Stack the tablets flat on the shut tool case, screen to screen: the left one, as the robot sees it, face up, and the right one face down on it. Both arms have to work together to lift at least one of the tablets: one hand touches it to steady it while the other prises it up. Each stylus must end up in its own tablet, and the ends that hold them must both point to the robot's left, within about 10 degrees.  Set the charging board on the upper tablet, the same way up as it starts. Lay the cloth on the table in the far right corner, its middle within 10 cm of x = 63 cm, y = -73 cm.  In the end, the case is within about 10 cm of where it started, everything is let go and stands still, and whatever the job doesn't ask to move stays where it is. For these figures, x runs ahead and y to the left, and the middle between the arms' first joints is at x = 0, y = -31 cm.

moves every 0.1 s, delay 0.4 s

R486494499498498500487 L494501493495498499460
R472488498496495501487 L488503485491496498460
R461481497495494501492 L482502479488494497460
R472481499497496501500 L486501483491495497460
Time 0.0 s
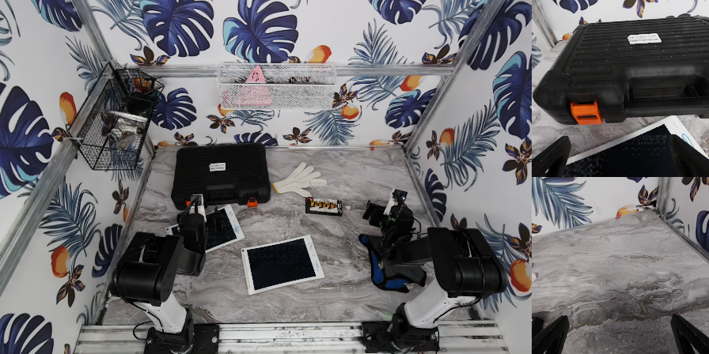C552 R604709384517540590596513476093 L444710379490537592599505509093

R474485499495498501500 L486508480487495497460
R473490497492498501500 L486514477484494496475
R464487496492497501500 L482511474483493496493
R473485498495498501500 L487505481488495496500
R474488497495498501500 L488504482488495496500
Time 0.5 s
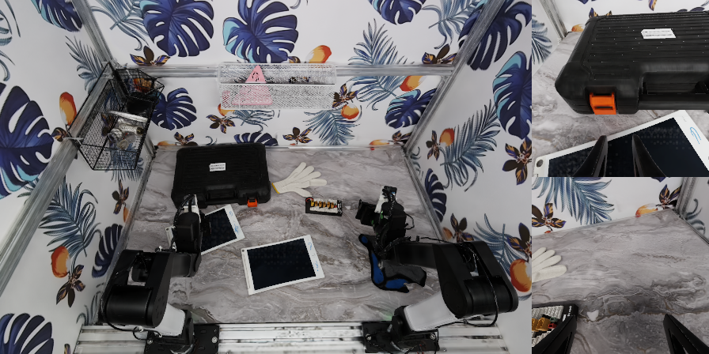C552 R592704383508544590598513484079 L439709374485546588599505514007

R472491496493498500500 L488504482487495495500
R463489496492496501500 L485501480486494495500
R471486499495497501500 L489498486490496496500
R473488498495498501500 L490500484489496495500
R471492496494498501500 L489503481487495495500
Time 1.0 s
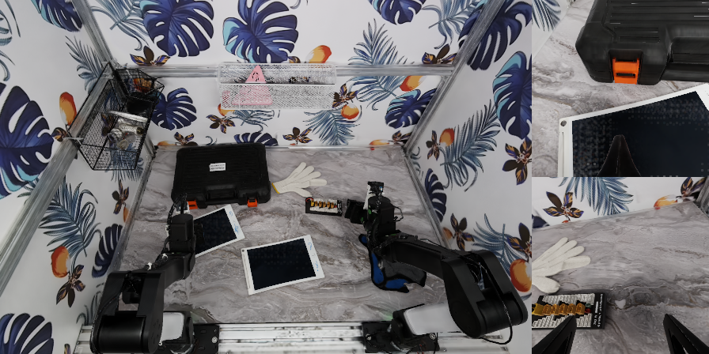C552 R580701381502551586599513490079 L433713366480560577598505521000

R461492496494496501500 L485501478486494495500
R470493498496498501500 L490498484490496496500
R472499498494498500500 L490498483490496496500
R470503497493498499500 L490499481488496495500
R460501498492496500500 L485498479487494495500
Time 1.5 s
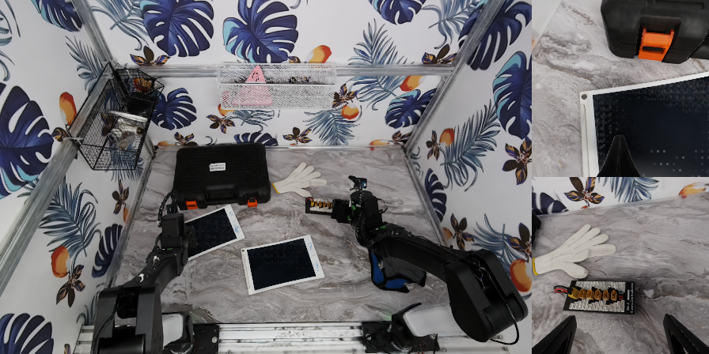C552 R563697379492558581599514499079 L427714358476574563596505529000

R469499499495497500500 L490496485491496496500
R471499499494498500500 L491498483490497497500
R469501497493497500500 L490499480488497496500
R459501497493496500500 L485498478487496496500
R468501498495497500500 L489497484490497497500
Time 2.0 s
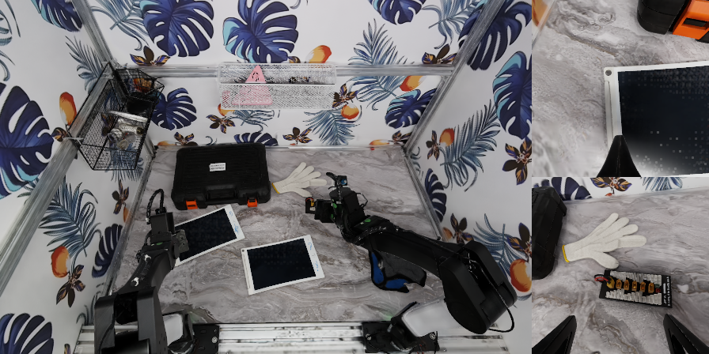C552 R550697378486563577599515506079 L421715351475582551593506536000

R469502497494497500500 L497499489493500497500
R467502497493496500500 L503500494495502498500
R457500497492495501500 L502498498497502498500
R465500496494495501500 L501497501
R466502495493495501500 L500496503
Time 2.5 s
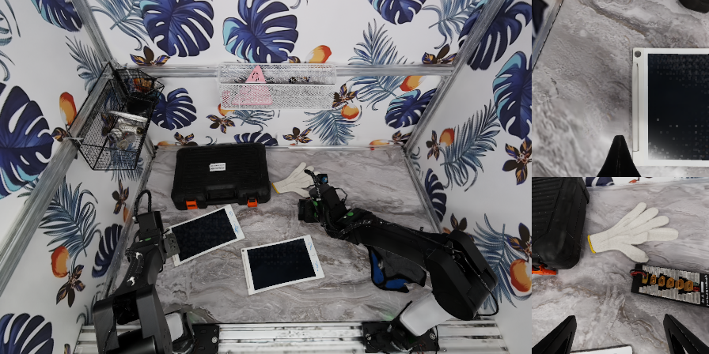C552 R537697377481568571598516511079 L416716345475589539591507542000

R465504494492495501500 L500496502
R456503495491493501500 L500498501
R464503494493495501500
R466505493493494501500
R465506493492494500500
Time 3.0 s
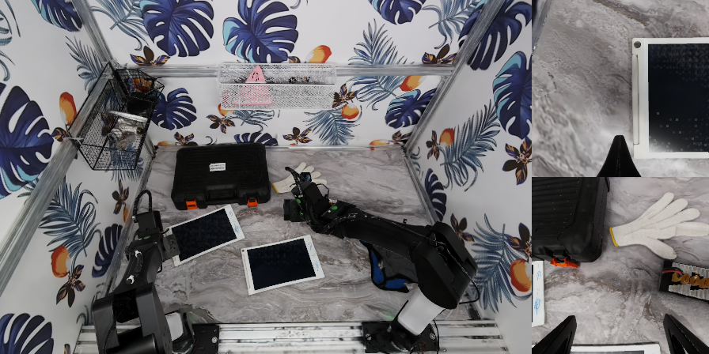C552 R522697376476573564597518517079 L416716344477590536591507540000

R456507494491493501500
R464506494493494500500
R465510491492494500500
R465513491492494500500
R457514493491493501500
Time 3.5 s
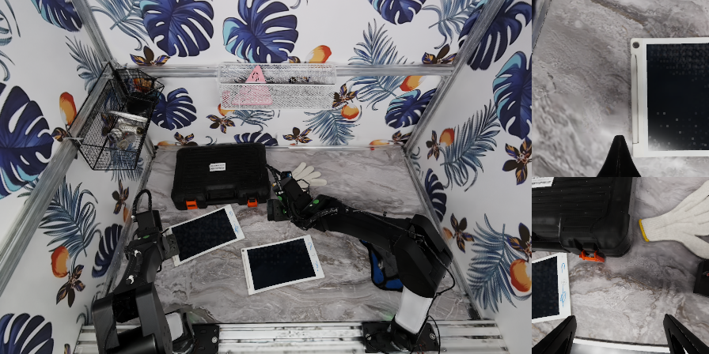C552 R509697375470576557595521523079 L417716344478591536592507540000

R467513493493495500500
R467516491492494500500
R467518491492494500500
R461520493492493500500
R468519492493494500500
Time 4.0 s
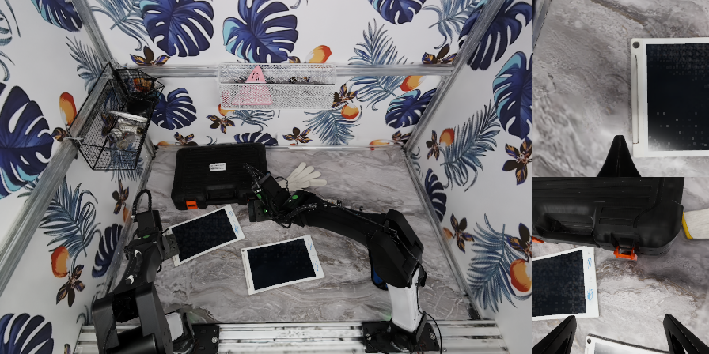C552 R492700373463580548592525530079 L417716344478591536591507540000

R473519491493495499500
R478516492494496499500
R478513494495496500500
R481514493495497500500
R484514493495497499500
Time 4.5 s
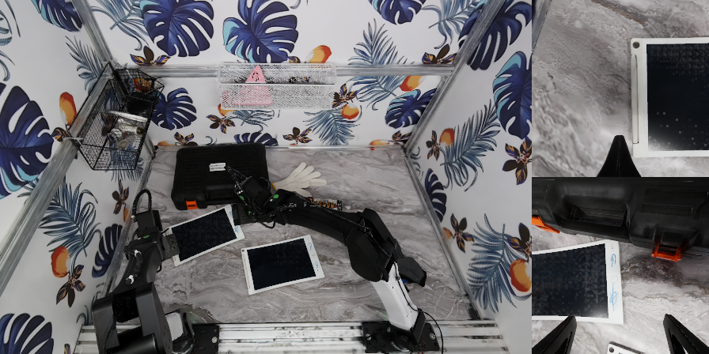C552 R481705371460582540590527534079 L417716344478591536591507540000

R486513494496497499500
R487511494496498499500
R489511494496498499500
R488511494497498499500
R489512494497498499500
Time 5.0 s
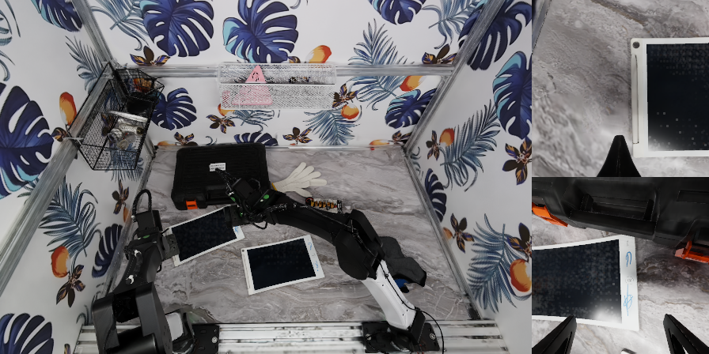C552 R473708371458584535588529536079 L417716344478591536591507540000

R491511494497498499500
R494509495497498499500
R496507496
R496506496
R496507497
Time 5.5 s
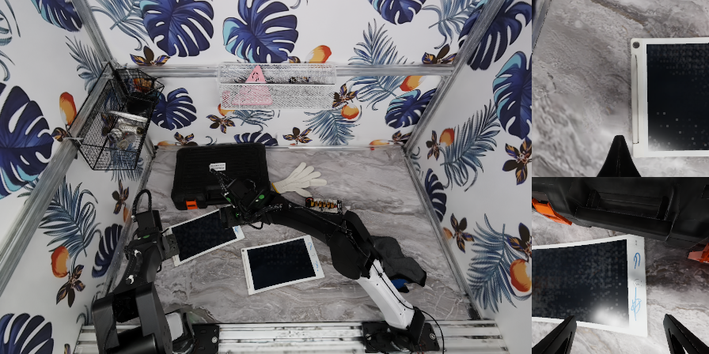C552 R471709370457584533588530537079 L417716344478591536591507540000

R497507497
R497507497
R498505497
R498502498
hold
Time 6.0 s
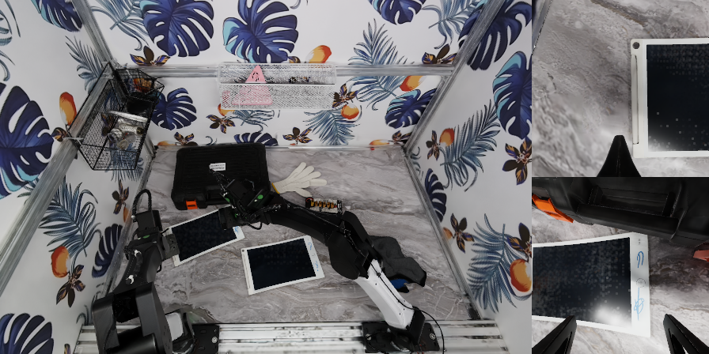C552 R470710370457585532588530537079 L417716344477591536591507540000

hold
R500498501
hold
hold
hold
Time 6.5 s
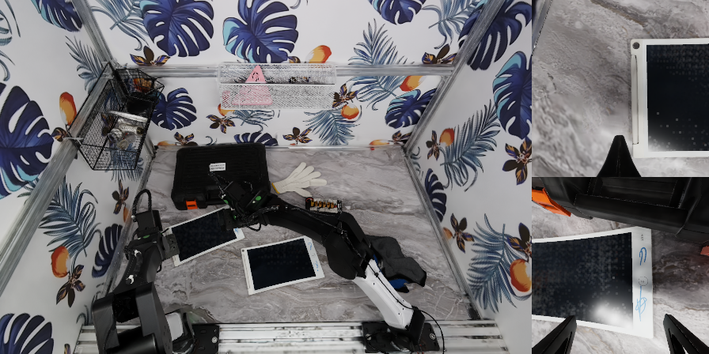C552 R469712369458585530588530538079 L417716344477591536591507540000

hold
R500510502 L500510503501499501500
R499518504 L500518505
R499520504 L500520504
R500526504 L501523501501499500500
R502528503 L501520501
R502526503 L501519502
R502523504 L502517501
R501520504 L502515500501500501500
R502518503 L503514498
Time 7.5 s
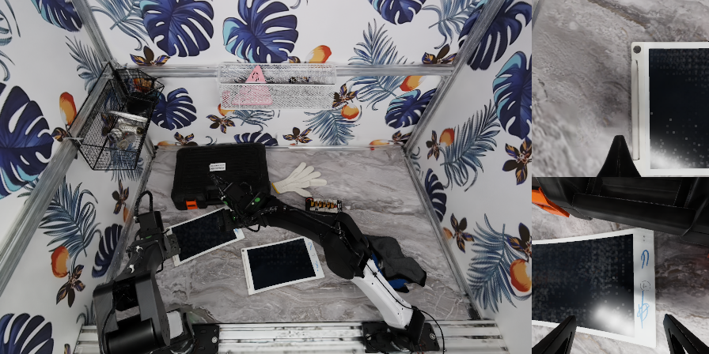C552 R468715370457585531587530538079 L416721346477590538591506541000

R503519502 L504514496
R504519502 L503514495
R504519502 L503514494
R504517501 L503512493
R504514501 L503510493
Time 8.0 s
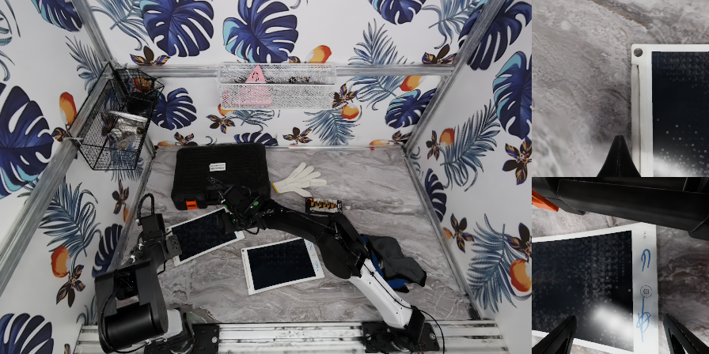C552 R468720370457585531587530538079 L415725348477589539591506541000

R504512501 L503508493
R504511502 L503507493
R504511501 L504508492
R504511501 L504508491497499500500
R504511500 L503507492
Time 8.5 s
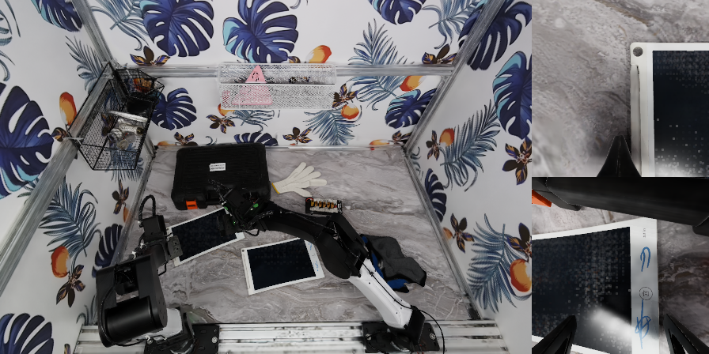C552 R467722370457585531587531538079 L415726349476588540591506541000

R503507500 L502504495
R502503501 L501504495
R502501501 L501504495
R502501501 L501504495
R502502500 L502504495
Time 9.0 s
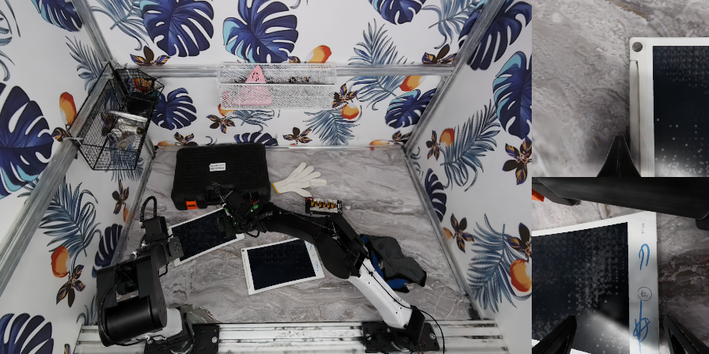C552 R468724370457585531587530538079 L416727348476588540591506541000

R502502500 L502504495
R502501500 L502504495
R502501500 L502504495
R502501500 L502504495
R502501500 L502504495
R502501500 L502504495
R502501500 L502504495
R502501500 L502504495
R502501500 L502504495
R502501500 L502504495
R497502497 L504505495496502497500
R493502494499501498500 L507506495495502495500
R483499491499499501500 L509504499497503495500
R474497488499498503500 L510502502498504495500
R471492489500501507500 L514502503499508494500
R470488489500503510500 L518501505499513494500
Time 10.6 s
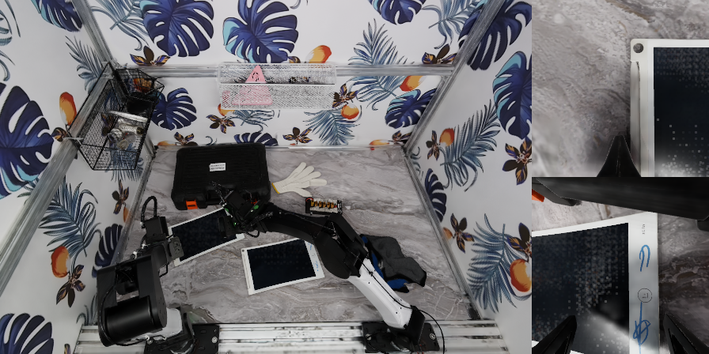C552 R468724370457585531587531538079 L416727348475588540591507542000

R480489476499506508500 L518501501499515493500
R486491461498506506500 L519502497499516492500
R489492455497504505500 L519502496499515491500
R490490453496501505500 L519502495499510491500
R487488458496498507500 L518502495499505491500
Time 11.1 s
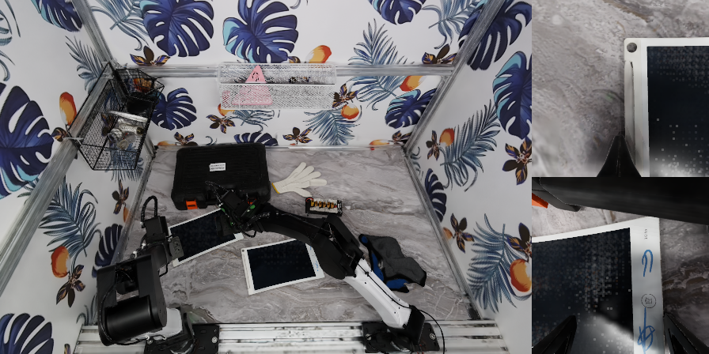C552 R465724371457585532588531535079 L416727348475588540592508539000

R498488473497497507500 L531501502500504491500
R509488485497497507500 L543501509500504492500
R508488490497496506500 L543500509500504492500
R510492491495496504500 L541500510500504491500
R510496487494494502500 L535500510500503491500
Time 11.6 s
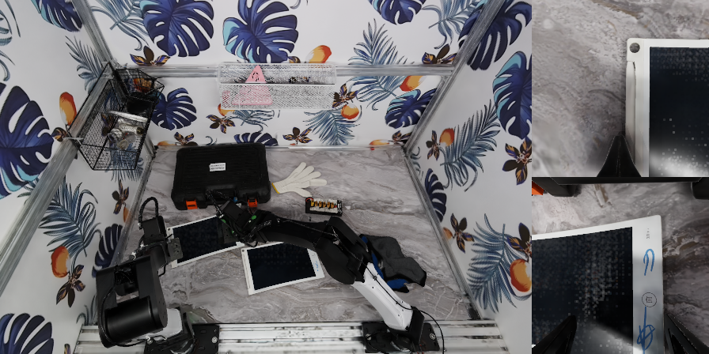C552 R468724363459584537590531530079 L416727348478588541594508534000

R517500483492493498500 L536499512500503491500
R524505482491494495500 L539499514500504491500
R526505488488494492500 L545498516500506491500
R530505494485495487500 L553497521501509490500
R524504494486496488500 L551497520501510488500
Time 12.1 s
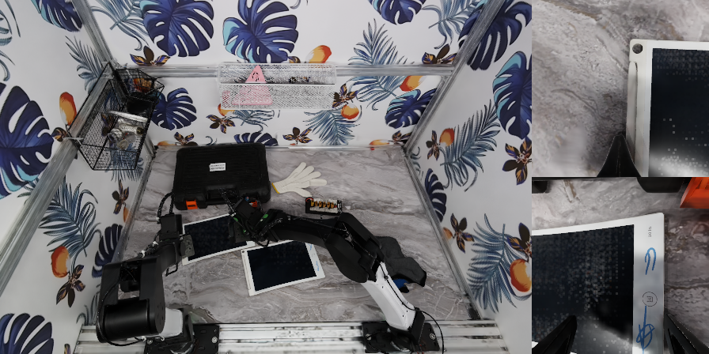C552 R478724365462585535592529528079 L426727351478588542594508532000

R520504491485497488500 L550497519502511487500
R512502486485496490500 L546497516502512487500
R512500481483495491500 L544497514502513488500
R514499478481495493500 L546497514501515487500
R517497473478494493500 L547497514501516486500
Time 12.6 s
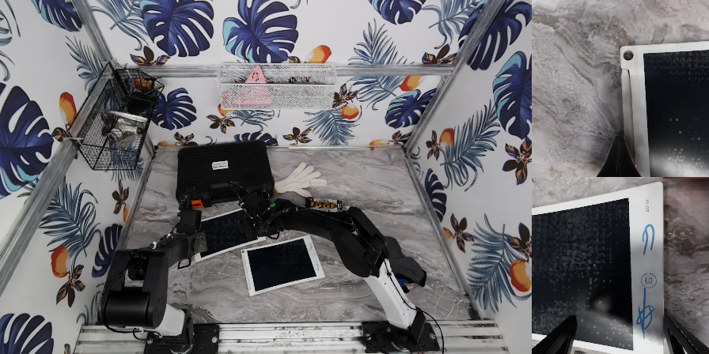C552 R488725366470592524593523527078 L435727355477588541595512528000

R518496470477492494500 L548497513501517486500
R508495481481492497500 L546499509500516486500
R498494491486493500500 L544500506498516486500
R491493496492495502500 L540500506498514486500
R488493495495496504500 L536504502497512486500
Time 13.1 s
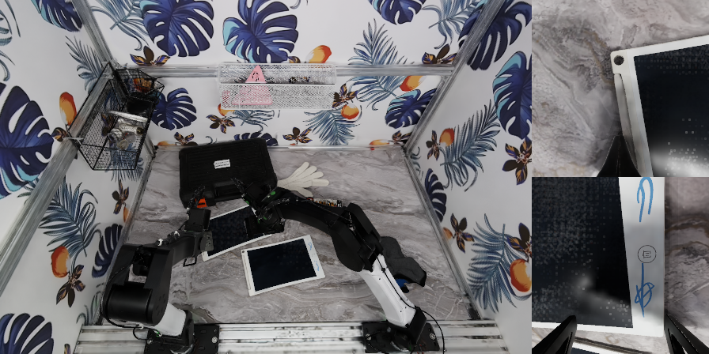C552 R496726363481598503595518526078 L440727356478588542597514522000

R487493495498496505500 L534507499496512486500
R486493495499497505500 L533509496495511486500
R485494496500497505500 L532511494494511487500
R484494496500497505500 L532513492493511487500
R484494496500497505500 L531515490492511487500
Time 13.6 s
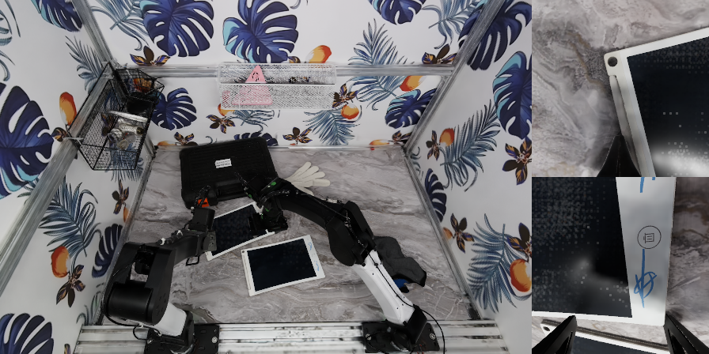C552 R499726363484598492594518527078 L442727356479588542597514519000

R483494496500497505500 L530517487491511487500
R482494496500497505500 L530517487490511487500
R482494497500498506500 L530517487490511487500
R482493497501498506500 L530517487490511487500
R482493497501498506500 L530517487490510487500
R482493497501498506500 L530517487490510487500
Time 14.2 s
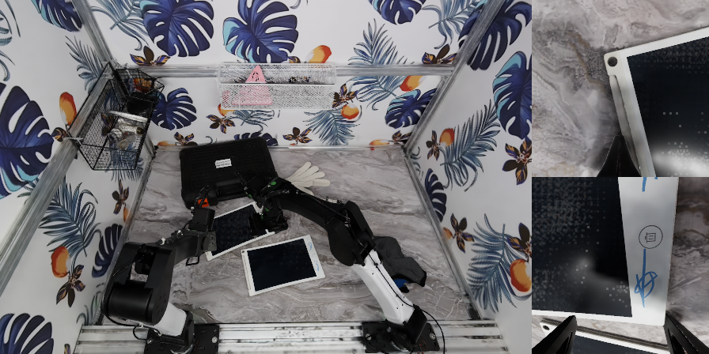C552 R499726363484598491594518528078 L442727356479588542597514519000

R483493497501498506500 L530517487491510487500
R483493497501498506500 L530517487491510487500
R483493497501498506500 L530517487491510487500
R484493497501498506500 L530517487491510487500
R484494498501498506500 L530517487491510487500
R484494498501498505500 L530517487491510487500
R495497500500499503500 L522513490493508490500
R505500502500500500500 L513509493495505493500
R503486506504499501500 L505504496498503497500
R501472510507499502500 L497500499500500500500
R496470517513498503500 L496489496500498499500
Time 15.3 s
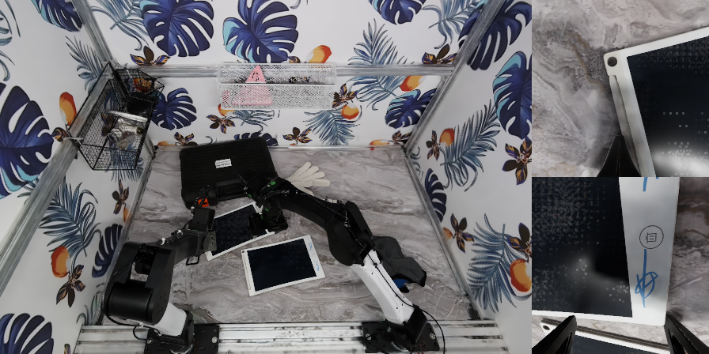C552 R498726363484598491594518528079 L443727356479589541597515519000

R492468522517497504500 L496480494499497498500
R492468524519497504500 L498475493499498497500
R494466526521498503500 L499477493500494496500
R500468527521499502500 L499481494501492495500
R508473526519500499500 L498485493501490495500
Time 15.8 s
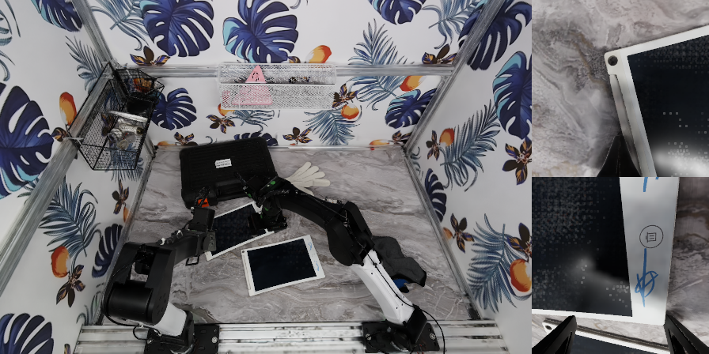C552 R497726363483598492594519529079 L442727356478588541597516519000

R513479524516502497500 L499487495501491495500
R516483520513503495500 L498487495501491496500
R518485515510503495500 L498488495501491496500
R520485512508503494500 L498487495501491496500
R521485511507503494500 L498487496502491496500
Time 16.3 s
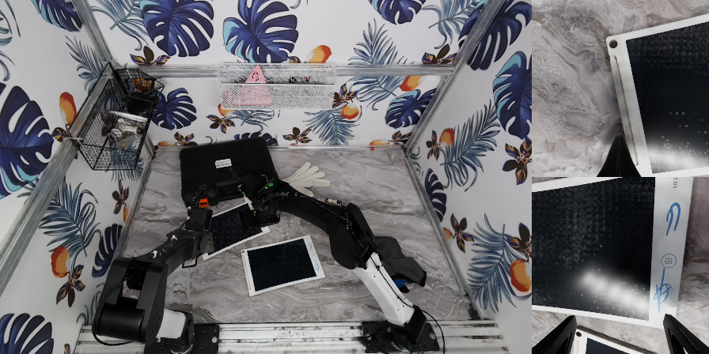C552 R488720368472596507589523538079 L441722351478590538596513526000

R521483511507503494500 L498487496502491496500
R521483511506504494500 L498488498502494497500
R519484510505504495500 L498490500502496498500
R516490508504503496500 L499491502502498499500
R512498505502502496500 L499492503
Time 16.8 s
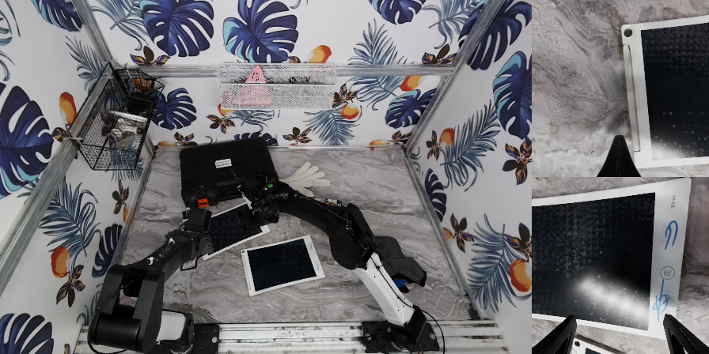C552 R488720370472595512589521540079 L441721348477591535593510535000

R510505503500502496500 L499492503
R505507501 L499492503
R502506499 L499492503
R499505499 L499493504
R498505499 L500494504
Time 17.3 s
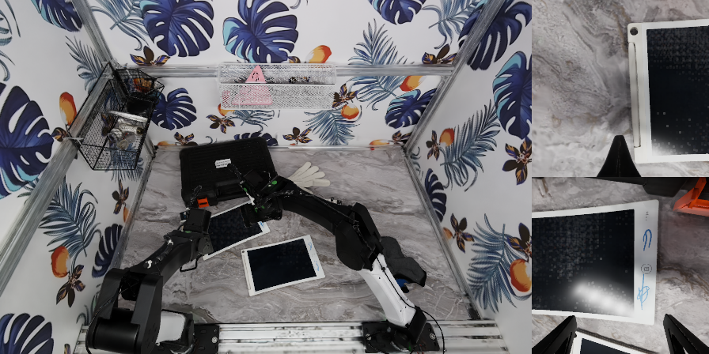C552 R492715372476595518591516539079 L441720347477591535592508539000

R498505499 L500497503
R498505499 L501499502
R498504499
R498504500
R498504500
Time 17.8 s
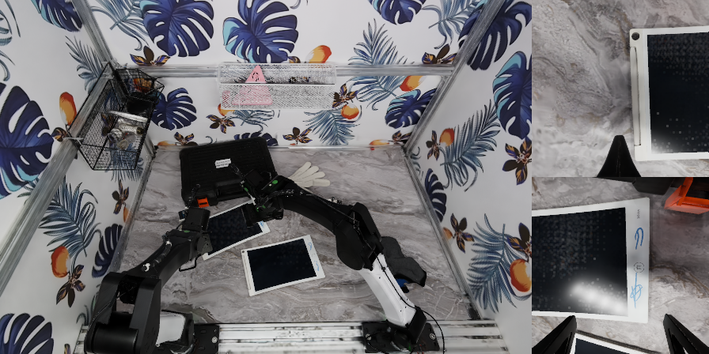C552 R493715372477596518591514539079 L440719348477591536592508539000

R498504500
R498502500
hold
R498498500
R499498500
hold
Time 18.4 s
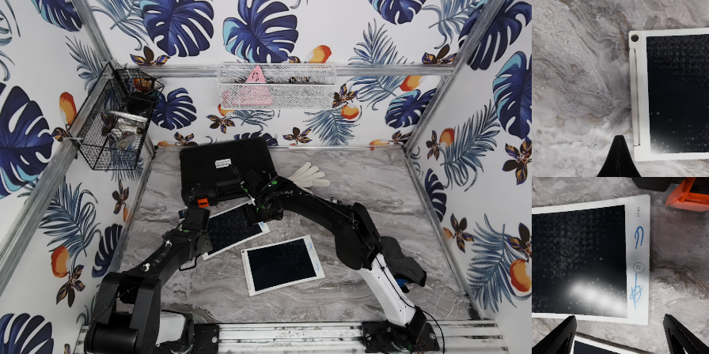C552 R493717372478596517591514539079 L440718348477590536592508539000

hold
R498505505503499504500 L499507504501499500500
R497510510505499508500 L498514507
R497510509505499508500 L498514507
R496503510506499508500 L497516506501498501500
R491492514508498510500 L497515504
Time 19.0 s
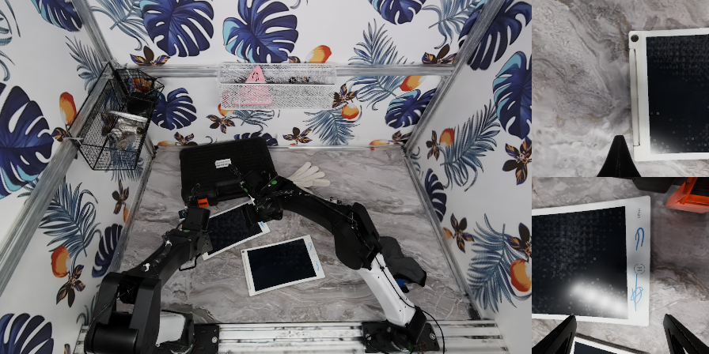C552 R492716373477596518591515539079 L440718348477590536592507539000

R490491512508497509500 L497516503501498501500
R493492509506497508500 L496517500
R494491508506498507500 L495514498501498502500
R497494505504498505500 L495514497
R498497503503498504500 L495514496
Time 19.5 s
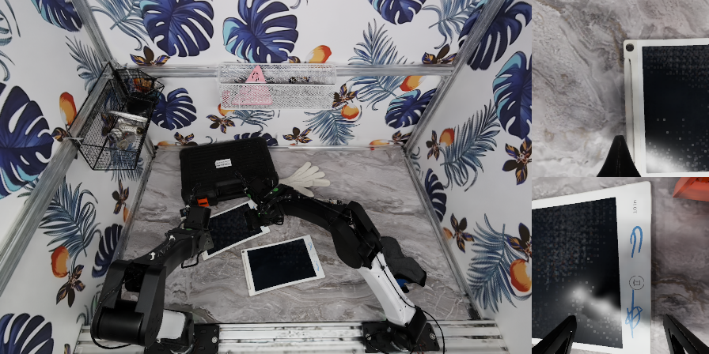C552 R493726374473594520591518538079 L440722352477590538591506540000

R499499502503498503500 L495515495
R500502501502498502500 L495515494499498502500
R501502500 L494513494498498502500
R502502500 L495510494498499502500
R502502499 L495508494498499502500
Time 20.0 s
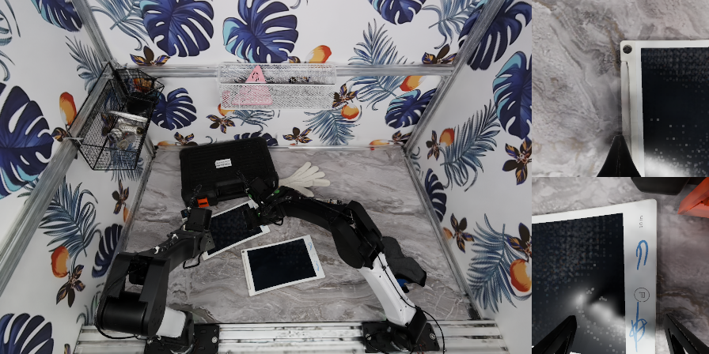C552 R491726376469592523590520539079 L441725353477589539591505541000

R502502499 L495508493498499502500
R503502499 L495508493498499502500
R503503499 L495508492498499502500
R503502499 L495508492498499502500
R503502499 L495508492497499502500
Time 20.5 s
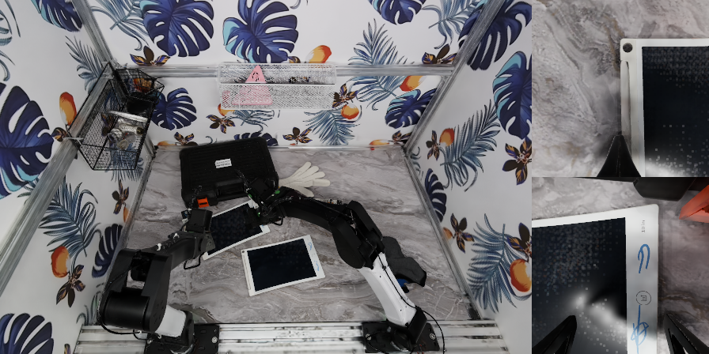C552 R490725376468592524589521540079 L441726354477589540591505541000

R503502499 L496508491496499502500
R503502499 L497508490496499501500
R503503498 L497507490495500501500
R503503499 L498507489495500501500
R503503499 L498508489495500501500
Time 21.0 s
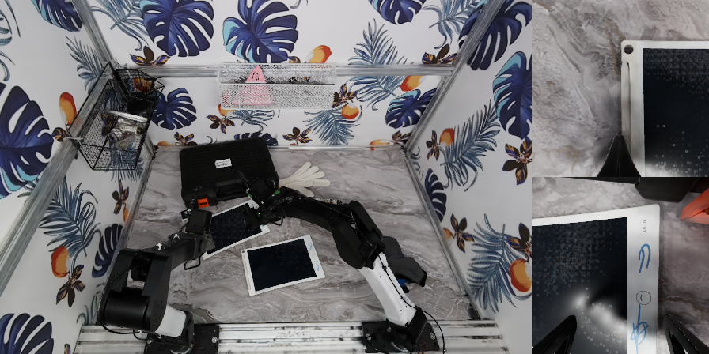C552 R490725376467591524589521541079 L440726354476588542591504542000

R503503499 L498508489495500501500
R503503499 L497499489495500501500
R503503499 L496490488495500501500
R503503499 L494491487495500501500
R503503499 L493493489496500501500
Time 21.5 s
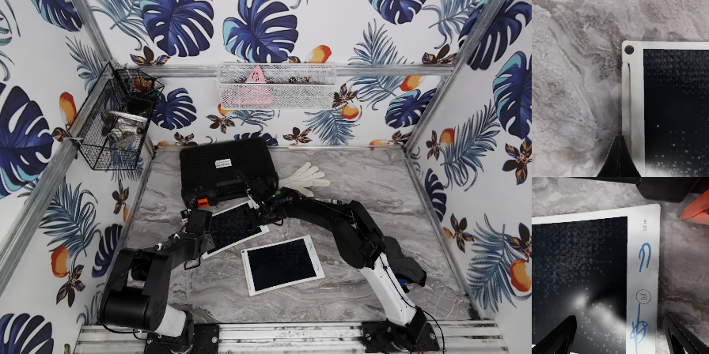C552 R490725376467591524588521541079 L440726354476588542590505542000

R503503499 L496497496
R503503499 L499499500
R503503499 L501502501
R503502499 L502502502
R503503499 L502503504
R503502499 L502504505
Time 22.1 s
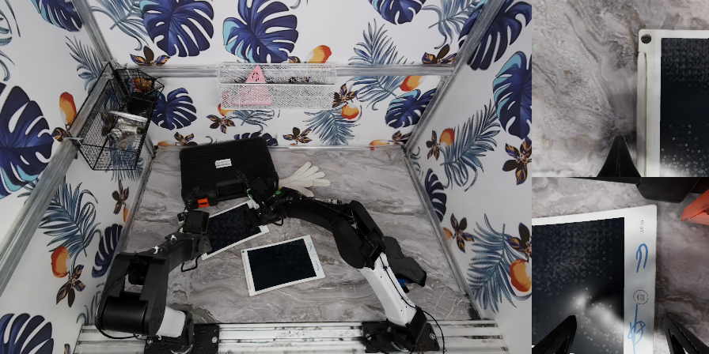C552 R490725376467591524588521541079 L437726350474590536589508544000

R503503499 L502503503
R503503499 L502503501
R503503499 L502504499
R503503499 L502504498
R503503499 L502503498
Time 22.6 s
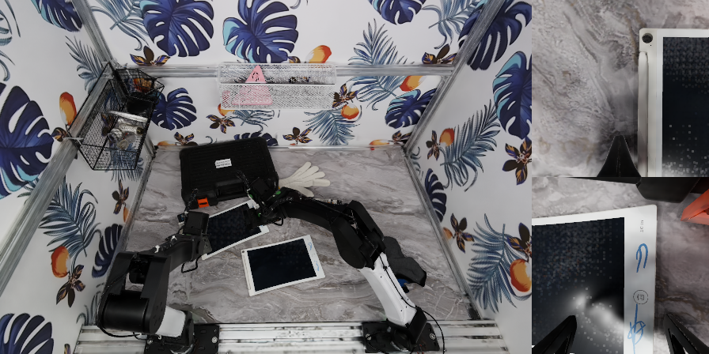C552 R490725376467591524588521541079 L437727351474589538589507544000

R503503499 L502504497498502499500
R503503499 L502504497498502499500
R503503499 L502504497498502499500
R494502494 L504504497497503497500
R485501490499502499500 L505505497496503496500
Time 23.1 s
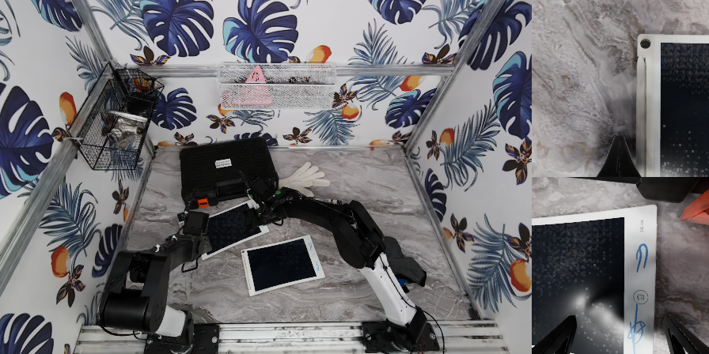C552 R490725376467591524588521542079 L437727352474588539589507544000

R477500487499500501500 L508502501498503495500
R470498486499499502500 L509500504500503495500
R470495488499501505500 L514498508501508494500
R472493493499505507500 L519496512502513494500
R483494481498511507500 L520495511502519493500
R491495468497514505500 L521494510503523492500
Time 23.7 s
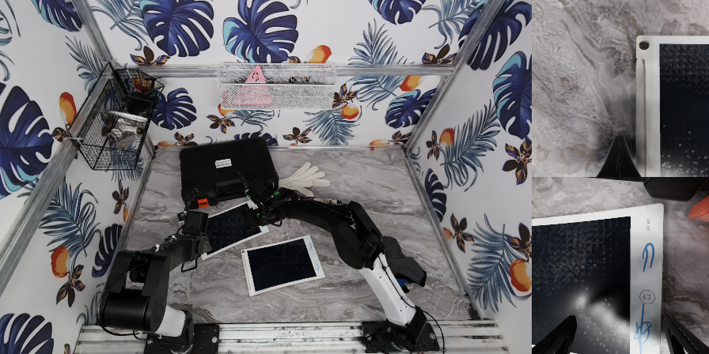C552 R488725375466591524588522541079 L437727352474588539590507543000

R491496467497511504500 L521495510503519491500
R496498457494508501500 L519495507504517492500
R498499453493507499500 L515496504503515493500
R500500454491504497500 L517496505504512492500
R500501459489500495500 L520496506503509492500
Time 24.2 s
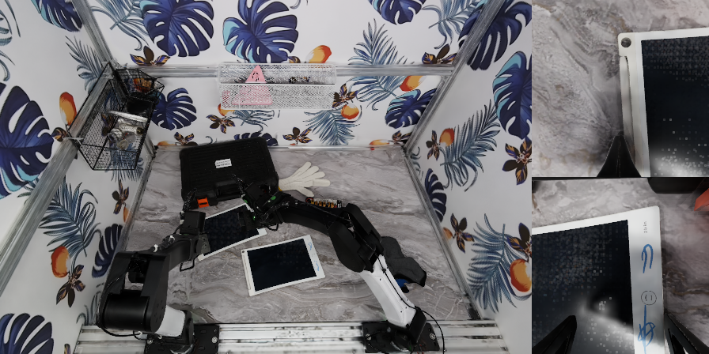C552 R487725373467590528592523532079 L437727353478589540594508533000

R506501472486498494500 L530496510503508493500
R515500478482496494500 L540495514502509493500
R522500483478494494500 L547495518502510493500
R524498488477492495500 L549495520502509492500
R518497490477489497500 L545495517502507491500
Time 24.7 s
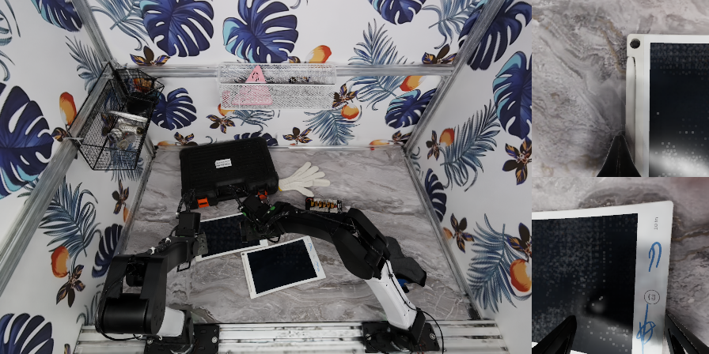C552 R490726363474593526595520524079 L437727353483589543597507524000

R516497490478487497500 L541494515502506491500
R500500500500500500500 L500500500500500500500
R500500500500500500500 L500500500
R496500498 L497500498
R496497499 L500500497
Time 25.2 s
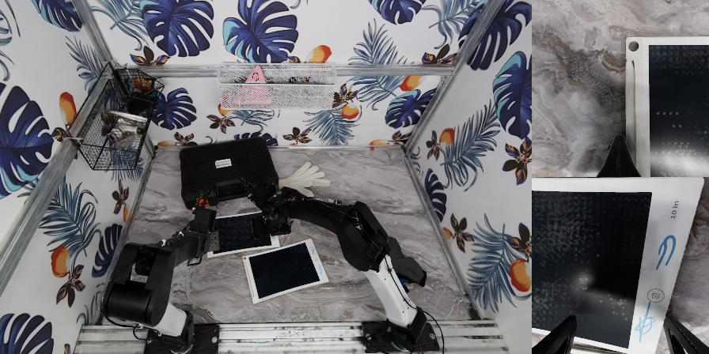C552 R501726363481598501595518524079 L447727357486588544598508516000

R496497499 L500500497
R497498498496498498500 L501503493497501499500
R497499497493496496500 L502506490495502498500
R498500496490494494500 L503509486492503497500
R500501492489493493500 L504512482490504496500
R493500490491493496500 L506512482490504496500
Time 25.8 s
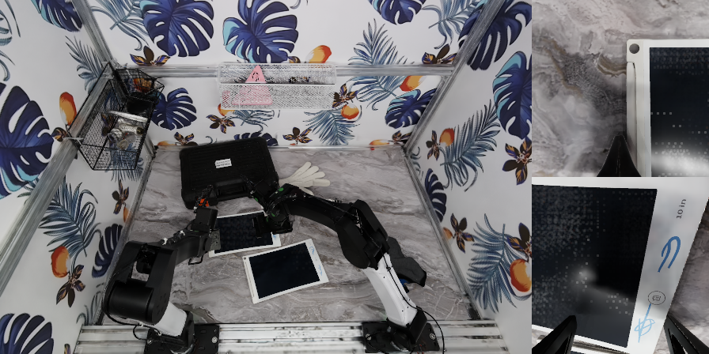C552 R502726363481598501595518524079 L447727358486588545598508516000

R488499490494494499500 L507512481490504496500
R484498491496496502500 L508513481490504496500
R482497491498496503500 L509513481490504496500
R479496491498496505500 L510513480490504495500
R477495491499496506500 L510514479489504495500
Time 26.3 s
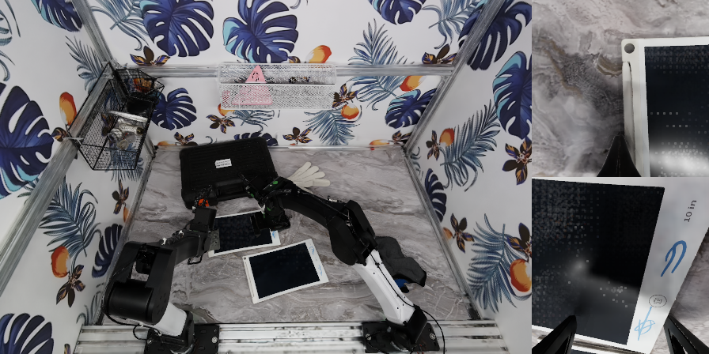C552 R501726364487599493595515527079 L447727358487588545599507515000

R474495490499495508500 L511514478489504495500
R472494490499495509500 L512515478489504495500
R470493489499495510500 L511516477488504495500
R469491488499494510500 L510517476488504495500
R469491488499494510500 L510517476488504495500
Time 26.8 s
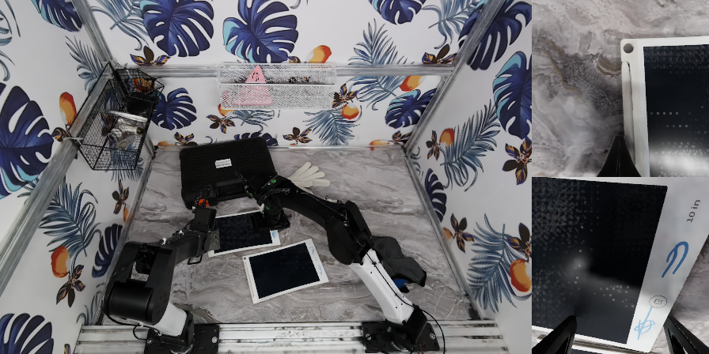C552 R501727364488599492595514527079 L447727358487588545599507514000

R469491489500494510500 L510516476488504495500
R469491489500495510500 L510517476488504495500
R469491489499495510500 L510516476488504495500
R469491489499495510500 L510516476488504495500
R469491489499495510500 L510516476488504495500
R469491489500495510500 L510516476488504495500
R469491489500495510500 L510516476488504495500
R470491490500495510500 L510516476488504495500
R470491490500495510500 L510516476488504495500
R468487492501495510500 L510516476488504495500
R467482494502496510500 L510517476488504495500
R465474498506497512500 L510516476488504495500
R463468502510497514500 L510516476488504495500
R468465495511497514500 L511516476488504494500
R472458488512497514500 L511516476488504494500
R472456489511497514500 L511516476488504494500
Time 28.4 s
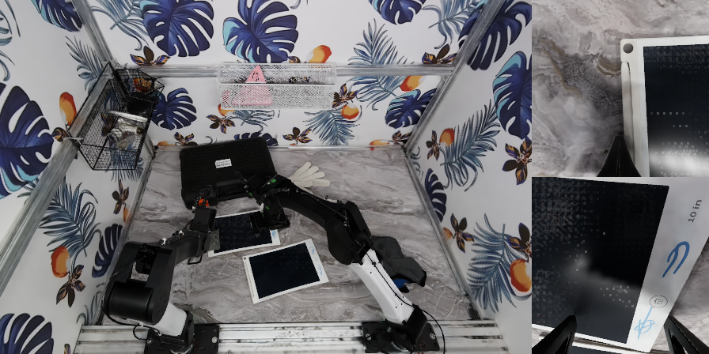C552 R501726364488599492595514528079 L447727358487588545599507514000

R470458496510497514500 L511516476488504494500
R469468503508498514500 L512516476488504494500
R471477502506498513500 L512517476488504495500
R471479502506498512500 L512516476488504495500
R472479502506498512500 L512516476488504494500
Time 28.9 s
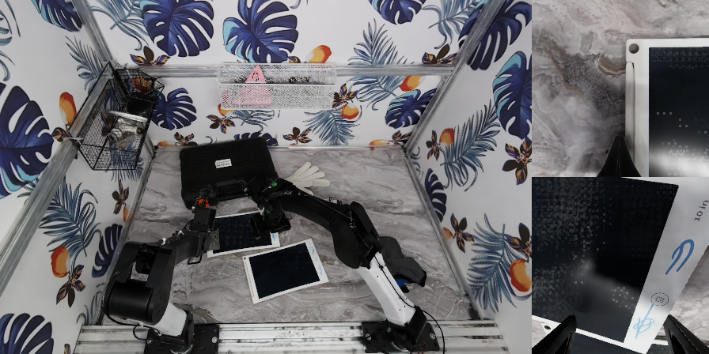C552 R501720361487599497595513530079 L447727358487589545599507515000

R471479502506498512500 L512516476488504495500
R471478502506498512500 L512516476488504495500
R468476506511499515500 L512516476488504495500
R465473510516500517500 L512516476488504495500
R462468514520501519500 L512516476488504495500
R458461519523501520500 L512516476488504495500
R457459516525502523500 L512516476488504495500
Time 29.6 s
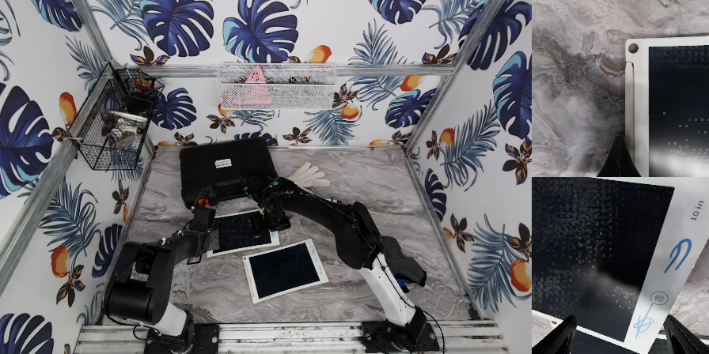C552 R501721361486599498595513530079 L447727358487589545599507515000

R456459511525502525500 L512516476488504494500
R459460501520503528500 L513516476488505494500
R459460497516503531500 L513517476488505494500
R459456502510505535500 L513516476488504494500
R459452508507507538500 L513516476488504494500
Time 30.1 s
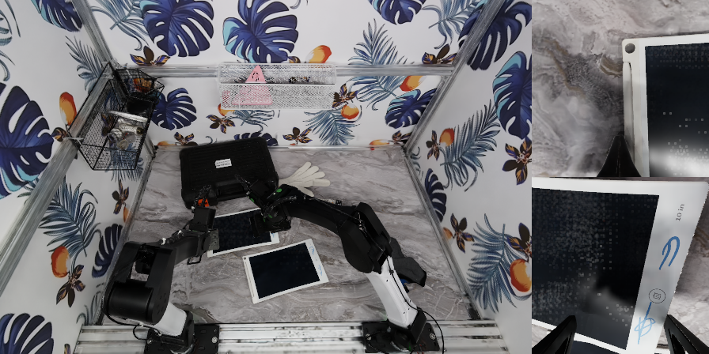C552 R500721363481597515595514529079 L447727358487588545599507515000

R460449511504507540500 L513516476488504494500
R461446511502505543500 L513516476488505494500
R463444509502502543500 L513516476488505494500
R464442508503500543500 L513516476488504494500
R466442506503497543500 L513516476488504494500
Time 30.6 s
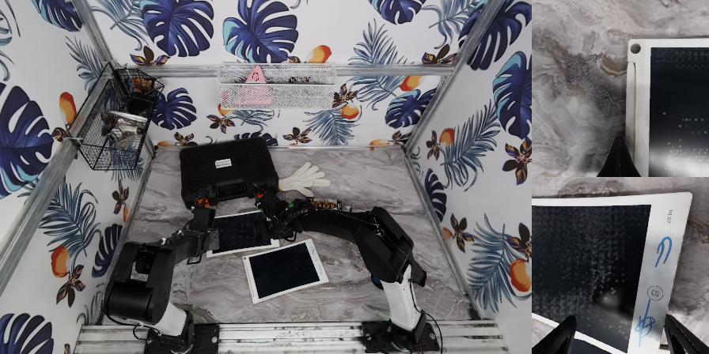C552 R500720361468592524594527522079 L447727358487588545599507515000

R469442505504496543500 L513516476488504494500
R472442505504494542500 L513516476488505494500
R474442505505494541500 L513516476488505494500
R478443506505495540500 L513517476488504494500
R482444507505497539500 L513516476488504494500
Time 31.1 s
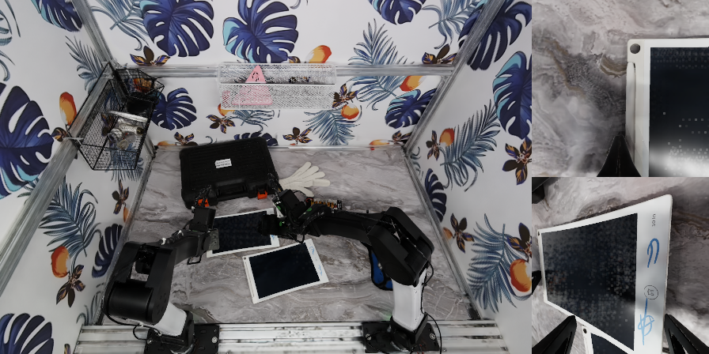C552 R502717362443579524582556509079 L447727358487588545599507515000

R481445507504498538500 L513517476488504494500
R482448510504500535500 L513516476488505494500
R483457509504500528500 L513516476488505494500
R489470508503500520500 L513516476488504494500
R496485507501501512500 L513516476488504494500
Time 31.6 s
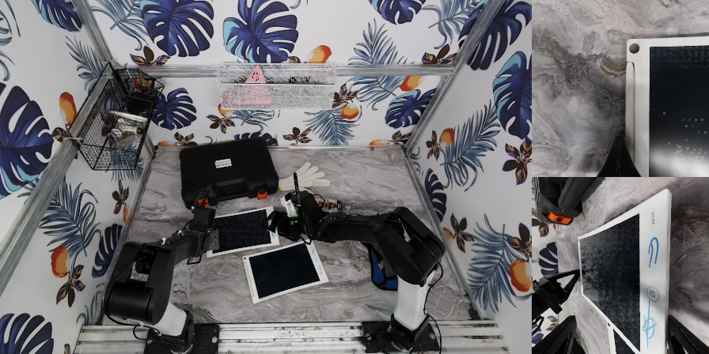C552 R502713363423560523562578505079 L447727358487588545599507515000

R500496505499502508500 L513516476488504494500
R502502505498502505500 L513516476488505494500
R503503505498502504500 L513516476488505494500
R502501506499502504500 L513516476488504494500
R502498505500502503500 L513516476488504494500
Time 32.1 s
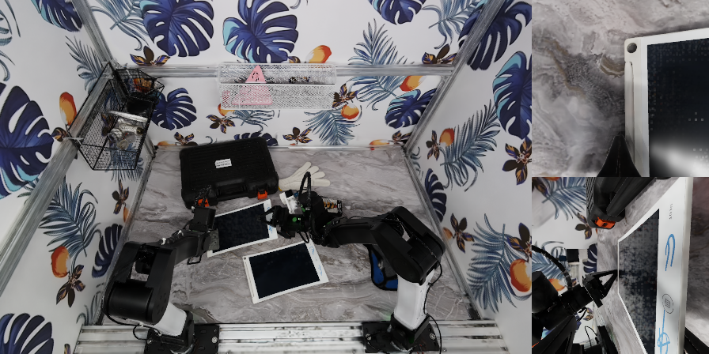C552 R497704363410538522540592505079 L447727358487588545599507515000

R501497506501502503500 L513516476488504494500
R501496506501503502500 L513517476488505494500
R501496506501503502500 L513516476488505494500
R502497507501503502500 L513516476488504494500
R502498506501503501500 L513516476488504494500
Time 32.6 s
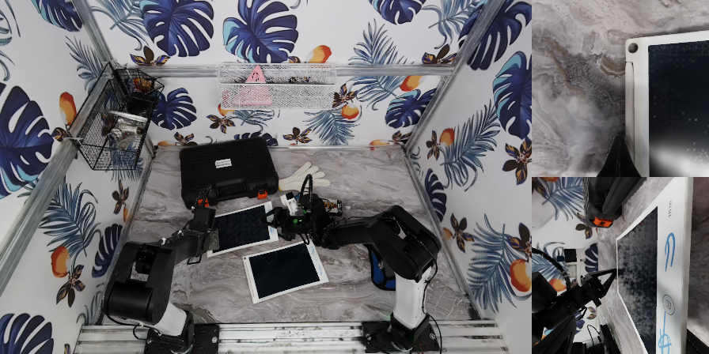C552 R498706363409537521538592503079 L447727358487588545599507515000

R502499505 L513516476488504494500
R502500504 L513516476488505494500
R502500503 L513516476488505494500
R501501503 L513516476488504494500
R501501502 L513516476488504494500
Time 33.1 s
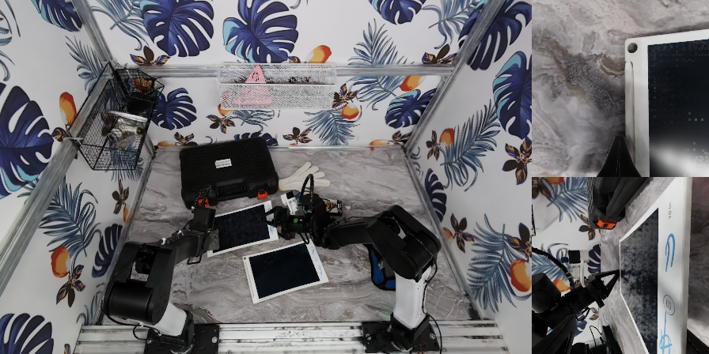C552 R498705364409535522536593503079 L447727358487588545599507515000

L513516476488504494500
L513516476488505494500
L513516477488505494500
L513516476488504494500
R500500500500499500460 L513516476488504494500
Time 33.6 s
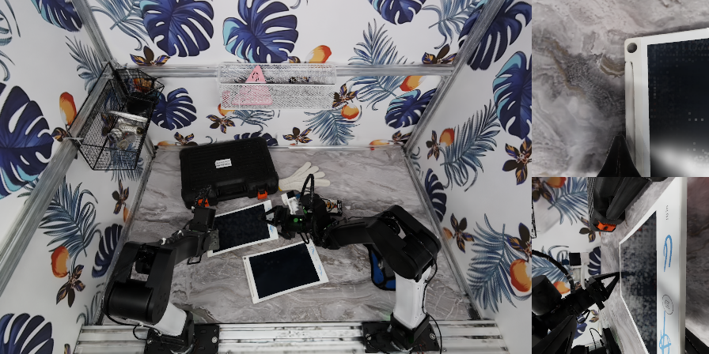C552 R498705365409535524536593503079 L447727358487588545599507515000

R500500500500499500460 L513517476488504494500
R500500500500499500460 L513516476488505494500
R499500498500499500460 L513516476488505494500
R499500498500499500468 L513516476488504494500
R499500498500499500492 L513516476488504494500
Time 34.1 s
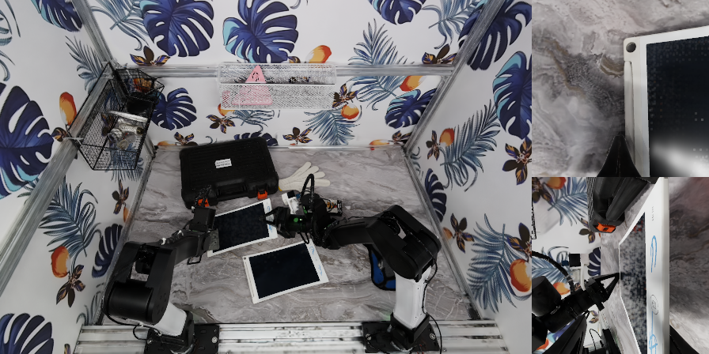C552 R498705365409535524536593503050 L447727358487588545599507515000

R499501498 L513516476488504494500
L513516476488505494500
L513516476488505494500
L513516476488504494500
L513516476488504494500
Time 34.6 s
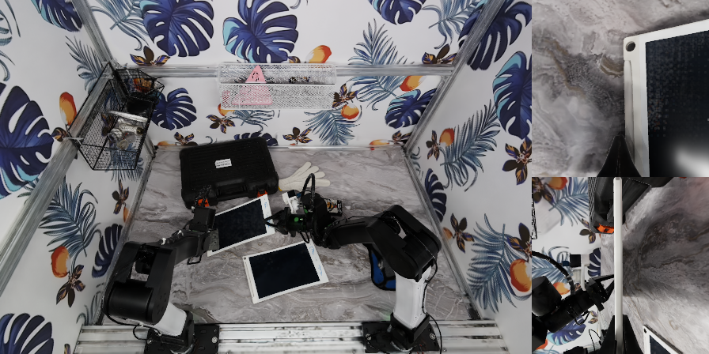C552 R498705365409534524536593504004 L447727358487588545599507515000

L507507485492503496500
L501498493497501499500
L489494484
L479490475498501499500
L477489472
R500492499 L477487473
R500482499 L479487475501504500500
R500475500 L478487474502504499500
R500461499500500505496 L478486475502505499500
R499448500501502511496 L479486476502505499500
R498436502502502517496 L480487476501506499500
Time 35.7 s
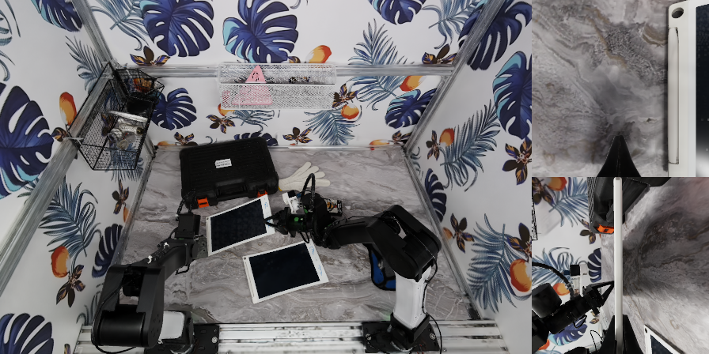C552 R498705365409535524536593502004 L437726348486590541598508518000

R497440502505502516496 L490490483501507499500
R496435507506502518496 L497488483501507497500
R496433512507503519496 L501485481500507496500
R496430516507503520496 L501483479501505495500
R494435530510504516496 L511481481501504495500
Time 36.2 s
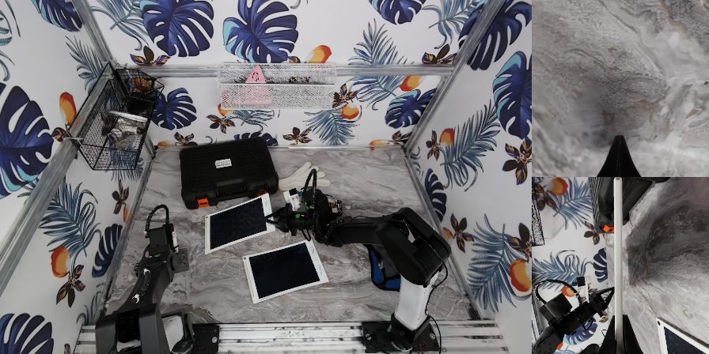C552 R498697365408532524532595494004 L423722336483590541597509521000

R491440542512504513496 L522480485500505494500
R489449550513504509496 L528478487500504493500
R492469537509503505496 L523480492501503494500
R493485535505502502496 L526479496502500494500
R493491536504502500496 L533478498502498493500
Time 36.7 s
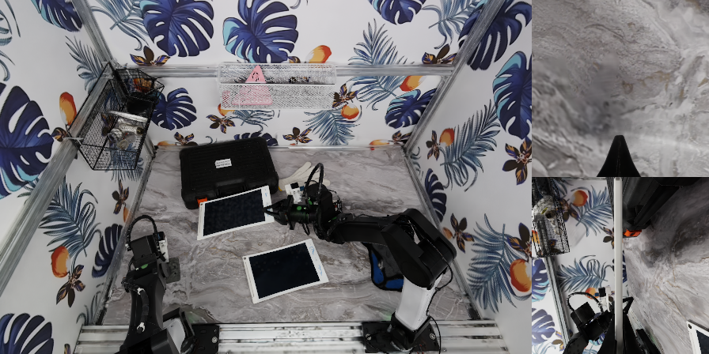C552 R497687369407523527521597489004 L423719328486591540598506519000

R490486545506503500496 L539476499502497493500
R495482536508503501496 L526478500502495495500
R496481536508503501496 L525481500502492495500
R494484539508503500496 L528483501501491495500
R491485548509503500496 L539483502502493494500
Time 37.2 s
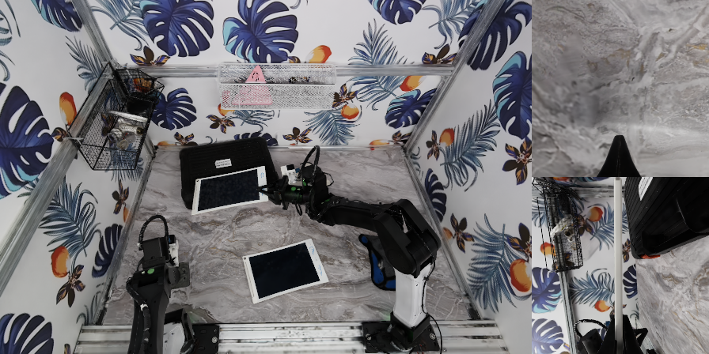C552 R493682385407520531518598491004 L434716324495593537599500512000

R495486537508502500496 L527483505503491495500
R497490536508502500496 L526485506503488495500
R496493537507502500496 L529487508503488494500
R492493545508502501496 L540487509503491493500
R494491535508501501496 L530486512504491493500
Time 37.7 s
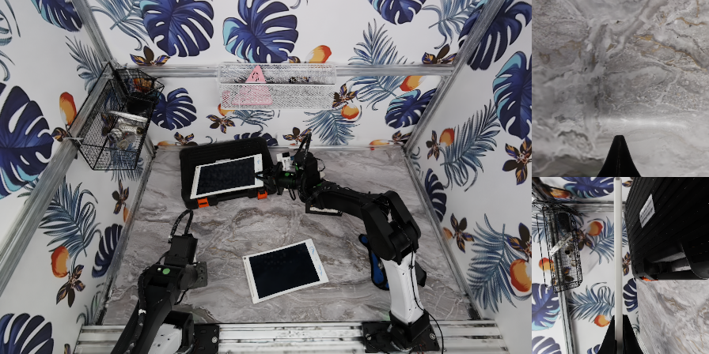C552 R490683399408521534519598491004 L449713322502594535599494510000

R495494533508501500496 L532488516506490492500
R495495533508500499496 L536490518506490492500
R492494537509500499496 L543492517506493491500
R495493529508500499496 L535489518507493491500
R499494516507500498496 L529491518507493491500
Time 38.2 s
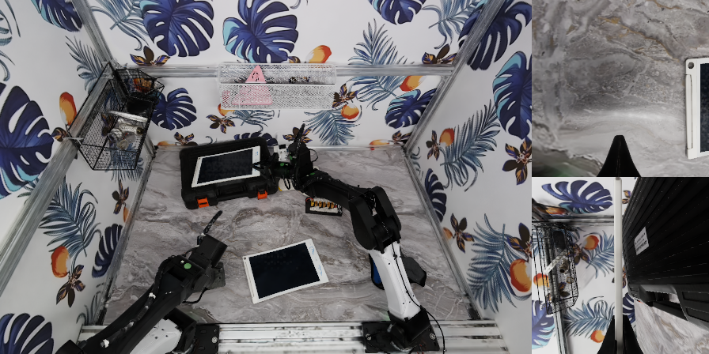C552 R488688413410523536521597490004 L460714321503596529598493516000

R500492507506499498496 L526492518508494492500
R499493504506500497496 L526495516507496493500
R499495504506500497496 L524495515506496494500
R499497504506500498496 L521493514506497494500
R500499505505500498496 L518492513506497494500
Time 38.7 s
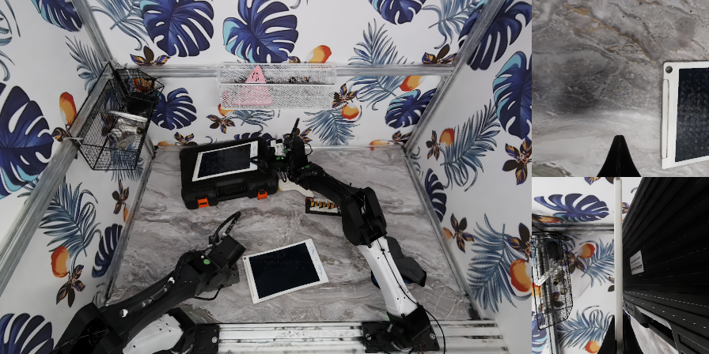C552 R485691423410525537523597492004 L471717323505596528597488522000

R500500506504501498496 L518491512506498494500
R500501505504501498496 L517492512506498495500
R500502505504501497496 L516493511505498495500
R501503505504501497496 L515493510505499496500
R501503505503501497496 L513491509505499496500
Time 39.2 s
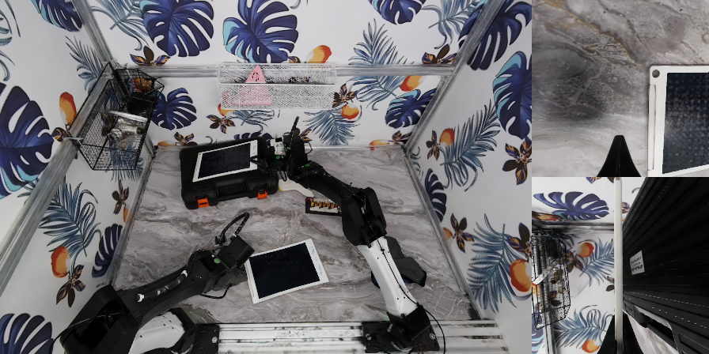C552 R485690423410526537525597494004 L475720325507596529596486524000

R501503505503501498496 L511490508505499496500
R501503505503502498496 L509489508504499497500
R501504505503502498496 L508489507504499497500
R501503505502502498496 L508489507504499497500
R501503504 L508489507504499497500
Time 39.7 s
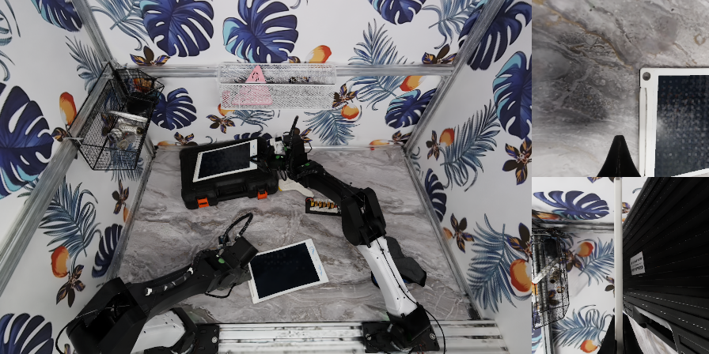C552 R485690423411526536526596495004 L478721326508595530596484524000

R501503503 L507489507504500497500
R502502502 L506490506504500498500
R502502502 L503494504503500498500
R502502502 L501497502
R502502502
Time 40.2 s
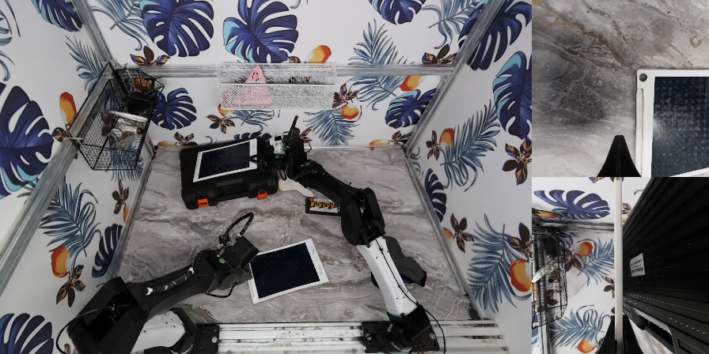C552 R485690423411526537527596498004 L479720327509595531595483525000

R502502502
R501502501
R501502501
R501502501
R501502500
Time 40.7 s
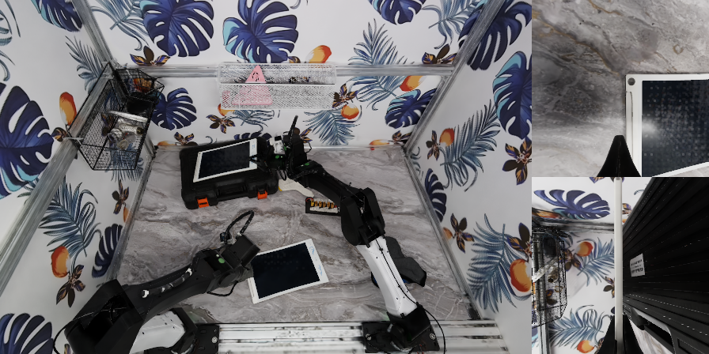C552 R485690423411526537527596498004 L480718328511594534595480524000

R501502500
R501502500
R501502500
R501502500
R501502500
R501502500
R501502500
R500502499
R500502499
R503511498498500496540
R506520497497500492540
R505520495498498490540
R500511494502494490537
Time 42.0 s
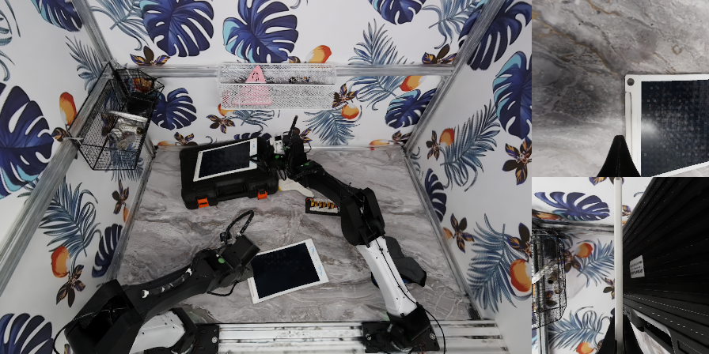C552 R485690424411526538527596498004 L480718328511593534595480524000

R495494496505493494530
R494484498506493496513
R495487497506493498500
R495484497507492500500
R499489495506492500500
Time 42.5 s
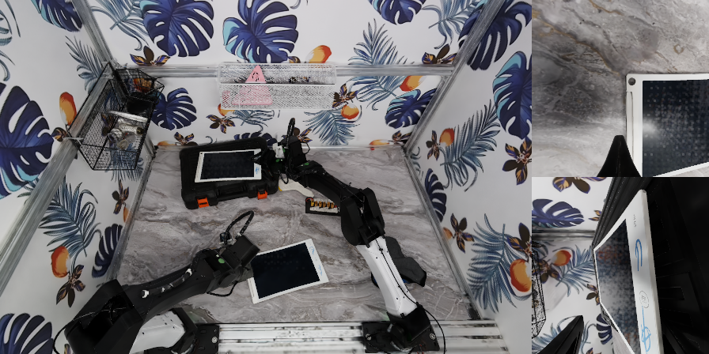C552 R488698424418541540540591489072 L480719328511594534595480524000

R505494494504492498500
R509496493503492496500
R515497492501493494500
R525495493501494492500
R533492495502495490500
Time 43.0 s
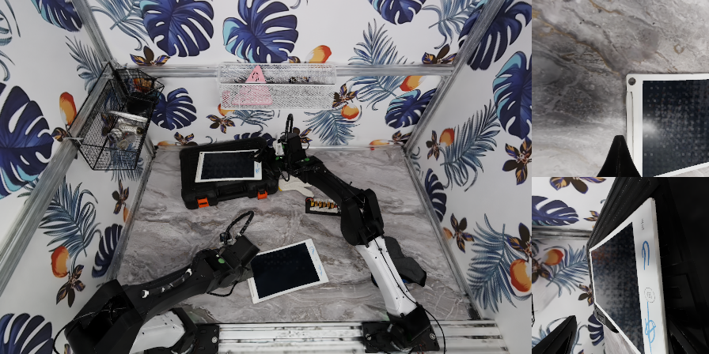C552 R489698424420546540547588492078 L480719328511594534595480524000

R532491482500494490500
R527490468498493490500
R518489458497492492500
R514489453497490492500
R512489453497490492500
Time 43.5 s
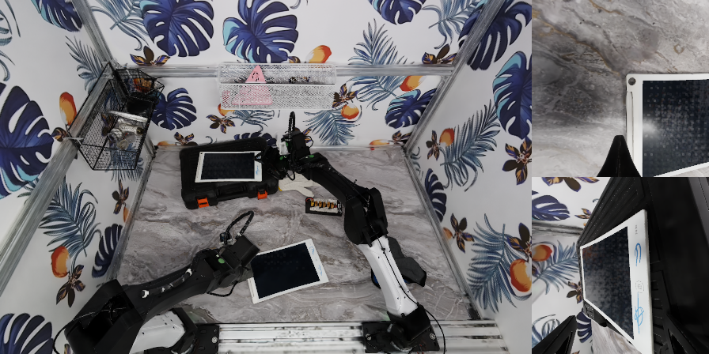C552 R498699423425554539557582494078 L480719328511594534595480524000

R511489452497489491500
R503483465500490496500
R500472466503489498500
R500466465505489498500
R504465459504488496500
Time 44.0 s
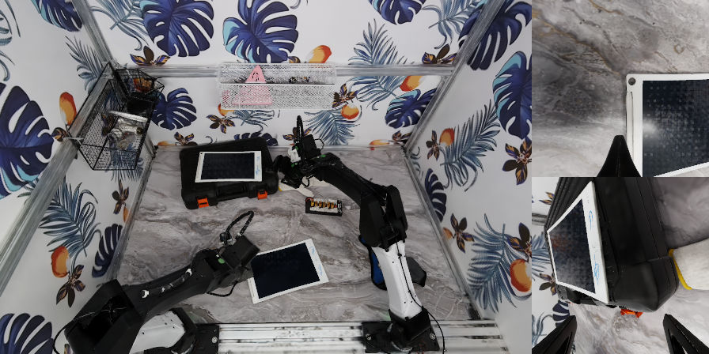C552 R509703410436570531571570488078 L480719328511594534595480524000

R498464471505489500500
R498467471504490500500
R501473467502490498500
R505477458500490496500
R499474468502490499500
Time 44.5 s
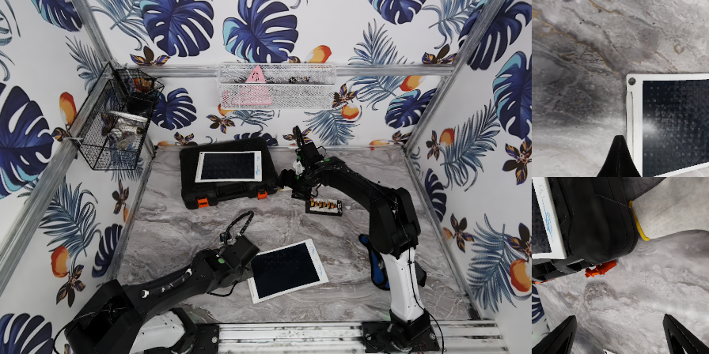C552 R516704393448583521583555489078 L480719328511594534595480524000

R499473469502491499500
R501475467502491498500
R506479459500490496500
R501479469501491500500
R500483470501492500500
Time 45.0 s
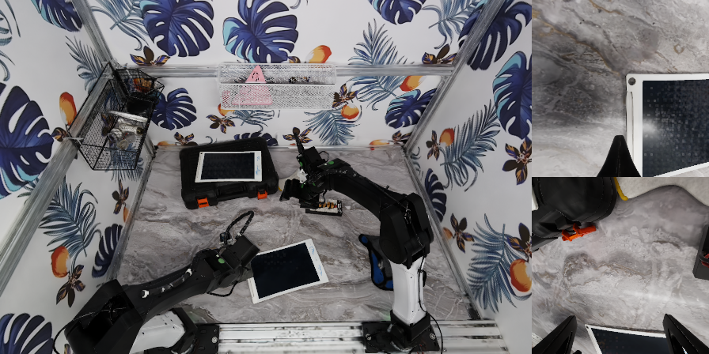C552 R522703382457589515589544492078 L480719328511594534595480524000

R502489469500492499500
R504494461499492497500
R498490471500493500500
R497495475501493501500
R498502477501494501500
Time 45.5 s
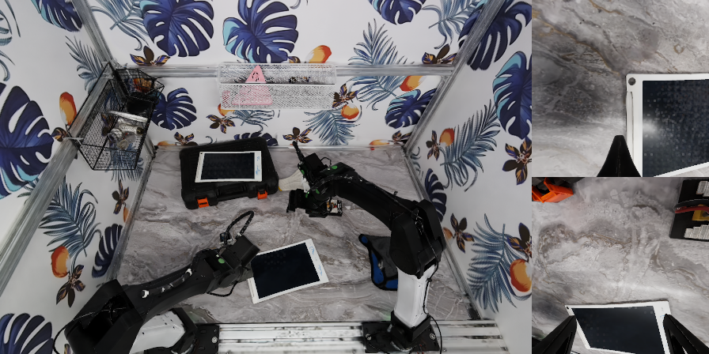C552 R528703369469595509595532496078 L480719328511594534595480524000

R500510473500494500500
R494504481502494503500
R490501489503495505500
R487498494505496507500
R487499494504496508500
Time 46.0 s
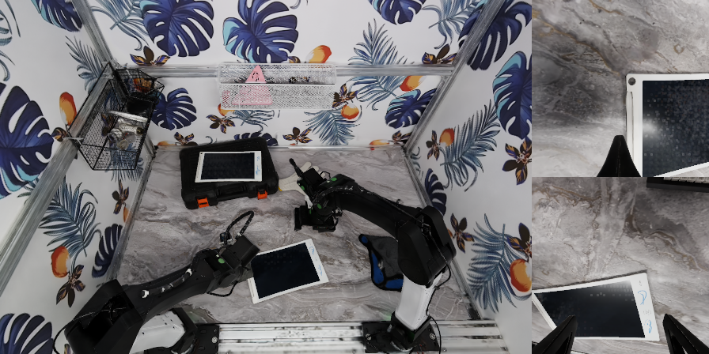C552 R535708356482598501598518499078 L480719328511594534595480524000

R486498493503496508500
R485496496503497509500
R484494498504497509500
R484494498504497509500
R483493498503497509500
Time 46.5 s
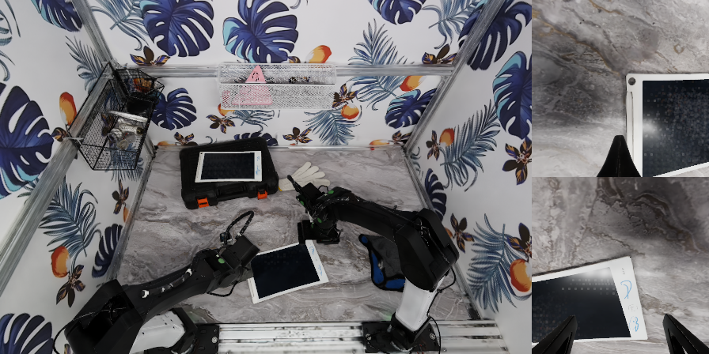C552 R539716348491600498600509503079 L480719328511594534595480524000

R483493498503497509500
R484494498503497509500
R484493499503498509500
R483490501503498510500
R481488503503498511500
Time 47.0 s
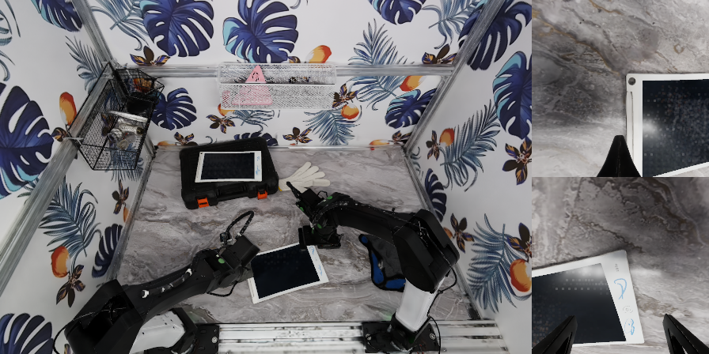C552 R540719346493600498600507504079 L480719328511594534595480524000

R481487503503498511500
R481487503503498511500
R481487502502498511500
R483489501502498510500
R486493500500499508500
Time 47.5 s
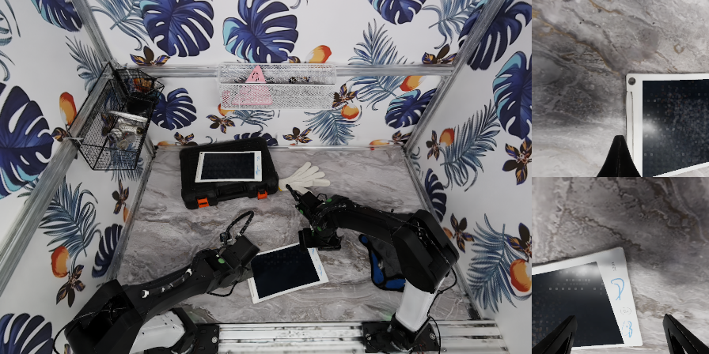C552 R540720345495600498600505505079 L480719328511594534595480524000

R491497499499499505500
R495500498499499503500
R498501499
hold
hold
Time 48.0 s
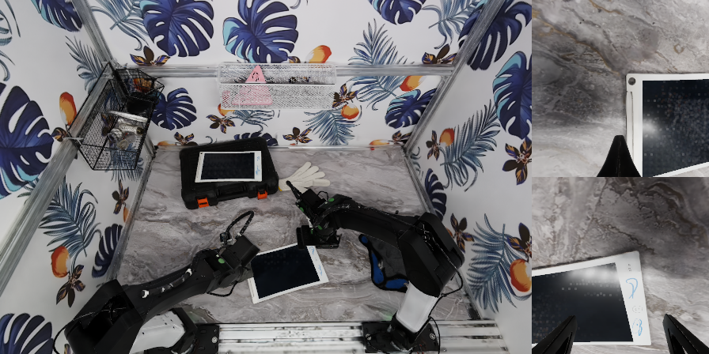C552 R536717346486599501599513506079 L480719328511594534595480524000

R502501499
R502501499
hold
hold
hold
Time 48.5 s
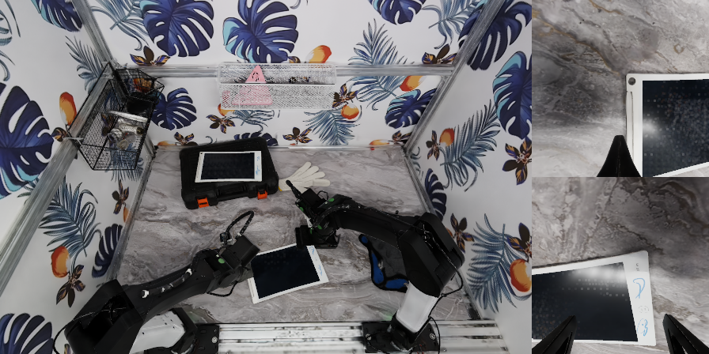C552 R535717346485599501599515507079 L480719328511594534595480524000

R501508500500495499500 L502507500501499501500
R502515501500491499500 L503513500502499501500
R501516501500491499500 L502514501502498501500
R501519501499490499500 L501514502503497501500
R501521502499490499500 L502511506505496500500
R501522501498491499500 L502510506505496500500
R501520501498492499500 L502510506505496501500
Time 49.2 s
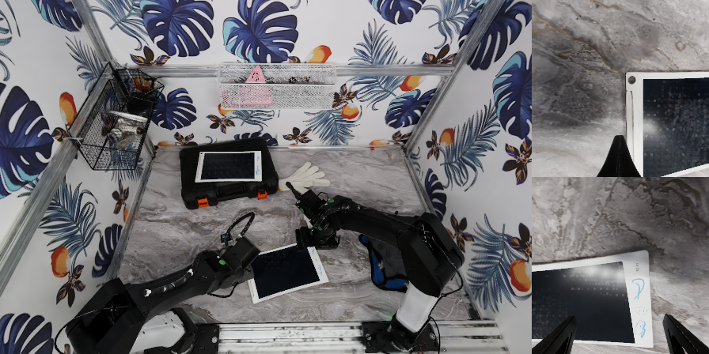C552 R536718345485599500598515513079 L480722326511594533595481523000

R500515501498494500500 L502506506504497501500
R501515501498497500500 L501506505503497501500
R501515500 L499507505503497501500
R502517500 L498509503502498501500
R502518500 L498510503502498501500
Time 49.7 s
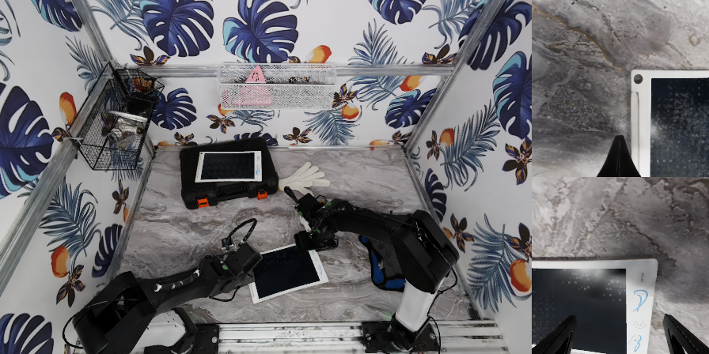C552 R536722345485599499596514523079 L481725327510593535595480524000

R502515501 L499506503502498501500
R502512501 L499504503502498501500
R502509501 L497504502
R502509500 L497504501501498502500
R503509500 L496504501501498502500
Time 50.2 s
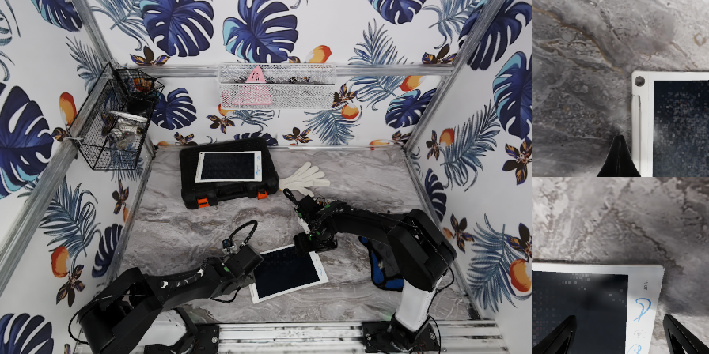C552 R536725345485599499595515526079 L482727327511592537595479524000

R502508500 L496504501500498502500
R501505500 L496504500500498503500
R501503500 L496504499
R501504500 L496504498
R501504500 L496504498
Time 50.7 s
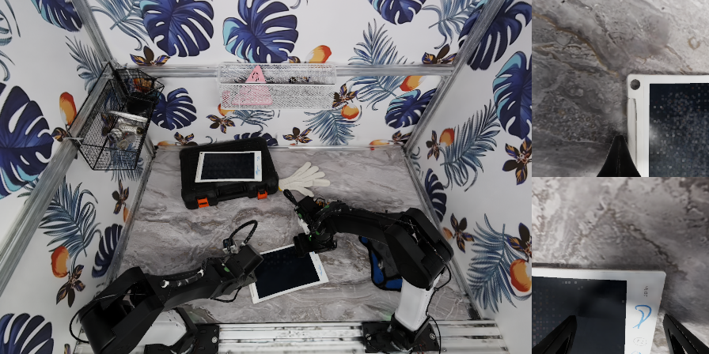C552 R536727345485599498596515525079 L482727328512592538594478525000

R501504500 L496504498
R501504500 L496504498
R496503498 L497506494496500502500
R491502497499502500500 L498508490494501503500
R482501496499500501500 L501507491495501501500
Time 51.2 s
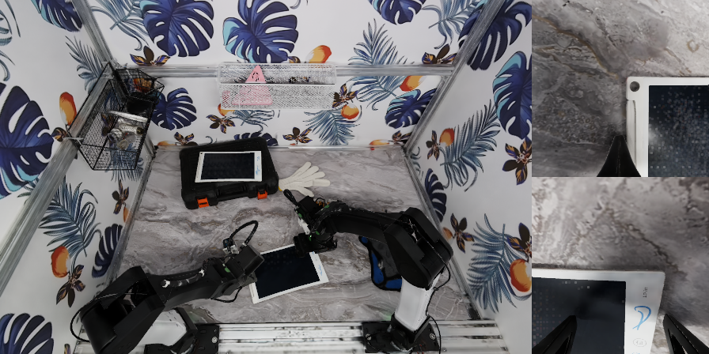C552 R536727345485599498596515525079 L482727328511591539594478525000

R475500495499499503500 L503506491495501500500
R477500495499499503500 L503506491495501500500
R479499496498501505500 L505506492495503499500
R478497496497502507500 L507505493495505499500
R482498491497508507500 L506506492495507499500
R484498488496512507500 L506506491495508499500
R487498484495514506500 L505506490495508499500
R487498483495510506500 L505506490495507498500
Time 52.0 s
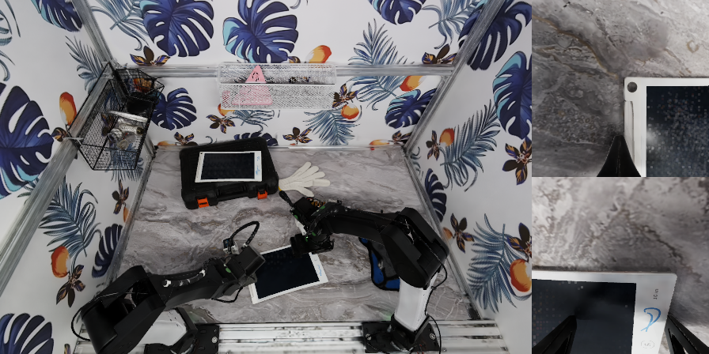C552 R533727345486599498596514525079 L482727328510591540594479525000

R485498483495512507500 L504507490495506498500
R483497484496514507500 L503507489494506498500
R480496486496511508500 L502508489494505498500
R477496488497507508500 L502508488493505498500
R474495490497503510500 L502509487493504498500
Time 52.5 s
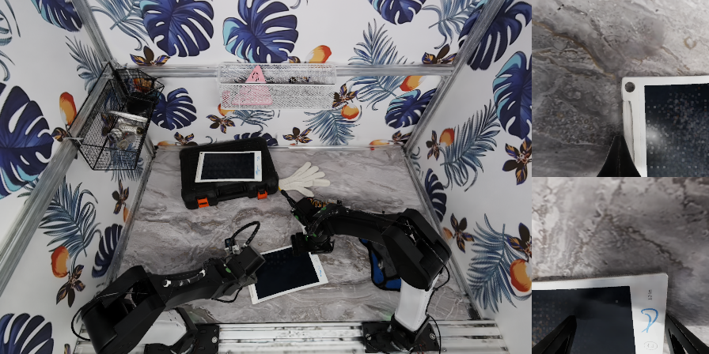C552 R533727346485599502598515511079 L482727328510591540596480521000

R474495490498501510500 L501509487492504498500
R474494490497499510500 L501509487492504498500
R473494490498499510500 L502509487492504498500
R473494490498499510500 L502509487493503498500
R473494490498499510500 L501509487493503498500
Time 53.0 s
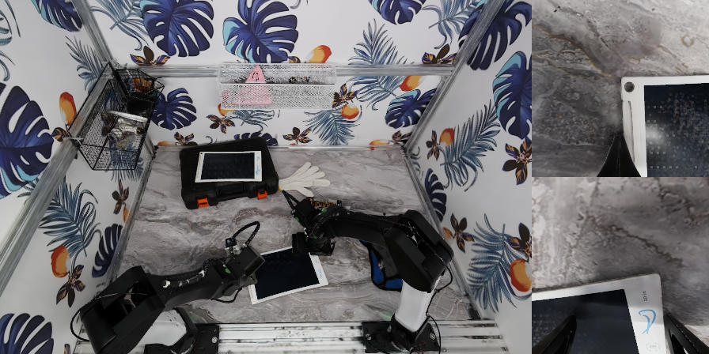C552 R534727346486599504599514502079 L482727328511591540596480519000

R473494490497498510500 L501509487493503498500
R474494490497498511500 L501509487493503498500
R473494490497498511500 L501509487492503498500
R473494490497498511500 L502509487492503498500
R473494490497498511500 L501509487492503499500
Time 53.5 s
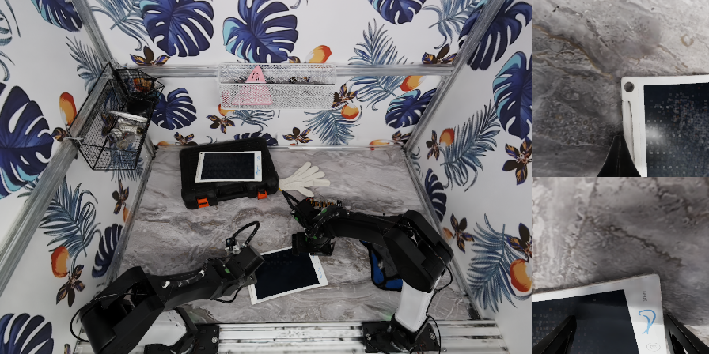C552 R534727346486599504599514501079 L482727328511591540596480518000

R473494490497498511500 L501509487493503499500
R479491483495496509500 L501509487493503499500
R485487477492493507500 L501509487493503499500
R487480474488492507500 L501509487493503499500
R487472474486492507500 L501509488493503499500
R482465491489495509500 L501509488492503499500
R476461509493497510500 L501509488492503499500
R476468512497499511500 L501509487493503499500
R478480506497498510500 L501509487493503499500
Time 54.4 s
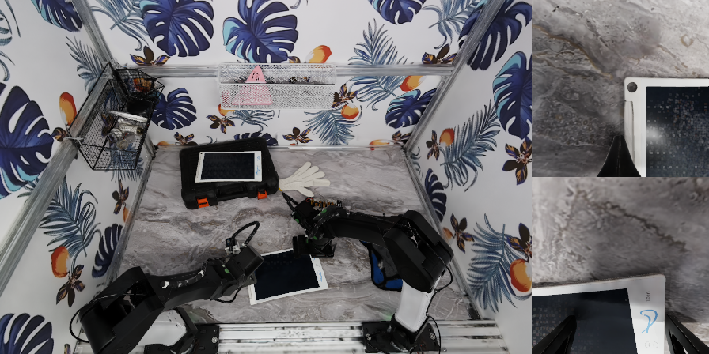C552 R535726340488599494599513503079 L482727328512591540596480518000

R481490495496498508500 L501509487493503499500
R481492493496498508500 L501509488492502499500
R481491496497498508500 L501509488492502499500
R480490497498498508500 L501509488492503499500
R481491498499499508500 L501509487493503499500
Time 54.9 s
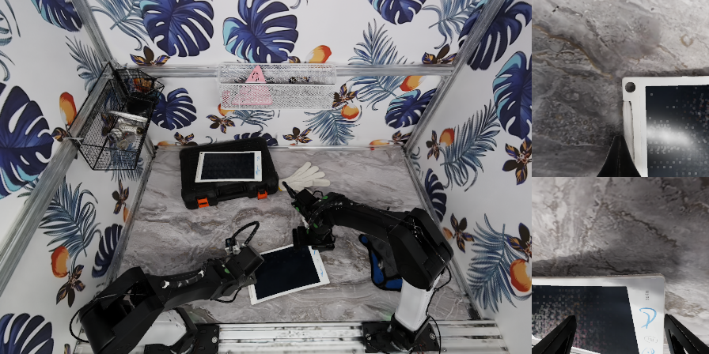C552 R534719344486599491599515504079 L482727328512591540596480518000

R481493498499499508500 L501509487493503499500
R482494498499499508500 L501509487492503499500
R482494498499499508500 L501509488492502499500
R483493494494498508500 L501509487492503499500
R484492490489497507500 L501509487493503499500
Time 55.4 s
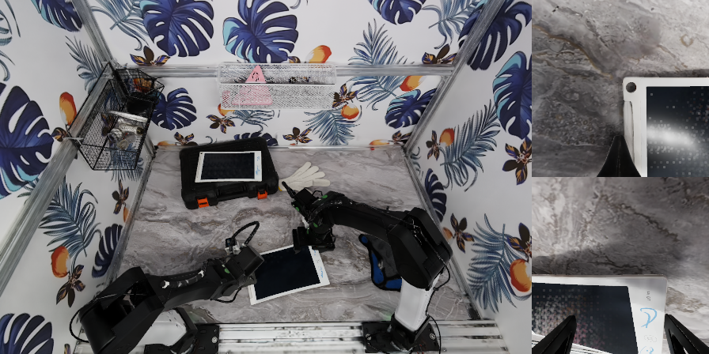C552 R534718343486598489599514504079 L482727328512591540596480518000

R486491487485496507500 L501509487493503499500
R487490484483496507500 L501509487492503499500
R485491486481495509500 L501509488492502499500
R482491490480494510500 L501509487492503499500
R479492496482492515500 L501509487493503499500
R477492499484490521500 L501509487493503499500
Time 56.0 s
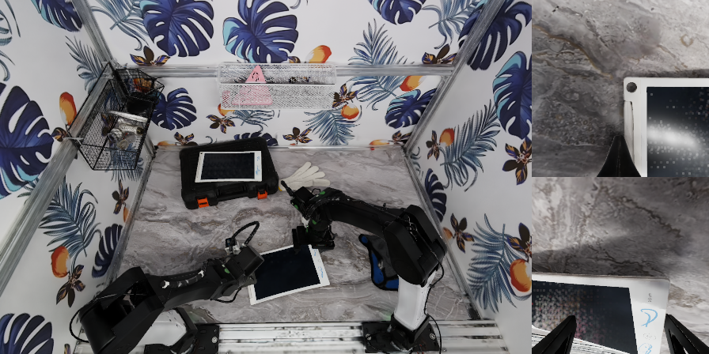C552 R534717342488598482599513504079 L482727328512591540596480518000

R479487494487489527500 L501509487492503499500
R481483489490487530500 L501509488492502499500
R483480486491487533500 L501509488493503499500
R484479484491488534500 L501509487493503499500
R485478483491490535500 L501509487493503499500
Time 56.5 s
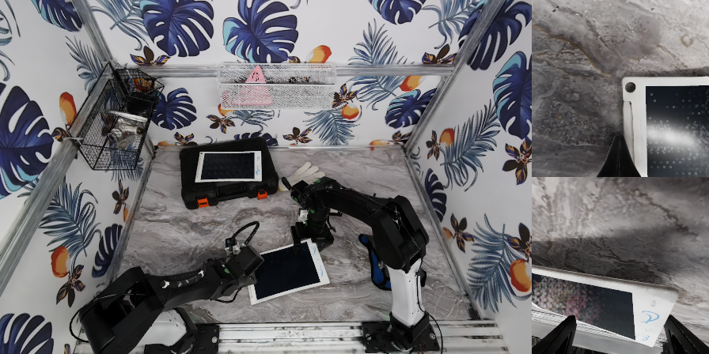C552 R533717343485592464598520509079 L482727328512591540596480518000

R486476484491493535500 L501509488493503499500
R487475485491495534500 L501509488492502499500
R489474486491497534500 L501509488492502499500
R491474486491498534500 L501509487493503499500
R493475485490498533500 L501509487493503499500
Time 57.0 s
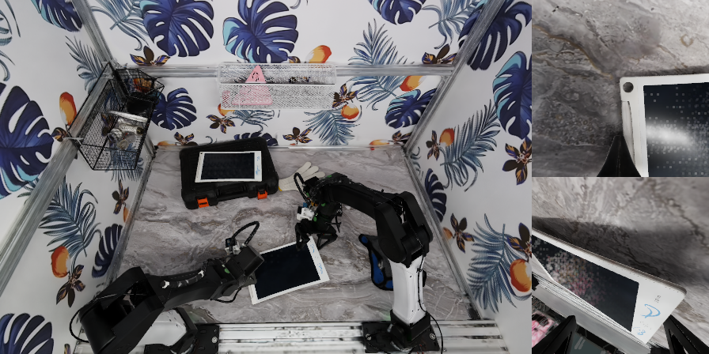C552 R534715344466583455587546519079 L482727328512591540596480518000

R494479489491500531500 L501509487492503499500
R496484493491502527500 L501509488492502499500
R499491493491502520500 L501509488493502499500
R499492489492503519500 L501509487493503499500
R498490485493504519500 L501509487492503499500
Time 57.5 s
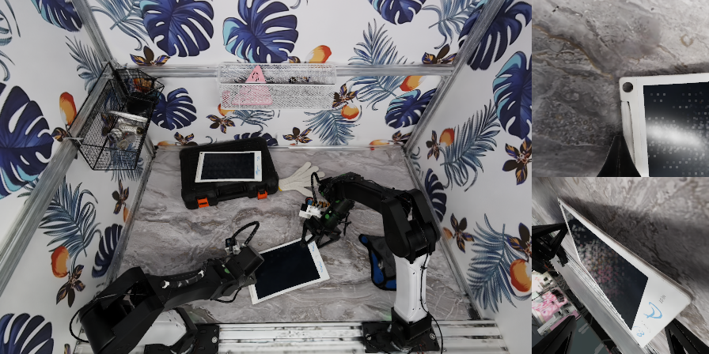C552 R534710344443566451567572519079 L482727328512591540596480518000

R500491483492504516500 L501509488492502499500
R502493485493504513500 L501509488493503499500
R503495488494504510500 L501509487493503499500
R503496490494503506500 L501509487492503499500
R503497492495502503500 L501509488492503499500
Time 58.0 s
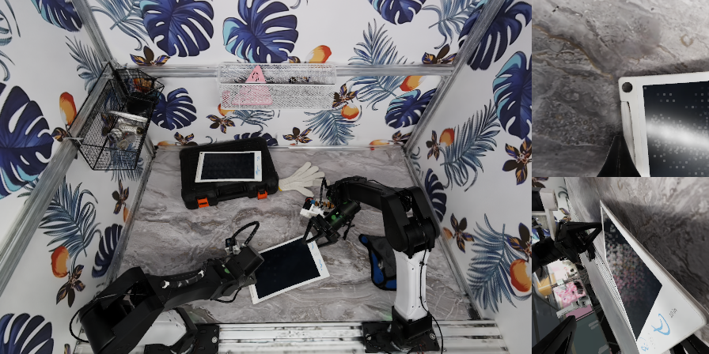C552 R533707343426546450546588513079 L482727328512591540596480518000

R503497494495501501500 L501509487492503499500
R504498493495501500500 L502509487493503499500
R504499493495500500500 L501509487493503499500
R504499493495500499500 L501509487493503499500
R503499494496500499500 L501509488492502499500
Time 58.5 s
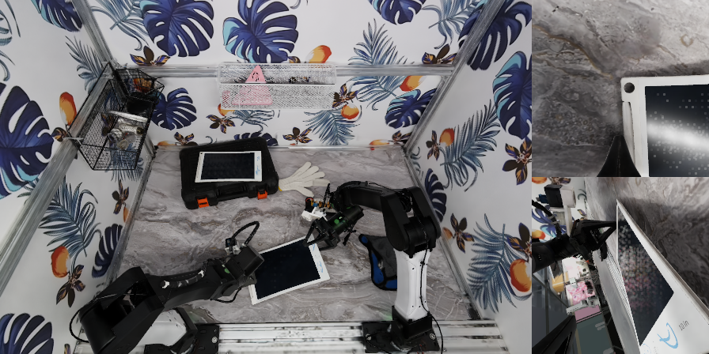C552 R533706341421536451536593510079 L482727328512591540596480518000

R503500496496500499500 L501509488492502499500
R502500497 L501509488493502499500
L501509487493503499500
L501509487493503499500
L501509488492502499500
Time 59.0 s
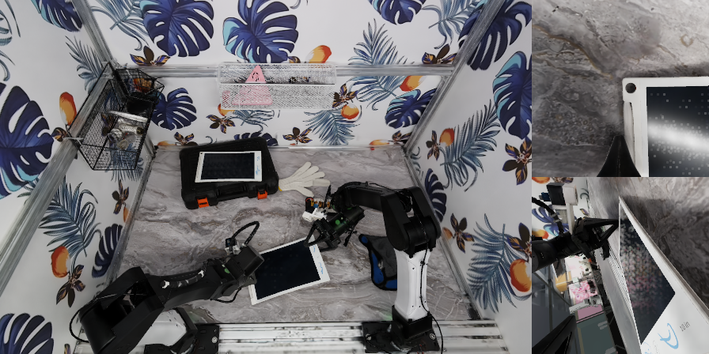C552 R533706340420534450536593507079 L482727328512591540596480518000

L501509488492502499500
R500501501501500499460 L501509488493502499500
R500500501501500499460 L501509487493503499500
R500501501501500499460 L501509487493503499500
R500501501501500499460 L501509488492502499500
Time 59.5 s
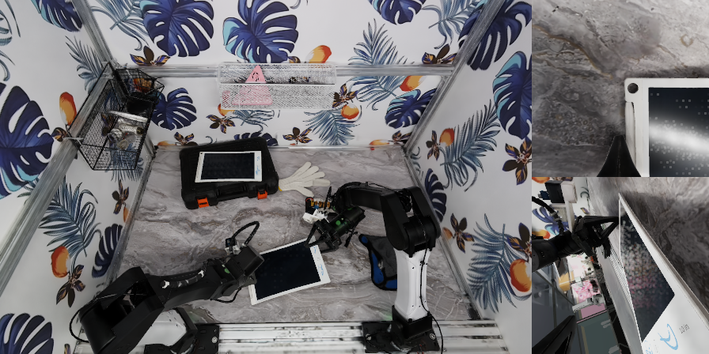C552 R533706339420534450536593505079 L482727328512591540596480518000

R500501501501500500468 L501509488492502499500
R500500501501500500492 L501509488493502499500
L501509487493503499500
L501509487492503499500
L501509488492502499500
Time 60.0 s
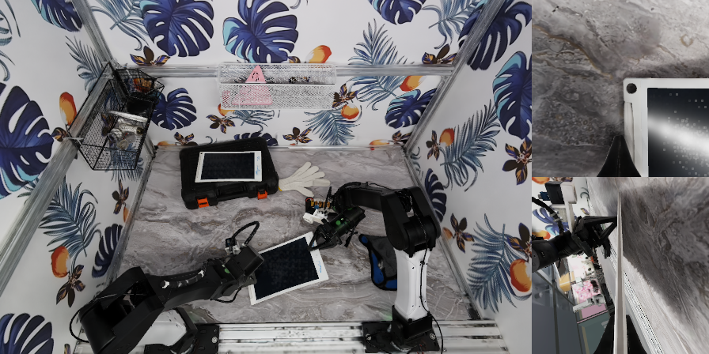C552 R534706339420534450536593505004 L482727328512591540596480518000

L501509488492502499500
L501509487492503499500
L491499491495501499500
L481488494498500500500
L480488495
R500494500 L473484495
R500488500 L467485493497503503500
R500482500 L459484491495504504500
R500473500501504501496 L458484492493507506500
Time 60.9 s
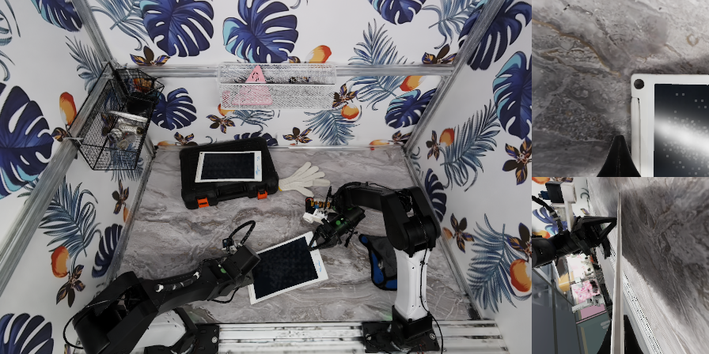C552 R533706340420534450536593506004 L480726328513591539596479519000

R499465500501508504496 L458487492490509508500
R499460500502512506496 L461486494489511509500
R496462504504514510496 L464481498490513508500
R493464510506514513496 L465479500491513507500
R490466515508514515496 L465479500491514507500
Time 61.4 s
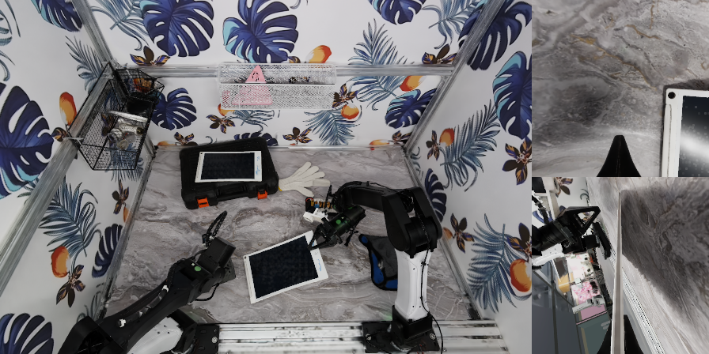C552 R534702340420535452537593506004 L463719328507592538596483524000

R487467520510513516496 L465480500490514507500
R485467524511513517496 L465480501490514506500
R484466527513513517496 L465480502491513506500
R481462531516514518496 L478485500494512503500
R479457536519514519496 L492489499497510501500
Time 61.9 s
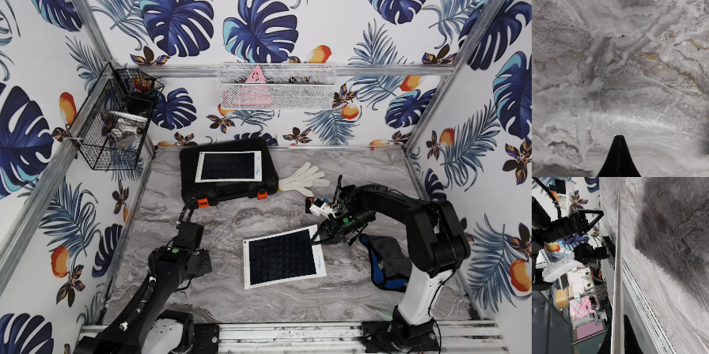C552 R533694340412534466534594508004 L446714329498596528598496521000

R476451540523515520496 L501493498499508499500
R475447542526515519496 L503493500500505499500
R481454533543507516496 L504492502501503498500
R486459524560500511496 L504492503501502498500
R492464516574494507496 L503493504
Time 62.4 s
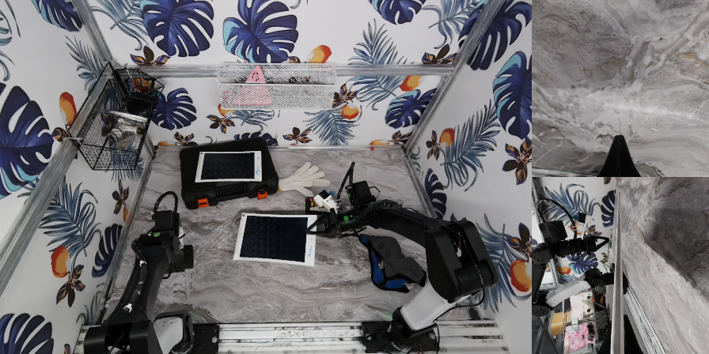C552 R529688350404526490525596513004 L435710329493598518599505512000

R495471510581491504496 L502495503
R496477505584489501496 L502498501
R496480503585488500496
R496482502586488499496
R497483502586488499496
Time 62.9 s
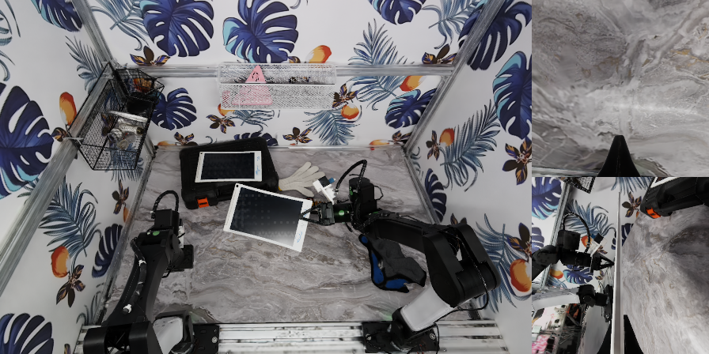C552 R525682357402518501516585551004 L435709329494598518599504510000

R497483502586488499496
R497483501586488499496
R497483501586488499496
R497484501585488499496
R490485514570493499496
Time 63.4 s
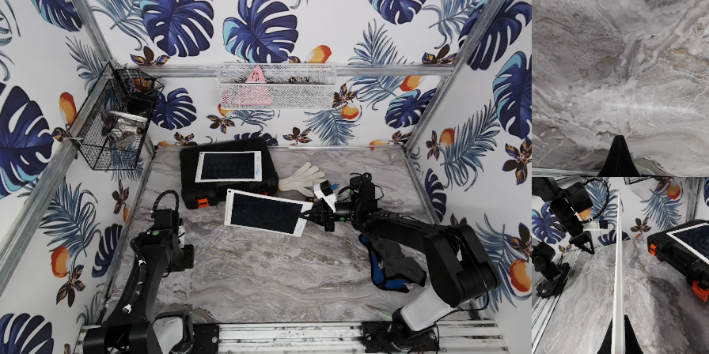C552 R525682357402518502505516599004 L436708329495598518600503509000

R482486527555498500496
R476488539542502500496
R480488536531503501496
R481485539528504501496
R479484541528505502496
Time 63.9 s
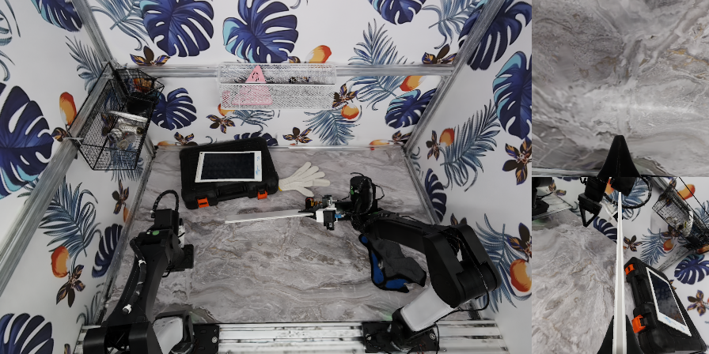C552 R524682358402519504491433574004 L436708329495598518600503509000

R474484547529505502496
R480486537524505502496
R481486537523505501496
R479483539525506501496
R474483547528506501496
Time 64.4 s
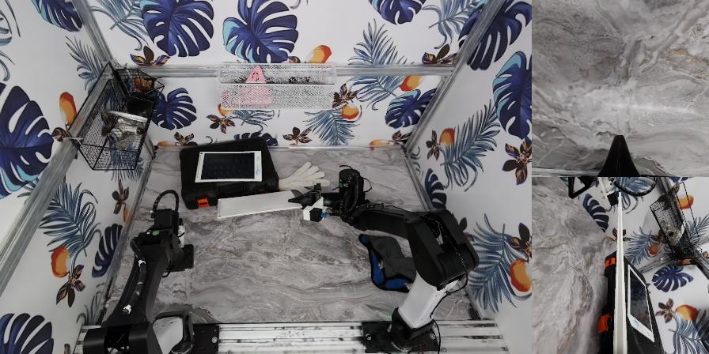C552 R517684370402519511491419558004 L436708329495598519600503509000

R479485536523505501496
R481487536523505500496
R480486539524505499496
R475485546526505498496
R480488536521504498496
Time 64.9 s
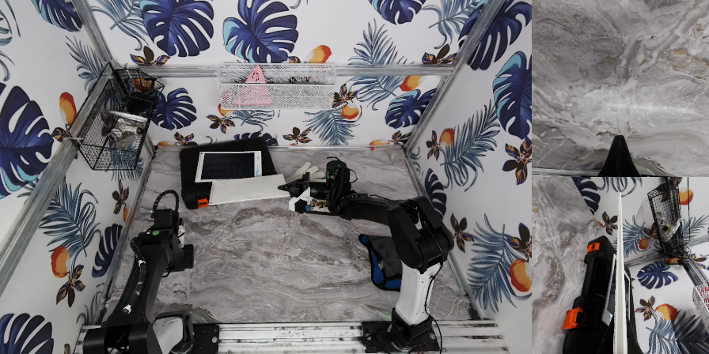C552 R509685385404518520491409541004 L436708329495598519600503509000

R481492534520504496496
R480495536520503495496
R475494543523503494496
R480495533519503495496
R481497532514503495496
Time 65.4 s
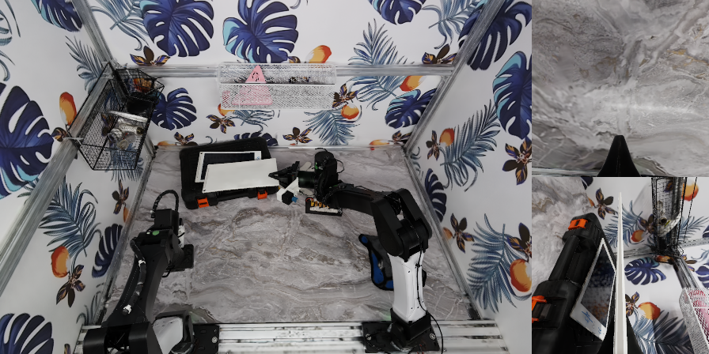C552 R503685397405517526489404525004 L436708329495598519599503510000

R480497533510503495496
R478495538509503496496
R481497532508504497496
R483501524506503495496
R485503519505502493496
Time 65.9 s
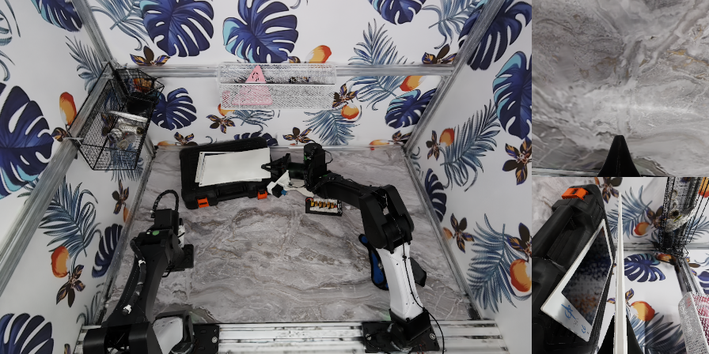C552 R497687410407520530482402511004 L436708329495598519599503510000

R485501517506502493496
R487499514506502494496
R489499511506501495496
R489499510506501495496
R491500508506501497496
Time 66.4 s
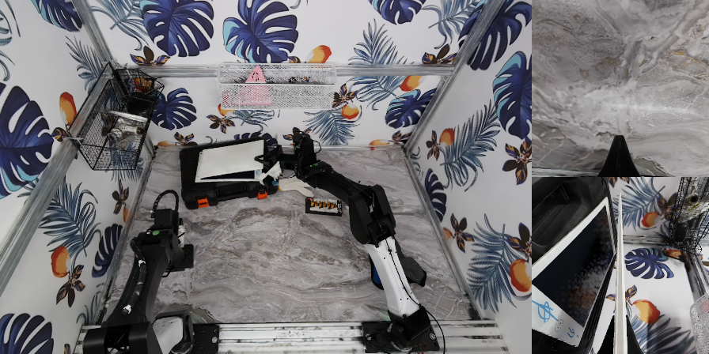C552 R491689421409527533475404509004 L436708330495598519599503510000

R493502506506501498496
R494506504505501499496
R494506504504501500496
R495506504504501500496
R495506504504501500496
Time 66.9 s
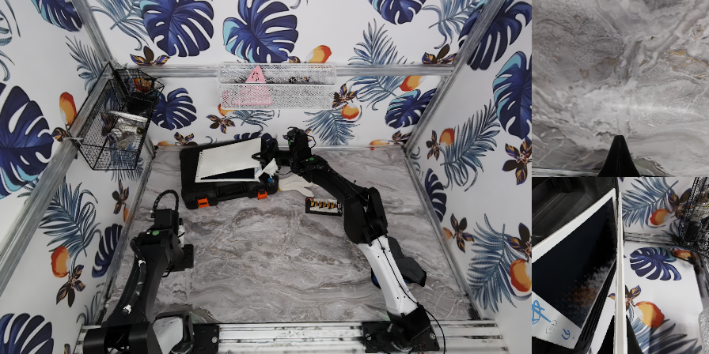C552 R489690423411531533469405508004 L436708330495598519599503510000

R495506504504501500496
R494506504504501500496
R494506504504501500496
R495505504503501500496
R497504502
R498502502
hold
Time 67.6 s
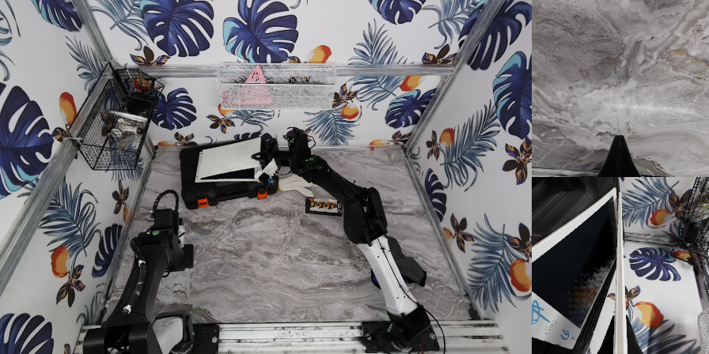C552 R488691424411531534469405506004 L436708330495598519599503510000

hold
hold
hold
hold
R503506499499500497540 L500500500500500500540
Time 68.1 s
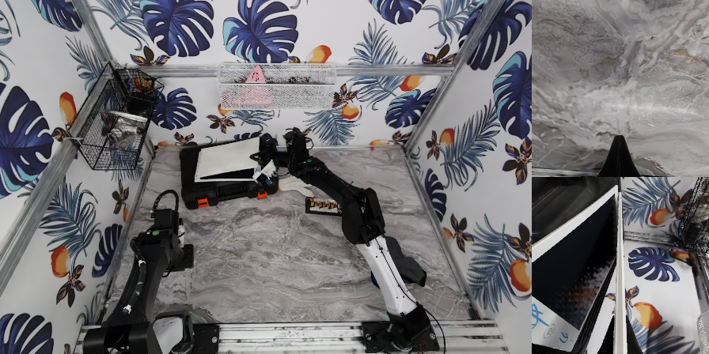C552 R487691424411530535470405504004 L436708330495598519599503510000

R505512498498500495540 L500500500500500500540
R504515498499500493540 L500500500500500500540
R503513499500499493537 L500500500500500500540
R503505499501499495530 L500500500500500500540
R503495499502498497513 L500500500500500500527
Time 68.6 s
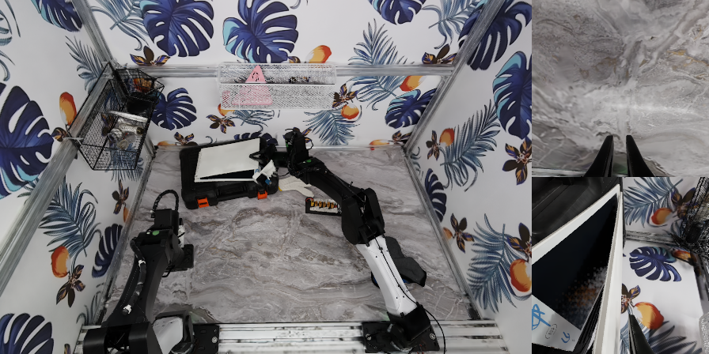C552 R487693424412532535468405505029 L436708330495598519599503510027

R504485499504498499500 L500500500500500500511
R504481501504498500500
R509483500504498501500
R514484500504498501500
R519487498503498501500
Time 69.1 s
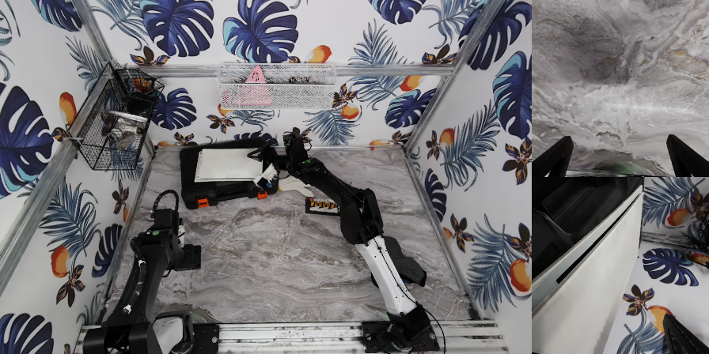C552 R489698424415539535461408507079 L436708330495598519599503510091

R525487497502498501500
R534478504502502503500
R540470512503506506500
R534468512504506506500
R530467497501506506500
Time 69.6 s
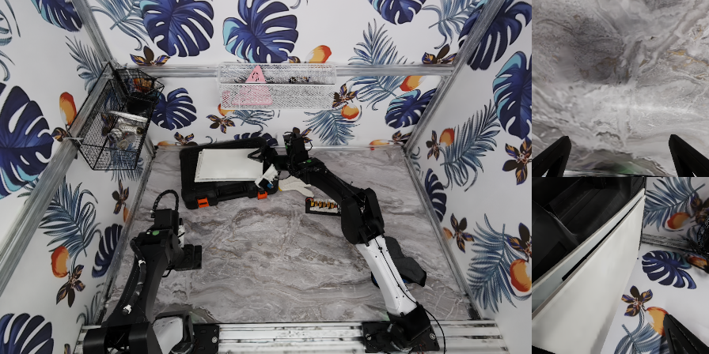C552 R490698423414539534460409504079 L436708330495598519599503510093

R526472480497506504500
R527476467494507503500
R528474468494510505500 L513499508502506499500
R530471473495513507500 L526499515504511497500
R528470479496514508500 L533499520505514496500
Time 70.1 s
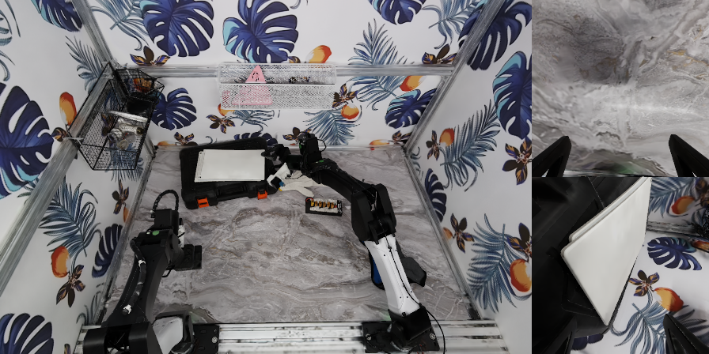C552 R504700424417540539461409511079 L436708330495598519599503510093

R529468481496515509500 L536499523505514495500
R531467482496517510500 L539500524505514494500
R531467483497516509500 L538499523505513494500
R531465483497516510500 L539499524506514493500
R531466482497517510500 L540499525506514493500
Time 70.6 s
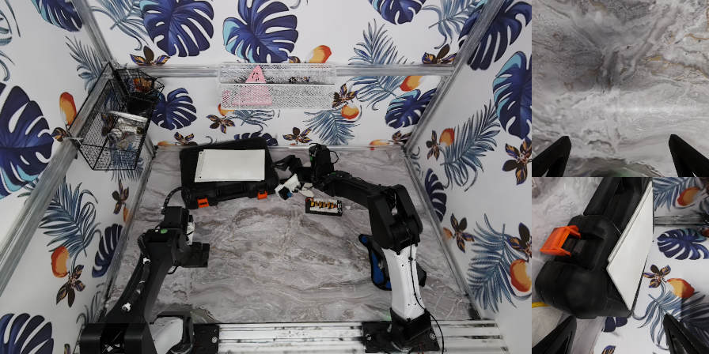C552 R512700410422545543465411529079 L444708334499597523600502496093

R530470481497516509500 L539499524506514493500
R531472480496516509500 L541499525506515493500
R532473480496517510500 L542499525506516493500
R531476481496516509500 L541499524506517494500
R532477479496517509500 L542499524506518493500
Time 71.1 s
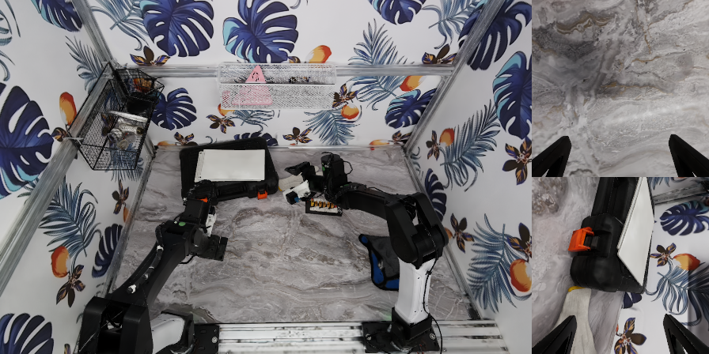C552 R522697402428546552475413543079 L457707342509596528598497479093

R532478479496517509500 L543498524507518493500
R531481478496516509500 L541498523506518493500
R532481478495516509500 L543498523507518494500
R532484477494517509500 L544499524507519494500
R531487477493516508500 L543499522507519494500
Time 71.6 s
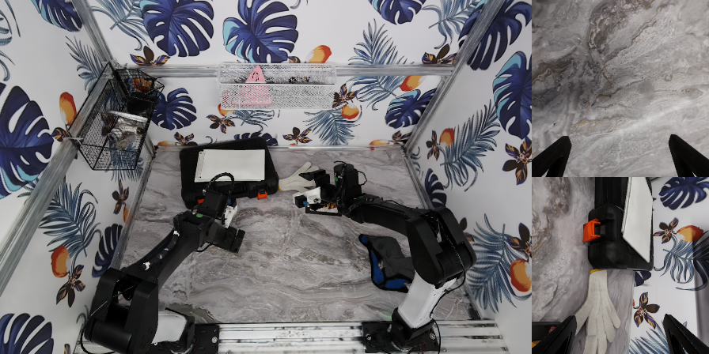C552 R533695393436549560489418556079 L471707351520593531592493462093

R532489475492516508500 L544499523506519493500
R533492473492516508500 L544499523506520493500
R532494473492516508500 L543499521506519493500
R532495472491516508500 L544500520507520493500
R532496472491517508500 L545500519507520493500
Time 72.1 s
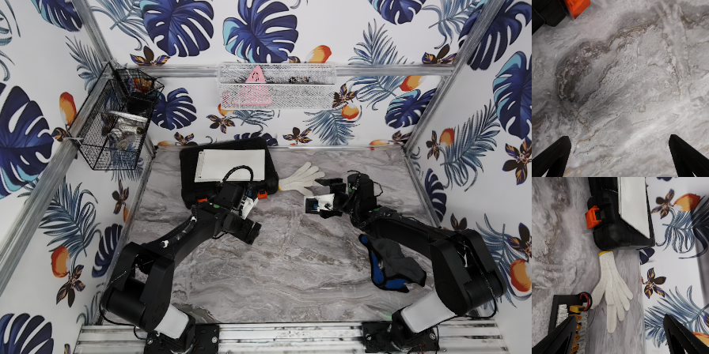C552 R544691383446551567507423564079 L487706361533589533581492442093

R531497473491516507500 L544500519506519494500
R532499471490516507500 L545500519506520493500
R532500470490516507500 L545501519506521493500
R531502471490515507500 L543502517506520494500
R531503469489516507500 L544503517506521494500
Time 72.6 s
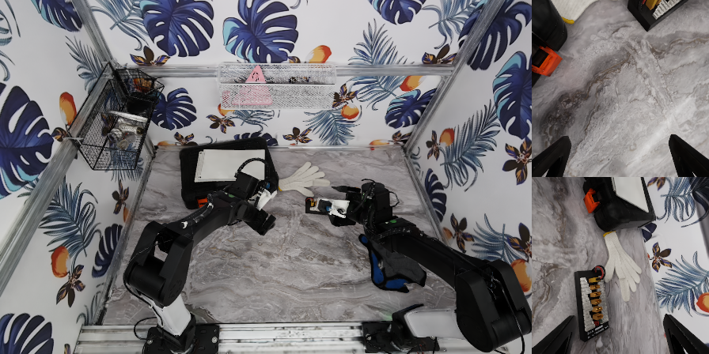C552 R555690374456555571525431568079 L502705370544584532567492426093

R531504468489516507500 L545503516505521494500
R529505469489515507500 L543503515505520494500
R530506468489516507500 L543504513504521494500
R530508467488516507500 L543506511504521494500
R528508468489515507500 L540507509503521495500
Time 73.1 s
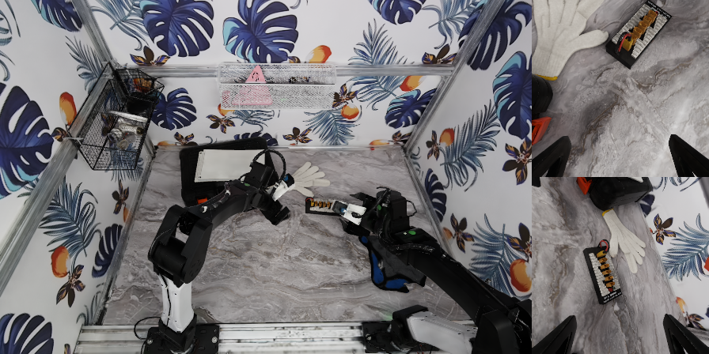C552 R566688365466561572542441569079 L517704380555578528550496414093

R528509467489515507500 L540510508502521495500
R528510466488515507500 L541510508502522496500
R526511467489514507500 L539511507501521496500
R527512465488515508500 L526513498499516498500
R527511463488515509500 L512515489497511499500
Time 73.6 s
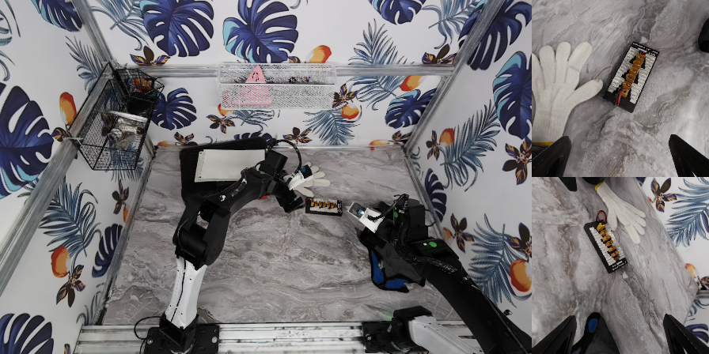C552 R577688356477567570558452565079 L532702390565572523532502405093

R520510468490512509500 L504516485495507500500
R518509468491511509500 L504514488496506500500
R515507470492510509500 L504514489496505500500
R515506472493510509500 L503513490496505500500
R507503480496505507500 L503513491496504500500
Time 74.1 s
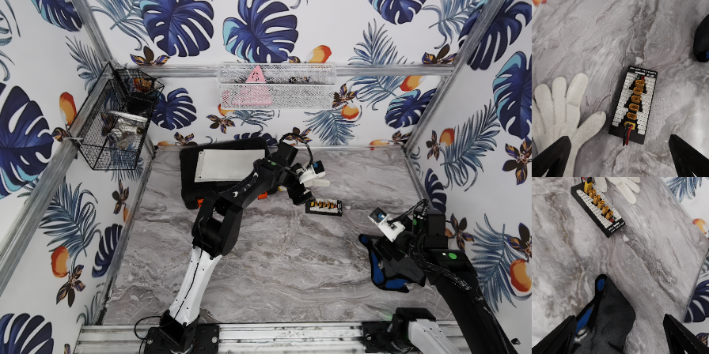C552 R591691345489576564575464556079 L541701395570569517518506402093

R502500484498502506500 L502512493497503500500
R501497487499501505500 L501509496
R503496488500502504500 L500504498
R503495490501502504500 L500502499
R501495492502501504500 L499502500
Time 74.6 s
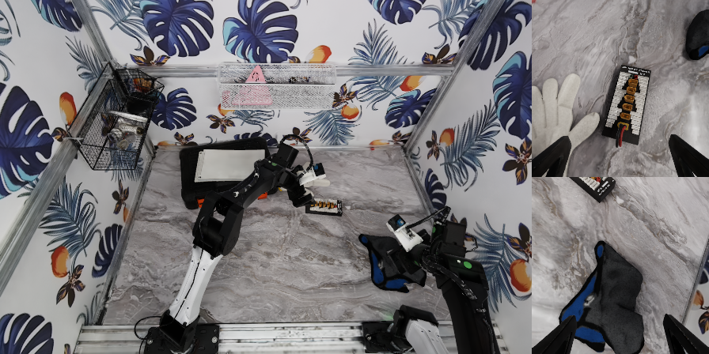C552 R599695336493582556585475547079 L542704393571569512514503401093

R500495493502500503500
R500494494503500503500
R500494495503500503500
R500494495503500503500
R497493498504499502500
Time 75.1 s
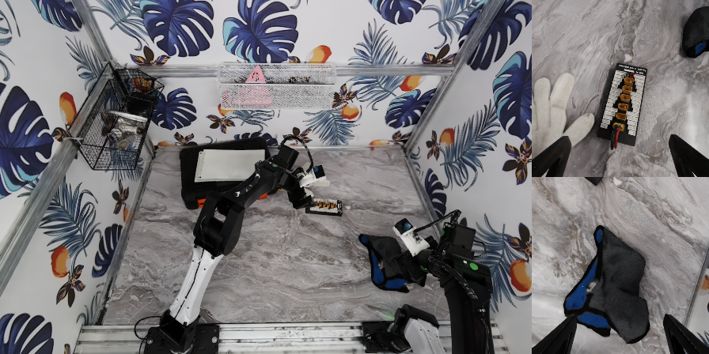C552 R602696332494585553588480542079 L542705392571569511513502401093

R495493500504498502500
R494494501504497502500
R494493502505497502500
R494493502505498502500
R495493502505498502500
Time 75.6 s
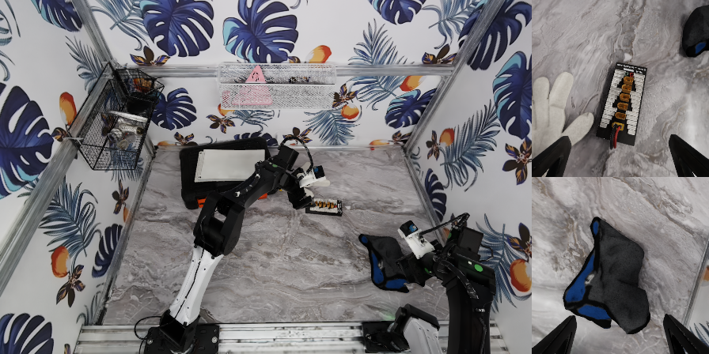C552 R604696329495586551590482540079 L542705392571569511513502401093

R496494502504498501500
R497496501503499501500
R498497501
hold
hold
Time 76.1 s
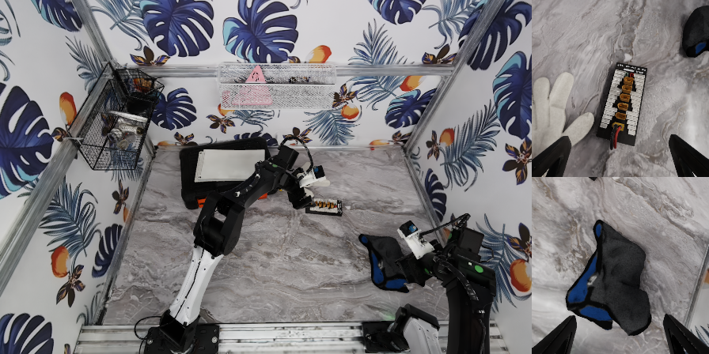C552 R603695329493585553590482541079 L542705392571569511513502401093

hold
hold
R503511510495502501513 L505510500
R505522520490504502513 L510520499500499500500
R508532529486506503507 L514530498
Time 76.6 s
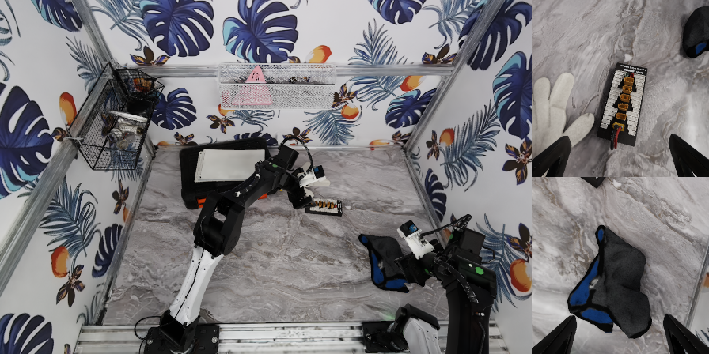C552 R603694330492584554589482541079 L542705392571569511513502401093

R510524524490507501500 L512526497
R513521527493509499500 L512522500
R514520530493509499500 L512516504501497500500
R513526536490508500500 L514515506502497500500
R511522527492507499500 L511512505502497500500
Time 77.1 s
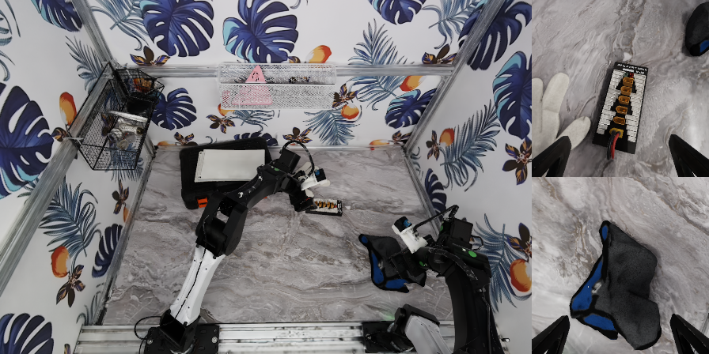C552 R602702334487590542590493543091 L544710391572569510513502401093

R510526522493507498500 L513513505
R509524518496506498500 L514510506
R508529519494506499500 L515510508
R506532513495504498500 L515509508
R505526509499503497500 L515505508
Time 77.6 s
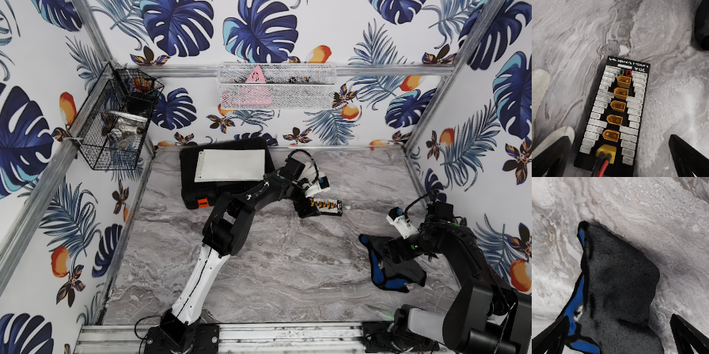C552 R605712344486594530593502537091 L548719390571570510513501401093

R504521505501502496500 L514501508503498499500
R503522500500502497500 L512500508503498499500
R501523496497501498500 L511499508
R501522495497501498500 L508499507
R501523495497501498500 L507497507
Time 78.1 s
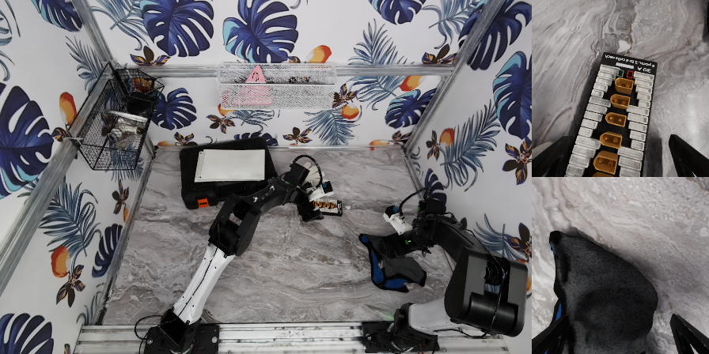C552 R606720349486595527594504533092 L552725390571570510514500401093

R501525494497501498500 L505495506
R501528494497501498500 L505494506
R501529493496501498500 L505494506
R502529490495502497500 L505494506
R503527486493502496500 L504495505
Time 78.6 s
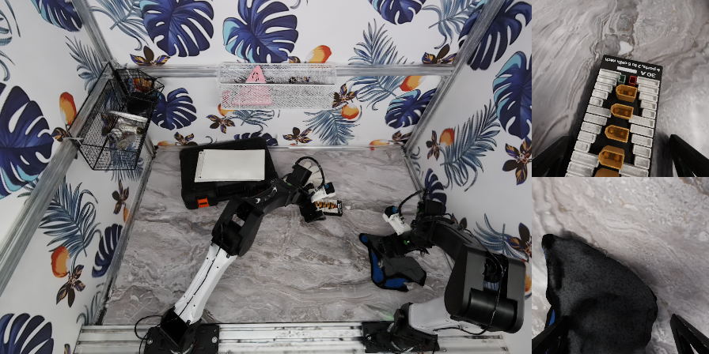C552 R606722350486595529594504533092 L554726391571570511514501401093

R504525484492502495500 L502498502
R504524483492501495500
R504524483492501495500
R504524483492501495500
R504524483491502495500
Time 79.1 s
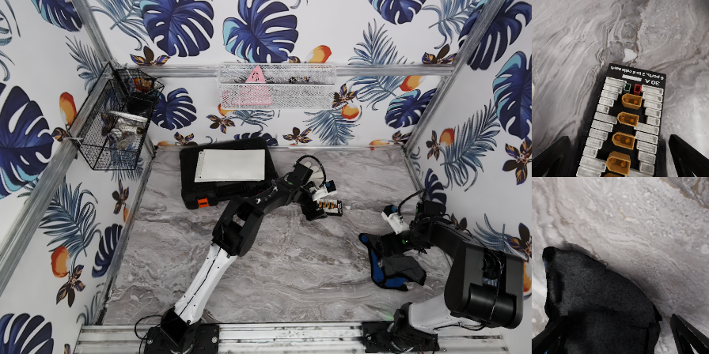C552 R605723353483593532594505533092 L555725392571569513515502401093

R505524483491502495500
R504524483491502495500
R504524482491501495500
R503528475488501495460 L500500500499500500460
R502533468485501495460 L500500500499500500460
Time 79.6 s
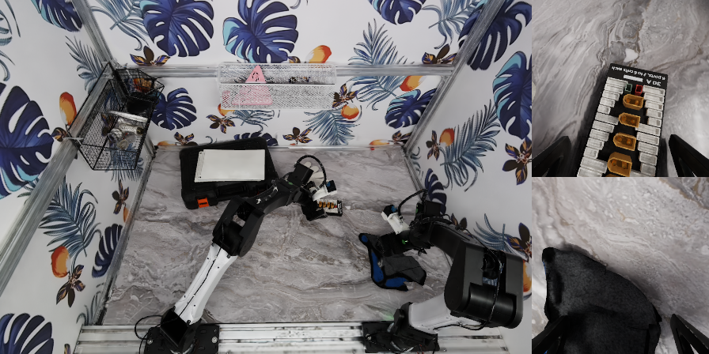C552 R605723353483593533594505533092 L555725392571569513516503401093

R507533468484502493460 L500500500499501500466
R508536463482503492460 L499501499499501500480
R508537461481503492460 L499501499499501500480
R505544453477503494464 L499501499499501500480
R498542450477502497478
R497542450477502498478
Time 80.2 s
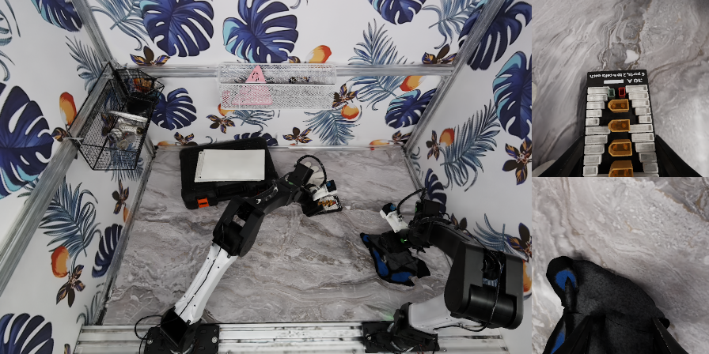C552 R604721356481591537594505535043 L556725393571569513516503401061

R498539455479502498478 L498490499
R498537459480502497490 L496480499
R499515464482502497490 L489465504
R499493470484501497490 L482449508
R497473475484501497490 L471437515
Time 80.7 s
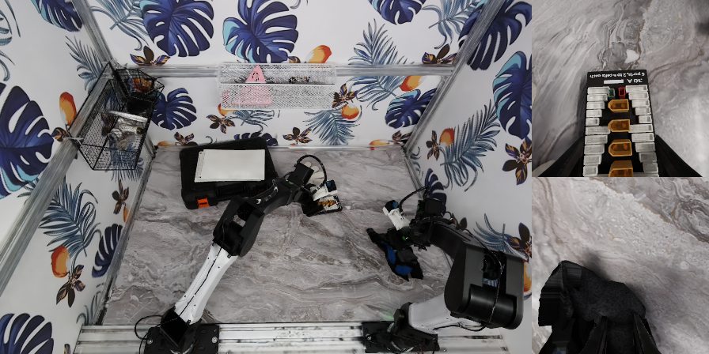C552 R606721358485591539594501533022 L555725392571570513516502401061

R494455485487501498490 L465427520504500497490
R495463494492501498490 L475432516505501496490
R496483490493501499490 L488438509507502495490
R497505482491502499490 L500449501506503494490
R498511482491502499490 L506459494505503495490
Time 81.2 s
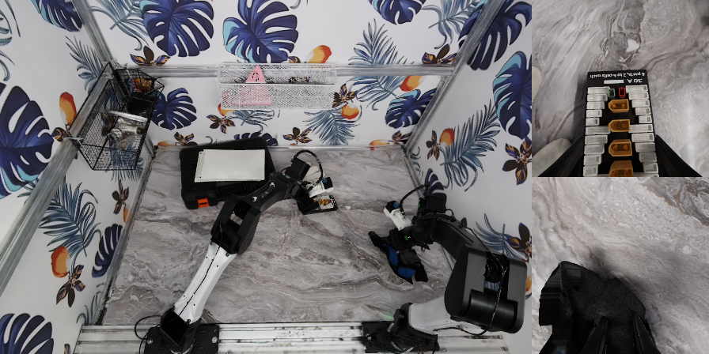C552 R606716354487594531594502533022 L549722394568573509516497401061

R499509488494502498490 L506462495505503495490
R500508490495501498490 L507462497506503495490
R500507492496501499490 L506464498506502495490
R500506494497501499490 L504471499505501496490
R500504497 L502483500503500497490
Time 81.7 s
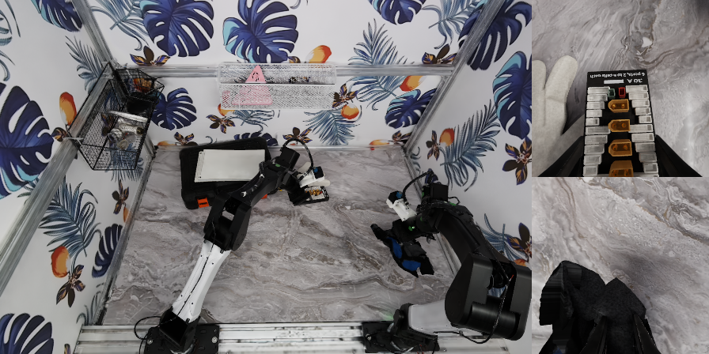C552 R606707354487595529595503533022 L542715398567573510517498402061

R500502499 L500498501
L499509501
L499512501
L499509503
L500507503
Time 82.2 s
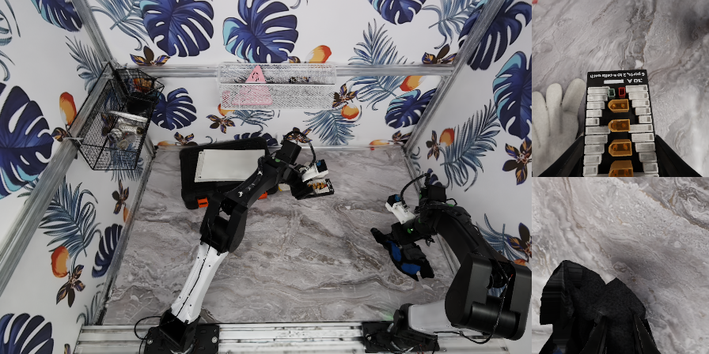C552 R606709352489596525595502532022 L544703397572568513515503401061

L499507503
L499507502
L499507502
L499507501
L499507501
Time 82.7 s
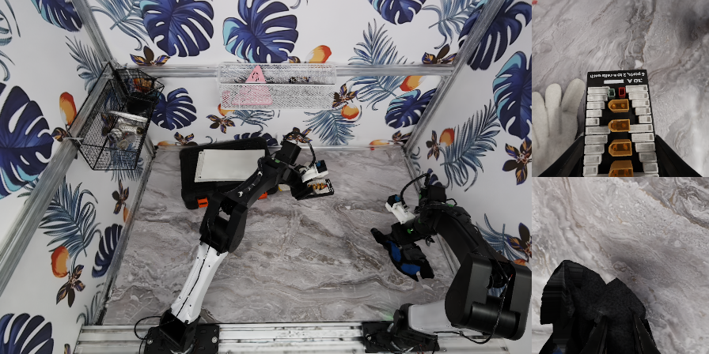C552 R606709352489596525595502531022 L544704397572569513515503401061

L499507501
L499506501
L500504501
hold
L500498501
L500497501
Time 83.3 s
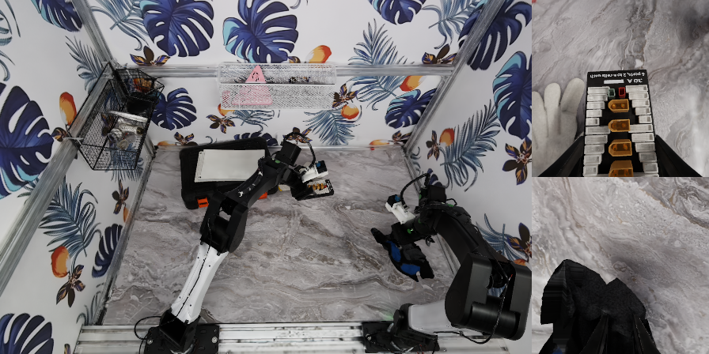C552 R606709352489596525595502531022 L544705397571569512515502401061

L500497501
L500497501
L500497501
L500497501
L500497501
L500497501
L500497501
L500498500
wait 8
R503495513502502501490 L489489505500496500490
R508490526503504501490 L479478509500491500490
R511485537505505501490 L472469512500487500490
R514482544507507500490 L464460517501483499490
R514483545508509500490 L461454521503481499490
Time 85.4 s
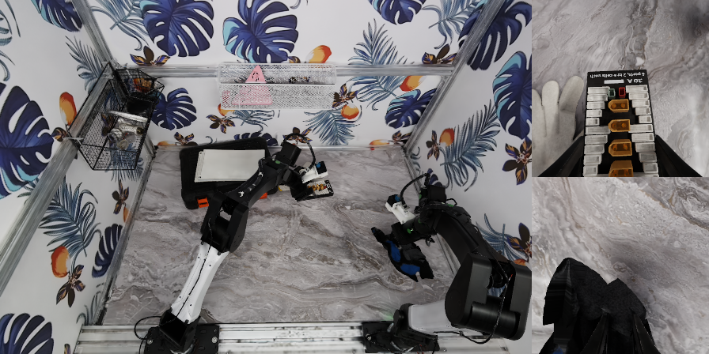C552 R606709352489596525595502532022 L544706397571569513516502401061

R514486542508510500490 L464458519503482499490
R514490543508511501490 L464469518502482499490
R515492545509512500490 L464481517501482499490
R516494545510512500490 L464488515501482500490
R517495547511513500490 L463491518501481500490
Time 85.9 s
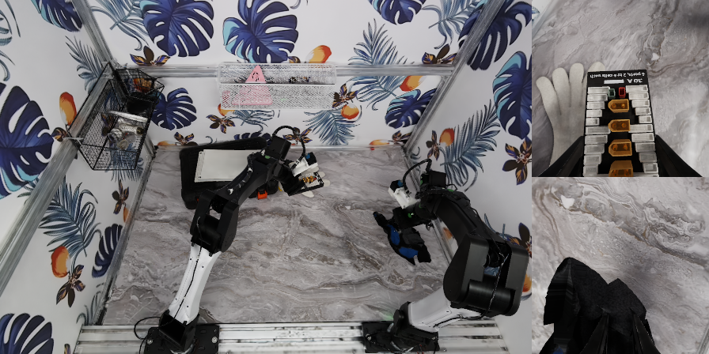C552 R610705368490594532597502525021 L532697403567570525534501406061

R519495548511514499490 L463489520503481499490
R519495549511513499490 L465487520504482499490
R520495550512514498490 L463486520505481499490
R520495551512514498490 L463486521505481499490
R520494549512514498490 L464487520505481499490
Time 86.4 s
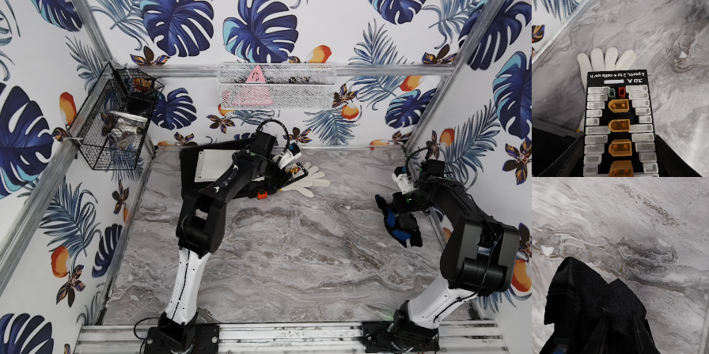C552 R614706381492592539599502514021 L520696407560572536551500414061

R520495551512514498490 L462487521505481499490
R519495551512513498490 L460488521505480499490
R517495548511512498490 L463488520504481499490
R517498548510511497490 L461488521505480499490
R517500548509510497490 L459488521505479499490
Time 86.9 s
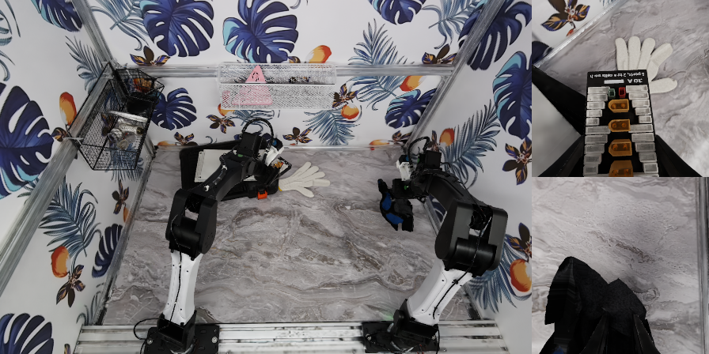C552 R619707398498587549600503500021 L506697413550572548569501428061

R516500543509509497490 L463488518505481500490
R516503542507508497490 L460488520504480500490
R516506541506507498490 L458487521505479500490
R514503538505505497490 L463487518505482500490
R513508535504504498490 L459489520505480500490
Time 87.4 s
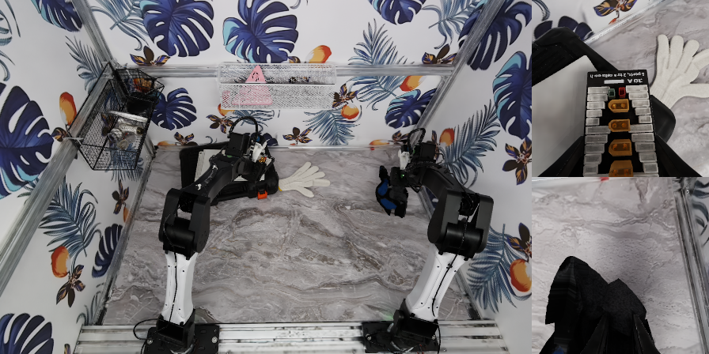C552 R625710415504583556599503489021 L492698419537572558584501445061

R512510532503503498490 L459491520504480501490
R512510530502503498490 L462492518504481501490
R511511526501503498490 L470498516504485501490
R510511521500503498490 L478502514504489501490
R510510519500502498490 L485505513504492500490
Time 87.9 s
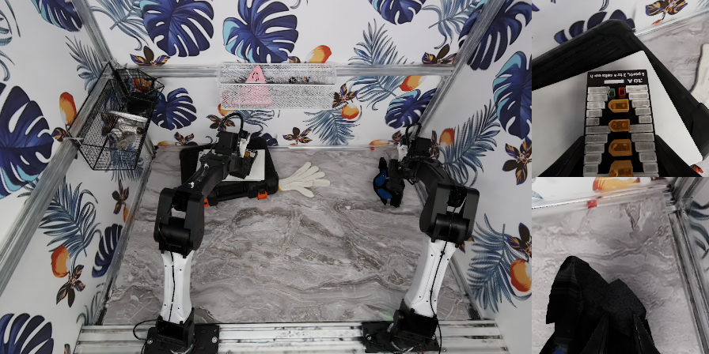C552 R629715429506580560599504485021 L478698425523572566594502465061

R509512515499502498490 L488510511502493501490
R508514511498502498490 L488514509501494501490
R507514508498502498490 L488517507500495501490
R506513505498502498490 L489516506500496501490
R505512502498502498490 L490517505500496502490
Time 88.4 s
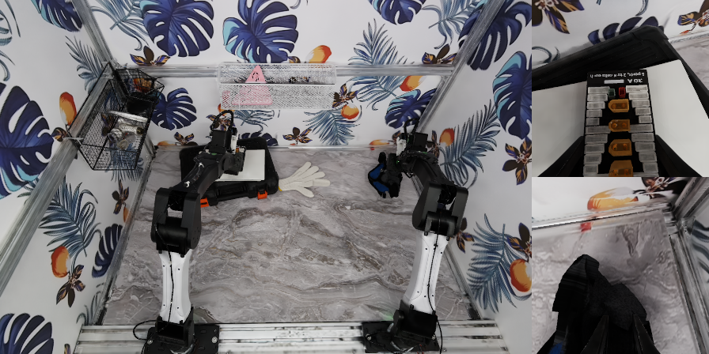C552 R632717440506578563599504485021 L470696428514569571598502479061

R505512500498502498490 L492519504500497502490
R505512500498502498490 L493523503499497502490
R505511500498502498490 L494524502499497502490
R505511500498502498490 L494521502499497502490
R504511499498502498490 L494517502
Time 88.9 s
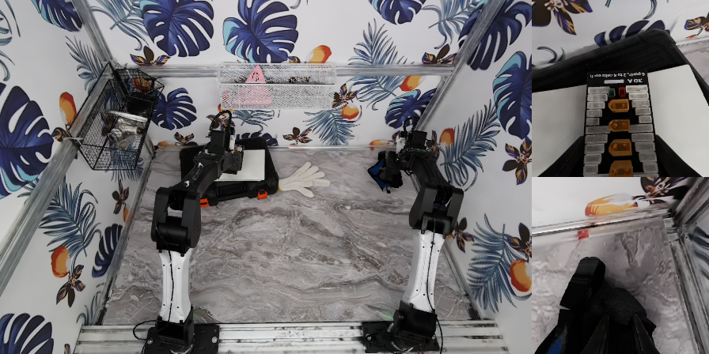C552 R633718442506578563599504485021 L469698429513569572598501481061

R503511498498502499490 L494514503
R503510497498502499490 L495513503
R503510498498502499490 L495513502
R503510498 L495513501
R502510497 L496509500
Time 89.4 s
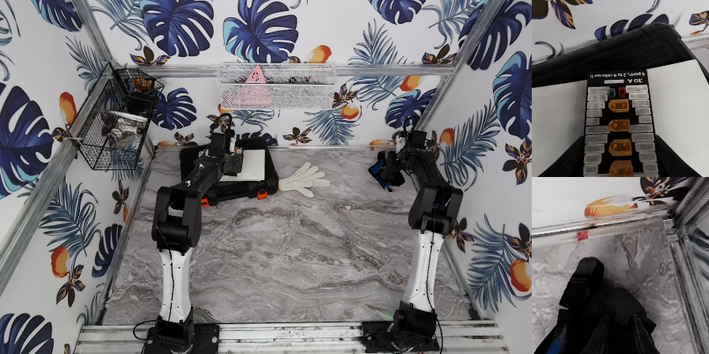C552 R633718443507578563599504484021 L468700429512569571598502482061

R502509497 L498504501
R502510497 L498502500
R502509497 L498502500
R501509497 L499502499
R501509497 L499502499
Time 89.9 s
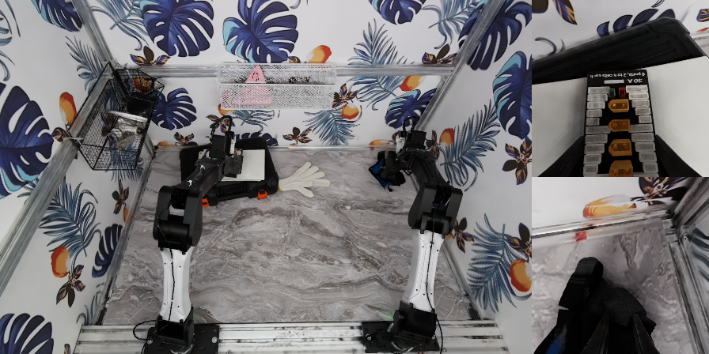C552 R633718443508578563599503484021 L468703430510569572599503484061

R501509497 L499502499
R501509497 L499502499
R500509497 L499502499
R500509497 L499502499
R500509497 L499502499
R500509497 L500502499
R500509497 L500502499
R501508497
R500508497
R500508497
R500508497
R500508497
R500508497
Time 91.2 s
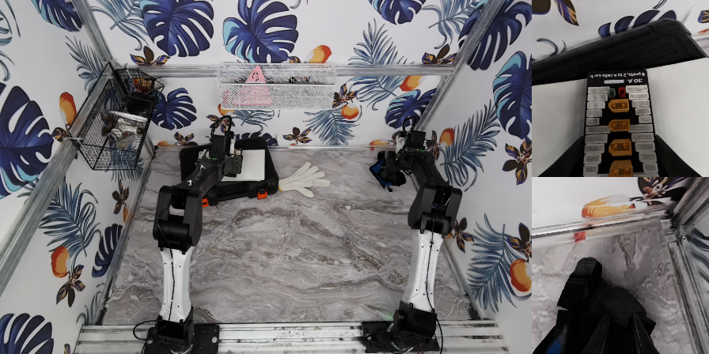C552 R633718443508577563599503483021 L467703430509569572599503484061

R500508497
R500508496
R500508497
R499508497
R499508497
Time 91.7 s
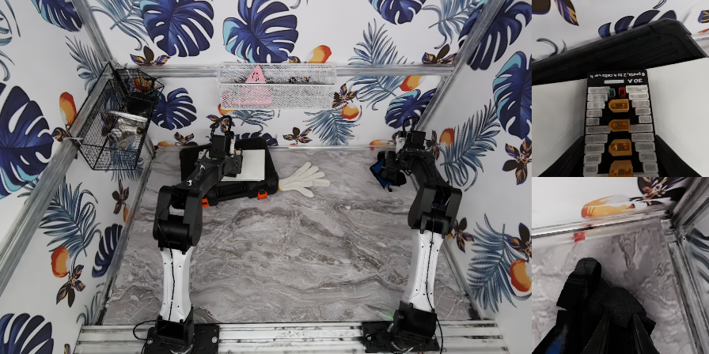C552 R633719443509577563599503483021 L467703430509569572599503484061

R499508496
R500508496
R500508496
R499508496
R499508497
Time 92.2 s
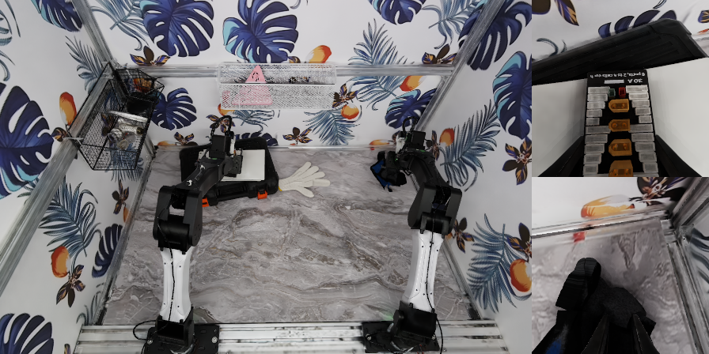C552 R633719443509577563599502483020 L467703430509569572599503484061

R499508496
R499507496
R499507496
R498507496
R498507496
R498507496
R499507496
R499507496
R498507496
R498507496
R498507496
R499507496
R498506496
R498506496
R498507496
R498506496
R498506496
R498506496
R498506496
R499506496
R498506496
R498506496
R498506496
R498506496
R497506496
R497506496
R497506496
R498506496
R498505496
R498505496
R497505496
R497505496497499501490
R497505496497499501490
R498505496
R498505496
R498505496
R497505496
R497505496497499502490
R497505496498499502537 L500500500500500500528
R497505496497499502537 L500500500500500500528
R497504496498499501528 L500499501501500500521
R496502498 L501494503
R496501499 L501494503
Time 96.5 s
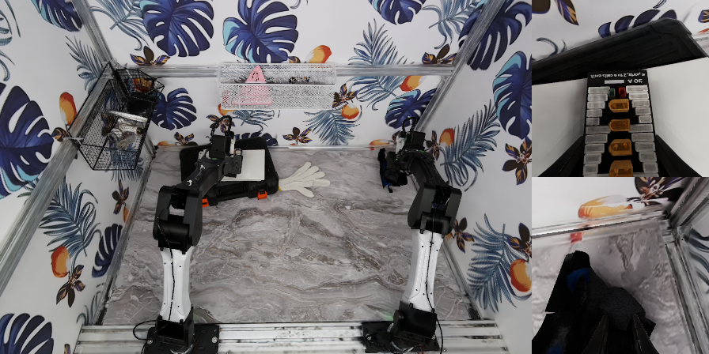C552 R634719443510577563598501482023 L467703430509569571599503484063

R496501499 L501494503
R497501499 L501494503
R497501499 L501494502
R497501499 L501494502
R497501499 L499484491
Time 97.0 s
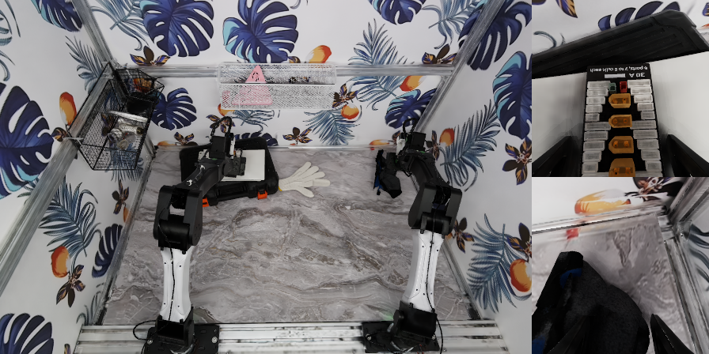C552 R635720442510578562598502482055 L467705429509571570599503484087

R497501499 L497474480
R497501499 L496473478
R496488494 L495460470
R495475490 L495447467503501499500
R494461484 L493436458504500499500
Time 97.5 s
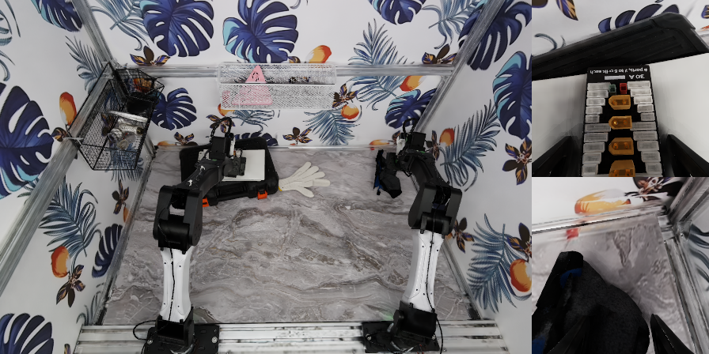C552 R635720442510578562598502482055 L467705429509570571599503484087

R493447480 L493426455505500498500
R493434477 L495441469505500498500
R494426481503499500500 L497463483504500499500
R498424494509499498500 L499485494
R500426505512499497500 L500497496
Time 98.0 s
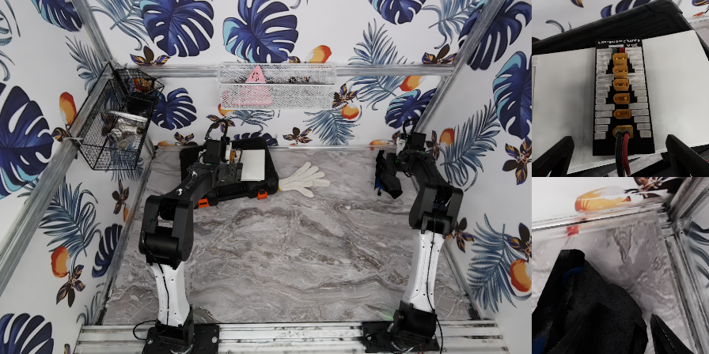C552 R634720440509579560598502482055 L464696415509572569599504484087

R500425506514499497500 L500494497
R501430508514499497500 L500491499
R502429511515499496500 L500491500
R502429514516499496500 L500491500
R502425511516499496500 L501490501
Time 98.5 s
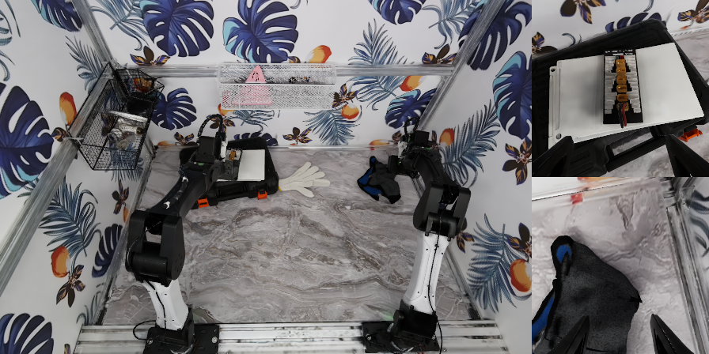C552 R631717430507586550598503481055 L463686409509570571599504484087

R502426511516499496500 L501490501
R502425513517499496500 L501490501
R502428514517499496500 L501491501
R502428511516499496500 L501492501
R501426508516499496500 L501495501
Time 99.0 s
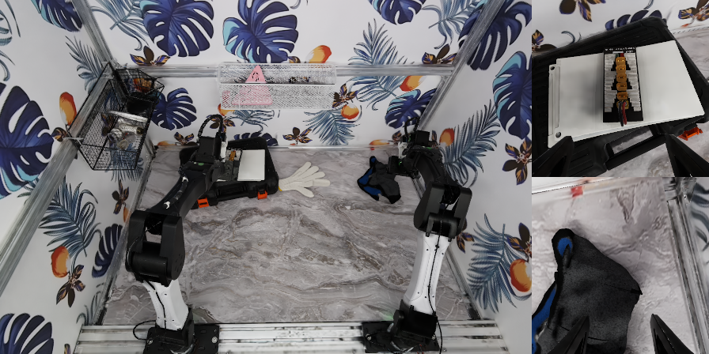C552 R631715429506587548598503481055 L463686409509571570599504484087

R501426509516499496500 L501497502
R502427511516499496500 L501498502
R502427512516499496500 L501498502
R502428510516499496500
R502427512517499496500
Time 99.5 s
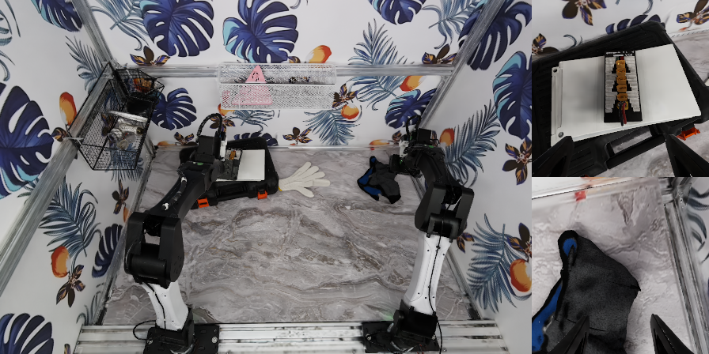C552 R631713428506587549598503481055 L463684409509570571599504484087

R502427513517499496500
R503429514517499496500
R502429512517499496500
R502429513517499496500
R503429513517499496500
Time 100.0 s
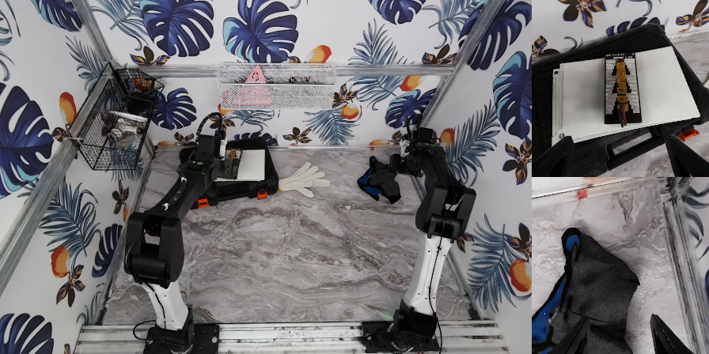C552 R630711427506587548598503481055 L463683409509569572599504484087

R502428512517499496500
R502429512517499496500
R503428513517499496500
R503429513517499496500
R502428512517499496500
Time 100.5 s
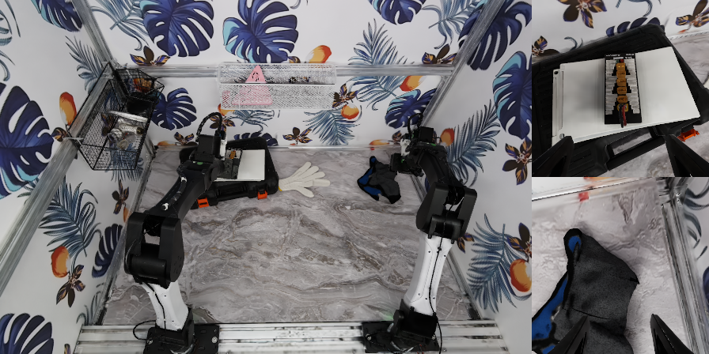C552 R630710426506587548598503481055 L463683409509569572599504484087

R503428513518499496500
R503428513518499496500
R503429514518499496500
R503429512517499496500
R503430512517499496500
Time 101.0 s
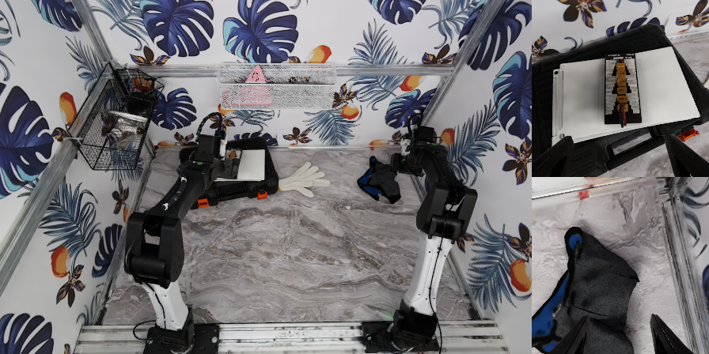C552 R630709426506588548598503481055 L463683409509569572599504484087

R503430512517499496500
R503430512517499495500
R503430513517499495500
R503431513517499495500
R503435512516499496500
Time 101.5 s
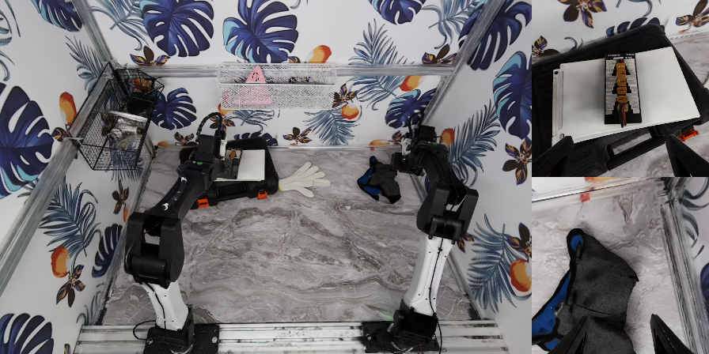C552 R630708426506587548598503481055 L463683409509569572599504484087

R503444512514499496500
R503460510511499497500
R502479506506499499500
R500497501
R500507499
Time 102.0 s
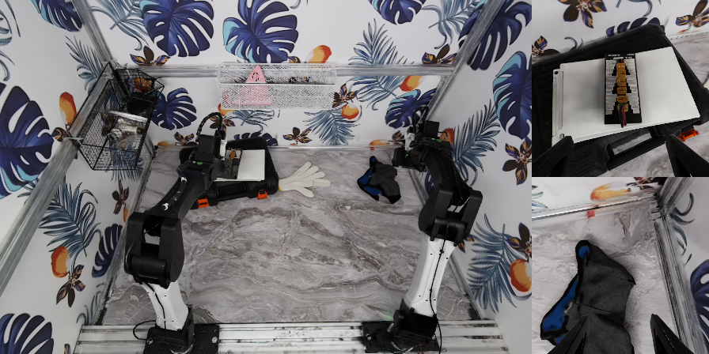C552 R630698427508584554598503482055 L463683409509569572599503484087

R499508499
R498508499
R498508499
R499508499
R499508499
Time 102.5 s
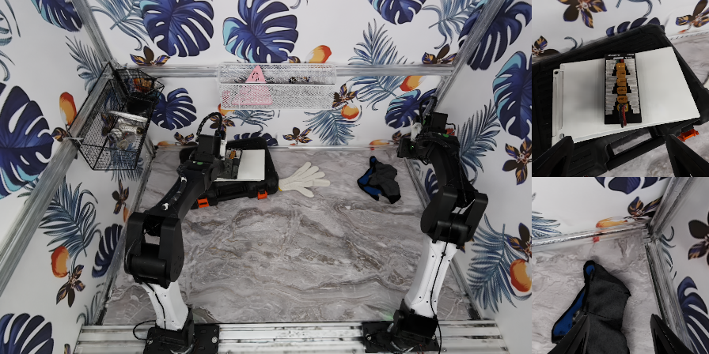C552 R631689429510578562598501483055 L463683409509569572599503484087

R500508499
R500508499
R500508499
R500508499
R500507499
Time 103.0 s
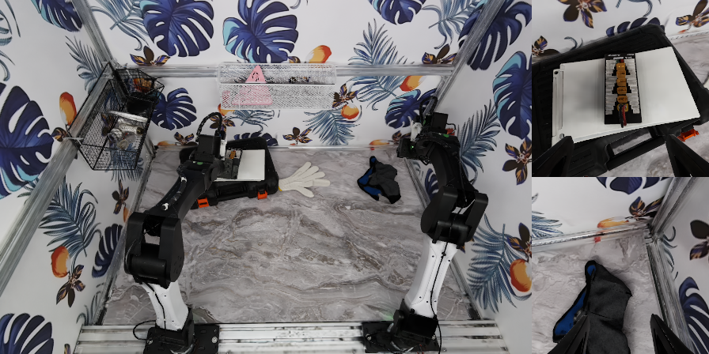C552 R631689429509578562599502483055 L463683409509569572599503484087

R500507499
R500505499
hold
hold
hold
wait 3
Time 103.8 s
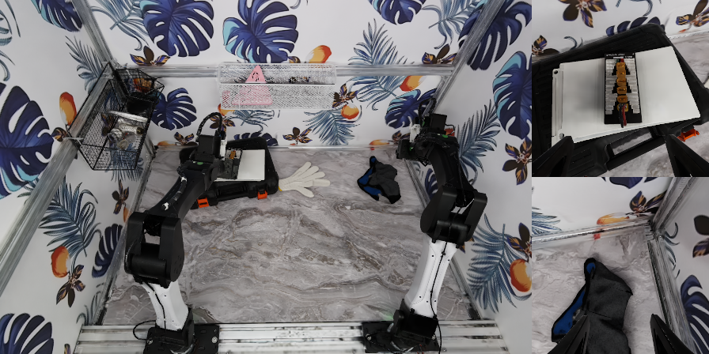C552 R631690429508579561599502483055 L463683409509569572599503484087

hold
hold
hold
hold
hold
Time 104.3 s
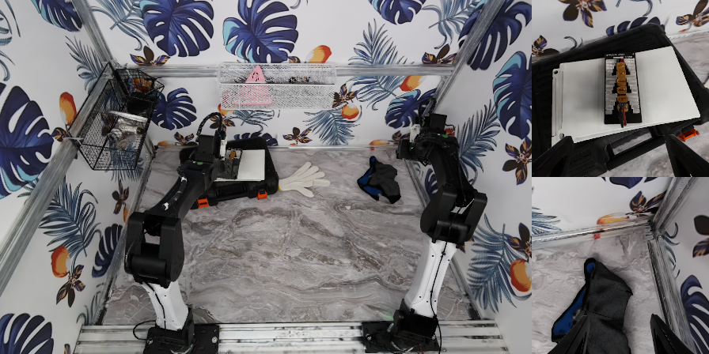C552 R631690429508579561599502483055 L463683409509569572599503484087

hold
hold
hold
hold
hold
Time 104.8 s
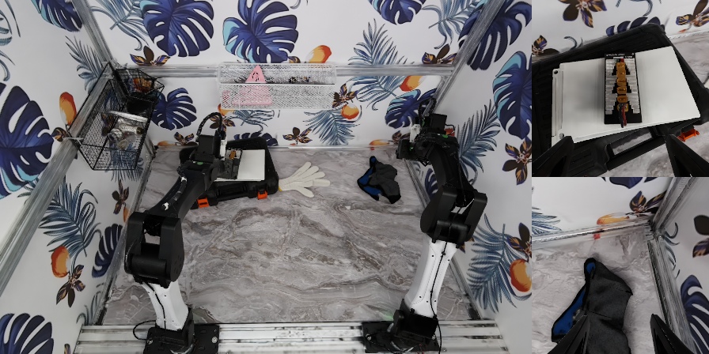C552 R631690429508579561599502483055 L463683409509569572599503484087

done
